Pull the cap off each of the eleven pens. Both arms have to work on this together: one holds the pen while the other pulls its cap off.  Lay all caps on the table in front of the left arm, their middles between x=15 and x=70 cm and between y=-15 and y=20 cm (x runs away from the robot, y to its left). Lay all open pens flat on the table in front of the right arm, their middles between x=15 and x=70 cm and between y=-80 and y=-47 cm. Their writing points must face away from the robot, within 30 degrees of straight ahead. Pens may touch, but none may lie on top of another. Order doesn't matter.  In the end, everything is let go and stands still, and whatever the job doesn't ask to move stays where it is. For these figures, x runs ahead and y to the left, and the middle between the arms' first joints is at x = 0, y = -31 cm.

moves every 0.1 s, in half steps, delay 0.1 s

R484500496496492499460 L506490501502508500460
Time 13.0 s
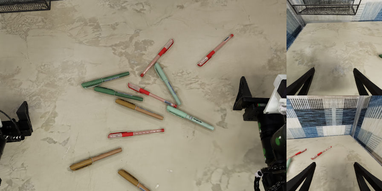C571 R572662317502517598600502498093 L413675302489552584599502511094

R469500492492484499460 L514480500504518501460
R444498482486470498460 L525478497502532500461
R422496477482460498475 L535474497502544502481
R409502473477452495485 L543476498502552502490
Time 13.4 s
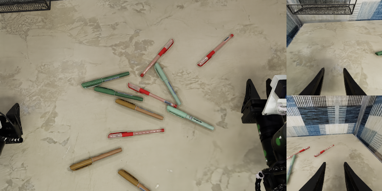C571 R568662315495521598600502505038 L414675301495553584600502504041

R405510473473450492500 L551478499500558502500
R403512474471450490500 L552480501500562502500
R403512472471448490500 L552480501500562502500
R403512470471448488500 L555484498498564502500
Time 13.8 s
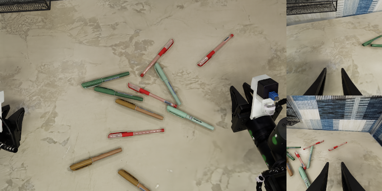C571 R555662311473532591596502528030 L420675300516556581598501480036

R405508469474448486500 L555490494496564501500
R404504464476446485500 L556492492496564499500
R404502464478446483500 L554494487496564499500
R406500463480448483500 L555492483496564499500
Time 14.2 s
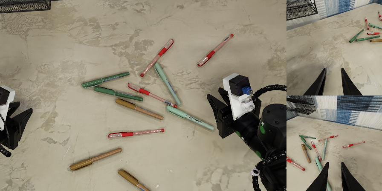C571 R541663307454546576586502551030 L426673300537558573589502454036

R408502463480448481500 L553490481496564499500
R411510461479448479500 L553488479496562499500
R412510462481448477500 L554490477494562497500
R440508467486462484500 L544494476495548495500
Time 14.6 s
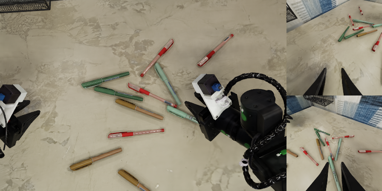C571 R525663303440558555568501573030 L432672300555561557571503430036

R446508468488464484500 L542494476495544495500
R452508471490468484500 L542494474495542493500
R445502474490466486500 L541490480497542494500
R458498480493474491500 L535490483497532494500
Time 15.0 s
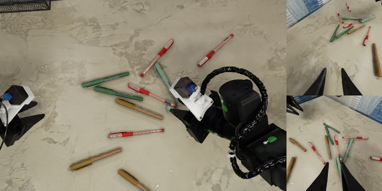C571 R518664300437564544558501582030 L435672299562563547559502419036

R466500481495476491500 L531490480497528494500
R470502482495478491500 L531490480497526492500
R468502481495478491500 L528488486497524492500
R470498484497480494500 L526488487497522492500
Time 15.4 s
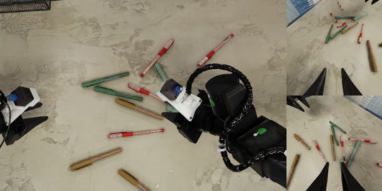C571 R513665298436568536550501587030 L438672297566564539549502413036

R472498484497482495500 L526488487495520491500
R474498486497482495500 L526488487495520489500
R474498486497484495500 L524488485495520489500
R475496488497484495500 L524488485495518489500
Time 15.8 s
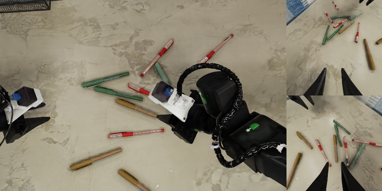C571 R510666297436571531544500590030 L439672297568565533542502409036

R481496489496488497500 L520488487497512490500
R485494492498490500500 L520486489497510490500
R489494490498492500500 L518488490498508488500
R489494492498492500500 L517488492496506487500
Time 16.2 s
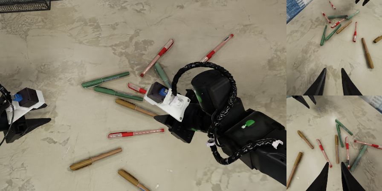C571 R509666296436572528541500591030 L440672296569565531539502408036

R489494492498494500500 L515486492496506487500
R489492492498494502500 L513488494497504490500
R491492495 L509492495499502494500
R495496495 L505496497
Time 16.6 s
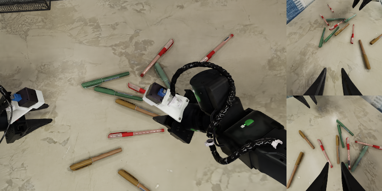C571 R508666296436572527539501592030 L442670296573563528537500407036

hold
hold
hold
hold
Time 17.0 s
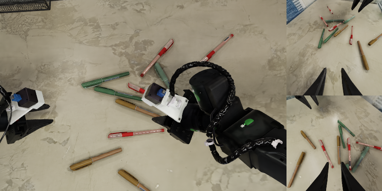C571 R508665295435572526538502592030 L442670295574562528536499407036

hold
R495514509 L502500500500504502500
R490528515500498500500 L504500499500508502500
R480548527 L510498499500514502500
R470556538506496501500 L512500498498518502500
R470550538508496503500 L515502494498520502500
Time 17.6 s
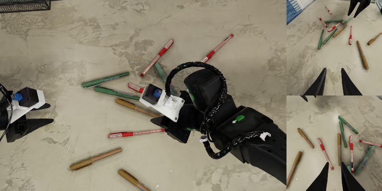C571 R507673296437574522538504593030 L443669296574562525532500405036

R475538535511496506500 L516502490498520502500
R482524526511498508500 L516502486496522501500
R487520520511498508500 L516502488496522501500
R492524513509500507500 L514502488495522503500
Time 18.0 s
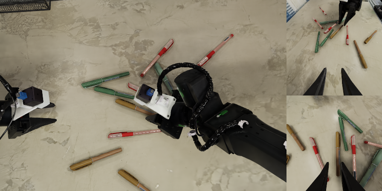C571 R503681300436574522536503593030 L446669296576563517521500402036

R497532506505500505500 L514504484495522503500
R502540500 L514504484495522503500
R505544497 L512506484495522503500
R511544491500502498500 L512506484495522505500
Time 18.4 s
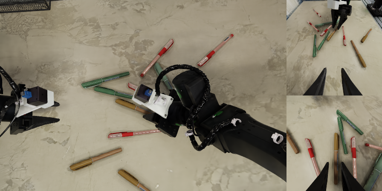C571 R502685302435573523536502593030 L448668296577563510512501401036

R516540488499502496500 L511506481493522505500
R518536484497502495500 L511508481493524507500
R520538485495502493500 L509510481493524507500
R520534485495502493470 L503512480493516507500
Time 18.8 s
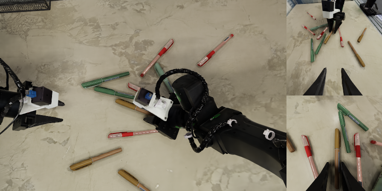C571 R503688301435573523535502594030 L451667296578562502501502400036

R521534483493502493470 L499512480493510507500
R523534481493504493489 L494512483493506507500
R523534481493504493490 L492514485493504509500
R523534481493504493490 L492514487493504509500
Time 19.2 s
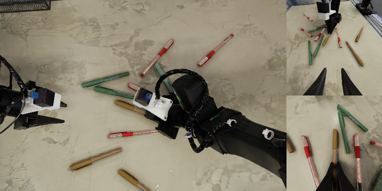C571 R502688301435572523535501594010 L452667295578562498496502400036

R523536481491504491490 L493514489493502509500
R516506490495502495490 L505508495494504503500
R508478497500502500490 L516502500494504499500
R504464503504502503490 L522498505497504495500
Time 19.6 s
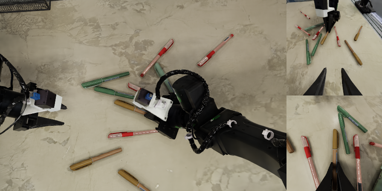C571 R502688301434571524535501594010 L452668294577564495494499400036

R502446502504500503490 L537492511497506492500
R499426508507498505490 L550486515496506485500
R495404509509492505490 L560482520497506481500
R493394509509486507490 L558478516495504479500
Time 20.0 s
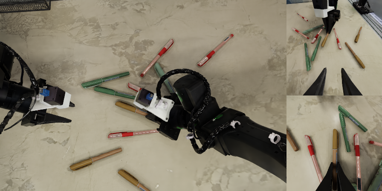C571 R503685300435573522534502594010 L457668296577563491489500401036

R495400505507482505490 L549478513495502479500
R500424498504484503490 L535478511494498483500
R498448486500486500490 L531480510494498483500
R495462479498488500490 L529482508494498485500
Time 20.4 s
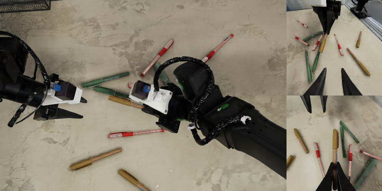C571 R501674301432571519527500596010 L464667298580559488485501401036

R491464479500488500490 L529482508494498485500
R488458484502490502490 L525484506494498485500
R484456486503490505490 L523484507494498485500
R484456486503490505490 L521484507494498487500
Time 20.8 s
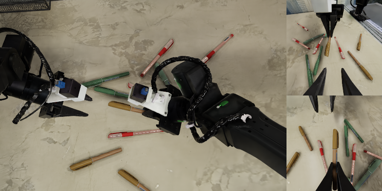C571 R500674298434574513522502597010 L467666299581557487484501401036

R484456488503490505490 L521484507494498487500
R484456488505492505490 L522484505494498487500
R485458492505494507490 L518484504494496487500
R491462495505496507490 L514486504493496489500
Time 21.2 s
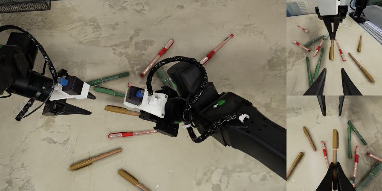C571 R498672296434574510518503598010 L469665300583555486483500402036

R494462499505498507490 L510488503495496491500
R494462503507498507490 L508488503495496491500
R494460503507498507490 L508490501495496491500
R494460503507498507490 L508490501495496491500
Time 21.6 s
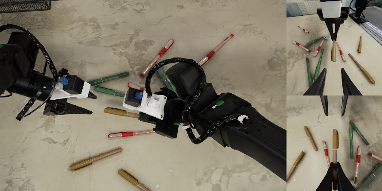C571 R499672295434574509518504598010 L470665300583554486483500401036

R494464503507498507490 L508492501497496492500
R494476503505498505490 L504494501497498494500
R498492500
hold
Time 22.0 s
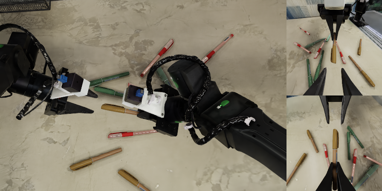C571 R498667296431572511517501599010 L470664300585551486484499401036

R500504498
R500504500
R500504500
R502504500
R500504500
hold
R500504500
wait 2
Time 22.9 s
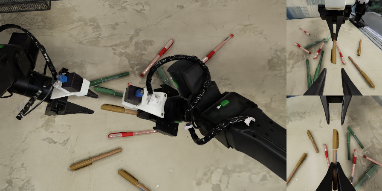C571 R498667296431572511517501599010 L471664300585550486484498401036

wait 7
L527514498
L553526493502500502500
L564534491
L558526492502500502500
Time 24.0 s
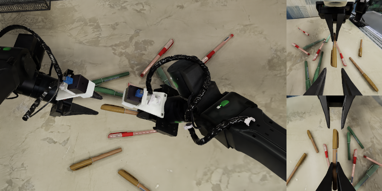C571 R497667296431572511517501599010 L475667299585550484483497402036

L542510506506496501500
L521498511508496501464
L507494509506494501464
L501490506506496501485
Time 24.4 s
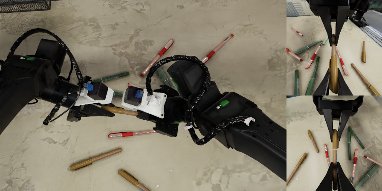C571 R497667295431572511516501599010 L482671298584551482482496402015

L499490504504496501485
L499488504506498501485
L499488504506498501490
R523508497493506491490 L484480512507494507490
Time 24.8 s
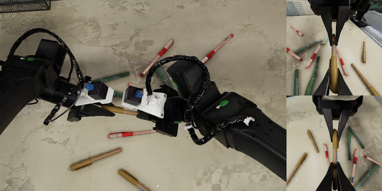C571 R497667295431572510516501599010 L482671298584551483482496402015

R544518492487510480490 L467474520509492511490
R569522483480514471490 L450470523508490517490
R591532472475518462490 L436470527505488519490
R618540462473518460490 L412476534505486519490
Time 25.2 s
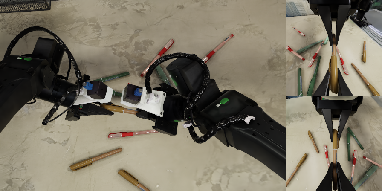C571 R497665296431572510516501599010 L481669298584552484483497401015

R645546458472518458490 L390484537505486519490
R639556457470518457490 L396494534505488519490
R623546457478522471490 L423492515506494513490
R600520464490524488490 L457500488502500512490
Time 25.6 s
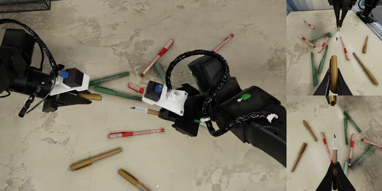C571 R512669295442581509526507596010 L466666304581558494493499400015

R606502478500532498490 L468508469499502510490
R609496499504540503490 L461512462499498510490
R586498506506534503490 L462512466501498510490
R580504507506534503490 L462514468503496510490
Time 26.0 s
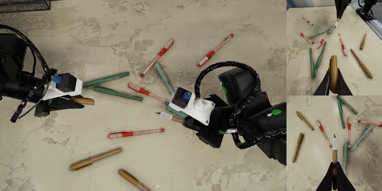C571 R527671291445582516540509591010 L462667301580560494494497400015

R583506510506534503490 L466516469505498509490
R578504507506532503490 L470516472505498509490
R581504511508534503490 L468518471505496509490
R581504509510536503490 L468520471505496511490
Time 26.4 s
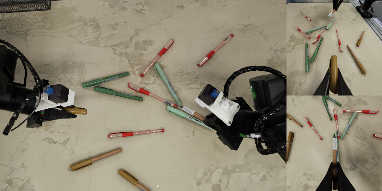C571 R541672294449581529557507582010 L458669295578562497498497400015

R574506506508532503490 L469520474505498511490
R580506507508534503490 L467520473505496511490
R581506511510534503490 L468524471503496508490
R576508507509532505490 L470522472503496508490
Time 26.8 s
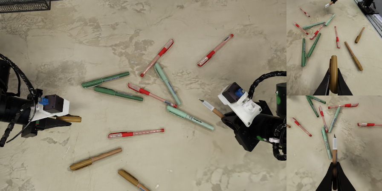C571 R552673295453579539569505572010 L454671291577564499501497400015

R576508507509532505490 L469524474503496508490
R576506509511532506490 L470526472505498511490
R568504507509528505490 L472524472503498510490
R570506508511530506490 L471526474503498510490
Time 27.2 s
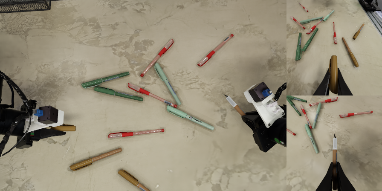C571 R566676297462578550581503558010 L451674286575566502505497400015

R571508510512530504490 L469530474503496510490
R568510507512530504490 L471530474503498508490
R567516509512528504490 L475536476503498508490
R571526510512528504490 L478540483503500508490
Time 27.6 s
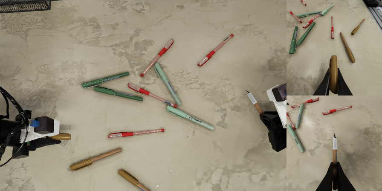C571 R579677299471575560591501542010 L447679281574567504508497400015

R567530509510526503490 L482540485503500508490
R548536507508516503490 L485538492503500508490
R527536508508506503490 L488536496501502506490
R512530504508500503490 L490530499
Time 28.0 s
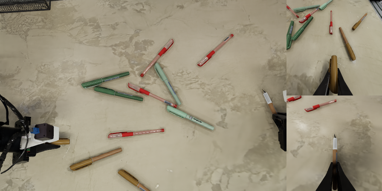C571 R587683300478574563595501532010 L446682280573569506509499400015

R504524501506500501490 L490528497
R500508502508498499514 L491528493495502503514
R500500500506498499512 L491526489495502503512
R500500498504498501510 L494524487494502503511
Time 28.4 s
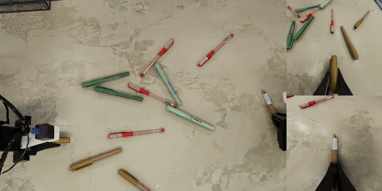C571 R589687301478573565595501531016 L446683281572569508509501400021

R497502494 L494522487494502503500
R497504494 L493522489494502503500
R497504492 L493522489494502503500
R493474493504498501500 L495508491
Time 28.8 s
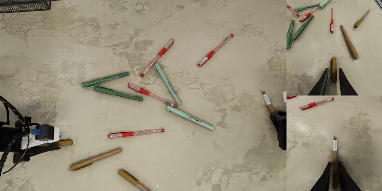C571 R589687301478572565595501531021 L446684280572569507509501400026

R490444497506500499500 L497490495500502502500
R490424503508500499500 L498476498
R466426499504490499500 L498462500
R440440496498480502500 L499450504504502501500
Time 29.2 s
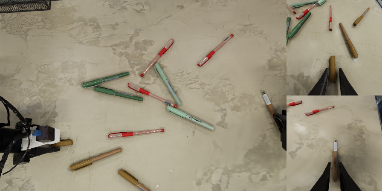C571 R588679301479569569595497532021 L445685279572570505508499400026

R433460491495478503500 L499446508506502501500
R425470486494472503500 L501440510506504499500
R421476487496466501500 L503440508505506497500
R430476492498470502500 L503446506503506496500
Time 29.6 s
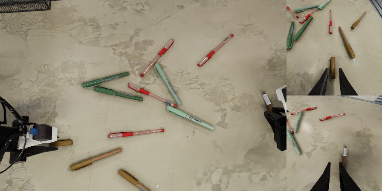C571 R578674299469570565590499544021 L445680280572570505507500400026

R428478492498466500516 L507450511501508496509
R422482491498464500516 L512454514499508494509
R432484495498468500509 L514460514497506494505
R428486494498466502500 L520468519495508491500
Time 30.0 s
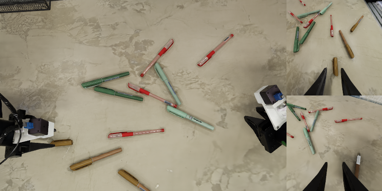C571 R566673298458571557580500560037 L445675282572570504504501400035

R424490493498464500500 L525472522493508491500
R430488494498466500500 L525474522495508491500
R430488494500466500500 L525472524497508490500
R436488493500470500500 L525474522497506490500
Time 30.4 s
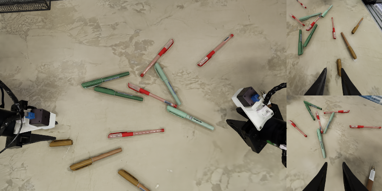C571 R555673296448571547568501573037 L446673286572569501501500400035

R436490493500470500500 L527476524497506490500
R450488495500476500500 L526476518497504490500
R462494499500480500500 L524476515497504490500
R468500498500482500500 L522476515497504490500
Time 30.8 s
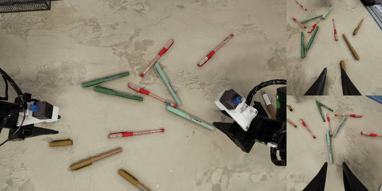C571 R546674295442572539557501582037 L447672289572569499498500400035

R470504498498482500500 L522478515497504490500
R472500500500484502500 L520478513497504490500
R475494505504484503500 L521478509497502490500
R475492505504486503500 L521478509497502490500
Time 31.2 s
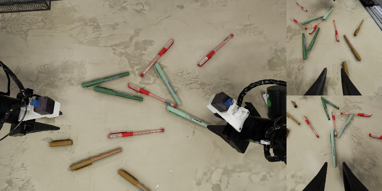C571 R543676294440573533551503586037 L448672292573568497497499400035

R475492507506486501500 L521478509499502490500
R473494506504486501500 L521478511499502490500
R479490507506488503500 L519480509499502490500
R485488508504492503500 L517480506497502490500
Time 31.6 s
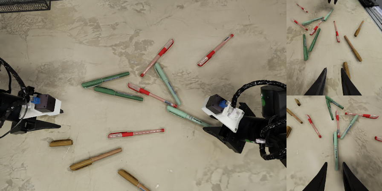C571 R541678293438573529546503589037 L449671293573568497496499400035

R489484509504494503500 L518482504497502492500
R489484509 L518482502499502492500
R491486509 L516482502499502492500
R491488507 L516482502499500492500
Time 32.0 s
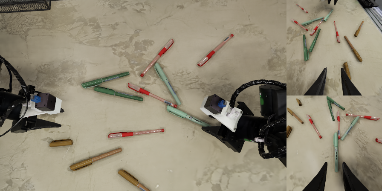C571 R540678294437572529544502590037 L449671293573568496495499400035

R492490503 L512484504499500492500
R494496497 L510490501499500494500
R499500496 L506494501
R501502496
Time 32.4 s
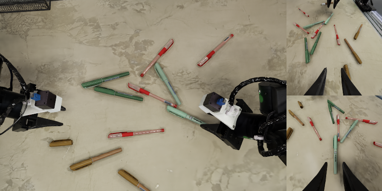C571 R539676295436571529543501590037 L451669293576565496495499400035

hold
hold
hold
hold
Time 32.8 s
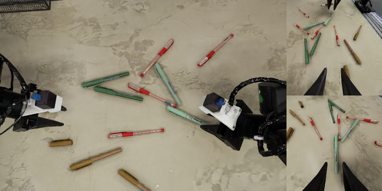C571 R539676294436572528543502590037 L451669293576565495495499400035

R507522505502504500500
R513544508502506500500
R513552506
R510554499
R508540501
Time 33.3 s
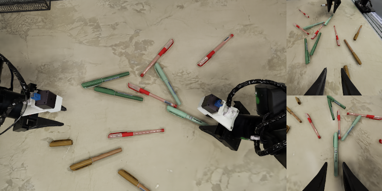C571 R539682294437572528543503590037 L451669293576565495495499400035

R507532505504504501500
R508530503
R508532499
R511532493500504498500
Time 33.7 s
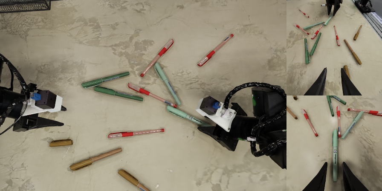C571 R539686295436572529543502590037 L451669293576565495495499400035

R514532488497506495500
R516530484495506495500
R519530482495506493500
R518528484495506493463
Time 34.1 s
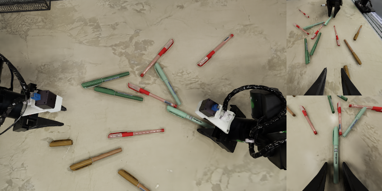C571 R539688294436572528543503590037 L451669293576565495495499400035

R518526486495506493463
R518526484493506493484
R518526484493506493491
R518526484493506493491
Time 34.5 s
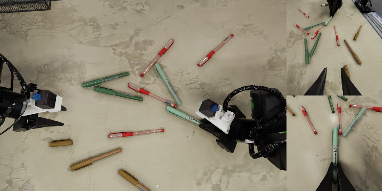C571 R539688295436572528543502590010 L451669293576565495495499400035

R518526484493506495491
R513496494498504498491 L506500503
R507468505504504499491 L513498506500502500500
R503460506506504499491 L515496506
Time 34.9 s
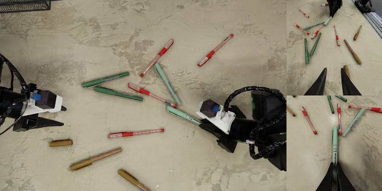C571 R539688294436571529543502590010 L452669293576565495495499400035

R499436510508502501491 L527494510500504500500
R492416513510500503491 L535492511498504498500
R470404514508492503491 L539492511
R449400515508486503491 L539490511498502498500
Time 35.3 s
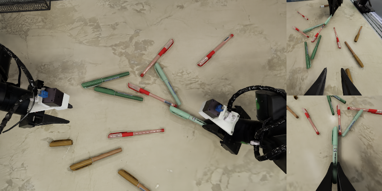C571 R540683294437572530544501590010 L456668295576565493491500400035

R442414510504484503491 L533490509499502496500
R427436500500484502491 L531490512
R419452499498486502491 L531490512499500496500
R409460503500484502491 L533490513497502495500
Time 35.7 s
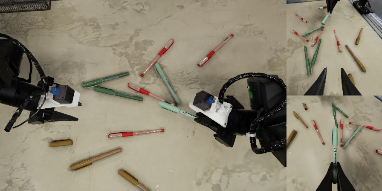C571 R532673295435572525536500593010 L461667296575565491489500401035

R404466509499486504491 L535488513499502494500
R405468513501488504491 L535488511497502494500
R407466513503488505491 L532488504497500494500
R429464516505492505491 L523488505497500495500
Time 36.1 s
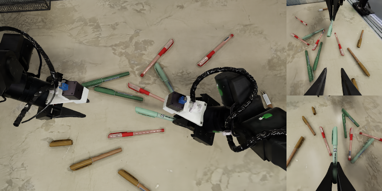C571 R518672293434574515526503597010 L466666298575565489486500401035

R439464518507494507491 L522488505497500495500
R445466517505496507491 L519490507
R443468514505496507491 L518490502497500495500
R445466515507494507491 L518492501495500495500
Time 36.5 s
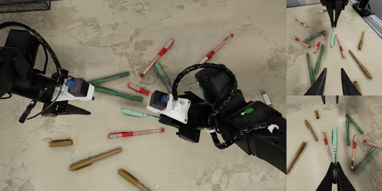C571 R510672294434574512522503598010 L468665299576565489485501401035

R454466514507496507491 L514492500495498495500
R458466514507496507491 L512492500495498495500
R460466513507498507491 L512492498497498495500
R460466511505496507491 L512492500497500495500
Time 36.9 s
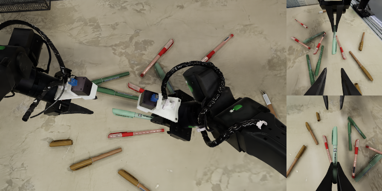C571 R506672294434574510519503598010 L470665300576564488485500401035

R462466511505496507491 L512492500
R462466513505496507491 L512490502
R468468512505498507491 L510492499497498495500
R475468509505500507491 L508492497497498495500
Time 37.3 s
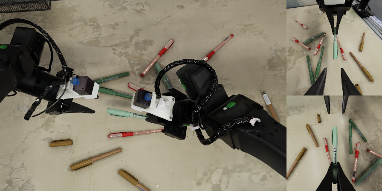C571 R503671294433574509517503598010 L471665300576564488484500401035

R479468509507500507491 L506494497497498495500
R479468509507500507491 L506494497497498495500
R479468509507500507491 L506494497
R479468509507500507491 L505494497
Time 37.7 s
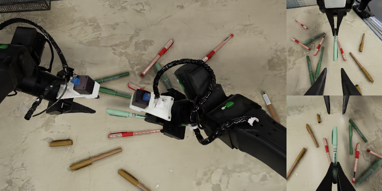C571 R502671294434574509517503598010 L471665300576564488484500401035

R481470509507500507491 L504496499
R486474510505500507491
R493482507503500505491
R495486505
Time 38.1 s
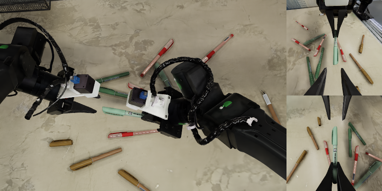C571 R500669295433573510517502598010 L472664300577562487485499401035

R498490502
R500492502
R500494500
R500494500
R500494500
R500494500
R500496500
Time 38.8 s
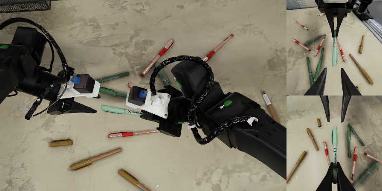C571 R500668295432573511517502598010 L472664300577562487485499401035

hold
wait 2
L525514493500502500500
L552528489500504498500
L558530488
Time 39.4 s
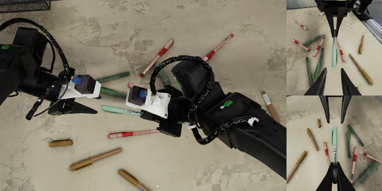C571 R500668295432572511517502599010 L474666298577562485484497401035

L551522497
L535514509505498497500
L518508513505496497465
L507504511505498497465
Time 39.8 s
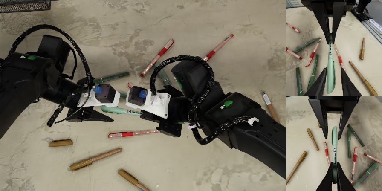C571 R500668295432572510517502599010 L482669296576562483481497402025

L501502508502498498485
L499502506502498498485
L499502506502498498485
R521508495495504491491 L480496513503494505490
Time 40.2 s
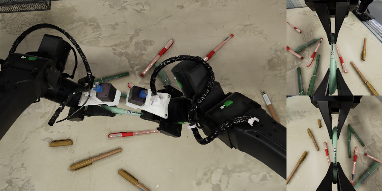C571 R500668295432572510517502599010 L482669297577562484482497402015

R542514490489508480491 L463490521504492513490
R563518481484512473491 L444486524503490519490
R583524473477514464491 L423484532506486527490
R608532467477516464491 L396488538506486527490
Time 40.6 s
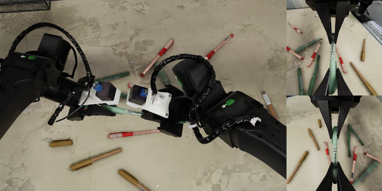C571 R502666295434574510519503598010 L481668298577562484483496401015

R622540463477514464491 L380494538508488527490
R614534463483518475491 L404490521507494519490
R608534463486524484491 L433496503504498515490
R607536469491534491491 L447506487501498510490
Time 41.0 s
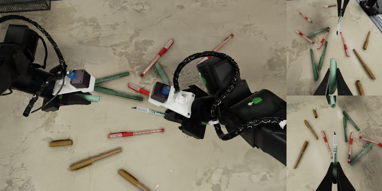C571 R516666294441580513528506596010 L466667304573568493493498400015

R606536480493540495491 L450510481503498508490
R580534489495534495491 L459510478503498508490
R575534500496536497491 L456506482507496509490
R578536503498538500491 L458500484511496508490
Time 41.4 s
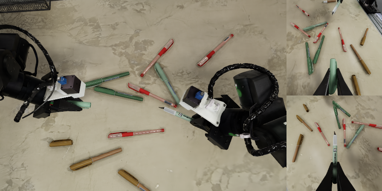C571 R530667292444579523544506590010 L461670300573568492495493400015

R569536498496532497491 L463498489511498508490
R577532501498536498491 L459504488511496508490
R578532503500538500491 L460508486509496507490
R569534498496534499491 L464506485509496507490
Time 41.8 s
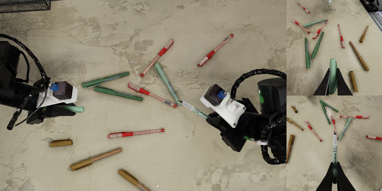C571 R541669293447577534558504581010 L456672298573568495498494400015

R577536499496536499491 L461506487509496507490
R578536503498538500491 L461508487511496508490
R567538497498532500491 L465506489511498508490
R573538498498536500491 L465510487509496507490
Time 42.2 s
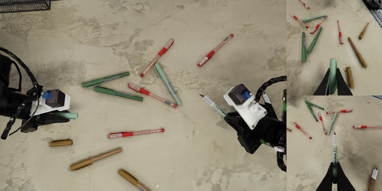C571 R553671295453575546572503569010 L452675294573568498502494400015

R576536503500538500491 L463512489511496508490
R567534499498534500491 L467510487509496507490
R573538500500536500491 L467514489509496507490
R575540500500538500491 L469518492509496507490
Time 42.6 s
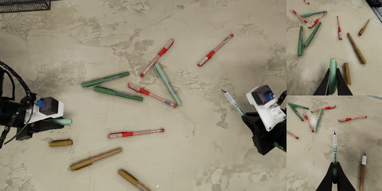C571 R565673296462573557584502554010 L448679291573568501506495400015

R565540497500532500491 L473516492509498507490
R561544498498530500491 L476516497509498507490
R550544501500524500491 L482514501509500507490
R547550498498522500491 L484516502509500507490
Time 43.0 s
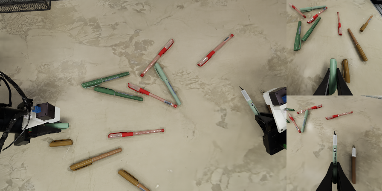C571 R574676298470571564591500542010 L446683290573568503508496400015

R541552496496520499491 L484516502507500507490
R531546494496516499491 L484516500505500507490
R521542495496512499491 L486514500503502506490
R515544492494510501491 L488514498503502506490
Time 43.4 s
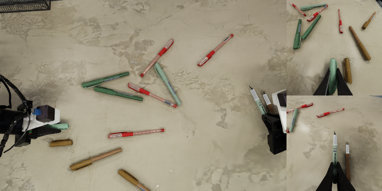C571 R579679298475570567593500536010 L445684290573568505509498400015

R510546489492508501491 L488514498501502506490
R508546485490508501491 L488516496
R508546485490506501491 L488518496
R508544485490506501491 L489520494
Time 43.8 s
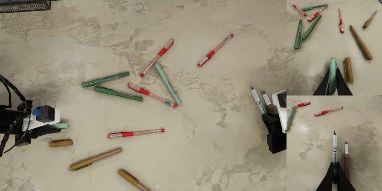C571 R580682299475569568594499535010 L445684290573568506509500400015

R506542483490506501514 L489520494497500506514
R504536482492506501513 L489518492497500506512
R502532482492506501510 L489516494497500506511
R502532482490506501500 L489514494497500506500
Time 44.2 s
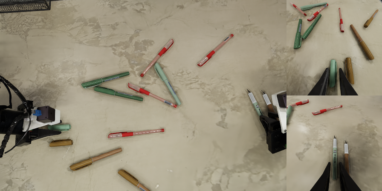C571 R580683299476569569594499534022 L445685290573568506509500400026

R503532480488506502500 L489512494497500506500
R503534478488506502500 L491512495497502506500
R503528480490504501500 L493510495
R504518486492504501500 L495508495
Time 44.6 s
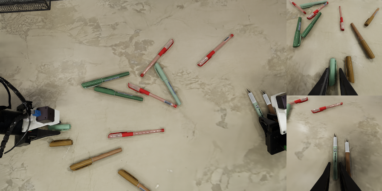C571 R580686298476570567594500533022 L444686290572569506509500400026

R505506497 L496502497
hold
hold
hold
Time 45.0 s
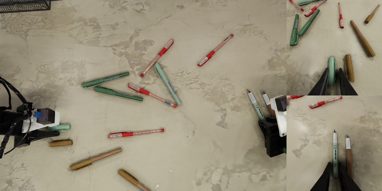C571 R581687297477572566595501532022 L443687290571570505508499400027

hold
L502496502
L502498502
L501496504
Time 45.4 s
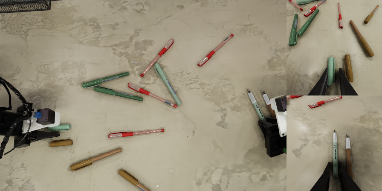C571 R581688297477572566595501532022 L443687289571570505508499400027

L501498504
R499496504 L501498504
R499496504 L501498504
R499496504 L501498504
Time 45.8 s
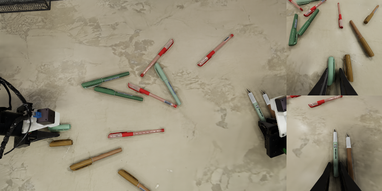C571 R581688297477572565595502532022 L443687289571570505508499400027

R499498504 L502498502
R497470510498500498500 L502494502
R496440516493500495500 L501488504502498500500
R496428518493500493500 L499486504
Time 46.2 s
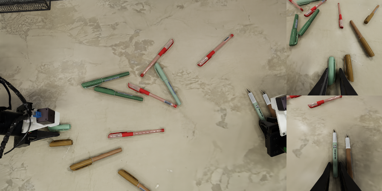C571 R581684298478573565595501531022 L443687290571570505508499400027

R485446522485490492500 L501480504504500501500
R478484515469480492500 L501474504
R471506516463470487500 L501468504506500499500
R473508520466460483500 L501464504506500499500
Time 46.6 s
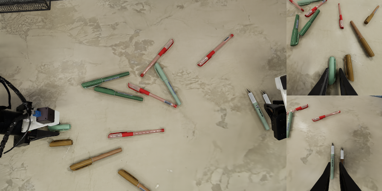C571 R580675306477576561593499536022 L443686290571570505508499400027

R471506520473454480523 L502460502506500499509
R473506522475450478523 L502456502506502499509
R471506522477448477512 L502456502506502497505
R471508522479448477500 L502456500506504497500
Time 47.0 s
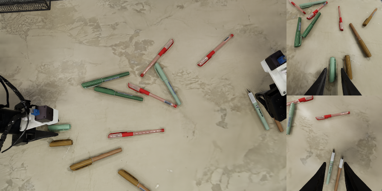C571 R576673315473585545582497556044 L443683290571570505508499400035

R471508522479446477500 L504458501506504497500
R473508522481446475500 L504456499507506495500
R473508522483446475500 L504454499507506495500
R473510520484446473500 L504454499507506495500
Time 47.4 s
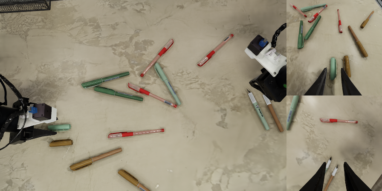C571 R573672323473590535568493573044 L443681290571570504506499400035

R473510520484446473500 L506454499505506495500
R475512521484444473500 L508454499505506493500
R475512521485444474500 L510454499505506493500
R477512521487444474500 L514456498503506492500
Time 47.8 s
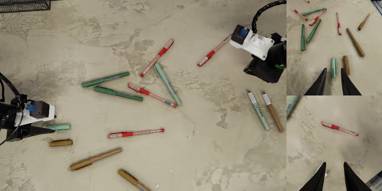C571 R569672332476594526548488587044 L443677291571570502504499400035

R475512519487444474500 L518460499501506490500
R475512521489444474500 L522464499501506490500
R475514521491444475500 L524470499499506490500
R477516521491444475500 L529478498499508490500
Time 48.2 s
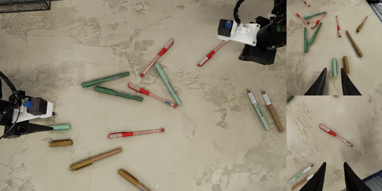C571 R565671342481596522523483596044 L444674292572569501502500400035

R477516523491444475500 L528480500499506490500
R479516523493444477500 L528482502497506490500
R485518504491458481500 L522486499497504490500
R486520496490460484500 L522486501497504490500
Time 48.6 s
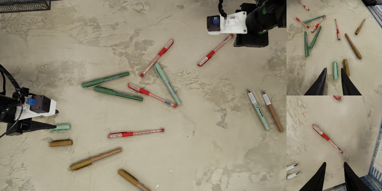C571 R562671351486597521498478598044 L446671293573569499499500400035

R487520494490462486500 L522488499497504490500
R485520504493464489500 L522488499497504490500
R486520498491468491500 L520488499499504492500
R488526488489472492500 L518488499499502492500
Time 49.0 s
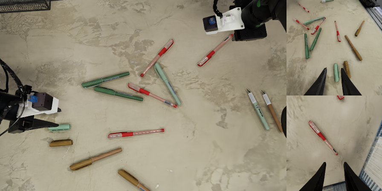C571 R560672356487597521482477596044 L448671293573568497497499400035

R488528486489472494500 L518488501499502492500
R488530482488474496500 L518488501499502492500
R486532486490474499500 L518488501499502492500
R486532486490474501500 L516490498497502492500
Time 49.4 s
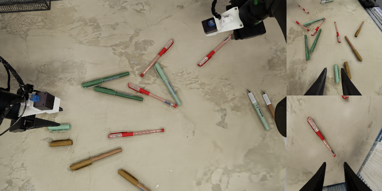C571 R560673357487597520473478594044 L449670294573568497496500400035

R484528488492476503500 L516490498497502492500
R486522486492480503500 L514492498497502492500
R489518480490486503500 L514492498497502492500
R491514481490490501500 L512494498497500492500
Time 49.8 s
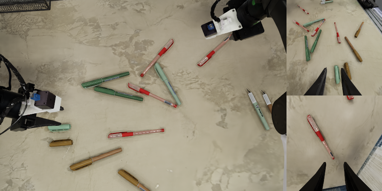C571 R559676358486597519465477591044 L449670294573568496495499400035

R491514481490492501500 L512494498499500492500
R491516479490492501500 L510494497499500492500
R491518479490494501500 L508496497
R493518481490494501500 L505498497
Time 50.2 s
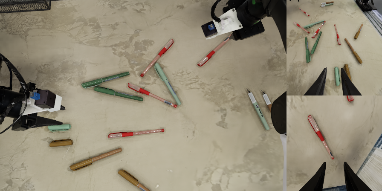C571 R559675358485597518463478590044 L451669294576565496496499400035

R492518483490496501500
R494516487492498501500 L501502496
R495506493 L500504498
R496494499 L498504498
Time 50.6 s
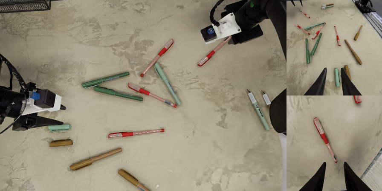C571 R559678356485598513462482591044 L451668294576564496496499400035

R497490504 L498504498
R499490504
R500490502
R499490504
R501492504
R501492504
R499492504
R499492504
R501492504
R501492504
R499492504
R501492504
R500494502
R500494502
R500494502
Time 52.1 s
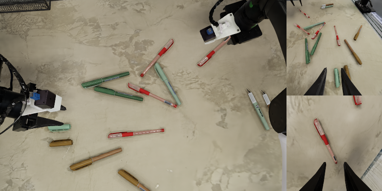C571 R558678356484598513462482591044 L451669294576564496495499400035

R500496500
R500496500
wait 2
R498484498504494501500
R495472495508488499500
R491482493508476499500
R487498490506468499500
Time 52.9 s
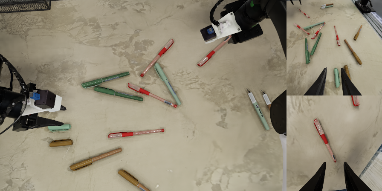C571 R558676356484598515460480589044 L451669294576564496495499400035

R489530494502472500500
R491554495498478500500
R495558495496486499500
R496548499498490500500
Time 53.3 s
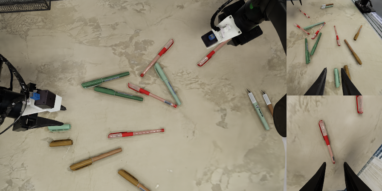C571 R557678355482597514450479584044 L451669294576564496495499400035

R496542499498494500500
R497542495496496501500
R497542494494496501500
R497542492494496501500
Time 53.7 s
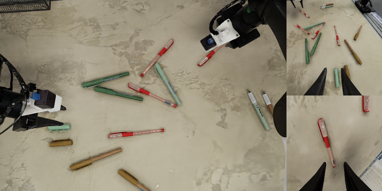C571 R557681355482597515449478583044 L451669294576564496495499400035

R499540492492496499500
R499546490490498499500
R499546490490498499500
R499546490490498499500
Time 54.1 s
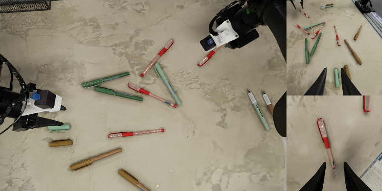C571 R556682356482597515448477583044 L451669294576564496495499400035

R499546490490498499500
R499546490490498499500
R499546490490498499500
R499544490492498499500
R499534490492498499500
R501520492
R500506498
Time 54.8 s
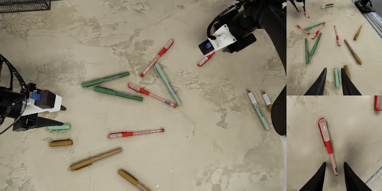C571 R556688354482598511447481583044 L451669294576564496495499400035

hold
R500494500
R500494500
R500494500
R500494500
R500496500
R500494500
R500494502
R500496502
R500494502
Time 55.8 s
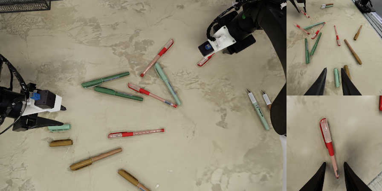C571 R556688354482598510447482583044 L451669294576565496495499400035

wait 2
R503512496498500500500
R503526490496500499500
R503526490496500499460
R503524490496500499460
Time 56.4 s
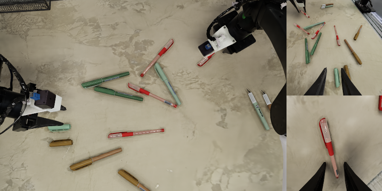C571 R556689354482598510447482583022 L451669294576565496495499400035

R503520494496500499478
R505518493496500499492
R503516492496500497492
R503516492496500497492
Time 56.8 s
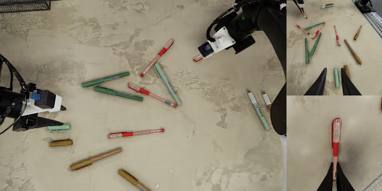C571 R556689354482598510447482583008 L451669294576565496495499400035

R503486496498500500492 L504498501
R500456498500500500492 L508498501496500499500
R498436502 L510496501
R490412501508502501492 L514496504494498497500
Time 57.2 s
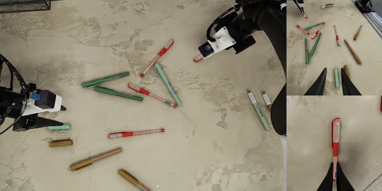C571 R556687353482598510447482583008 L451669293576564495495498400035

R483406492512502502493 L515492506495498495500
R478410473508504501492 L517488510493496495500
R461406462514510504493 L518486513493496493500
R447406458519516507493 L522480515493494491500
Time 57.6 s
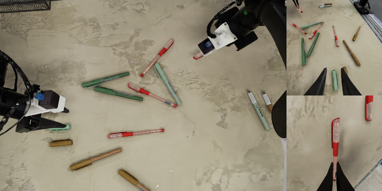C571 R554680351482598511447481582008 L453670293576564492495494400035

R438418451519522507493 L522478515493494491500
R452434483521520507493 L520478515495494489500
R453446489523522507493 L520478515495494489500
R456456484521526507493 L522476515496494487500
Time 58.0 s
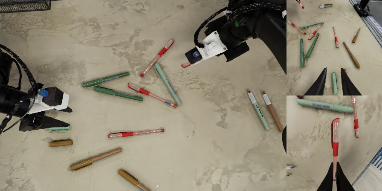C571 R544672341480597514451477584008 L455670293577563490495490401035

R450458467521528507493 L524476515496494487500
R456448486523522505493 L522476515498494488500
R451442489525524508493 L522476515498494488500
R451446489525528508493 L524476517496494487500
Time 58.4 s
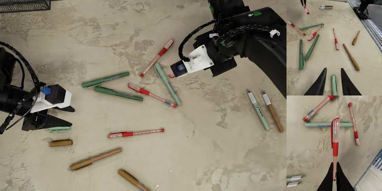C571 R536672332480596518457475587008 L456669293578562489496487401035

R448454470523530507493 L526474518496494487500
R456454484521524507493 L522476517496494487500
R453452487523526509493 L522474515496494487500
R453452487525528510493 L522474515496492487500
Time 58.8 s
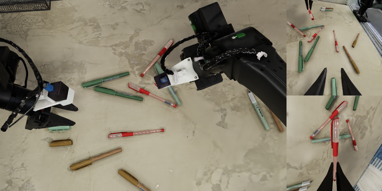C571 R527671324480595524465470589008 L458669294579560488497484401035

R447456472525530510493 L526474516496492487500
R454454483523524509493 L522476515498494488500
R451450487523526511493 L522476517498494488500
R451450487525530512493 L522476519498494488500
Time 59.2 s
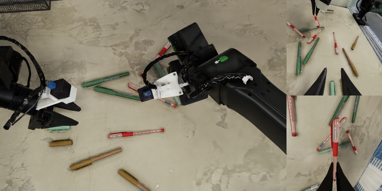C571 R520671316481594529470467590008 L460668294580558488499481402035

R445454474525532510493 L526476520496494487500
R452454481521526509493 L522476519498494488500
R452458483521528511493 L522474517498494488500
R456464486521532509493 L522474517496492487500
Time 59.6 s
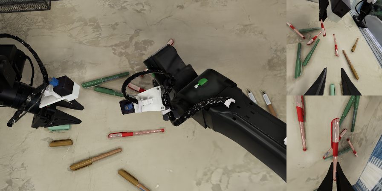C571 R510670308484593534478463590008 L462668294581557487500478402035

R452468479521532509493 L524474517496494485500
R454466483521526509493 L524476517498494486500
R463470489519526509493 L522476517500494488500
R472472498517526508493 L520476517500494488500
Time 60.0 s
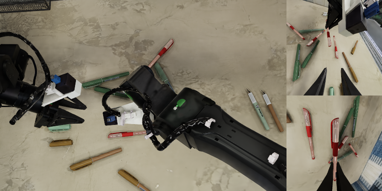C571 R503670301487591539485459590008 L464667295583554486501474403035

R474476498517524506493 L518476519500494488500
R474480498515520506492 L518476519502496488500
R477482503514518504493 L515478520504496488500
R483484508512518504493 L516478518504496488500
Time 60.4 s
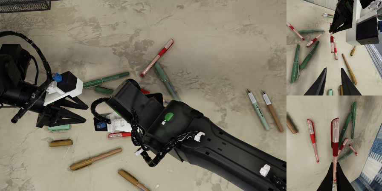C571 R500669298489590543490456589008 L465667295583553486501472404035

R482486510512516504493 L514478518503496490500
R481482509512514504492 L514478518503496490500
R479478509511514506493 L514478518503496490500
R476476511511514506493 L516478518504496488500
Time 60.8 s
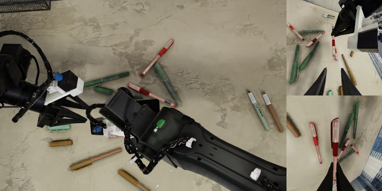C571 R499671296491590544492456589008 L466666295584553486502471404035

R480474515511512506493 L512482516505496491500
R483474520511510506493 L509488511503498494500
R487474520511510506492 L505492507
R489472523511508506493 L503492506
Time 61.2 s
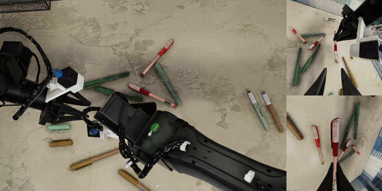C571 R498671295493590544494456589008 L467665296586550487502472404035

R487474522511508506492 L503494505
R487474522511508506492 L501496504
R487476518509506505492
R492486511505504505492
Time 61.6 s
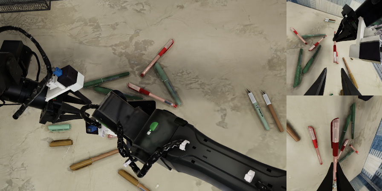C571 R497669296493588547496453588008 L467664297586549488502472404035

R497494506
hold
hold
hold
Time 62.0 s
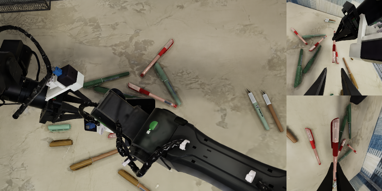C571 R496668297492587548498452588008 L467664297586549488502473404035

hold
L525516497500502498500
L551532493
L560538490
L550538489498502498500
L533526498
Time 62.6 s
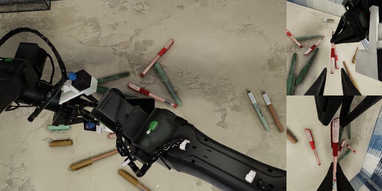C571 R496668297492587548498451587008 L475668295586549485499472404035

L514516504502496498465
L504514501498496498465
L498508500498496500486
L496506497498498500491
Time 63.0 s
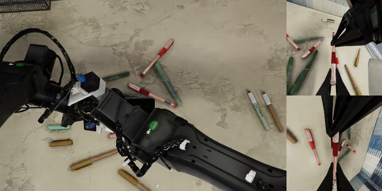C571 R496668297492587548498451587008 L478669296586548486499473404009

L496508497500498500491
L497508495500498500491
R529504498498502488492 L486504498499496504491
R557506498497506475492 L474500500498496512491
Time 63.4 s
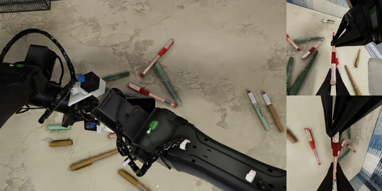C571 R496668297492587548498452587008 L479670296587547486500473404009

R585504496497510465492 L463500503498494516491
R610504491494512453492 L451500505497492520491
R635502491494512445492 L436502509499492522491
R659500490494514439492 L422502511499490524491
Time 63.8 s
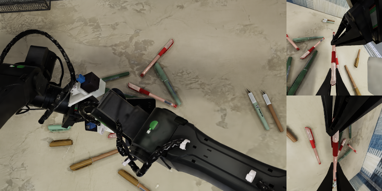C571 R499668297496588547497452588008 L477670296587548486501471404009

R655496489495512447492 L420496511501492520491
R628490484497504463493 L431492504504498517491
R610482495493512479493 L444492496506504515491
R602480508489520490493 L452490495508506513491
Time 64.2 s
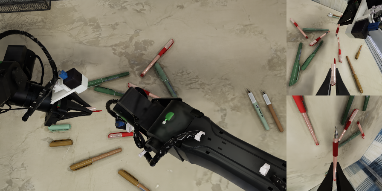C571 R518670297518588544494456590008 L466671298584553491509470405009

R597488526486532498493 L456494496510506514491
R595498531481536503493 L456498496512506514491
R564498517483526506493 L464498497510506514491
R554498522484528510493 L462498499510506514491
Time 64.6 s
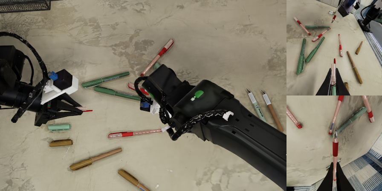C571 R533669303525590536510460591008 L461671298583556493509474404009

R555506528482532512493 L462500499510506514491
R544510520482526510493 L466498497510506514491
R553516526481530509493 L464502499510504514491
R555520524480532511493 L462504501512504514491
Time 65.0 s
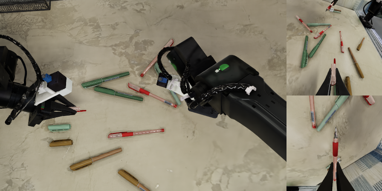C571 R542668310524593529527465590008 L457672298581558494509478403009

R540516516482526512493 L466502499510504514491
R548516521484532514493 L464506499510504514491
R553518526482534516492 L462508499512506514491
R538514517484528512493 L468506498510506514491
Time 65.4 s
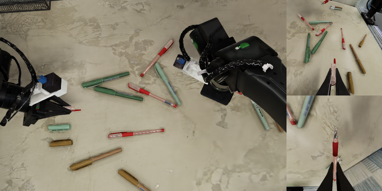C571 R550670316522595521543471585008 L453673299580560496510481402009

R545518522486532514493 L464510497510504514491
R550520521483534518492 L462514497510504514491
R534516515486526516492 L466512495508504513491
R543518522488532516493 L464514495508504513491
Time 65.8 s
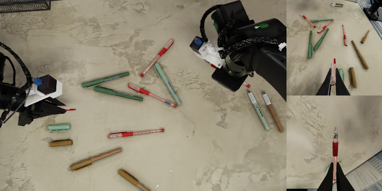C571 R558671324517597516559477577008 L450675300578562499510486401009

R545520522487536518492 L464518497510504514491
R530516516488528516492 L471516494508504513491
R537520521489532519492 L466520495508504513491
R543522522489536521492 L466522495510504514491
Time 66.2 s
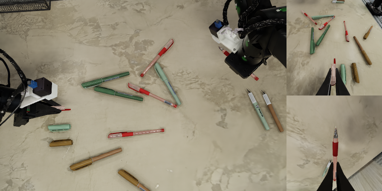C571 R565673331512598512573482566008 L446677300577564501510490401009

R530518516490528517492 L470518496508504513491
R537522521491532519492 L471524494508504513491
R541524522491536521493 L472528496510504514491
R526520516491528519493 L475524494506504513491
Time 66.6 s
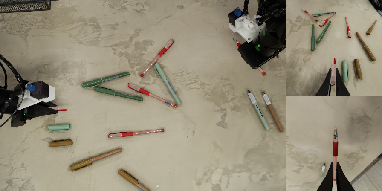C571 R573675337507599511584488553008 L443679301575566504510495401009

R530526516491530519492 L477526495504504513491
R526528514491530519492 L480526497505504511491
R526528518493530519492 L482532496503502510491
R519532511494520515492 L485532492501502510491
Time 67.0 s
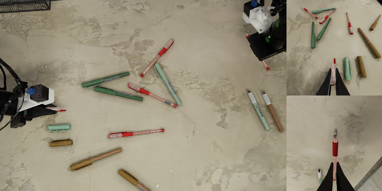C571 R579678343501599511592494539008 L442682301574567506509499400009

R514534504492512511492 L485528492499502510491
R506532503493506507492 L485522494499502508491
R501528504495502505492 L487520494497502508491
R499524504495502505492 L487520492497502508491
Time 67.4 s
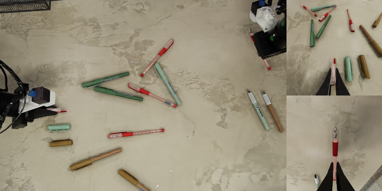C571 R583683345499599510594498533008 L442684301574567507509500400009

R500518500495502505492 L487518490497502508491
R500520500495500505492 L487516490497502508491
R499522496495500505492 L487516490497502508491
R499526496495500505492 L487518490497502508491
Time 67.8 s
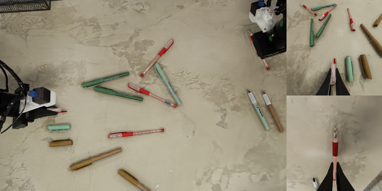C571 R583684346499599510595498533008 L442685301574567507509500400009

R499524494495500505492 L488518488497502508491
R497524490493500505514 L488516488495502507518
R496524485491500505514 L488514488495502507518
R496524483491500505512 L487514490495502507515
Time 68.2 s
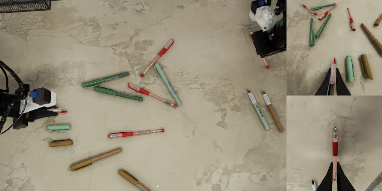C571 R583684347499599512595497532015 L442685301573567507509500400018

R497524481491500505500 L487512490497502508500
R497524481489500505500 L489510490497502506500
R497520481489500505500 L491508491495500505500
R498514486492500503500 L495506491495500505500
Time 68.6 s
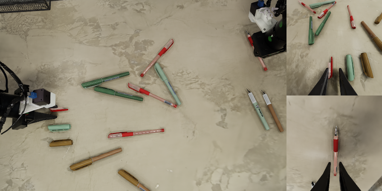C571 R583686346498599511595499532021 L441686301572569507509501400026

R497504490 L497504492
R499496494 L501502494
R499496496 L502498498
R500496498 L504496501
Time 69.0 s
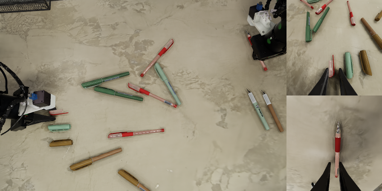C571 R583688345496600508595501532021 L440687300570571505508499400026

R500496500 L504496503
R500496502 L504496503
R500496502 L504496503
R500496502 L504496503
R502496502 L504496503
R500496502 L504496503
R500496502 L502496502
R502496502 L502496502
R500496502 L502496502
R500496502 L502496502
R500496502
R500496502 L502496502
R500496502 L502498502
R502496502
R500496502
R500496502
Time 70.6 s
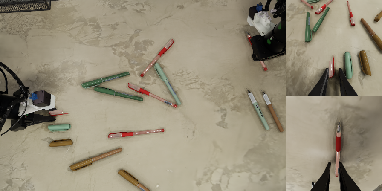C571 R583688345496600507595501532021 L440687300571571505509499400026

R502496502
R502498502
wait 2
R498468502504500499500 L500494502
R496438501508500499500 L499488504502500500500
R494414501510500499500 L499482504
R473406488514492500500 L499476504504500501500
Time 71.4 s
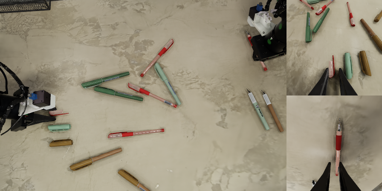C571 R583686344496600507595501532021 L440687300571570505509499400026

R451414473516486502500 L499470506506500501500
R441438459514482502500 L499466508508500501500
R424466453513472506500 L499458508508500501500
R419484458517462508500 L499452506506502499500
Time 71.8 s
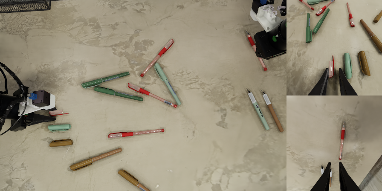C571 R578673339496599514593499536021 L440686300571570505509499400026

R433492470515466508500 L499456506
R431488474519464509514 L501456506506502499510
R426486478525460512514 L500456502506504499510
R433490474521464511507 L500458502506504499505
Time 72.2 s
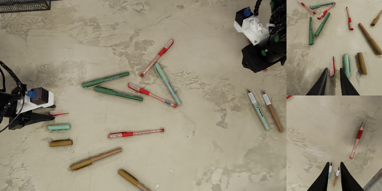C571 R568673332490598517586500550031 L440683300572569505509498400033

R427486474520462513500 L499454504508506499500
R423486475522458515500 L499452504508506499500
R431492474518464513500 L500454502508506499500
R426492469518460515500 L502454500508506499500
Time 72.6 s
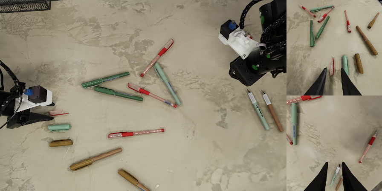C571 R559672325482596521577500564034 L441680300573569504507498400035

R420492469520458517500 L502454498506506499500
R429494470518464515500 L502458500506506499500
R424492467518462517500 L506456499508506499500
R420490467518458519500 L509456495508508499500
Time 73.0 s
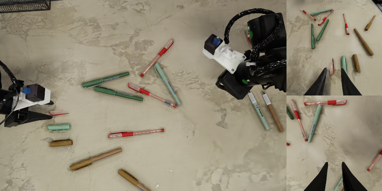C571 R549671319473594523564500576034 L441677300573568503506498400035

R429492470516464518500 L509458495506506499500
R424494463515460520500 L511460495506506499500
R419494458515458522500 L515462494506508499500
R428494464513464520500 L515464494508508499500
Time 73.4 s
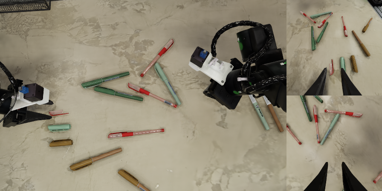C571 R540671313463590522551499586034 L442674299574567502504498400035

R423492461513460520500 L517464492508508499500
R419492458513458522500 L517466492508508499500
R429494462511464520500 L515470492506506499500
R424496455509462521500 L518474488504506499500
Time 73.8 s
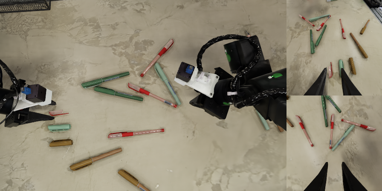C571 R530671307453586518535499594034 L444672298574567501502499400035

R422500453507460523500 L518476484502506498500
R429500458505462523500 L518478484502506498500
R428506454503462523500 L519480480500506498500
R432516454499464520500 L519484480500506498500
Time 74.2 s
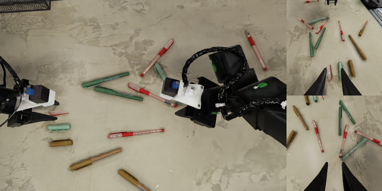C571 R521671301444582512519499598034 L446671297575566499500500400035

R436526451498466518500 L517484480500506498500
R447528458494470515500 L514484484
R457532464494474513500 L512482486
R462530470496476514500 L510484485500504498500
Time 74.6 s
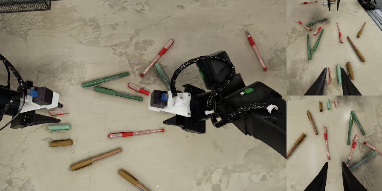C571 R513673295437578502504500600034 L449671296575566497498499400035

R464528471496478514500 L510484485
R470526472496480514500 L510484485
R473524474496482512500 L510486485
R473524474496482512500 L510486487
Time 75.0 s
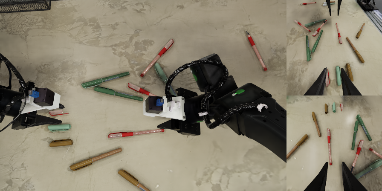C571 R510674294434575499498500600034 L449671295576565497497498400035

R473524474497482510500 L508484489502504498500
R474526472495482509500 L507484491
R479524475495484507500 L507484491
R483520477495488507500 L505486491
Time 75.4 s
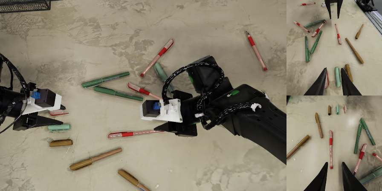C571 R507676292433574495492499600034 L450671295576565496496498400035

R487516480495492505500 L505486491
R488514482495492505500 L503486490
R489516480493492505500 L503486490
R491516481493492505500 L503488492
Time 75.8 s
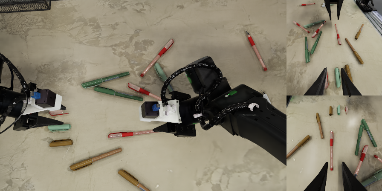C571 R507676292432573494491499600034 L451670294576565496496498400035

R492514483494494503500 L503492494
R495510489 L501498496
R497504495
hold
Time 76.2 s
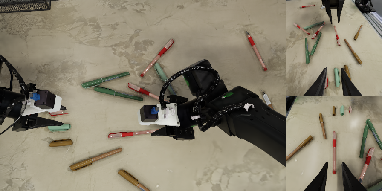C571 R506678290431572490488502599034 L451669293576565496495499400035

hold
hold
hold
R505522497
R505542493
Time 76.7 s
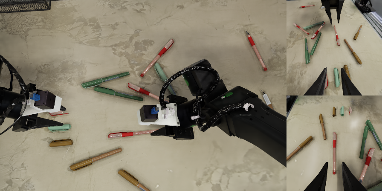C571 R505678290431571490488501599034 L451669293576565496495499400035

R505548493
R502540500
R497524510506500503500
R494516511508500503500
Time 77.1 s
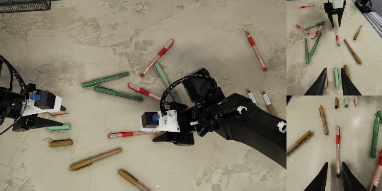C571 R507686287432572488487504599034 L451669293576565496495499400035

R497516510506500503500
R499520508
R501520504502500498500
R506520501501502496500
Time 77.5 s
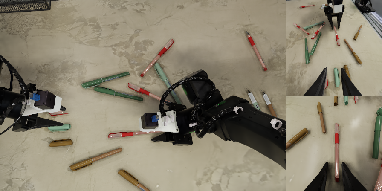C571 R506688288431571489487502599034 L451669293576565496495499400035

R513526496497502492500
R517532494495504489500
R519532493496504487465
R519530493496504487465
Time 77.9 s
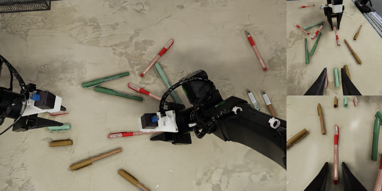C571 R505688288429570489486501599024 L451669293576565496495499400035

R521532495496504485487
R523532497496506485493
R523532497496506485493
R523532497496506485493
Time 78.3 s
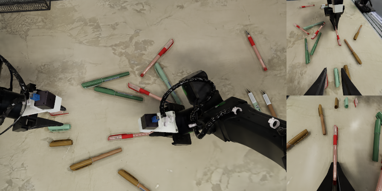C571 R505688288429569489486501599008 L451669293576565496495499400035

R516502502499506490493 L512498504500502500500
R509472507503506494493 L523494507
R505448511505508497493 L531490512500504500500
R502420514506518499493 L544486520500506498500
R497404520508526499493 L546482529501506496500
R495404522506532499493 L544484530499506496500
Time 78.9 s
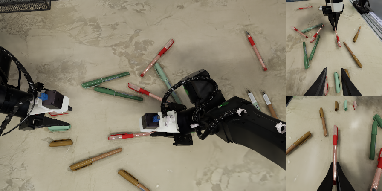C571 R505683288429569491488501599008 L456667294576565493491500400035

R499424518503532496493 L537494523495504495500
R499448524497532494493 L534502517492502497500
R496462530497530494493 L530502514492502497500
R493466533497528494493 L530502516494502497500
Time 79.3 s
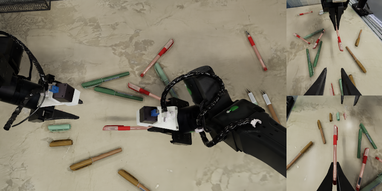C571 R504674288428569499498500600008 L462664297576564491487501401035

R491460537503526496493 L526502518494502497500
R490458539505524497493 L522504515494500497500
R491458537505522497492 L520504515494500497500
R491456537506522499492 L520504515494500497500
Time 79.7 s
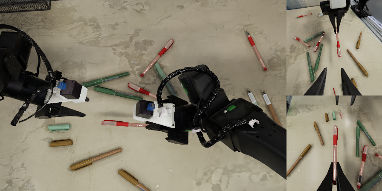C571 R503673290430571502507504600008 L466664298577563489485501401035

R491456537506522499492 L520502515
R493462533506518499492 L516504512
R494462531508514499492 L511506510
R496462530510512501492 L507508511
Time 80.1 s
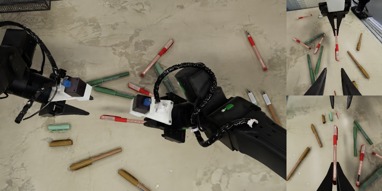C571 R501672292431572505512505599008 L468663299577563488484501401035

R498466526510510501492 L505508511
R499468524510510501492 L505508511
R499468524510508501492 L505508509
R497468522510506501492 L503504505
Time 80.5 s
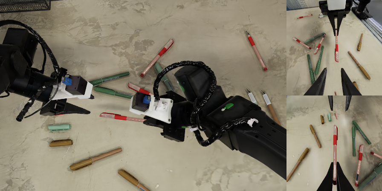C571 R501671293432573507515505599008 L468664300577562488485499401035

R498472518508504501492
R499482510
hold
R502504498
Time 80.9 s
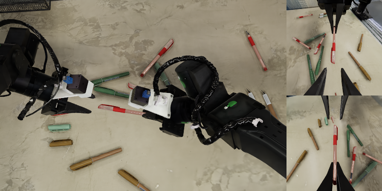C571 R501667295431572511516501599008 L469664300577562488485499401035

R503504496
hold
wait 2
L527514498500502498500
L553526495
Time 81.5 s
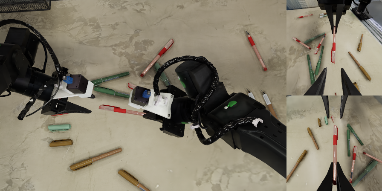C571 R501667295432572511517501599008 L469664300577562488485499401035

L557530494
L547532494498500498500
L530524502
L513518506500496498465
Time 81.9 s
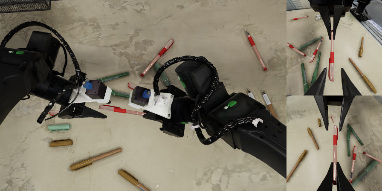C571 R501667295432572511517501599008 L478666298577561484482498402035

L505516505500496498465
L500514502500498498485
L500514500500498500489
L498512500500500500489
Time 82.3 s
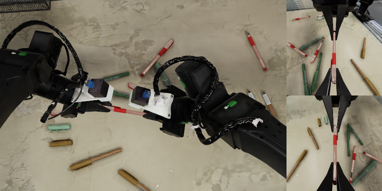C571 R501667295432572511517501599008 L479667299578561486483498401012

L498514500500500500489
R519508495493504493492 L479506507501496506490
R540514489488510484492 L460498515504492515490
R561518482483512475492 L443494520505490521490
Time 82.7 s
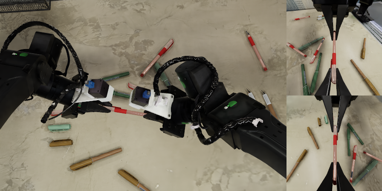C571 R502667295432573511517501599008 L479667298578560485484498401012

R580522475478516467492 L421492527506488527490
R603526472476516466492 L394492536508488531490
R621530471476516466492 L373494543510488532490
R631532484482524473492 L378498535509488525490
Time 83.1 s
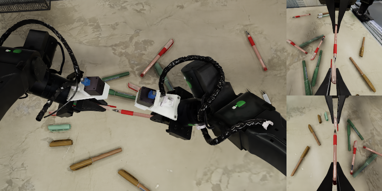C571 R508666293437577510521505598008 L473666301576564489487497401012

R614524496490528484492 L418502511501494518490
R598520518495532493492 L450510495498500514490
R588518538500534498492 L460512496499500510490
R571518544500532498492 L462512501501500510490
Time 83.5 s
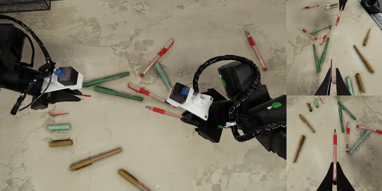C571 R526668294444581515537508593008 L460666305573568495494499400012

R566520550504532501492 L453516506501496510490
R565516558506536503492 L453518506499496508490
R563518555506534503492 L457520504499498508490
R566516562506536503492 L459522504501498508490
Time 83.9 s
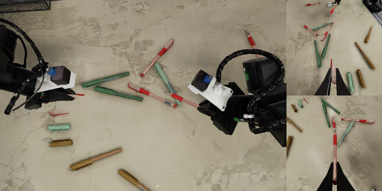C571 R536670302446580526551507586008 L456668306573568497497499400012

R566518564506538501492 L459520506501498508490
R562524559504536501492 L463518507503498508490
R566532560502538500492 L461522507501496508490
R570536562502538500492 L458524508501496508490
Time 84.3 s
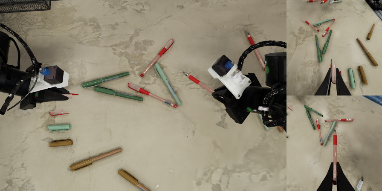C571 R545670311450577539565504576008 L451671308574568499500498400012

R566534560502536500492 L461524507501496508490
R568532564504538501492 L461528505501496508490
R569530566504540501492 L461528505501496508490
R568530564504538501492 L465528503501498508490
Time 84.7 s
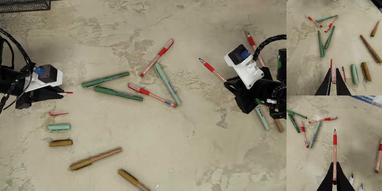C571 R555672319456576548577504564008 L447674310573568502504499400012

R571530567506540499492 L465534501499496508490
R575526573508542499492 L468538500499496508490
R571522572510540499492 L470536500499496506490
R567524570510536499492 L474536498499498506490
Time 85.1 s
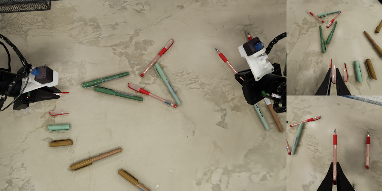C571 R564677326464575556586504550008 L444678311573568504507499400012

R561522567510530497492 L478532499499498506490
R554520564510526497492 L482528498499500506490
R548516559510522497492 L484524496499500506490
R543514552510520497492 L486520496499500506490
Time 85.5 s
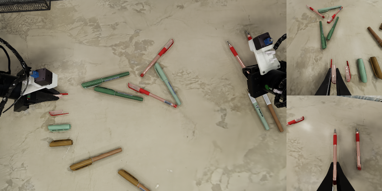C571 R571682333472574561592503538008 L442683311573568505508499400012

R534508543508516497492 L487516494499500506490
R528510534506512497492 L487514494499500506490
R524512530506510497492 L487514494497500506490
R522516527505508497492 L487514494497500506490
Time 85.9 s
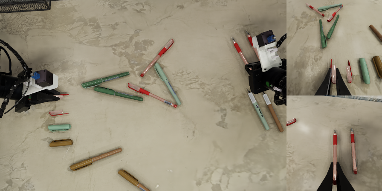C571 R573684335474573563593503535008 L442684311573568506508500400012

R523522523505508497492 L487514494497500506490
R521522521505508497492 L487514494497500506490
R521522521505508497492 L487512492497500506490
R520518519505508497514 L487512492497500506516
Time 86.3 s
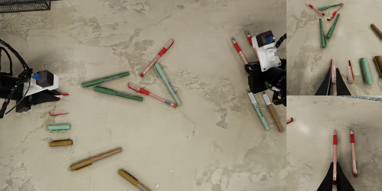C571 R574686337474572564594502535008 L442685312573568506508500400012

R518516515503508496514 L487510492497500506516
R518514513500508498512 L487508492497500506513
R519514511500506498500 L487508492497500506500
R517514510500506498500 L487508492495500505500
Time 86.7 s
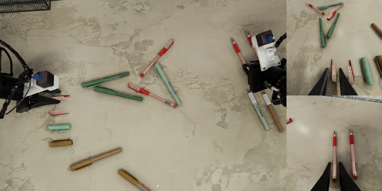C571 R574686337474572565594502535021 L442686312573568506508500400026

R517514510500506498500 L489506492497500506500
R515512510500506498500 L491504493497500506500
R511502510 L495502493
R507496509 L499500494
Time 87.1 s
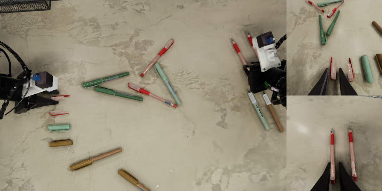C571 R575688338476572565594502533021 L441687311572569506509500400026

R503496506 L501498496
R501498504 L500496498
L500494500
L502494502
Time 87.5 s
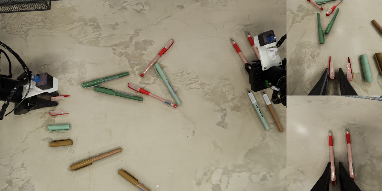C571 R576688339477572566595501532021 L440687310571570505509498400026

L502494502
L500494502
L502494502
L502494502
L502494502
L502494502
L500494502
L500494502
L500494502
L500494502
L500494502
L500496502
L500496502
hold
R496470497502500500500 L502490502
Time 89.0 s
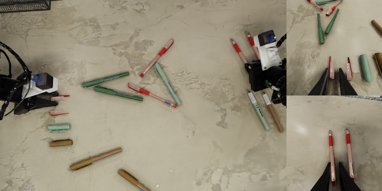C571 R576688339477572566595501532021 L440687310571570505509499400026

R493440495504500499500 L499482504502500500500
R491422493506500499500 L499476504
R476416472508496499500 L501472506504500501500
R462428452506494499500 L501470508
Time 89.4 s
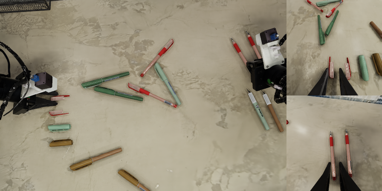C571 R576683338477571567595500532021 L440685310571570505509499400026

R445450430500490500500 L501468510
R453484433494492501500 L501476510504500501500
R454500427492490501500 L501476508
R452504423492490499500 L501474506502502498500
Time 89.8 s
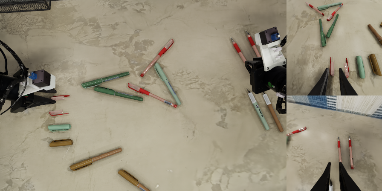C571 R570673333475568569593499536021 L440682310571570506509500400026

R440500409494486499500 L501470506
R453494431496488499500 L501474506
R457494433498490500517 L501474504504504499509
R456502427496488499517 L504472503505504497509
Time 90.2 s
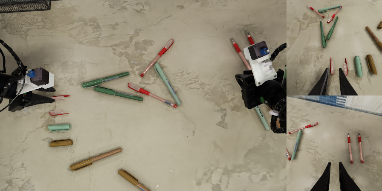C571 R563671323470568567591499542029 L440679310571570506508500400030

R442506409494486499509 L504468503505504497506
R455504429496488499500 L503472505505504497500
R459502434496490499500 L506470503505504497500
R460508428494490499500 L508470499503504496500
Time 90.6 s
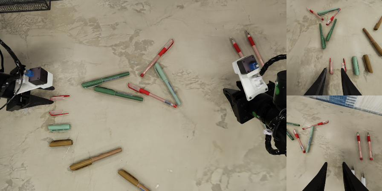C571 R555670314465568565588499548037 L440676310571570505506500400035

R448512410494486497500 L511468495503504494500
R462510428494490497500 L508472499503504494500
R465512431494492497500 L512474498505504495500
R464514428494492499500 L515476494505506495500
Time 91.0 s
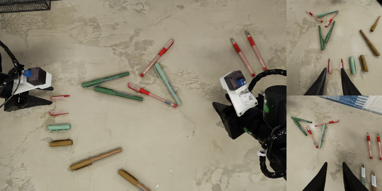C571 R547669305461568562584499554037 L441674308571570504505500400035

R454518411492488499500 L518476488503506494500
R467516431494492497500 L516482490503504494500
R471514433494494497500 L518488484499504494500
R470518429494494497500 L523492481499504492500
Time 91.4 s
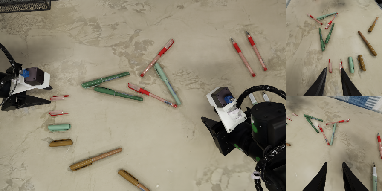C571 R539669296456567559580499561037 L441670308571570504504502400035

R460520414492490497500 L525492477499506492500
R475518434494494497500 L523492483499504492500
R476520438495496495500 L522492485501504492500
R475522434495496495500 L523492483499504492500
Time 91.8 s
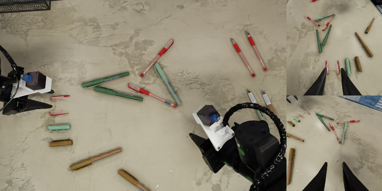C571 R532668286451567555575500566037 L443670305572570503502501400035

R461522418495490495500 L525494479499506492500
R480518439495496495500 L522494487501504492500
R484520443495498495500 L522496485499504492500
R482524441495498493500 L523498483499504490500
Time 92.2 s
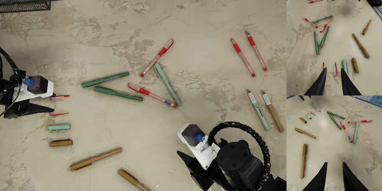C571 R524669276447568551570501572037 L444669302572569501501501400035

R468526425495492493500 L525498479499506490500
R483524445497496494500 L522498485499506492500
R489528450497500492500 L522496487501506492500
R485532447497500490500 L524496485499504492500
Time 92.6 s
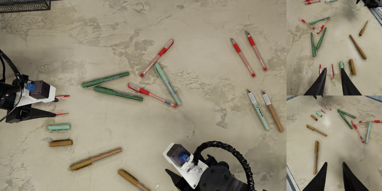C571 R517669266443569546564502577037 L446669299573568499499500400035

R477534436497494490500 L525496479499504492500
R485526451499498492500 L522496485499504492500
R490520468501502496500 L520498489501504492500
R489516476502502498500 L517498492501502492500
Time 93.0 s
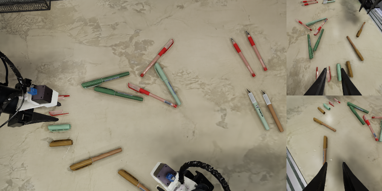C571 R512674257444573540559501580037 L448669296573568497497499400035

R487516478 L518500490499502492500
R486512482506500503500 L517498494501502492500
R490506486506500503500 L517498496501502492500
R491506489506500503500 L517498496501502492500
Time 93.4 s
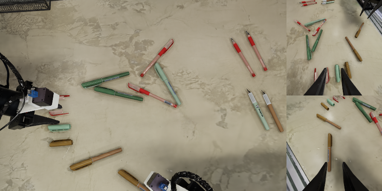C571 R509676253444573539558501582037 L449669295574567496497498400035

R495508489 L517498496501504492500
R495510489 L517498496501504492500
R497510490504500501500 L515498496501502492500
R497508492 L515500496501502492500
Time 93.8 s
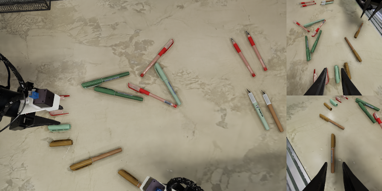C571 R507677250444573538557501582037 L449669294574567496496498400035

R501504496 L515500496501502494500
R504504499 L514498500501502494500
R506502501 L512498502501502494500
R506502501 L512498502501500494500
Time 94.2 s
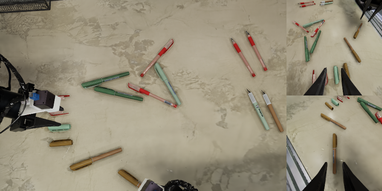C571 R506677250443573538556501583037 L450669293574567495495498400035

R506502499 L510500501501500494500
R506502499 L510500501501500494500
R506504499 L508500501
R508504501 L504500503
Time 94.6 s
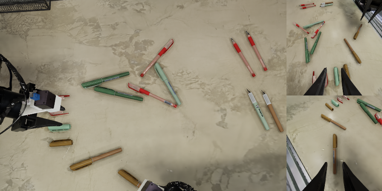C571 R506677249443572539557500582037 L451668293575566495495499400035

R508504501
hold
hold
L498504500
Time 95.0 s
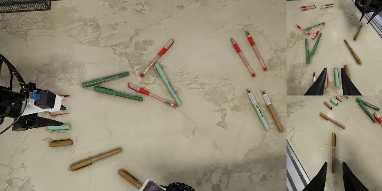C571 R507678250444572540557499582037 L451668294576565496495499400035

L498504500
L498504500
L498504500
L500504500
L500504500
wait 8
R496522497500496500500
R495542495
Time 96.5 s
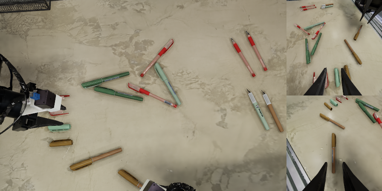C571 R507678250443572540557499582037 L451668294576565496495499400035

R495550495
R492542497
R486522500501496506500
R484516500501496508500
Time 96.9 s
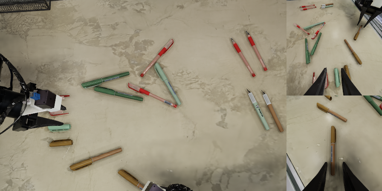C571 R508686249444573540557499582037 L451668294576565496495499400035

R488518500499496504500
R490522499
R498522498498496498500
R506526497499496496500
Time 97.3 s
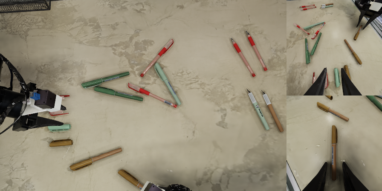C571 R507688249443572540557500582037 L451668294576565496495499400035

R515530494497496492500
R523538491496494485500
R523538491496494483462
R525538491494496483462
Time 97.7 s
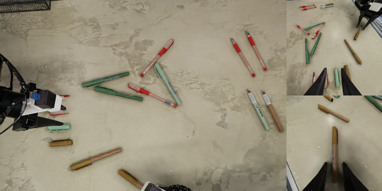C571 R507688249441570540556501583026 L451668294576565496495499400035

R527538492495496481484
R527538492495496481491
R527538492495496481491
R527538492495496481491
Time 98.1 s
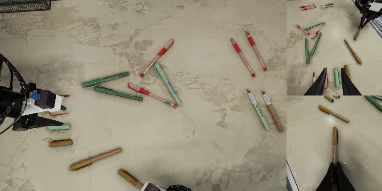C571 R506688249440570540556501583010 L451668294576565496495499400035

R517510494496496487491 L506498501
R506482497499498494491 L512498504500502500500
R498454502500498500491 L516496504
R492456503 L514496504
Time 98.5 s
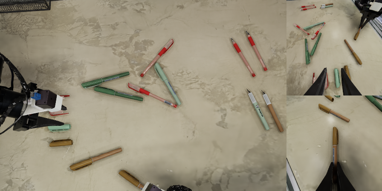C571 R508688249442571539556500583010 L452669293576565495494499400035

R481434520501494504491 L519492509500502498500
R481424532502488502491 L524488514502504498500
R483414538502484502491 L528486516
R481430552502478500491 L532482519502504498500
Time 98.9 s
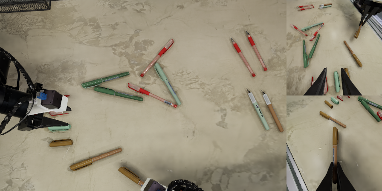C571 R507680252440570539555501584010 L455669293576565493492498400035

R482456560501472496491 L532480519503502496500
R483476566499468492491 L532480519503502496500
R474476567501464494491 L534480517501502496500
R466468568502460500491 L534480519503502494500
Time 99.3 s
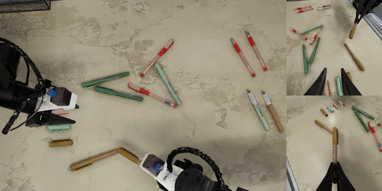C571 R507675265441573534549500587010 L460668295575565490489498401035

R464462570503460505491 L534478519503502494500
R466462572503460506491 L534478517501502494500
R466462570503460506491 L536478519503502494500
R469466566503462506491 L534478519501502494500
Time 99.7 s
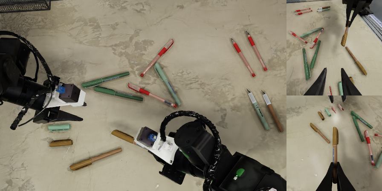C571 R504673277438573526539500592010 L464667296575565489487498401035

R474470543503470506491 L526480514501502494500
R477474533501472504491 L522480513501500494500
R482478530499476504491 L519480511
R481478536499478504491 L521480509501500494500
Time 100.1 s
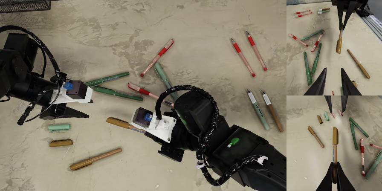C571 R501670286434573519527500596010 L467667298576564488486498401035

R487480535499482504491 L521480511501502494500
R488480525499484504491 L519480511501502494500
R489482519499486504491 L515482508
R489482519499486506491 L513482506
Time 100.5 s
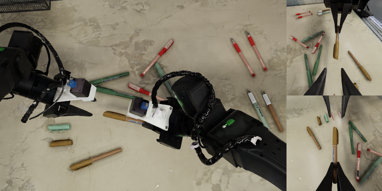C571 R501670291434573516523500597010 L469666299576564487485498401035

R489482519497488506491 L514482504
R489482521497488506491 L513482506
R489482519499490506491 L515480506
R490482513499492506491 L511480508
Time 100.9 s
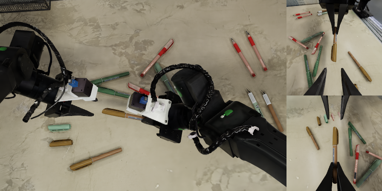C571 R500670293433573513520500598010 L470666299576564487484498401035

R493484507499492504491 L509482505
R491484505499494504491 L509484505
R491484507499494506491 L507484505
R491484507499496506491 L507484505
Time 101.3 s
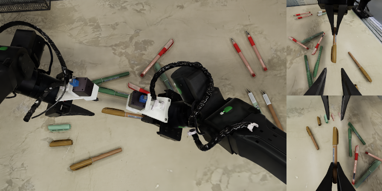C571 R500669294433573512518500598010 L470666299576564487485498401035

R491484507499496506491 L507486505
R493486507 L506490503
R495490503 L504494501
hold
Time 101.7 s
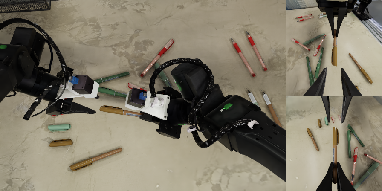C571 R499668295431572511517500599010 L471664300577562487485499401035

hold
hold
hold
hold
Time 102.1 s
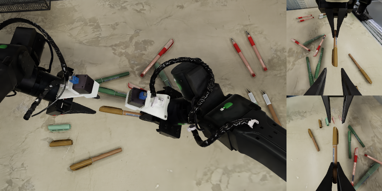C571 R499667295431572510516501599010 L471664300577562487485498401035

hold
L525514495
L552528491500502498500
L556532488
L546528490
L530520500
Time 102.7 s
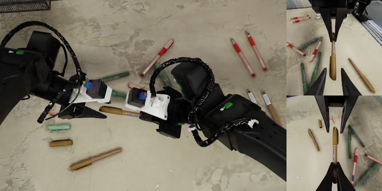C571 R499667295431572510516501599010 L480667296577562483481496402035

L513512506504496499465
L505508507504496499465
L499504504504498499484
L499504504504498499485
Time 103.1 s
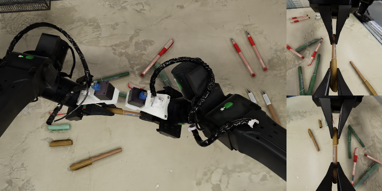C571 R499667295431572510516501599010 L481668297577562484483496401015

L500504502504498499485
R521508495493504489491 L481498509505496505490
R542514490487508480491 L461490517506492513490
R563516485484512473491 L440486524507490521490
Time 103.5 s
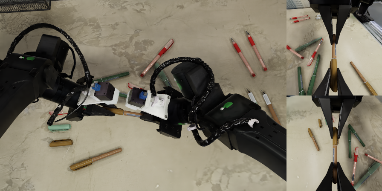C571 R500668294432572510516502599010 L482669297578561485483496401015

R584522477478516467491 L421484529508486527490
R609528471479516465491 L394486536508486529490
R633532462479516465491 L372492537508486531490
R639534473482526471491 L378490533509488525490
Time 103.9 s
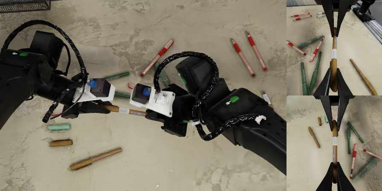C571 R509667295438578510523506597010 L472667302575566490490496401015

R618526482488528484491 L417492517506496517490
R596516505497532494491 L445504506502500512490
R585512528502536498491 L452510511501500510490
R563512529502530500491 L456514514501500508490
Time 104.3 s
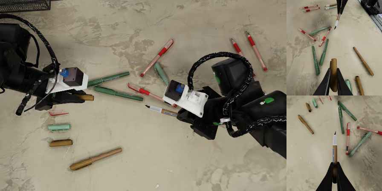C571 R525669296444581516538508592010 L462666305573568495495499400015

R559512541504534501491 L453522520501498508490
R560512547506536503491 L453526520499498508490
R553514542506532503491 L459522517499498508490
R558518546506536501491 L457522520499496508490
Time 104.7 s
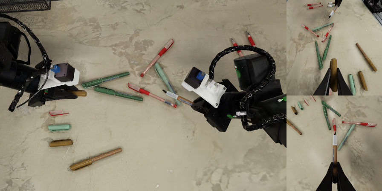C571 R533670303446580525551507586010 L457668308573568497497499400015

R558518550506538501491 L457524520499496508490
R552520544504534501491 L461522521501498508490
R560526549504536501491 L459524520499498508490
R562530551504540501491 L457526520499498508490
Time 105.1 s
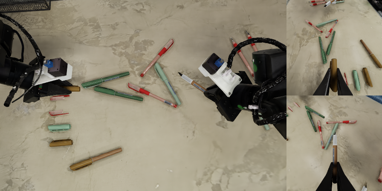C571 R541670312449578537564505577010 L453671312573568500501499400015

R554530546504536501491 L459522519499498508490
R558528550504538501491 L457526518499496506490
R561526555506540501491 L457528518499496506490
R556524548506536501491 L461526517499496506490
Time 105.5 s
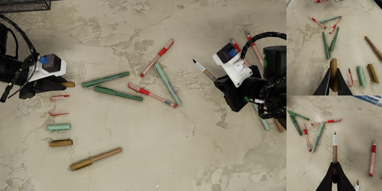C571 R549673320456576547576504565010 L448674316573568502504499400015

R559524553508538501491 L461528519499496506490
R560522559510540501491 L463530521501496506490
R555522552508536499491 L467528520501498506490
R559526557508538499491 L469536516501498506490
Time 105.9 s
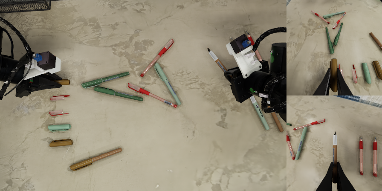C571 R557677328464575555586504551010 L444677319573568504507498400015

R560526563512538500491 L472542514501498506490
R556522562512536498491 L474540513501498506490
R545524551512526498491 L479538509501500506490
R532524543512516498491 L481534505503500506490
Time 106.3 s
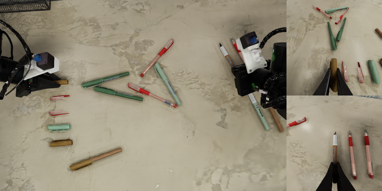C571 R564684334473575560593503538010 L442682320573568505509497400015

R522518531512510500491 L483526504503502506490
R517514523510508499491 L486524500501502506490
R512500518510508499514 L486522496499502506514
R509498511506506499513 L487520494497502506512
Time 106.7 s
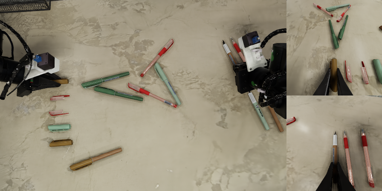C571 R566688337475573563594502535011 L442684322573568506509499400016

R509498507506506499510 L487518494497502506511
R509500505504506499500 L487518494497502506500
R510502503504506499500 L487516494
R510502503502506498500 L486514496
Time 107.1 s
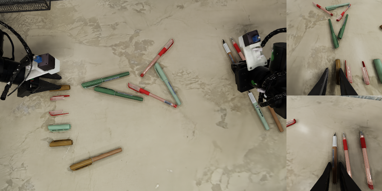C571 R566687338475572564594502535021 L442685322573568505508499400027

R506474503504506499500 L488496498501500506500
R501448504506504499500 L488480500503500506500
R499428504510502499500 L490470503503500505500
R463406503510508501500 L492450503505500505500
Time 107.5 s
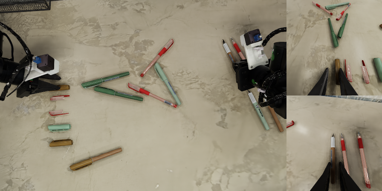C571 R567686339477572566595501533021 L441685321573569505508499400027

R431396500508516503500 L495426503508500503500
R406418497503524505500 L503416496508502501500
R402444492499532506500 L506406489508504499500
R427470490495538505500 L506406485508504499500
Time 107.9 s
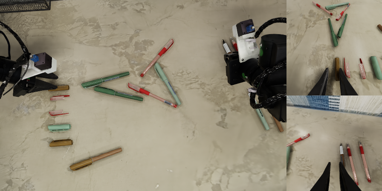C571 R555675339478569569596501528021 L440682321572569505508499400027

R441482492493544505509 L508414475508504497509
R440484496495548503509 L509424465506504497509
R442490496495544503505 L510434457506504497505
R438498493496544501500 L511444451505504495500
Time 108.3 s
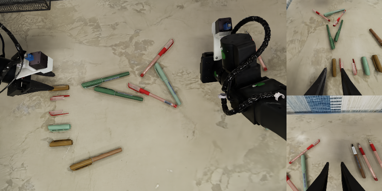C571 R541672338488570571599505513030 L440675318572569504506501400035

R443500490494546501500 L513450449505504495500
R443494492496546501500 L513454451505504495500
R439490489498546502500 L513456453505504493500
R443492488498546500500 L514460456507504493500
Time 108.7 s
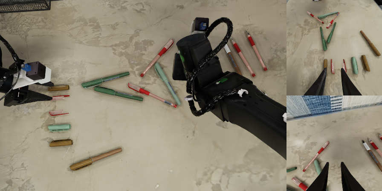C571 R528672338497571570600508496030 L441673310572569502503499400035

R450496485498544498500 L514462458507504493500
R474498484499536496500 L512464469507504493500
R486500482497532494500 L511464477509502493500
R492500485497528494500 L511466479507502493500
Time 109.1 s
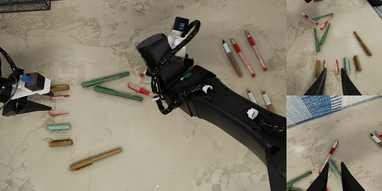C571 R516671337507571570597511480030 L442672304573569499501498400035

R486496488499526494500 L514466476505500493500
R484498486499520492500 L513464482507500493500
R490498484497518492500 L512466484507500493500
R496498485497516490500 L512466488507500493500
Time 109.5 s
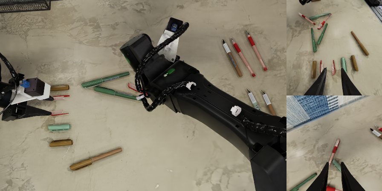C571 R512672337513572569595512470030 L442672301573568498500497400035

R498496488499514490500 L512466490507500493500
R498498486499512490500 L512466490507500493500
R496498485499512490500 L512466488507500493500
R498496488499510490500 L512466490507500493500
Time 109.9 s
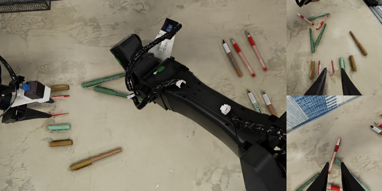C571 R509672337516572567593512465030 L442673299573568497499497400035

R502494488499508490500 L511466491507498493500
R508494489500504488500 L511466495507498493500
R510494489500504488500 L511466495505498493500
R509494491500502488500 L510466497507498493500
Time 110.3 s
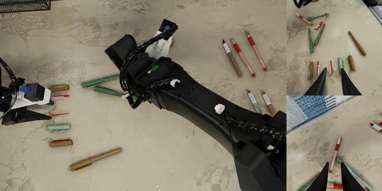C571 R508672336518573567592512462030 L442673298573568497499497400035

R509494491500502488500 L510466497505498493500
R509494491502502488500 L508470497505498493500
R507496493501502490500 L506480499503498494500
R505498495501500494500 L505492497
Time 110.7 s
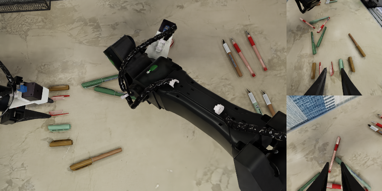C571 R509671335521572567592509462030 L443668299575566500499501400035

R505498497 L503500496
R502500500
R502500500
hold
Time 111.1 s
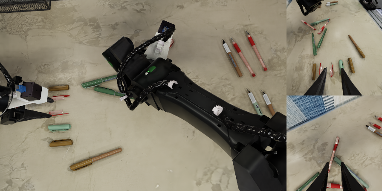C571 R509671335522571567592508461030 L443668298576566500500501400035

hold
R492506501498508498500
R484512502497516495500
R471524504495530491500
R468538498492538487500
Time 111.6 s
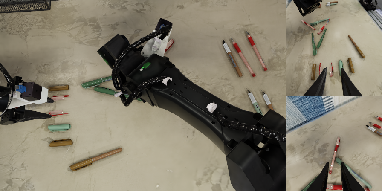C571 R507671337525571566590508458030 L443668298576565500500501400035

R484544488488540484500
R507544477486538482500
R530542470486528484500
R538536471488520484500
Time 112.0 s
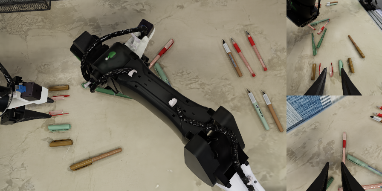C571 R498678340536571560582505444030 L443668298576565500500501400035

R536534473490512486500
R522534485495506491500
R516534490497504494500
R513528492497502495500
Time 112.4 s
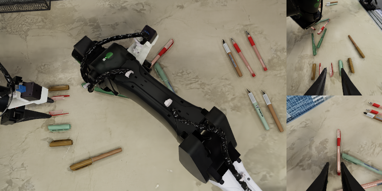C571 R501682337543572555579499439030 L443668298576565500500501400035

R506516497
R506516499
R506514499
R506516497
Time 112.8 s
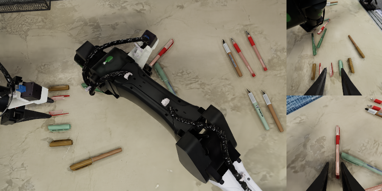C571 R502686336543572554579499439030 L443668298576565500500501400035

R506510497
R508506497
R506500497
R508500497
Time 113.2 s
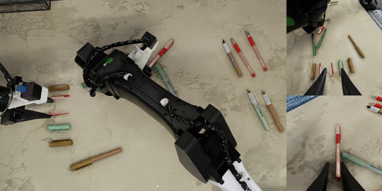C571 R502688336543572555579499439030 L443668298576565500500501400035

R509500495
R509500495
R508498497
R506494499
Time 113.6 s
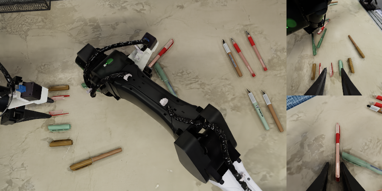C571 R502688336544572554579498439030 L443668298576565500500501400035

R506494499
R504494499
R502494498
R502494498
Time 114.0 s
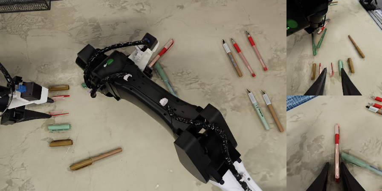C571 R503688336544571555579498438030 L443668298576565500500501400035

R500494498
R500494498
R498494498
R498496500
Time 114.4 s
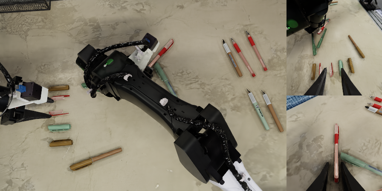C571 R503688336545571554579497438030 L443668298576565500500501400035

R498496500
R496496501
R496496501
R496498501
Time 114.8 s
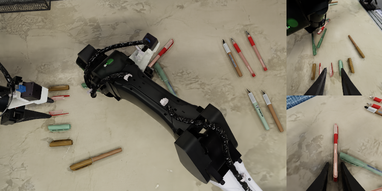C571 R503688335545571554579497438030 L443668298576565500500501400035

R496498501
R495498503
R497498504
R497498504
R497498504
R497498504
R498508500
R498518498498500500500
R499526494496500499500
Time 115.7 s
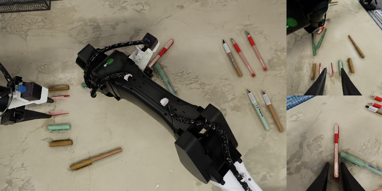C571 R503688336544572554579498438030 L443668298576565500500501400035

R503532490492500499500
R503532490492500497470
R505530491494500497470
R507528493495500495489
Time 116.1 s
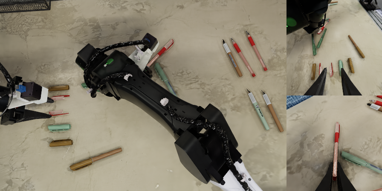C571 R502689336543573554579499439009 L443668298576565500500501400035

R507528493495500495493
R507528491495500495493
R507528491495500495493
R506498497501502492493
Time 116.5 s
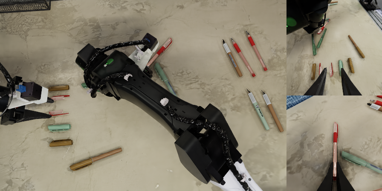C571 R502689336543573554579499439008 L443668298576565500500501400035

R508466501507502491493
R506454503509502491493
R503436505516500490493 L504498501
R503418505520500489493 L508498501500502500500
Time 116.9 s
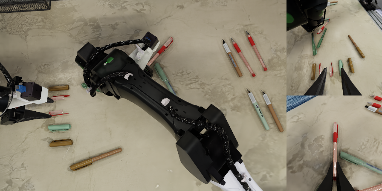C571 R502686336544572554578499438008 L443668298576566500500501400035

R502404502524486489493 L514498500
R496386501527472494493 L518496501500504500500
R492388499527458496493 L524494503
R479392509530450502493 L526494504500506498500
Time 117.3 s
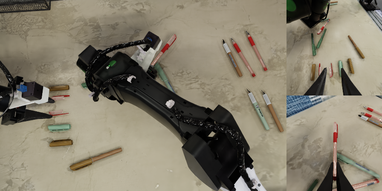C571 R506678332542569559584496445008 L445668298576566499499500400035

R470414510530446502493 L525492506
R467436505526444502493 L523492507
R462448499522442501492 L523490509502504498500
R456450494518440504492 L525488512505504497500
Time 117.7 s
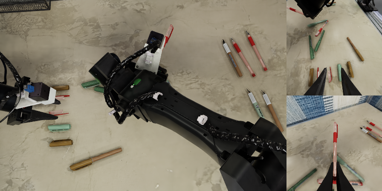C571 R508671329527564572595497468008 L448668297575565496497498400035

R453448489515438508492 L525486512505504497500
R451446487513438510492 L525488512505504497500
R454448485510438512492 L527486512505504497500
R456452486510438512492 L526486514505504497500
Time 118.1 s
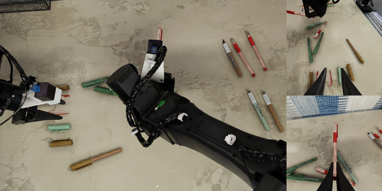C571 R507670325508564576600497492008 L451668297575566495495498400035

R460456482509438509492 L526486514503504494500
R462458483509438509492 L526486514503502494500
R464458483509438509492 L527486512503502494500
R464458481509438509492 L529484510503502494500
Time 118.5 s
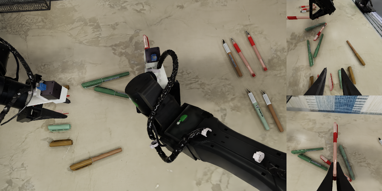C571 R505669319486566573598498520008 L454668298575566493492498400035

R463458477509436507492 L531484512505504493500
R461458474509436507492 L530482514505504493500
R463464473509436507492 L530482514505504493500
R465468473509436507492 L531482512503502492500
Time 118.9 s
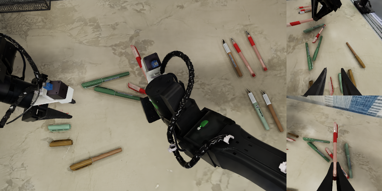C571 R504668313465569564588500548008 L457667298575566491490497401035

R468472469507436505492 L531482512503502492500
R468474469507436505492 L531482512503502490500
R469474465507434505492 L532482515503502490500
R473480460506434503492 L533480513503502490500
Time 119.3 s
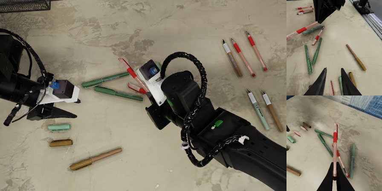C571 R503668309452570553574500567008 L460667298575566489489497401035

R478484457504434501492 L535480513503504490500
R478486453502434500492 L535478513505504491500
R479484465504450503492 L526480514503502490500
R478480469505452505492 L525480510503502490500
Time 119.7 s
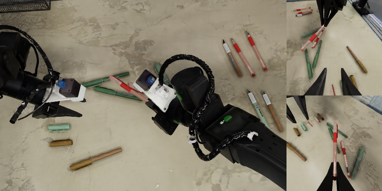C571 R503669303441573536554501584008 L463666298574566488486497401035

R477474477505456507492 L525482512503500490500
R478474481505458507492 L527480510502502488500
R479470489507466507492 L525480510504502488500
R477472491507468507492 L523480511504500488500
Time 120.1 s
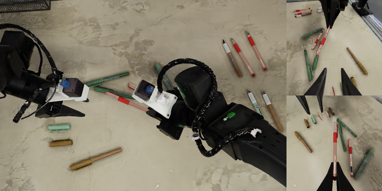C571 R503670298437574524538502592008 L465666299574566487485497401035

R477476489505468507492 L521482509503500490500
R479476489505466507492 L523480509503502490500
R480478487503464506492 L525480510503502490500
R481484491503472506492 L523480509503502490500
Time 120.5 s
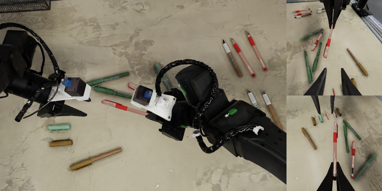C571 R503669295435574517527502596008 L466666299574565486485496401035

R480488495501480508492 L519482509503500490500
R482490499501486508492 L515482508503500490500
R483490504501490508492 L515484508503500490500
R483490506501492506492 L515484508503500490500
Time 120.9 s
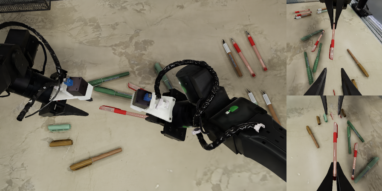C571 R503668294434574512520502598008 L467666299574565486485496401035

R483490508501492506492 L515484508503500490500
R485488508501494506492 L513484508503500490500
R489490505503496506492 L509488507503500494500
R494492501 L505494505
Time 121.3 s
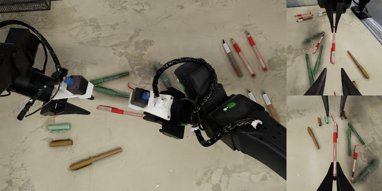C571 R501668294432573510517502598008 L468664299577563486484498401035

R496496501
R497498504
R499498504
hold
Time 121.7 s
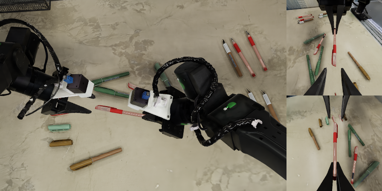C571 R501667294431572510516502599008 L469663300577562487484498401035

hold
hold
hold
R502502498
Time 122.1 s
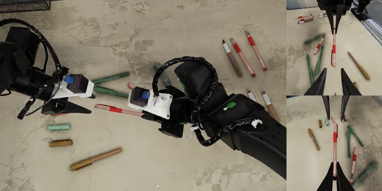C571 R500667295431571511516501599008 L469663300577562487484498401035

R502502498
R502502498
R502502498
R502502498
R502502498
R503502496
R503502496
R502502498
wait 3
L523516495
L547530493502502502500
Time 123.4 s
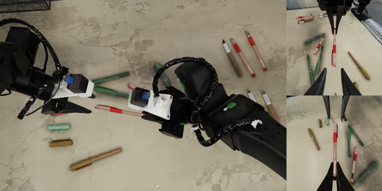C571 R500667295431571511516501599008 L469663300577562487485498401035

L552534489
L542528490
L516516498502498502465
L500510502502496502465
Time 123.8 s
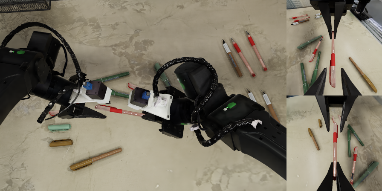C571 R500667295431571511516501599008 L478668298577562484481498402025

L494506501502496502485
L494506499502496502489
L494506499502498502489
L492504497502498502489
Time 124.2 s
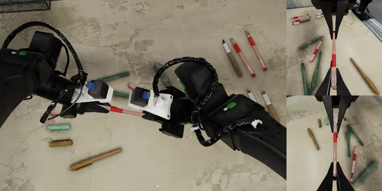C571 R501667295431572511517501599008 L478668298577562485482498402012

R519506493493504491492 L473496504503496510490
R538512487487508480492 L454488514503492519490
R561516480482512473492 L432482521505488525490
R584520475477516464492 L411478530508486531490
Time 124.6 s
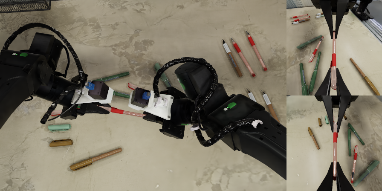C571 R501668294432573510517502598008 L478669298577562484483497402012

R605524472477516464492 L392476535510486528490
R611524471480512469492 L391474531509490521490
R596514475490516482492 L418474511504498513490
R588512476495522491492 L438478497503502506490
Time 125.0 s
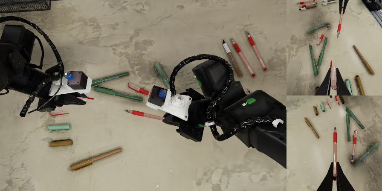C571 R515669292442581509527508596008 L462668304570572494493498400012

R585514482499532496492 L441492488500500502490
R585512496502540500492 L437502485500498500490
R586514508506546503492 L434510483500496498490
R587514516508550503492 L435516477498496498490
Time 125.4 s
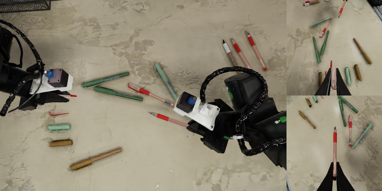C571 R530670288445582517541509591008 L452668305569573497496499400012

R584516520510550503492 L439516475498498498490
R584516522512550504492 L441516478501498496490
R584516524512552504492 L443518478501498496490
R585516524512552502492 L443522476499498496490
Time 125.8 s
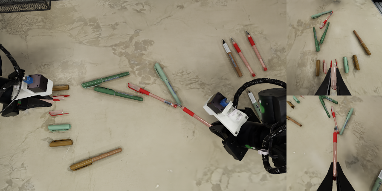C571 R544673289450580534563507577008 L441671303569572500501499400012

R585514524512552502492 L444526478499498496490
R587516524514550502492 L444532478499496496490
R587520524514550502492 L449542477497496495490
R584522524514548500492 L452546479495496493490
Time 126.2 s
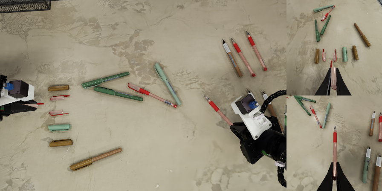C571 R558676290460577550581505558008 L430674301570572505506501400012

R559512522510536499492 L468536485497500495490
R549514523510530497492 L480536487
R543514524512526498492 L490534488
R544524518510526497492 L492536487497504495490
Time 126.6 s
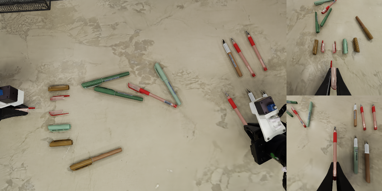C571 R568680292470574560591503542008 L424679300570571507509501400012

R538524517508522499492 L492536487497502495490
R530516518506518499492 L494530487
R522512519506512497492 L497524490
R516512516506508497492 L501520490
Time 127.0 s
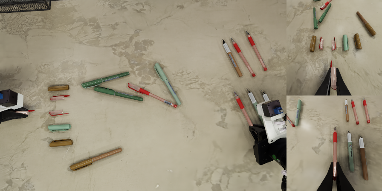C571 R571683292475574563594502535008 L423683299570571507509501400012

R512518512504506499492 L503520490494502497490
R513520510502506498492 L504520488495502495490
R511518510 L504520488495502495490
R509516511 L504520486493502495490
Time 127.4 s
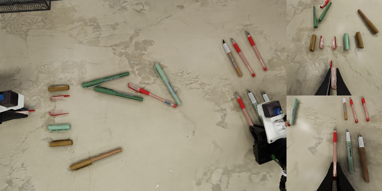C571 R572686292476573564594502534008 L422684299570571508509502400012

R507510511504504499514 L504516488493502495516
R507506509502504498514 L504512488494502497516
R507500509502504498512 L504510488494502497513
R507502507 L504508488494502497500
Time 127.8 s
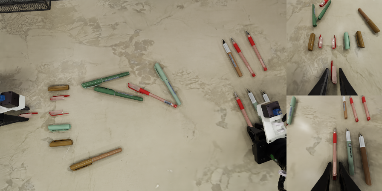C571 R572687293476573564594502534020 L422686299570571507509501400026

R507502507 L504508488494502497500
R507502507 L504508488494502497500
R505502507 L504506488494502497500
R505502505 L503502490
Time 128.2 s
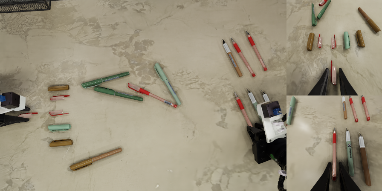C571 R573688293476573564594501533021 L423687299571570506508500400026

R503500505 L501500492
L501498496
hold
hold
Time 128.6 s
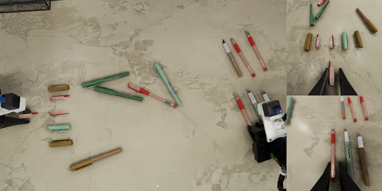C571 R573688294478573565595501532021 L423687298571570505508499400026

R492470503504498499500 L498492502
R485440504506498499500 L497482504504498501500
R483424506508500499500 L497478506
R458430500506490501500 L497468508506500503500
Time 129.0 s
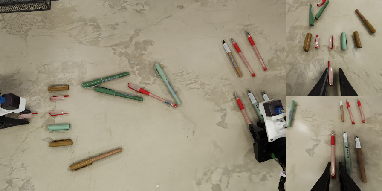C571 R573683294478570568595499532021 L423687297572570504508498400026

R436458483496480501500 L499458508508500503500
R435484473490478501500 L499454510508500503500
R431492472488472500500 L498444514510500503500
R425494475490466499500 L498434516512500504500
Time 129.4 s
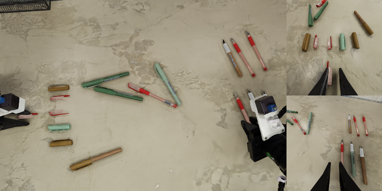C571 R564676294471569566591498541021 L423686296572569503508495400026

R440492483492472499500 L498438516514500504500
R433492485494466499517 L502436514512502504510
R428490484496462499517 L507436511512504502510
R433488485498464500509 L506442513512504502505
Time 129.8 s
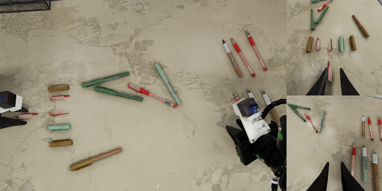C571 R554676291463572559584500554033 L423681296572569503508496400033

R426484484500460500500 L515442510512504502500
R420484481502456500500 L523442509512506502500
R430486484502460500500 L521446511512504502500
R426484484502458502500 L529446510512504500500
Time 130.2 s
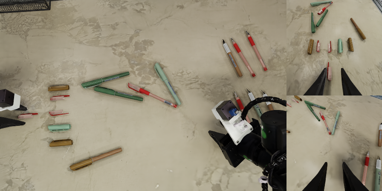C571 R543675289453572550573500568037 L424678296572569502507496400035

R419482485502456502500 L531448510512504500500
R427482486502460502500 L527452512512502500500
R422482483504456503500 L533454509510502497500
R418482480504454503500 L537458507508502497500
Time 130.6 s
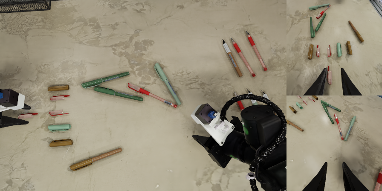C571 R533675287445573541560501580037 L427675296572569501503497400035

R426484482503460505500 L534460505509500495500
R422482481503456505500 L538460503509500495500
R416482480503454505500 L540460504509500493500
R426482484503460505500 L535462509509500495500
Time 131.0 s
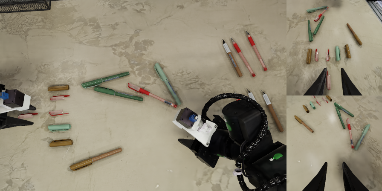C571 R522675285438573529543501590037 L432674295572569498501496400035

R422482479503456505500 L539462511511500493500
R421484475501452504500 L541464510511500493500
R431486476501458504500 L535464509511498493500
R425488471499456504500 L539464511511498493500
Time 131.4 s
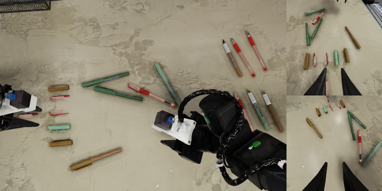C571 R511673285434572519528500596037 L435673294573569496499495400035

R424492465498452502500 L541466512511500493500
R434494469498458502500 L537468513513498494500
R430494464498456502500 L539468511511500493500
R429496460496452501500 L541466512511500493500
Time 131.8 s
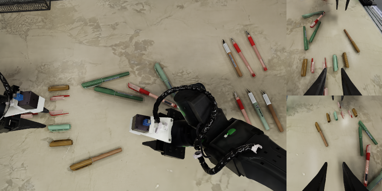C571 R501673283431572508510499599037 L440673293573568494497494400035

R439496463496458501500 L534466515513498494500
R440498463494458501500 L537466513513498492500
R449500459494460499500 L535466511513498492500
R445502460494458499500 L535466513511500491500
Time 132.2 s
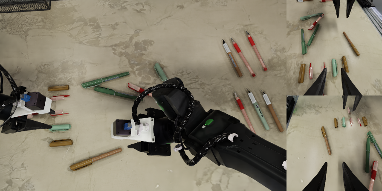C571 R491673282430572497493498600037 L443673292574567493496494400035

R459500460494466499500 L532468515513500494500
R473506462492470499500 L528468514513498494500
R481510465492472499500 L526468514513498494500
R480512467492472499500 L524466514511498493500
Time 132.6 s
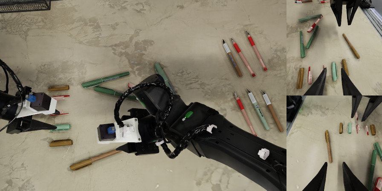C571 R484674280432572488481498598037 L446673292574567492495494400035

R481510465492474499500 L524466514513498494500
R483506465492476499500 L524466514513498492500
R482504467492476501500 L524466515513498492500
R484506468492478501500 L524466514513498492500
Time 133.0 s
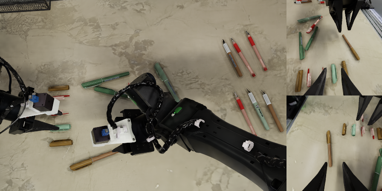C571 R481676279434573483473498596037 L448673292574567491494493400035

R486506468490478501500 L522468513511498493500
R493504467490482499500 L520468513513498494500
R494498469490484501500 L518468515513498494500
R498496469492488501500 L516468514513498494500
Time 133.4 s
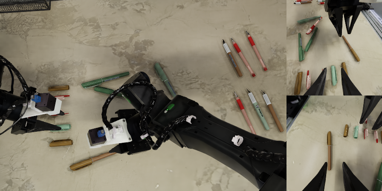C571 R479678279435573479468498595037 L449673292574567491494493400035

R498496471492488501500 L514466514513498494500
R498496471492490501500 L514466514513498494500
R498496471492490501500 L512470512511498493500
R499496476492492501500 L509482509507498495500
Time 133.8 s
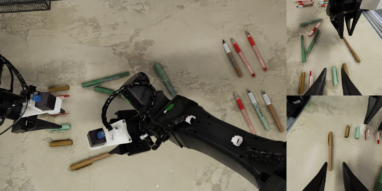C571 R479677277435572477466499594037 L450669293575566494494498400035

R500498486494494499500 L505494505
R501498494
hold
hold
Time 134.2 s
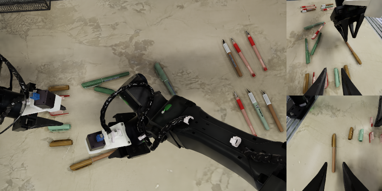C571 R479677275436572473463502593037 L451668294576564496495499400035

hold
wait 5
R499522496
R499544492500504500500
R499554490
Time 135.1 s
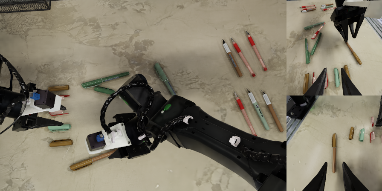C571 R478678275436572473463502593037 L451668294576564496495499400035

R501556490
R498542500
R497532504
R499528504
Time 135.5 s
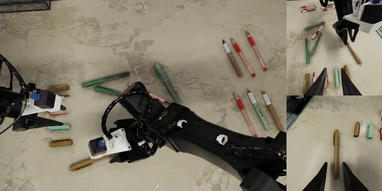C571 R478685274436572472463502593037 L451668294576564496495499400035

R502532500
R508534499501504496500
R515536496499506494500
R519536495499506492500
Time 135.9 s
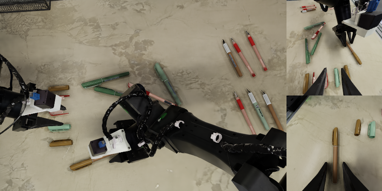C571 R478688274435571473463502593037 L451668294576564496495499400035

R521538495499506490500
R523536495498506488462
R523536495498506486462
R525536495498506486485
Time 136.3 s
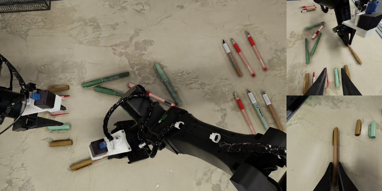C571 R478688274434570473462501593013 L451668294576564496495499400035

R525536495498506486490
R523536495498506486490
R525536495498506486491
R516506498499506492490 L506500501
R508478501503504496490 L514498504500502500500
R501450504504504501490 L519496507
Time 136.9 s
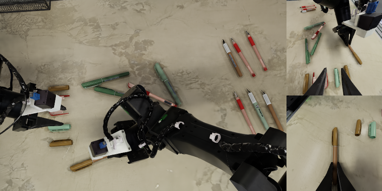C571 R478688274434570473462501593010 L451668293576564495495499400035

R501450504504504501490 L513496508
R504422513506514503491 L518492513502502498500
R505396521507524507490 L526490520502504498500
R505386525507528507490 L531488523
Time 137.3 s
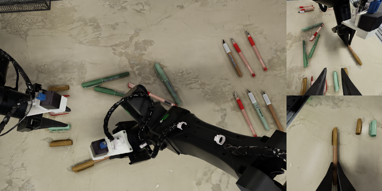C571 R479685273435572474465503594010 L454668293576564493493497400035

R525400538505536507490 L537486525503504496500
R547428551502542502491 L537486523501504496500
R555452552500540500491 L533488523
R562460565500544500490 L537486523501502496500
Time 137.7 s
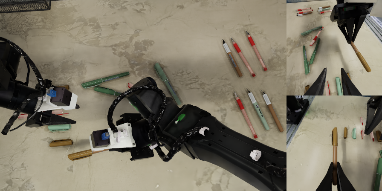C571 R482673277431570485478500598010 L460667295576565491489499401035

R558462565502540500491 L537486521499502494500
R554464558502538500491 L537486525501502494500
R538466544504528503491 L525488522501500494500
R533472537504524503491 L522488517499500494500
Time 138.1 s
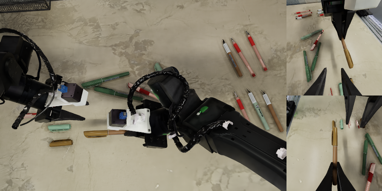C571 R490671286430572496496502600010 L465666296575565488486499401035

R530474532504522503491 L520488519499500494500
R530474532506522503491 L520488519501500494500
R528470532506520503491 L520490515501500494500
R524468532507518505491 L516490512501500494500
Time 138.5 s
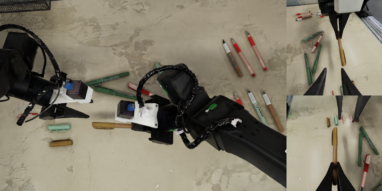C571 R495671289432573500505504600010 L468665297575564488485498401035

R520468529507516505491 L516490514501500494500
R518470527507514505491 L516490516501500494500
R518470527508514503491 L516490516501500494500
R518470527510514503491 L516490516501500494500
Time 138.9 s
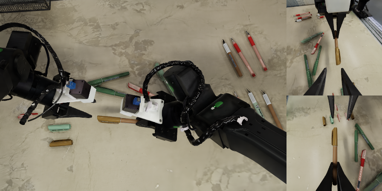C571 R497671292432573503510505599010 L469664297575564487484498401035

R515470522510512503491 L512490514501500494500
R512470518509510505491 L508492513501498494500
R508470513507508505491 L507492511499498494500
R506470513507508505491 L507494511
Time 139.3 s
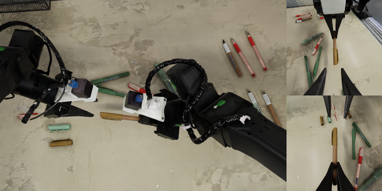C571 R498671293433574505513505599010 L470664298576564487484498401035

R506468515509508505491 L507494511
R506468515509506505491 L505494511
R504472513509506505491 L503494506
R501484510505504505491 L501496504
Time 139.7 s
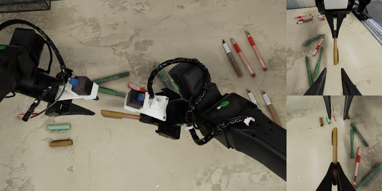C571 R499669294432573508515503599010 L471664299577563487484498401035

R499496506
hold
hold
hold
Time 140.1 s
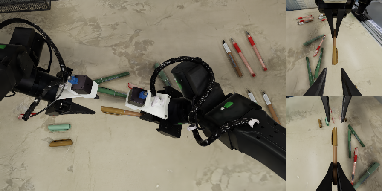C571 R499667295431572510516502599010 L471663299577562487485498401035

hold
hold
hold
L525514493
L552528487
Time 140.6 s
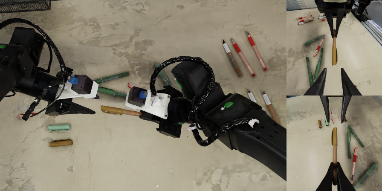C571 R499667295431572511517501599010 L471663299577562487485498401035

L563536483500500498500
L557530486
L540514500507498495500
L523500509511496495464
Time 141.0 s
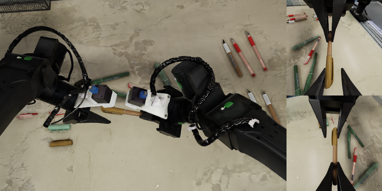C571 R499667295431572511517501599010 L481669295577562482482494402035

L511494510508496497464
L504492503506498497485
L500492500506498499485
L500492500506500499485
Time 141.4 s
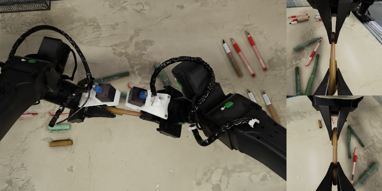C571 R499667295431572511517501599010 L482670296578561485484495401015

R519508495493504489491 L481486507507496505490
R540514489489508480491 L462480515508492513490
R563518483482512471491 L445476519507490521490
R584522475477514464491 L426474524508486527490
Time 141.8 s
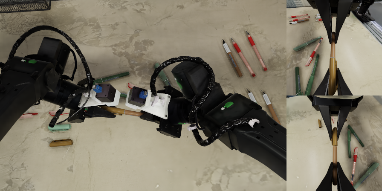C571 R499667295431572510517502599010 L482670296578561485484496401015

R609524469477516462491 L401476533508486527490
R634532466477516462491 L378484535508486527490
R629530476482522471491 L392482519508490517490
R603514486490524486491 L424490491506498513490
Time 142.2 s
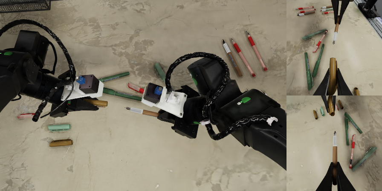C571 R513669294441580510526507596010 L469668301574567493494496400015

R581500515501530496491 L449500463505502511490
R571496540506536501491 L455506447505500509490
R547496539506528503491 L464508455505500509490
R541498550507532505491 L461510462507498507490
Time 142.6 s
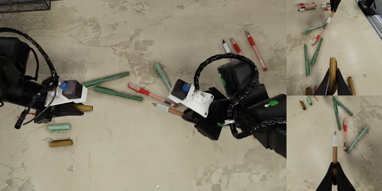C571 R527671297446582517542508590010 L462668296573568493496494400015

R542498558509534505491 L462514466509498507490
R537498550509530505491 L468514467509498507490
R542500558510534503491 L467514465509498507490
R544506563510536503491 L467516465511498508490
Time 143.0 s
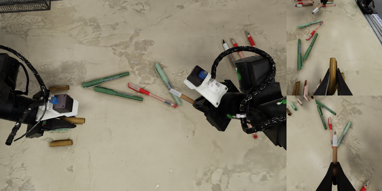C571 R533672304448580529556507583010 L458670289573568495499493400015

R537506554508530503491 L470516470509498507490
R544512561508534503491 L468518467509498507490
R545514565508538503491 L469520463509498507490
R539512556506532503491 L470518468509498507490
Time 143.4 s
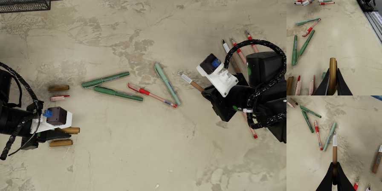C571 R540673313452578540569505573010 L455672284573568498502495400015

R544512561508536503491 L470520466507498507490
R547512567510538501491 L469522463507498507490
R540510560510534501491 L472520468507498507490
R543512565510536501491 L471524464507498507490
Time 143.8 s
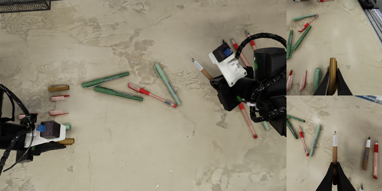C571 R547676321459577550580504559010 L451675277573568501506495400015

R547510569512538502491 L472528466507498507490
R542506562512534500491 L474528468507498507490
R540510562512532500491 L477530475505500507490
R532506559514526500491 L482530485507502507490
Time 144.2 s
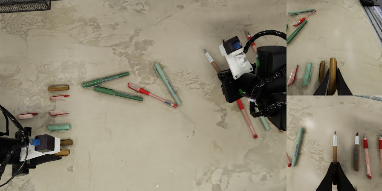C571 R554681329469576557590503544010 L448679271573568504509496401015

R530508559514524500491 L484532488507502507490
R527504554514520500491 L486532488505502507490
R521494551514516500491 L486528488503502506490
R514492544514512500491 L487524492503502506490
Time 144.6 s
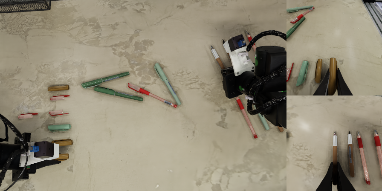C571 R557686332474575561593502536010 L447682270573568506510498400015

R509490538512508500491 L489524492501502506490
R505492533512506500491 L491524493499504506490
R504496529510504499491 L491526493499504506490
R504498527510504499491 L491526491497502506490
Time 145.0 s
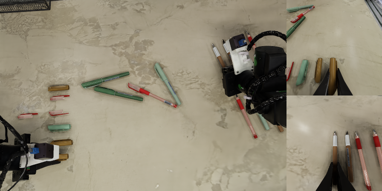C571 R558688335476574563594502534010 L447684270573568507509500400015

R505500525508504499491 L491526491497502506490
R505498521508504499514 L491522489495502505514
R506496517506502499513 L491520489495502505513
R506496515504502499510 L491518489495502505511
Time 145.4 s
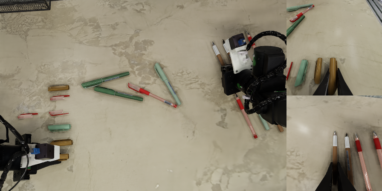C571 R558688336476573564594502534016 L447684270573568507509501400021

R506496513 L491518489495502505500
R504496513 L491518489495502505500
R504496513 L491516489495502505500
R503496510 L493514491497502506500
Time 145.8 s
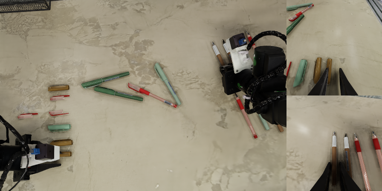C571 R558688337476572565594502533022 L447685270573568507509501400027

R503496510 L493514491495500505500
R503496506 L493512491495500505500
R501496504 L493512491495500505500
R502496502 L495512491495500505500
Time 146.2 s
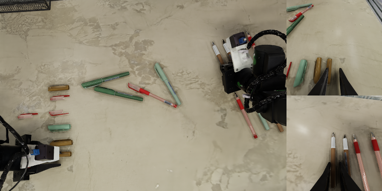C571 R559688338477572565594501533022 L447685270573568507508501400027

R500496502 L495512491495500505500
R498496502 L495512491495500505500
R498496502 L495512491495500505500
L495512491493500505500
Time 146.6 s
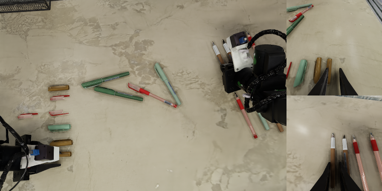C571 R559688338477572566595501533022 L447685270573568507508502400027

R496468501504500501500 L495504493495500505500
R492440503 L497494495497500506500
R488418502508500501500 L496488497499500504500
R464408501508490501500 L498478500502500502500
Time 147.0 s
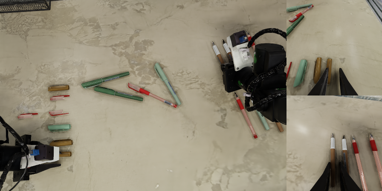C571 R559686338477572566595500532022 L447685270573568507508502400027

R438416495506480501500 L502466502502498500500
R437446489500478502500 L501464504
R430478478494468499500 L507452509507498495500
R427498474490458499500 L510442514507498491500
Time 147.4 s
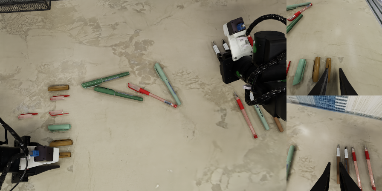C571 R553675340473569567593499538022 L446684269572569506508500400027

R413494476492448499510 L512432518510500489509
R398492478494442501510 L511424520510500489509
R395500473494440501506 L513422524510502487505
R396504467492438501500 L517422525508504487500
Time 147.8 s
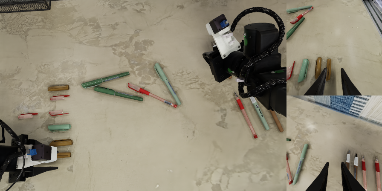C571 R542673340461570560583498556031 L446680269572569506508500400035

R398504466492438501500 L518430529506504485500
R398500467494436501500 L522436533504506484500
R398500466494436501500 L525444536502506484500
R398504462492436501500 L529448540502506482500
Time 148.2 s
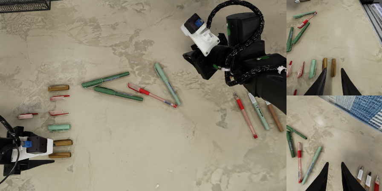C571 R528671340447571547565498576031 L445675273572569505507500400035

R401506458492436501500 L531450541502506482500
R401506454490436501500 L530450545504506482500
R404508452490436501500 L530452547504506482500
R404508450490436501500 L530456547504506482500
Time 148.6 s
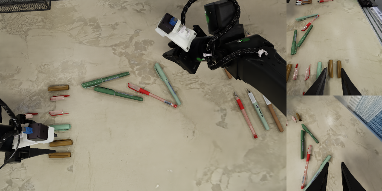C571 R514670340437571531541497591031 L447672279573568502504499400035

R406510449488436500500 L530460547504508484500
R411512445486436500500 L528464544504508486500
R437512445486452500500 L526464534504506488500
R448516442484456500500 L524466530504506488500
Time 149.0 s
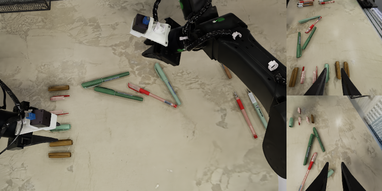C571 R499669340431571514514494599031 L448672285574567499500499400035

R454516441482460498500 L522468527501504490500
R450512453484460500500 L522470529503506490500
R459514448484468500500 L521470523503504490500
R470520443482470499500 L519470521503504490500
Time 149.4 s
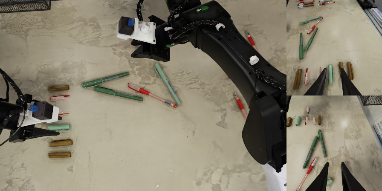C571 R491670339431572502496493600031 L448672289574567497498498400035

R475524446480472499500 L520472519503504490500
R476522454484474502500 L519472521503504492500
R478524453482476501500 L520472519503504492500
R481524449482478499500 L520470519503504492500
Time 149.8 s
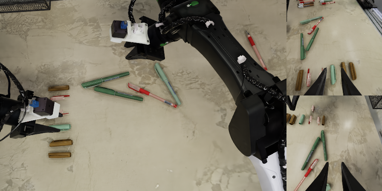C571 R489672338431573495487495599031 L449672291574567496497497400035

R476518452484478502500 L518472519503504492500
R476518452482478501500 L518474517503504492500
R482516453482482501500 L518474513503504492500
R489514452480486501500 L517472510505502493500
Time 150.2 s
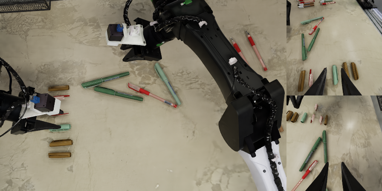C571 R486673338432573492481493598031 L449672292574567495496497400035

R495514449478490499500 L517472508505502493500
R492508456482492501500 L517472508505502493500
R491506460484492502500 L517470508505502493500
R491508460484492502500 L517470508505502495500
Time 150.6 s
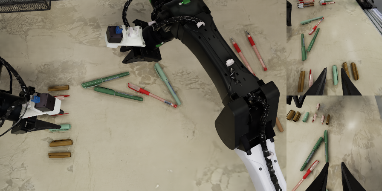C571 R486674337433573489479496598031 L449672292574567494496496400035

R493508467486494502500 L515474508505502495500
R493506477490496501500 L511478506503500494500
R498506488494498501500 L508482503503498494500
R503508494 L506486503503498494500
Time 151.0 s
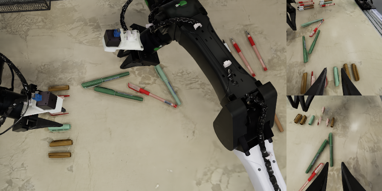C571 R485674332432571483476500597031 L450670293575566494494497400035

R504506499 L504488503
R504504503 L502490502
R501494506 L500492502
R499488510 L500494502
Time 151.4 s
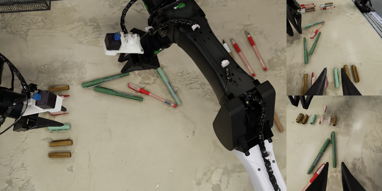C571 R485676331433571480476504597031 L451670293576565494495498400035

R499488508 L498496502
R501490506
R501490506
R501490504
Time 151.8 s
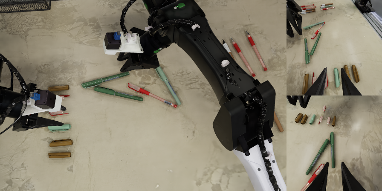C571 R485676332432571481476503597031 L451669293576565495495499400035

R502490502
R502490502
R502490502
R502492502
R502492502
R502492500
R500492500
R500492500
R498470502506500501500
R497448504512500504500
R486460496523494507500
R475480488533488511500
R475532490525488508500
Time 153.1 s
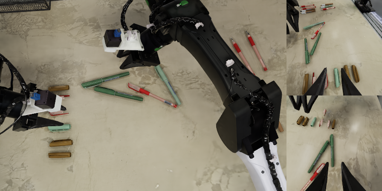C571 R485671331431571484475498597031 L451669293576565495495499400035

R471572502518490504500
R478594511510494499500
R489596507
R494598501497500494500
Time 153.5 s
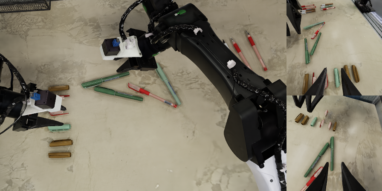C571 R482672330429569487471488595031 L451669294576565495495499400035

R496598497493500491500
R499596496493500491500
R499594492493500491500
R501592492491500491500
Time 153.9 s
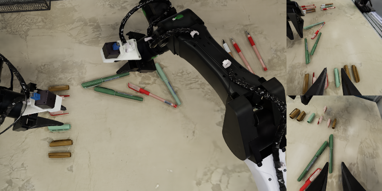C571 R482677331429569488471487595031 L451669294576565495495499400035

R503594490491500489500
R506596489490500486500
R510598487490500484500
R512600484490500484500
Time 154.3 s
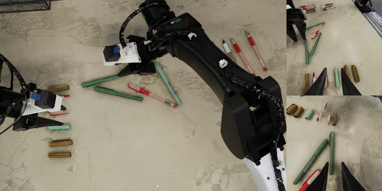C571 R482682331429570487471489595031 L451669294576565495495499400035

R512592484490500486468
R510582485492500487468
R506572489493500489488
R506568489493500491500
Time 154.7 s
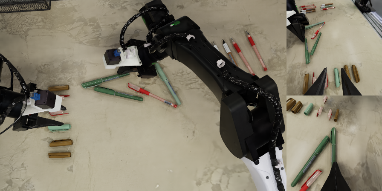C571 R483685330431571486471491595000 L451669294576565495495499400035

R504568488493500491500
R504568486491500491500
R499532492495498495500 L506500501
R495500493496498499500 L512498502
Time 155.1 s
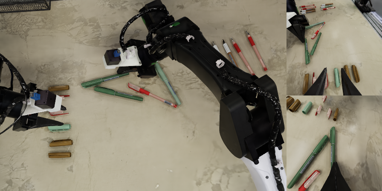C571 R483686330431571487471489595000 L451669294576565495495499400035

R493478495498498500500 L514496504500502500500
R493456493500498502500 L523492505500504500500
R493436495503498505500 L531490508500504498500
R493408495505502505500 L533488513498504498500
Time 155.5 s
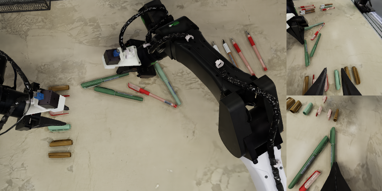C571 R483686330431571486471491595000 L453668294576565494493499400035

R494380497509506507500 L533490513498504498500
R494358497511506510500 L529492512
R505352478509516509500 L527496508495502495500
R519368454505524509500 L529500508495502495500
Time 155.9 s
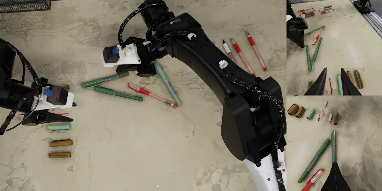C571 R483679329431571487472490596000 L458666295575565493490501400035

R524394445501526506500 L529500510495502495500
R519410448503530508500 L531502508493502495500
R517424454507532511500 L531502508493502495500
R521438450505532511500 L529502510493502495500
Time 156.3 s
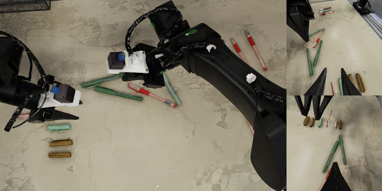C571 R489670317431572492483495598000 L462665296575565492488502401035

R521446454505532509500 L531502510493502493500
R517450462507532511500 L531502508491502493500
R517458464505532509500 L531504506491502493500
R509458481507524509500 L524504503491500495500
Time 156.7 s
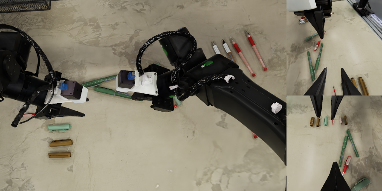C571 R495670305432573498497500600000 L466664298575565491486502401035

R503456490507522509500 L520504503491500495500
R501458494509520509500 L518504502493500495500
R506462487507518509500 L518504504493500495500
R504460488507516509500 L518504502493502495500
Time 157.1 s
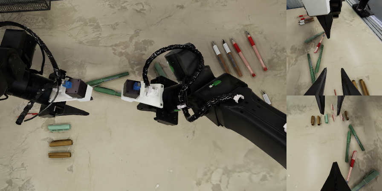C571 R498672299433574503507503600000 L468663298575565490485502401035

R499458496509514509500 L518506504493500495500
R496458499509512509500 L516506502493500495500
R496460499509510509500 L514508502491500495500
R498460500509510509500 L514508502493500493500
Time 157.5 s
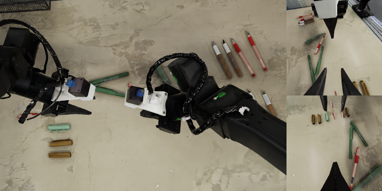C571 R500672296434575505512504599000 L469663299575565489485502401035

R498460498509510509500 L514506504493500493500
R496460499509508509500 L514508502493500495500
R493458505509506509500 L512508502493500495500
R490456511510504512500 L510508501493500495500
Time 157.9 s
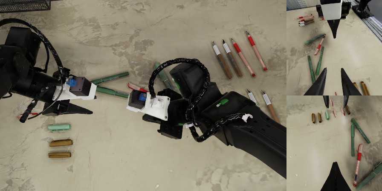C571 R501673294435575506515505599000 L470662299576564489485501401035

R490456511511504510500 L508508501493500495500
R490458511511502510500 L508510501493500495500
R490456511511502510500 L508508501495500495500
R491462509509502509500 L506504499
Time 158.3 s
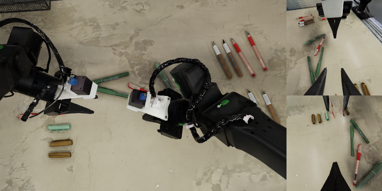C571 R501670294433574508516503599000 L471664299577563488485499401035

R493474507507502507500
R495490503
hold
hold
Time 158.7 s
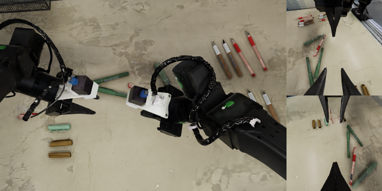C571 R500667296431572511517501599000 L471663299577562487485499401035

R500504498
R500504498
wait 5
R487504522498492500532 L486504496500498502500
R474506545498484500532 L473506494
R460508569498476500521 L461510489500494502500
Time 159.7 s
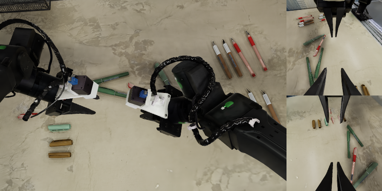C571 R499667296431572511516501599021 L471663299577562487485499401035

R455512575498468500500 L452514483499494504500
R460514571496466499500 L446516478501494504500
R474512545496472499500 L458504486505496505500
R476516539494470499500 L460498486509498505500
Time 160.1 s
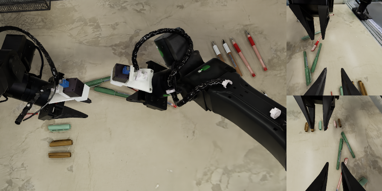C571 R489668312430572504503498600031 L465667297578562488489494401035

R474518541490468499500 L456498486509498505500
R468518554492468501500 L452502483509496507500
R480522540490472501500 L456502484509498507500
R494532517486474498500 L460502484509498507500
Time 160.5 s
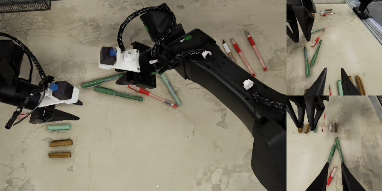C571 R482669322430572497491496599031 L460668296578561491493495400035

R497534508486476498500 L465502487509500509500
R497536508486478498500 L466504485507500509500
R502536502486480498500 L467504487507500509500
R504532501486484498500 L470504486507500509500
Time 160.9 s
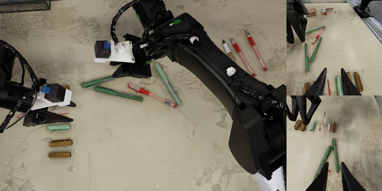C571 R480672326431572491482496598031 L457668296578562493494496400035

R506526497486486498500 L474502486507502509500
R508524497486488500500 L476500486507502509500
R508524497486488500500 L476500486507502509500
R509528495486490500500 L476502486505500509500
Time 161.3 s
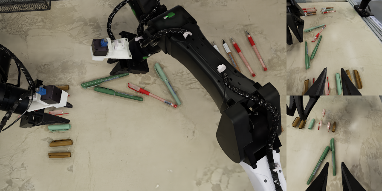C571 R478674329433573486476496597031 L455669295578562494494497400035

R509528495486490500500 L476502485505500509500
R512524490486492500500 L480500485505502509500
R514520488486494500500 L484500488505502509500
R517518482486496500500 L485498490505502509500
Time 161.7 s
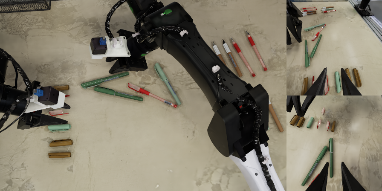C571 R477675330433573485474496596031 L453669295578562494495496400035

R514514488488496500500 L485498490505502509500
R514514490488498500500 L485498490505502509500
R511510491490498503500 L487498490505502507500
R511512491490498501500 L491500493
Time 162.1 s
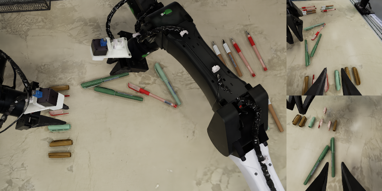C571 R478676329433573483473498596031 L452668294577564495495498400035

R507514493492498501500 L497504495
R503514492494498499500 L498504498
R499506496
R496496497
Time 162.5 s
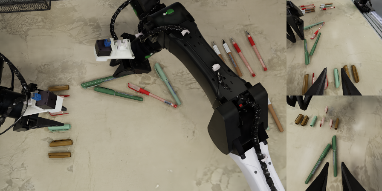C571 R480678328434572479473503596031 L451669293576565495494499400035

R496492501
R497494504
R499494504
R499494504
R500496502
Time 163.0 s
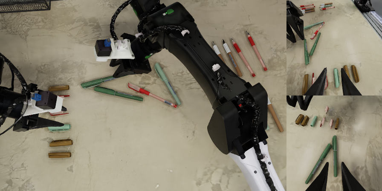C571 R480678328433572479473503596031 L451669293576565495494499400035

R500496502
R500496502
R500496502
R500496502
R500496502
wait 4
R500476502506500503500
R499456504509500505500
R505464507521498509500
R511470508531494512500
R509504509527494510500
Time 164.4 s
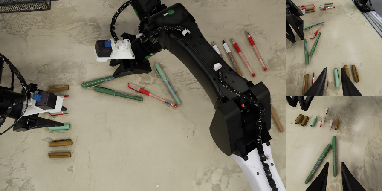C571 R481677326433571480471500596031 L451669293576565495494499400035

R501532522523496507500
R497544522514500504500
R503548510
R503546506
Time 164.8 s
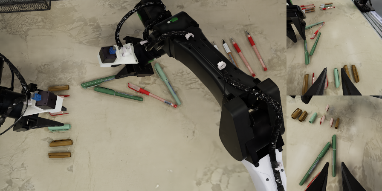C571 R480680328430570485470490595031 L451669293576565495494499400035

R506546503499500496500
R506544501
R508550499497500495500
R508554499495502493500
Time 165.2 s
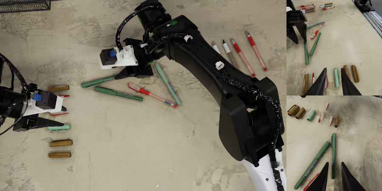C571 R480682329430570486470489595031 L451669293576565495494499400035

R513562496493502491500
R517572492491502489500
R520578489490504486500
R524578489490504484500
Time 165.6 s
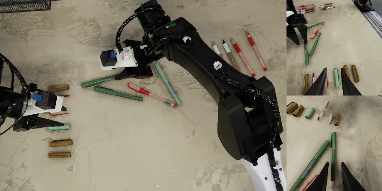C571 R480685329430570485469489595031 L451669293576565495494499400035

R521566491492504487469
R517554494494504487469
R515548496493504489488
R517546496493502489491
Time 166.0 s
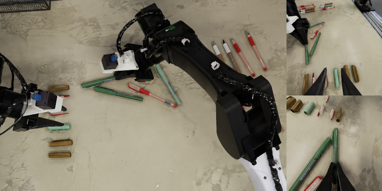C571 R481688328431571484469491595010 L451669293576565495494499400035

R517546496493502489491
R517546496493504489491
R510516499497502494491 L506498503
R504486503500502498491 L512498504
R499456506504500503491 L517496506500502500500
R497432506506500503491 L529492510500504498500
R495406507507500505491 L541488512500506498500
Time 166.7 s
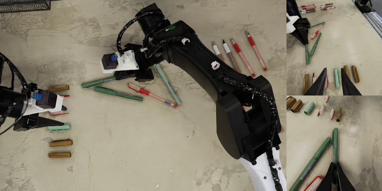C571 R481687328431571484470492595010 L452669293576565495495499400035

R498384498509506507491 L544486516500508498500
R504368486507512509491 L542486520502506498500
R507354477507516509491 L535490521
R500362488510514512491 L524498514
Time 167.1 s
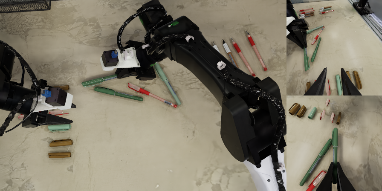C571 R483681326432572485472494596010 L458666295576564493491500400035

R506384475509520511491 L524498515498502498500
R519414454505526509491 L526498518498504498500
R530430431499530506491 L531496521
R512422455507524511491 L528496514
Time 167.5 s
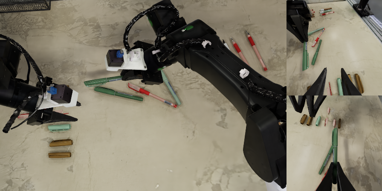C571 R488673319432573490482496598010 L461666296577564492490499400035

R503422462512526514491 L529496510498504500500
R506436456510528514491 L529496512498504500500
R517454440505530511491 L532494515498506498500
R506450456507524511491 L529496512
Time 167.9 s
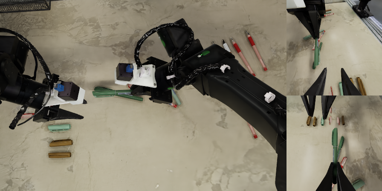C571 R495671307433574498497501600010 L465664297577563490488500401035

R500448472508522513491 L525498510
R497450479508520513491 L521498507
R502458474507518511491 L521498509498504500500
R497458475507514509491 L521498509
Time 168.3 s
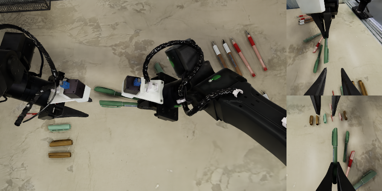C571 R498671302433574502506503600010 L467664298577563489487500401035

R495456481509512511491 L519500509
R492456487510510512491 L515500506
R491458489510508512491 L515502506
R489456490510508512491 L513502508
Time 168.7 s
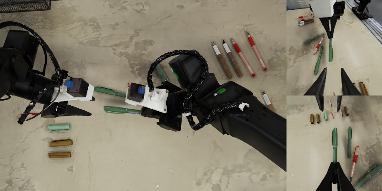C571 R500672298434575505512504599010 L469663298577563489486500401035

R489456490510506512491 L515500508
R491456489510506512491 L515500508
R489456492510504512491 L513500508
R486454496510502512491 L511502508
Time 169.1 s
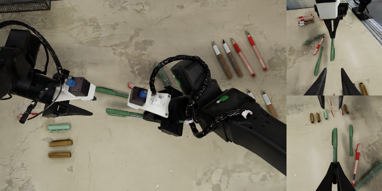C571 R502673295435576506516505599010 L470663298577563488486499401035

R484454502510500512491 L511502508
R484454502512500512491 L509502507
R484454502512500512491 L509502507
R484454502512500512491 L507502505
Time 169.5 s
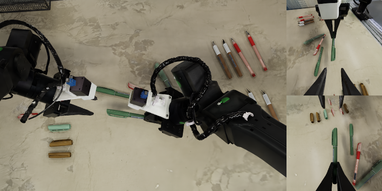C571 R502672295435575507517505598010 L470663299577563488486499401035

R484458502511500510491 L506502503
R490474503507500507491
R496492501
hold
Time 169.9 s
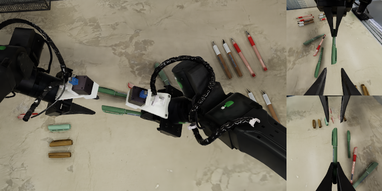C571 R500667295431572511517501599010 L471663299577563488485499401035

hold
hold
hold
L527512498500502498500
L553526493
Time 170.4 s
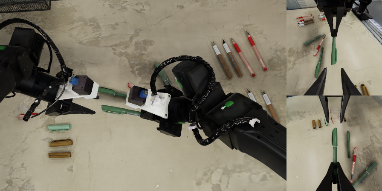C571 R499667295431572511517501599010 L472663299577563487485498401035

L564534491500504500500
L554536491
L536530499
L516524504500496500465
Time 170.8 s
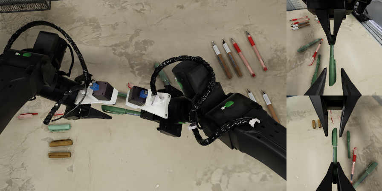C571 R499667295431572511517501599010 L482666297577562484481498402035

L503518505500496500465
L498514502500498500485
L496512501502498500485
L496512501502498500485
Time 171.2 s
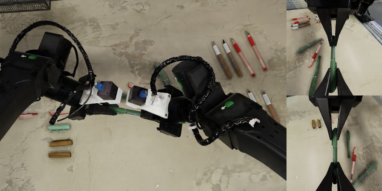C571 R500667295432572511517501598010 L483667297577562485483497402015

R521508493493502491491 L477506509503496508490
R540514489486508482491 L459498517504492517490
R563518483480512473491 L438494524505490523490
R583522471475514464491 L417490529506486529490
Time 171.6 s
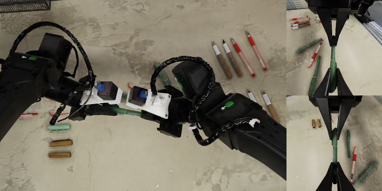C571 R500667295432572511518501598010 L483668297577561485483496402015

R608526467475514462491 L392492535508486529490
R628534463475514464491 L369498538508486529490
R616528466481520475491 L387492529507490521490
R593516471492524487491 L416494510504498515490
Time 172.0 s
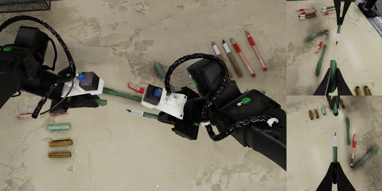C571 R513669293441580509525508596010 L469666303573568493493497400015

R583508485499534496491 L428506498500500512490
R581504499504542501491 L426514498499500510490
R581508515506548503491 L417518503499496508490
R578510523508550503491 L411520504501494506490
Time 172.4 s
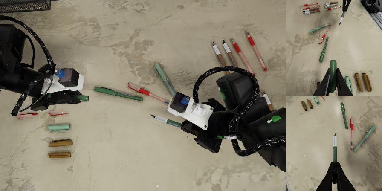C571 R528671289445581518543509590010 L457667305572569496496498400015

R575510527510552503491 L415520502501496506490
R577512527512552504491 L419518501501498506490
R577510529512554504491 L421522499499498506490
R578510531514554504491 L421522501499498506490
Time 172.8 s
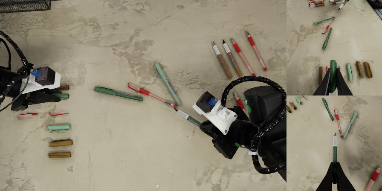C571 R540674290450580534563507577010 L445671307573569500502499400015

R578510531514554502491 L421522499499496506490
R578512531514552502491 L421522499499496506490
R578514531514552500491 L424524497499498506490
R580516533516554500491 L426528498497498506490
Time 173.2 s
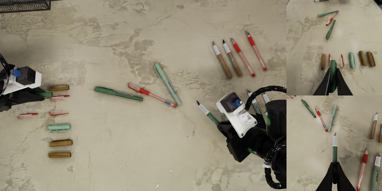C571 R550677291458577547579505562010 L434674309573568504507500400015

R576522531516554500491 L432538495497498506490
R574528533518554499491 L441548492495500505490
R556530532516542498491 L459546490495502505490
R540532532514528498491 L475540492497504508490
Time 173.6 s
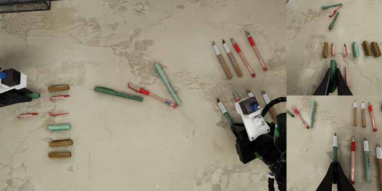C571 R560683292471576558591503542010 L425680310573567507510499401015

R526522530512518500491 L485524492499506508490
R518510529512512500491 L489516492501506508490
R515502522510510499514 L489512490499504508514
R514500516506508497513 L490512488497504506512
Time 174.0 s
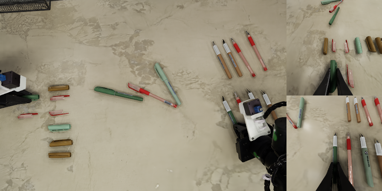C571 R562688294474573563593502536010 L424684310573568507510500400016

R512500512505508497510 L490512486495504505511
R513500510503508496500 L492512485493504505500
R513500510502508498500 L492510485493504505500
R513502508500508498500 L492508485495502505500
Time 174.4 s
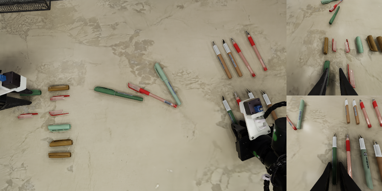C571 R562687295475572564594502535022 L423684310573568507509501400027

R504462513504506499500 L491482489497502506500
R494420515508504499500 L493456493501502504500
R464412523506492501500 L499432492
R436424527502482500500 L505412497
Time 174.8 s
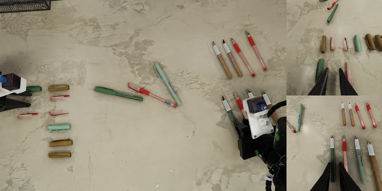C571 R563682296477570568595500533022 L423685309572569505508498400027

R436470513490480499500 L504410499506502503500
R433494505486476498500 L519414493508504501500
R430492510490472497500 L535426483506506499500
R425482518496470497500 L542436478504508499500
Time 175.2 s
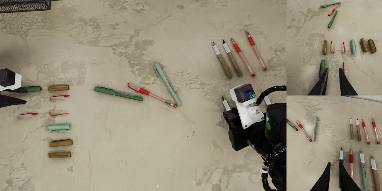C571 R553676300469571564590500543022 L423677309572569506508500400027

R418476525500464498508 L553446471503508496509
R412476524502460500508 L559454470503508496509
R414480522500460500505 L557460470503506494505
R408480520502458500500 L556462476505506495500
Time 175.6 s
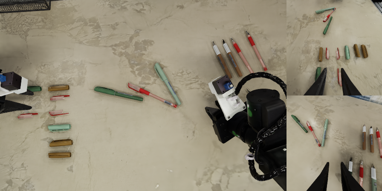C571 R542675304461572557583500556029 L430673304572569501503498400035

R406480521502456500500 L557464482507504493500
R411482518502458500500 L555464483507502493500
R409484516502458500500 L557468484507502493500
R412488512500458502500 L557468486507502493500
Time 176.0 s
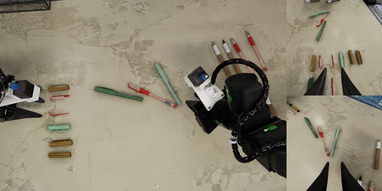C571 R529674308452572550572500569029 L437672299573568496498497400035

R416490508500460502500 L552470487507500491500
R437490503500468502500 L541472494507500491500
R448498499498470500500 L537472497507498491500
R454502498498472500500 L535472499507498493500
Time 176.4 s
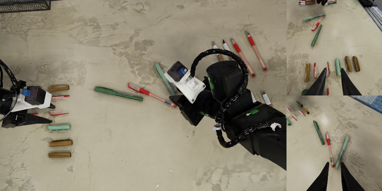C571 R519674311445572543561500579029 L443672296573568494496496400035

R456506498498472500500 L535470495507498493500
R460506494498474500500 L533468497507498493500
R463502493500476502500 L529468498507498493500
R464498495500478502500 L526470500507498493500
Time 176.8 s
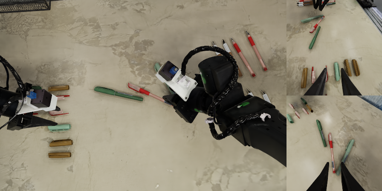C571 R515676312442573537555500584029 L447672294574567493495496400035

R464498495500480502500 L526470500507498493500
R464496497500480502500 L527470498507498491500
R466496495500482502500 L526470500507498491500
R473494494500484502500 L520470501507498493500
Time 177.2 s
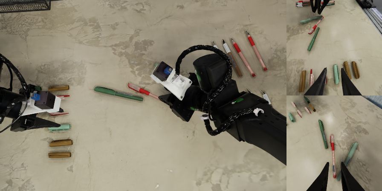C571 R513678313440573534550500587029 L449673293574567493494495400035

R479494491498486502500 L518470502507498493500
R481492491498488502500 L516468504507498493500
R483492492498490502500 L514468504507498493500
R483492492498490502500 L514468504507498493500
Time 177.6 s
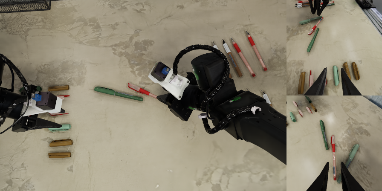C571 R512678313440573533548500588029 L449673293574567492494496400035

R483492492498490502500 L514468504507498493500
R485494492498492502500 L514472502505498495500
R491498493498494502500 L510484501
R497502495 L504496501
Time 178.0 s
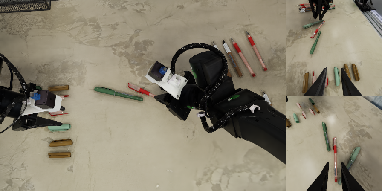C571 R510677312438572531545501589029 L451668294576565495494499400035

hold
L498504500
L498504500
L498504500
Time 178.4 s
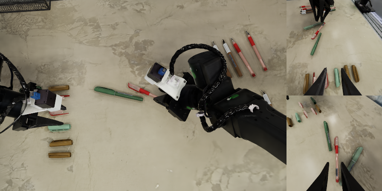C571 R509677311437572529544502590029 L451668294576565495495499400035

L498504500
L500504500
L500504500
L500504500
L498504500
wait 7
R491518509
R481538518502498500500
R483548518
R486546510
R492530503
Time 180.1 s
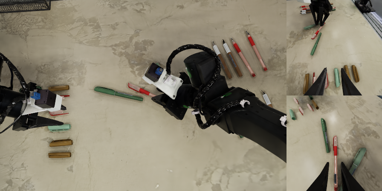C571 R508683313438573528544503590029 L451668294576565495495499400035

R492524501506498503500
R495530495
R497540490
R505546480495498495500
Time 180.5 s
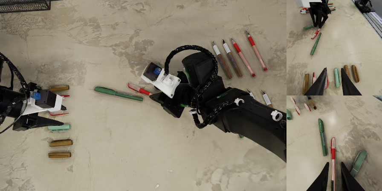C571 R507685316437571531544501590029 L451669294576565495495498400035

R510548473493500493500
R514546470491500493500
R517550468489500490500
R514546470489500490471
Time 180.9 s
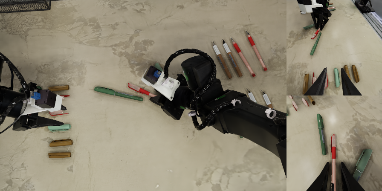C571 R507688315437572530544501590029 L451669294576565495495498400035

R514544470489500490471
R517546468489500490489
R517544468489500490493
R517546468487500490493
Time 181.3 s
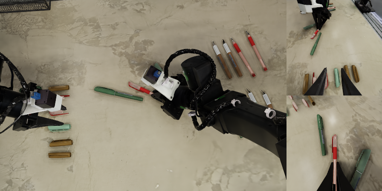C571 R507688315437571530544501590008 L451669294576565495495498400035

R517544468487500490493
R509516477493500493493 L506498501504502499500
R504488484498500498493 L514496504506502499500
R497464494504498501493 L517494506508502497500
R497442494 L531488512515506496500
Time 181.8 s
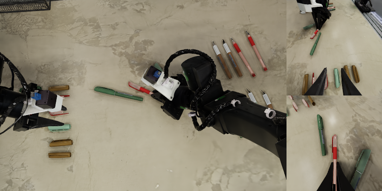C571 R507688315437571530544501590008 L452669293576565495494499400035

R495418495506498503493 L540480516521506495500
R485394490501490508493 L544474518523506493500
R478378487494480511493 L544468520523506491500
R475384478488476510493 L537458523525504491500
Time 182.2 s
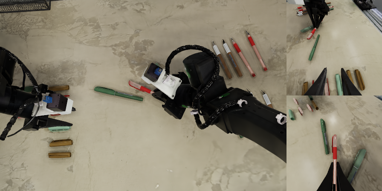C571 R507681314436571528543502590008 L457671294575565494490503401035

R464416451481472509493 L539452526528504490500
R462448428475472507493 L539450524528504490500
R459470418473474504493 L539452522526504487500
R467474435481480505493 L528458516520502489500
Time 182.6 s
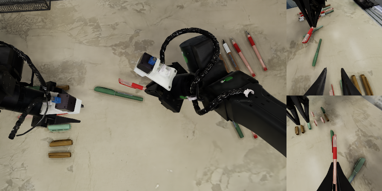C571 R501671311431571516532511594008 L462670296576565496487510401035

R469474449485482506493 L524458515520502489500
R475476460487486506493 L522458515518502490500
R473474464487486506493 L524456514519502491500
R473480464489486505493 L524456514518502490500
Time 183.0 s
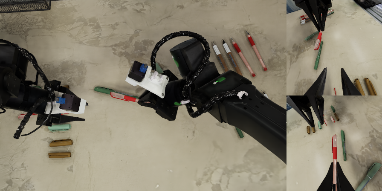C571 R497669303429571504525519595008 L465669297577564498485514402035

R474486466487488504493 L520456513518502490500
R478492469490490503493 L518456513516500490500
R482492471490490503493 L516456512516500490500
R482490473490492503493 L519456511516502490500
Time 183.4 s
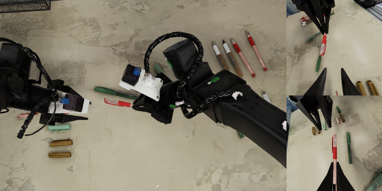C571 R495668300429571499521522595008 L466669298577564498485516402035

R481488475489492505493 L519456511516502490500
R483490477491492505493 L517458508516502490500
R488490482492494503493 L515458510516502490500
R490490486494496503493 L511458508514500490500
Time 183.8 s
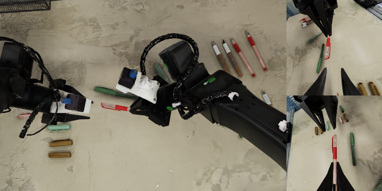C571 R493669298429570495519525595008 L467669298577564499484518403035

R491488489495496503493 L511458508514500490500
R491488489495496503493 L511458508514500490500
R491488489495496503493 L511458508513500492500
R493490491 L509464507511500491500
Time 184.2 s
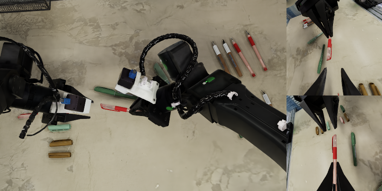C571 R493668298429570495518526595008 L467667298578563500485520403035

R495494493 L507478505507502495500
R499498496 L504494503
hold
hold
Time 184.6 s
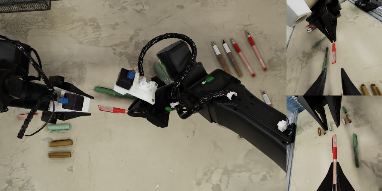C571 R492667297428569493516527595008 L469663299580560503485524404035

hold
hold
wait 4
L498506500
L498506498
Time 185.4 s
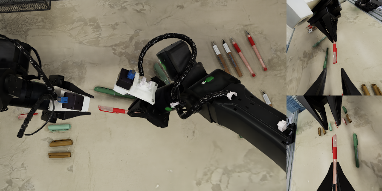C571 R492667296428569492516527595008 L469663299580560503485525404035

L498506498
L498504500
L498504500
hold
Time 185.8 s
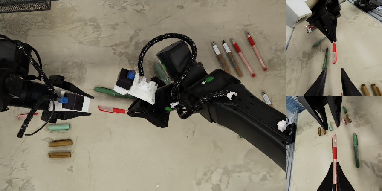C571 R492667296428569492516527595008 L469663299580560502484524404035

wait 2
L524516501
L550532501
L557538500
L547540498
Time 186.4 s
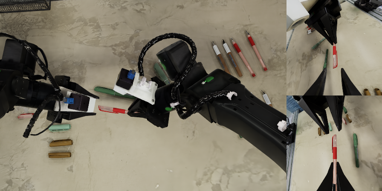C571 R492667296428569492516527595008 L473664299580560501483525405035

L529532506500494502500
L513522510499494504465
L503518508499494504465
L497516506499494504485
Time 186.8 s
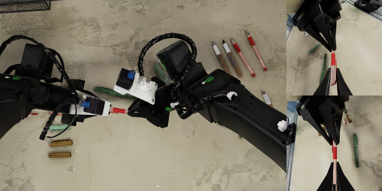C571 R492667297428569493517527595008 L479667298581559500482524405013

L497516506501496504488
L499516506501496504488
L499516506501496504488
R519504493493504491492 L480510515503492510490
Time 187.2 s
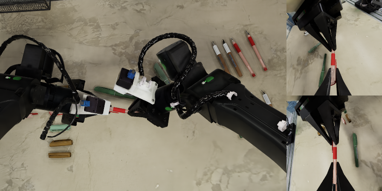C571 R492668297429570493517527595008 L479668298581559500483524404012

R538510487486506484492 L458502522503488519490
R560512478479510475492 L439498530505484525490
R579516471474512468492 L420494537504480529490
R602520464474512468492 L395496542506478531490
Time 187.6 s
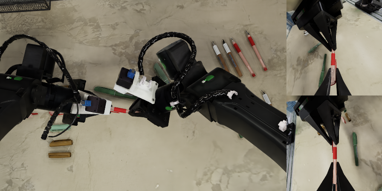C571 R492667297430571493518528594008 L479667298581559500484523404012

R627524459474512466492 L370500546508478531490
R648528466478524467492 L358506533504476531490
R642526480485532474492 L374504507499480524490
R603516514502536486492 L435500457492494511490
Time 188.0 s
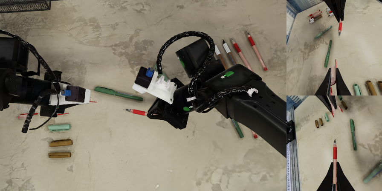C571 R506668295436576492529534590008 L462668305573567511494523403012

R581512544511540491492 L472498427489500505490
R558512548513534494492 L481492431492500503490
R558516561515538494492 L479484436494498501490
R559514569517540494492 L476484438496496501490
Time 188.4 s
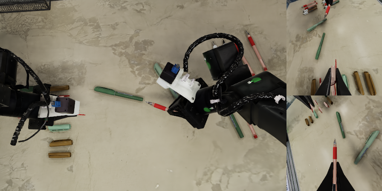C571 R517670299438578504543530585008 L457672297571570508495516401012

R552510560515536496492 L477486444496496499490
R557508569517540494492 L478490438496494499490
R558510573519542495492 L479490436494494499490
R554510562517536494492 L482490443496496499490
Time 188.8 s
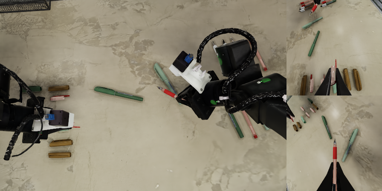C571 R523671308440578518556525579008 L454673288570571507498512401012

R559512569517540492492 L483490445496496499490
R562514575519544493492 L482494439494496499490
R556516564515538492492 L484494443494496499490
R561524569516542490492 L484496441494494499490
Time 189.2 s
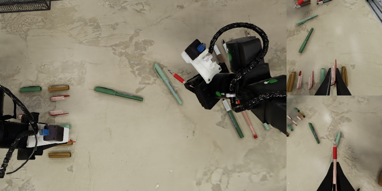C571 R530671319446576536570518569008 L452675278570571506502507400012

R564530576514544490492 L483498437494494497490
R560532565512540490492 L486498441494496497490
R565532570512544490492 L484500443494496497490
R568528576516546488492 L486504440494496497490
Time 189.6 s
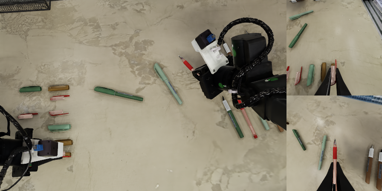C571 R534674327454576546580513559008 L450677271570571506505503400012

R561524569516542490492 L488502444494496497490
R566530574516544488492 L489510446494498497490
R568530580518546488492 L489518450496498497490
R562524575518540488492 L491520452
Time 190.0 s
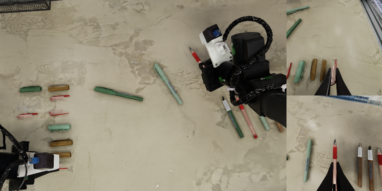C571 R541681336466576556589507544008 L447680263571570505509499400012

R554526564517530492492 L495518467
R543524554517522494492 L496516485
R534520543515516496492 L497512494
R530516532510514497492 L497512494
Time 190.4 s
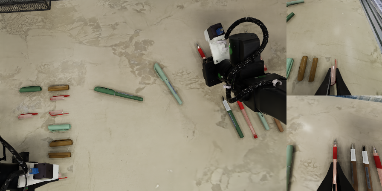C571 R545687340473575560593504538008 L447684259571570505509499400012

R525502526510512497514 L499506492500500500515
R525498522508512497514 L499502490498500498515
R526498520508512497512 L500498488496500497513
R526500518506512497500 L500496488
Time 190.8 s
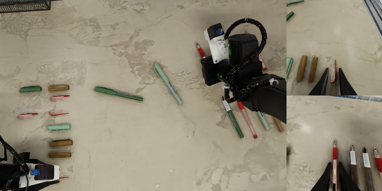C571 R545688342473574562593503537020 L447686260571570507509501400025

R526500516507512495500 L500496488
R526500516507510495500 L500496488
R522458517510510497500 L501462492498502498500
R512416516514506500500 L503428496502502498500
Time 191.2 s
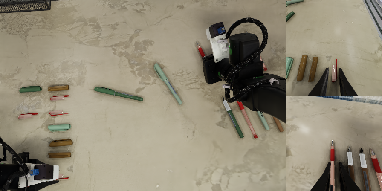C571 R546688344475573564594502535021 L446685259571570507509500400025

R487400494514502502500 L506418517503504496500
R467386475512498502500 L507422539503506496500
R455392459510496503500 L512438544495508493500
R440432437502492500500 L518456547491508491500
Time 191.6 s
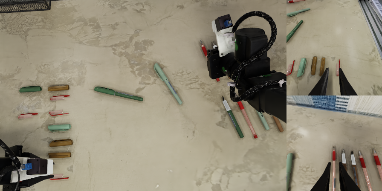C571 R545674344476567570594500533021 L446675265571570507507503400025

R436468422496490499500 L521468551493508491500
R440494411492490499500 L522472560495508489500
R460502428492494497500 L518474545497506490500
R461502432494494497517 L519474551497506490510
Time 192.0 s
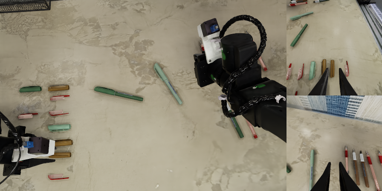C571 R535670335471567568592500539021 L447673273571570502503500400025

R459500434496494497517 L521476553497506490510
R452504425494492497509 L523476564499508490506
R460502436496494499500 L521478551499506490500
R473510448496496497500 L520476541499506490500
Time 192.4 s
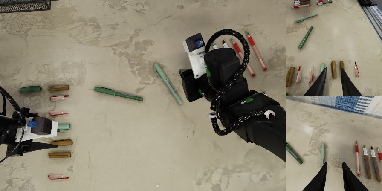C571 R527671326469569565590500543037 L448672282572569499500499400035

R486516458 L519478535499504490500
R487518462496498497500 L519478535499504490500
R484514468 L518480529499504490500
R485508476500498500500 L517480525499504490500
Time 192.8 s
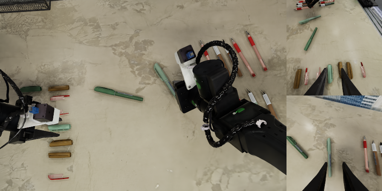C571 R524675320469572562590501544037 L448671288573568498498499400035

R489508478 L518480519499504490500
R491512479500496498500 L518480519499504490500
R491514479 L518480517499504490500
R491516477 L518482519501504490500
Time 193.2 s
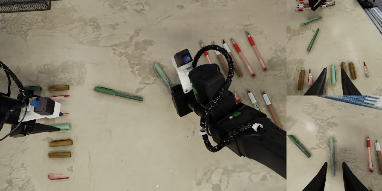C571 R522676319468572562589501545037 L449671291573568496497498400035

R489518476 L518482517501502492500
R495516481 L517482510501502492500
R498512486 L515482508501502492500
R500510488 L513482506499500492500
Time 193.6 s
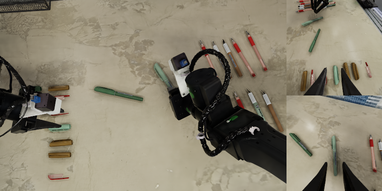C571 R521677317467571562589501546037 L449671293574567496495499400035

R500512488 L513482506499500492500
R500512486 L514482504499500492500
R500510488 L513484506501500492500
R501506492 L512486504501500494500
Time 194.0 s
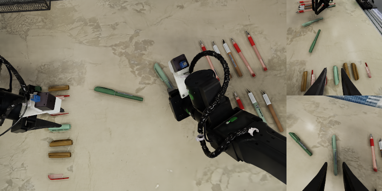C571 R521678316468572562589500546037 L450670293574567495495498400035

L510490501
L506494501
hold
hold
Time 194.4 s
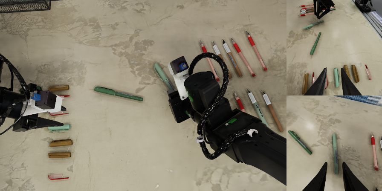C571 R521678316468572561589500546037 L451669293576565495495499400035

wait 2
R508518503500494500500
R517538506500490500500
R515546506498490500500
R509544505498492500500
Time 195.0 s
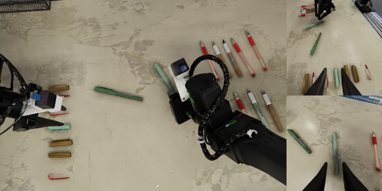C571 R522681315467572561588500547037 L451669293576565495495499400035

R497528506502492502500
R495518507504494503500
R495520505504494503500
R495522503
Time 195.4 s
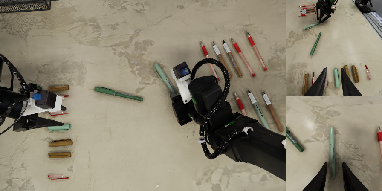C571 R523687316467573560588500548037 L451669293576565495495498400035

R501528496498494500500
R505532491494496497500
R510536485491496495500
R514548476487496492500
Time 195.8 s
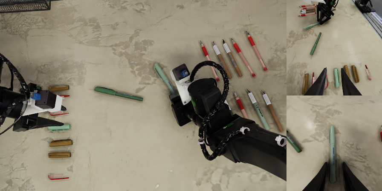C571 R523688316466571561588500548037 L451669293576565495495498400035

R515548476485496492462
R516546474483496492462
R518548474483496490484
R518546472483496490490
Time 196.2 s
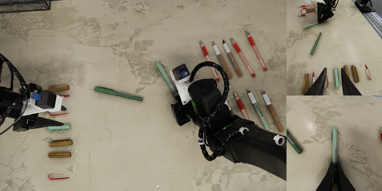C571 R523688317465570562588501548010 L451669293576565495495498400035

R518546472483496490490
R518548472481496489490
R513522480487496492490 L502500502
R508498487491496495490 L506500503
R503474494496496497490 L508498503500502500500
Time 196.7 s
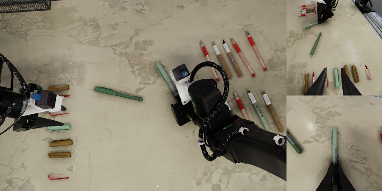C571 R523688317465570562587500549010 L451669293576565495495498400035

R497452504500496500490 L510498503
R493426505504484501490 L517496506500504498500
R487402508506472503491 L525494508
R475390503509460505490 L533494511498504498500
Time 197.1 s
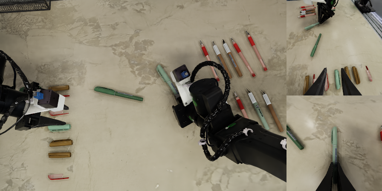C571 R524685315464573558585500552010 L454668294576565495493500400035

R464394495509452505490 L535494511496504497500
R451418475508446503491 L535496511497504495500
R445436462504442503491 L533498511497502495500
R442444455504442503491 L533496509495502495500
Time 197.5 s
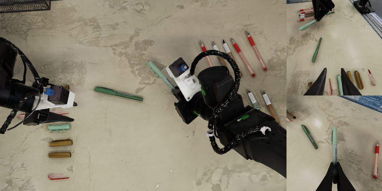C571 R520676313454572552574500567010 L458666296575565493490500400035

R438440455505442505491 L535494511497502494500
R432444454505440505491 L537494513497502494500
R428452450503440505491 L537494511497502494500
R434456450503444505491 L535494513497502494500
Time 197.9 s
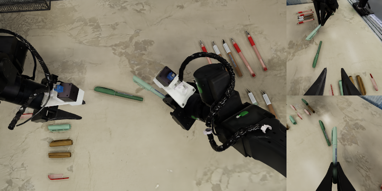C571 R512673306442573536553500585010 L464665297575565490487500401035

R442464454501448504491 L531494512497502494500
R451472459499456504491 L527496512497502494500
R463476473499468504491 L517498506497500494500
R469478475499472506491 L516500504495500493500
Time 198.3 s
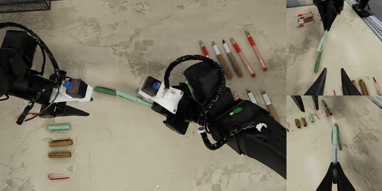C571 R506671301437573525537500593010 L468664298576565489486500401035

R471476480499474506491 L514500502495500495500
R468472481501476506491 L516500504497500495500
R468470481501476506491 L516498502497502495500
R469472479501476506491 L516498502497500495500
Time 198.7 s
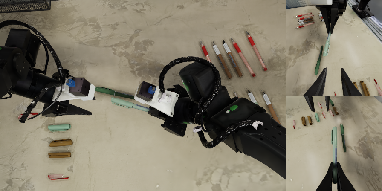C571 R504671298435574519529501596010 L469664299576564489485500401035

R470472482499478506491 L514498504497500494500
R472474484499480506491 L514500502495500493500
R478474487499484506491 L510500503497500494500
R481476489499486506491 L508502503497500495500
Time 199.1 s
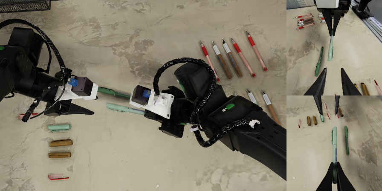C571 R502670296434574514522501598010 L471663299576564488485500401035

R483478494499488506491 L506502501497500495500
R482476496501490508491 L506502501497500495500
R482476496501492508491 L506502501497500495500
R484474496501492508491 L506502501
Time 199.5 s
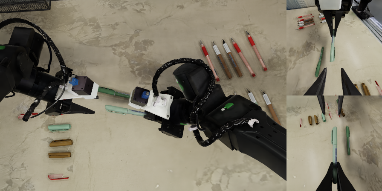C571 R502670296434574513520501598010 L471664299576564488485500401035

R486476498501494506491 L504498499
R490482499501496506491
R494492497
R501498496
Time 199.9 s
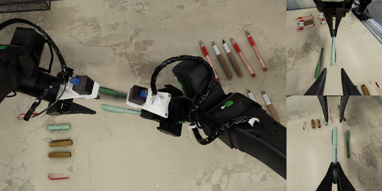C571 R500668296431572511517501598010 L471664299577562487485499401035

hold
hold
hold
L527514498
L551528493
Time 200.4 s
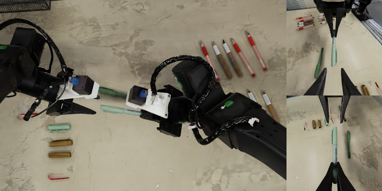C571 R499667295431572511517502599010 L472664299577562487485498401035

L558532492
L547530493
L530518504
L513512508504496499465
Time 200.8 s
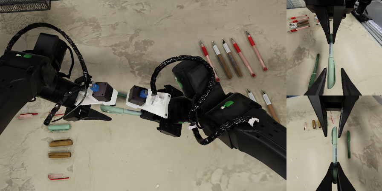C571 R499667295431572511517502599010 L482668297577562484482496402035

L505506507504498499465
L499504504504498499484
L497506504504498499485
L497506504504498499485
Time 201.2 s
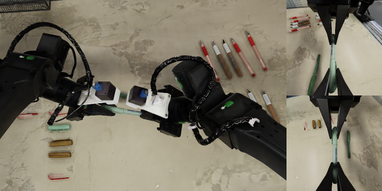C571 R500667295431571511517501599010 L482668297577562485484496401015

R521508495493504489491 L478500511505496507490
R542514492487510480491 L461492521506492515490
R563516485482512471491 L442486524507490521490
R582522477477516464491 L421484533508486527490
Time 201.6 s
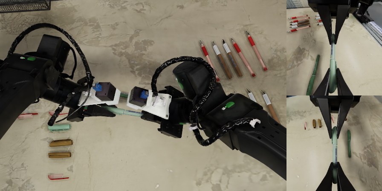C571 R500667295432572510517502598010 L482668297577561484484495401015

R605528472477516462491 L396488538510486530490
R613532471478512467491 L388486537511488526490
R599524473485518480491 L400486510510490518490
R586518480491528489491 L412494482504488513490
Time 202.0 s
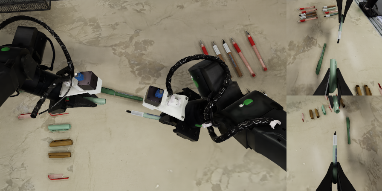C571 R515668292442581509526508596010 L467667304573568494494497400015

R576516488499538496491 L420502452503484510490
R572514502502546500491 L421504441505480509490
R554510516504540501491 L441500457509486509490
R551512525506542503491 L442502464511484510490
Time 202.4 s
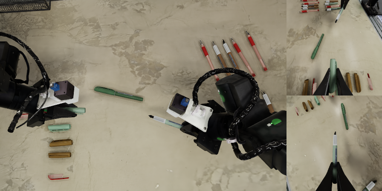C571 R525670288445581517540508591010 L457668295573569498503493400015

R555512528508546503491 L441510461509482507490
R549514523506540501491 L447512462505482507490
R553512528508544501491 L443512462505480507490
R554512532512548504491 L443512460509480507490
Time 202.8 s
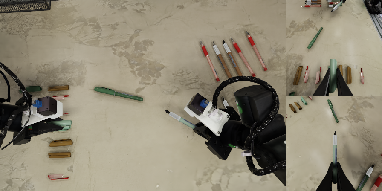C571 R533672288447580529556507583010 L450670288572569505513494401015

R551514527510542501491 L453510461507482507490
R555514528510544501491 L447512458505480507490
R556510534512548502491 L445514458507480507490
R550510531510542501491 L451516461503482506490
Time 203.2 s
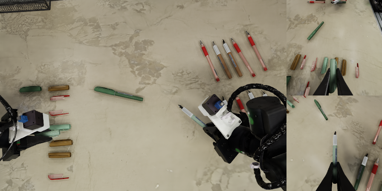C571 R541675289454578542572505569010 L441673281571569516526496403015

R554514530512544502491 L450518457503482506490
R558514532514548502491 L448520454505482507490
R553514528512542502491 L455518457505486505490
R552518530512546500491 L456528455505488505490
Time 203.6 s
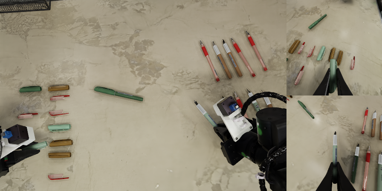C571 R547678290461576551582504557010 L435675274569569523536495407015

R552522535516550500491 L455536457507490507490
R544520530514544500491 L463534461505492505490
R534524529512536500491 L475532474505498507490
R526524534512528500491 L488530488507504507490
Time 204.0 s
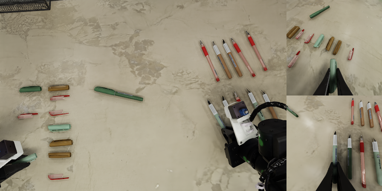C571 R553684290471575559591502542010 L428680268566569529544495410015

R518526529510520499491 L493530491503506506490
R515520524510514499491 L495530489
R508500527512512500514 L495522489499504504514
R509498521508510499513 L497516490499502504512
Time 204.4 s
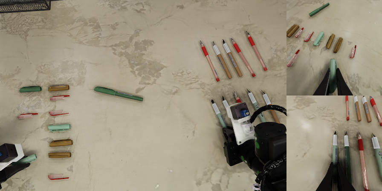C571 R555688292474574563593502536010 L428683268566569530543499410016

R510498518506510499510 L498512488498502502511
R508500515504508499500 L498510488
R509502511502508498500 L498510488
R509504511502508498500 L498510488
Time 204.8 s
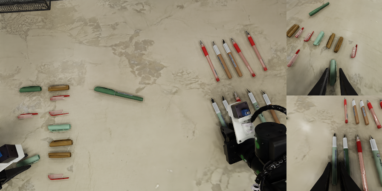C571 R555688293475572565594501535022 L427684268565569531543500410027

R502464514506506499500 L499488490498502502500
R493422519510504501500 L499466494501502504500
R462416523506494501500 L502448498501504504500
R436426527500484500500 L503434505503506505500
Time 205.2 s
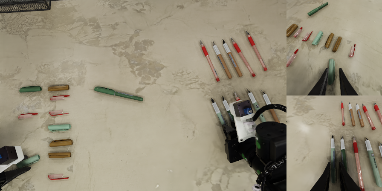C571 R555682295476569568594500533022 L428683267566569530542500409027

R444470512490482497500 L501444506502506502500
R443494506487478494500 L511456510498510500500
R436496509491472495500 L523466511494514497500
R436488513494470497500 L522470513494516497500
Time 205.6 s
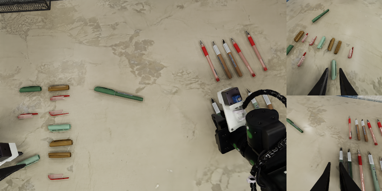C571 R546676298470570565591500541022 L428676269566569530540501408027

R427478520500464500516 L527476522496516497509
R418476521500460500516 L531478526497518495509
R423480517500462500509 L531480526499516496505
R417480517502458500500 L532480531499516496500
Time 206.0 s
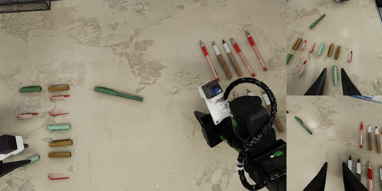C571 R536675302462571559584500554037 L432673272569569523531500405035

R413482516502456500500 L533480535499516496500
R421484515500460500500 L532482531499514496500
R415482514500458500500 L533480535499516494500
R413484514500456500500 L535480535499516494500
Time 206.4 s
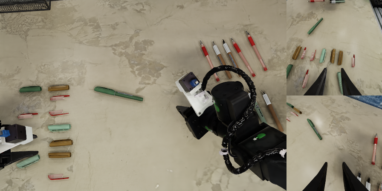C571 R524674305453571552574500567037 L436672277571569516522500402035

R422486509500460500500 L534482533499514494500
R422490509500458500500 L536482531501516494500
R427492504498458500500 L535482527499514494500
R426492506498460500500 L534482531499514494500
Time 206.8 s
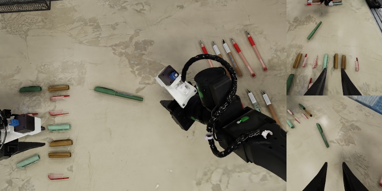C571 R513673309445571544562500578037 L440671282573568510514499401035

R444492498498468500500 L525484522501510494500
R452494493498472500500 L522484517501508494500
R459496492496474499500 L520484513499508494500
R458498496496474499500 L522484517499508494500
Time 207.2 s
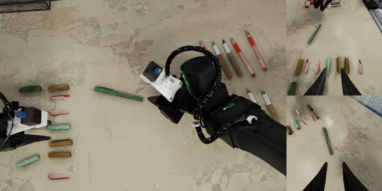C571 R505673311440571537551499586037 L443671286574568506508499400035

R462498495496476499500 L522484515501508494500
R467496493496478499500 L521484511501508494500
R469496492496480499500 L519484511499506496500
R469496492498480500500 L516486512499506496500
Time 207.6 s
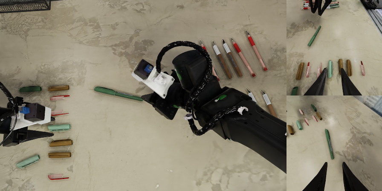C571 R502673312438571533546499589037 L445671288574567503505499400035

R469496492496480499500 L517486510499506496500
R471498492496482501500 L515486508499506496500
R477496491496484501500 L513486506501504496500
R484496488496488501500 L512486504
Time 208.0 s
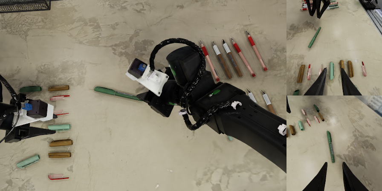C571 R499673313437572530542499591037 L446671289574567501503499400035

R488494488496488501500 L510488503
R487494490498490502500 L510488503
R487494490498490502500 L510488503
R487494490498490502500 L510488503
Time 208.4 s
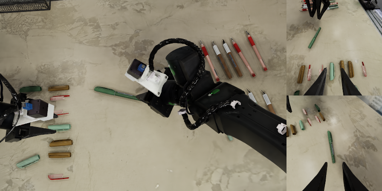C571 R498673312436572528540500591037 L447670289575567501502499400035

R489494492498492502500 L506490503
R493498493498494500500 L504494501
R497502494
R501502496
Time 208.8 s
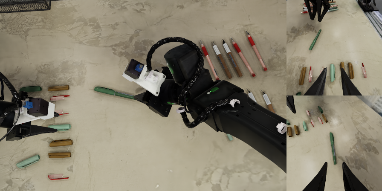C571 R497672312435571526537500593037 L447669290575566501502499400035

hold
hold
hold
hold
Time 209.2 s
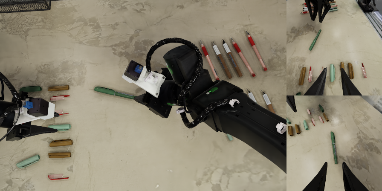C571 R497673311435572525537501593037 L448669290575566501502499400035

hold
R487512506500492500500
R476524511500484500500
R470540512500476500500
R471550504498472500500
R482546498498478500500
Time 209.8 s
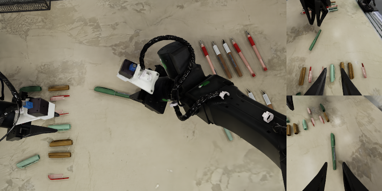C571 R493677314434572520530501595037 L448669290575566501502499400035

R493538495500486500500
R501532496500494502500
R500532498
R502540498
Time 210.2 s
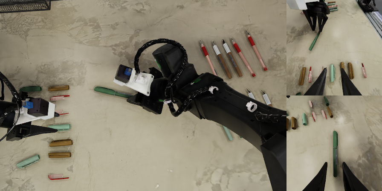C571 R491683313433572515523501597037 L448669290575566501502499400035

R506548497
R514550490496500497500
R518548486495500495500
R521546483493502493500
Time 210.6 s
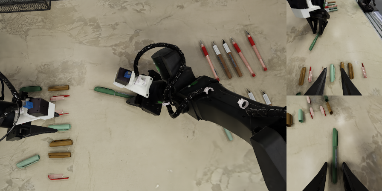C571 R491688313433573514522502597037 L448669290575566501502499400035

R523546483493502493500
R523544483493502493463
R523544483491502491463
R525544479491502491485
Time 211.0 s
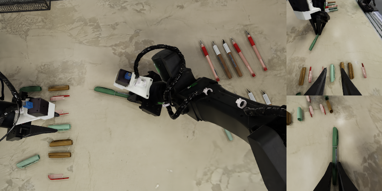C571 R491689314432572515522501598012 L448669290575566501502499400035

R525542479489504490491
R525542479489504490491
R525544479489504490491
R518514486495502493491 L510498503500502500500
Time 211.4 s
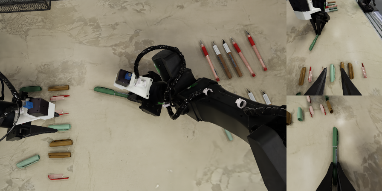C571 R491689314432571515522500598010 L448669290575566501502499400035

R513484494498502498491 L519496509500504498500
R506456499504502503491 L527494512500506498500
R504450501 L522494515
R504422499505500505491 L530494518499504496500
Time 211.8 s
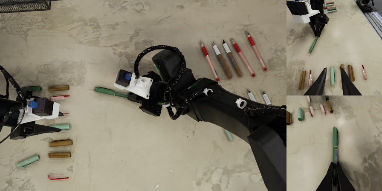C571 R491688313432572515522501598010 L451668290575566499499500400035

R504394501507498505491 L541494522497506495500
R502376502509498507491 L551492525497508495500
R508378483511496508491 L557490528497510495500
R520394460509496507491 L553490526495510495500
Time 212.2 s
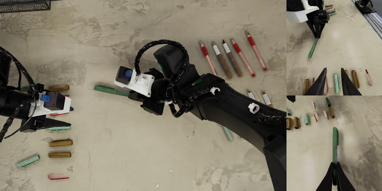C571 R492679312432572514521501598010 L457666293576565496494501400035

R528416443503494505491 L549492523495508495500
R523446449 L533496513493504495500
R521472450 L527496508493502495500
R519488450496496499491 L523498509493502495500
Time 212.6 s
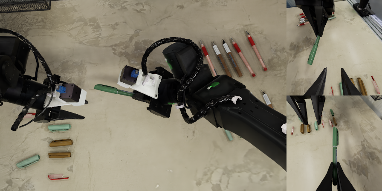C571 R495668307430570516520498598010 L465665297576564492488501401035

R519490448496496499491 L525498512494502497500
R512478459 L523498509494504497500
R511474467502496502491 L519498507494504497500
R510474471 L515500508494502497500
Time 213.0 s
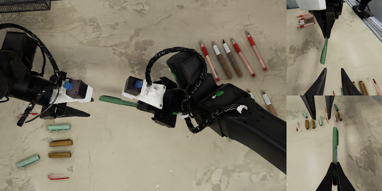C571 R498670301432572512519501598010 L468664298576564490486501401035

R508478473 L513502506494502497500
R508482471500496502491 L513502506
R508482471 L513502506
R508480475 L511502506
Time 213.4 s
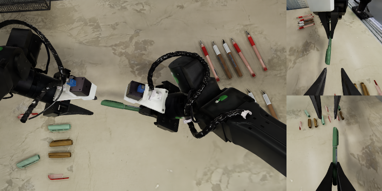C571 R499670299433573511518502598010 L470663299576563488485500401035

R505480477 L510502503
R502478484 L505504505
R502478486 L503504505
R502478488 L503504506
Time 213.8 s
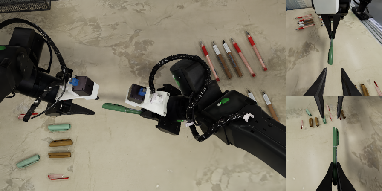C571 R500670297433573511518502598010 L471663299576563488485499401035

R502478488 L503504506
R499480492 L501504504
R499488494
R499498496
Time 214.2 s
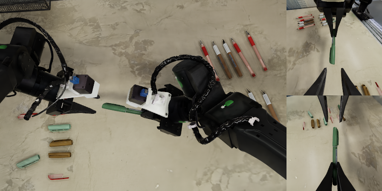C571 R500667296431572512518501598010 L471664300577563488485499401035

R500504498
hold
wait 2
L527512498500502500500
L553524495
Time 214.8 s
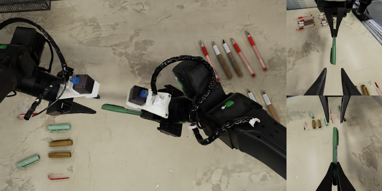C571 R500667295431572511517501599010 L472664300577562487485498401035

L566530493
L557534494502502498500
L538530499
L519520507502498498465
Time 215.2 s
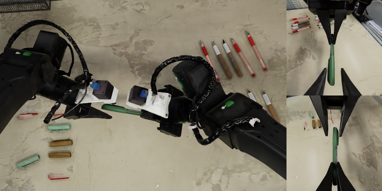C571 R500667295431572511517501599010 L482666297577562484482497402035

L507516507502496500465
L502512502500498500485
L499510504502498500485
L499510504502498500485
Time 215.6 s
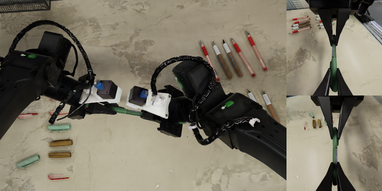C571 R500667295431572511517501599010 L483667298577562485483497402015

R521508497493506491491 L480504511503494508490
R542514492487510480491 L461498519504492515490
R563518485482514473491 L442494522505488521490
R584524473475516464491 L423490530506486527490
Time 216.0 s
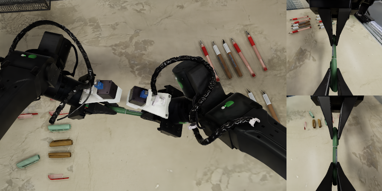C571 R500667295432572510517502599010 L483667298577562484483497402015

R609526469475518462491 L396490536508486529490
R632530466475518462491 L373494543510484532490
R635534476478528469491 L364500535510480528490
R605524486486530482491 L396498506506484517490
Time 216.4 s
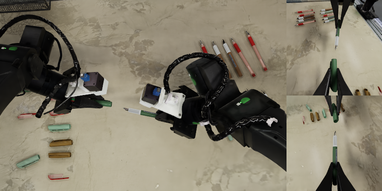C571 R512668294439579510524507597010 L471666303574567492492496400015

R576512521497536492491 L424504469502486512490
R560506549504542499491 L432502452503486508490
R552508574508550501491 L428498452509482509490
R549510584510554503491 L420496465515478508490
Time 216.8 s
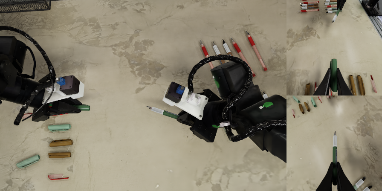C571 R524671296445582517542509590010 L458670297573569497504491400015

R544508591512554504491 L422500465515476508490
R543510595512554504491 L426506465513476508490
R543518597512556504491 L428508466511476508490
R545524597510558503491 L430510466511476508490
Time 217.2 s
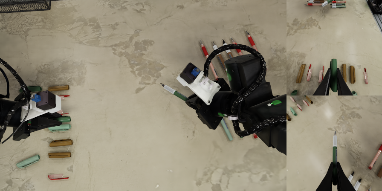C571 R529672307448579532560506580010 L448672291572569507516493402015

R545524597512558502491 L430510464509476507490
R547520599514560502491 L431512462509476507490
R546518601516560502491 L433514462509476507490
R548518604516560502491 L433518460509476507490
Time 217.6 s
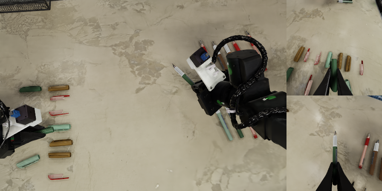C571 R534676318457578546577505563010 L437675284570569518531493405015

R548524602518560501491 L440528463509482507490
R548524604520562501491 L446536468511486508490
R538522590520548501491 L464538481511496508490
R528520575520534501491 L479534491511502508490
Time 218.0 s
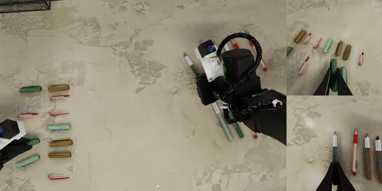C571 R540686328472577557591503541010 L427682277567569528544494410015

R520506559518522502491 L490526499509504507490
R515498549516516502491 L492522497505504505490
R517496537512514500514 L495512495503504505514
R516496531510512499513 L495508495501504504512
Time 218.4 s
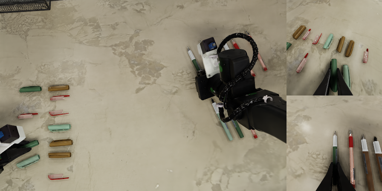C571 R540688332474574561593502537010 L427684278566569529543497410015

R516494527508510499510 L497504494501502504511
R515496522506510499500 L497504494
R515496522506510499500 L497504494
R515496522506510499500 L497504492
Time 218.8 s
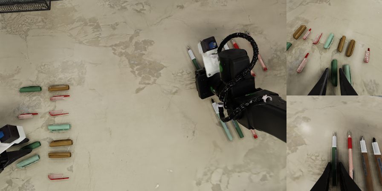C571 R540688333474574562593502536022 L426685278566569530543498410027

R511464524508508499500 L497488494502502502500
R507434521512506502500 L496474497505502505500
R501418518512504502500 L496464501505502505500
R507404495510504501500 L496452501505500505500
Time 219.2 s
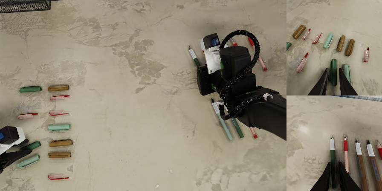C571 R542686336476572565594501533022 L426684278566569530542499409027

R515394478508504501500 L496446501504496503500
R522396461 L495442503504494503500
R531420440 L494440503502492502500
R540450419 L494440503500490500500
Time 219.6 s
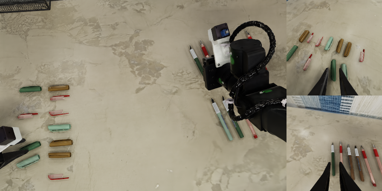C571 R543670335476567570595500532022 L426678277565569532543501410027

R544476403492504497500 L492440503500488500500
R531492422490502497500 L494452501500490500500
R529490425492500497500 L492452499500490500500
R533488424494502499500 L488450496498490500500
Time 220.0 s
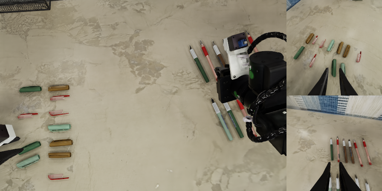C571 R549664324478567571595500530022 L426672277563569535546502411027

R541488409494502499500 L484444496500488500500
R530488428 L488450498500490500500
R526488429494498499540 L487454494500490500540
R527496421492498497540 L485454492498490500540
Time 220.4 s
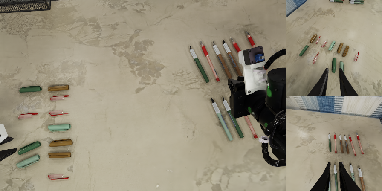C571 R555659315480566572596500527031 L424667276562569537550501413036

R534498404492498497540 L479450489496488499540
R525500421492496497532 L485454492498492500527
R525506421490496497523 L487460492498492500518
R525516423486496496507 L491466491498494500505
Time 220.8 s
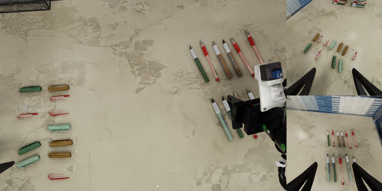C571 R560655305482565574597500525089 L421662274561569539554499416090

R526522415484496496500 L491466493
R521518422486494498500 L490466497502496502500
R513520439486492498500 L492470499
R507524447484492498500 L494476499
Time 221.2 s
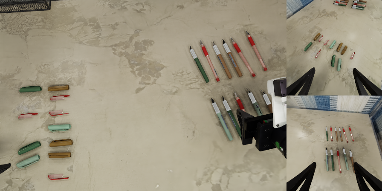C571 R565654295483567573597500523092 L420660273560569539557497418092

R505524450486492498500 L496478499
R502520454488492498500 L496478501
R504518458490494499500 L495478503503500505500
R501520462490494499500 L495480503503500505500
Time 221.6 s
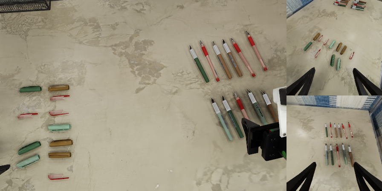C571 R567654291484569571597500523092 L420660273561569539557496418092

R501520462490494499500 L495484503
R501518462490494499500 L498492500
R501518464492492499500
R500518472492492499500
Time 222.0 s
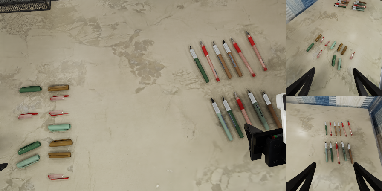C571 R568654288484569570598500522092 L420657273560569540557498418092

R495518477492492499500
R493518481492492499500
R492516483494492501500
R492516485494492501500
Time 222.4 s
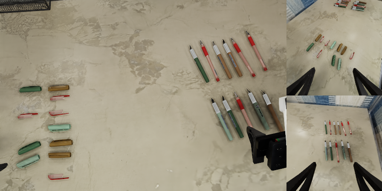C571 R569654287484570570598500522092 L420657273560570540557498418092

R492514485494494499500
R494514487496494499500
R495510489
R497506494
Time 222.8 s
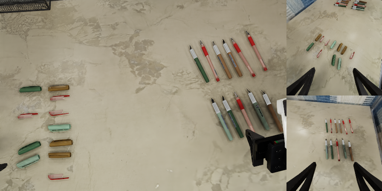C571 R568656285483571568597500524092 L420657273559570540557498418092

hold
hold
hold
hold
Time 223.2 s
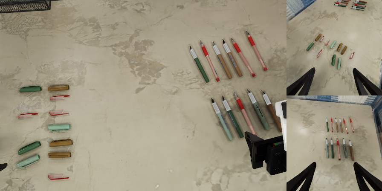C571 R568656285482571568597500525092 L420657273559570540557498418092

hold
hold
hold
hold
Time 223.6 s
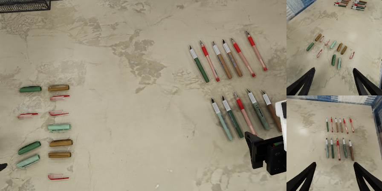C571 R568656285482571568597500525092 L420657273559570540557498418092

hold
hold
hold
hold
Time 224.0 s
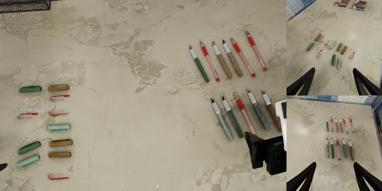C571 R568656285482571568597500525092 L420657273559570540557498418092

hold
hold
hold
hold
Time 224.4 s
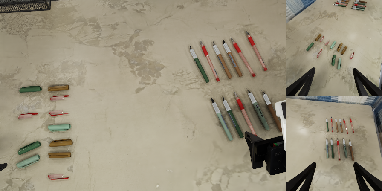C571 R568656285482571568597500525092 L420657273559570540557498418092

done
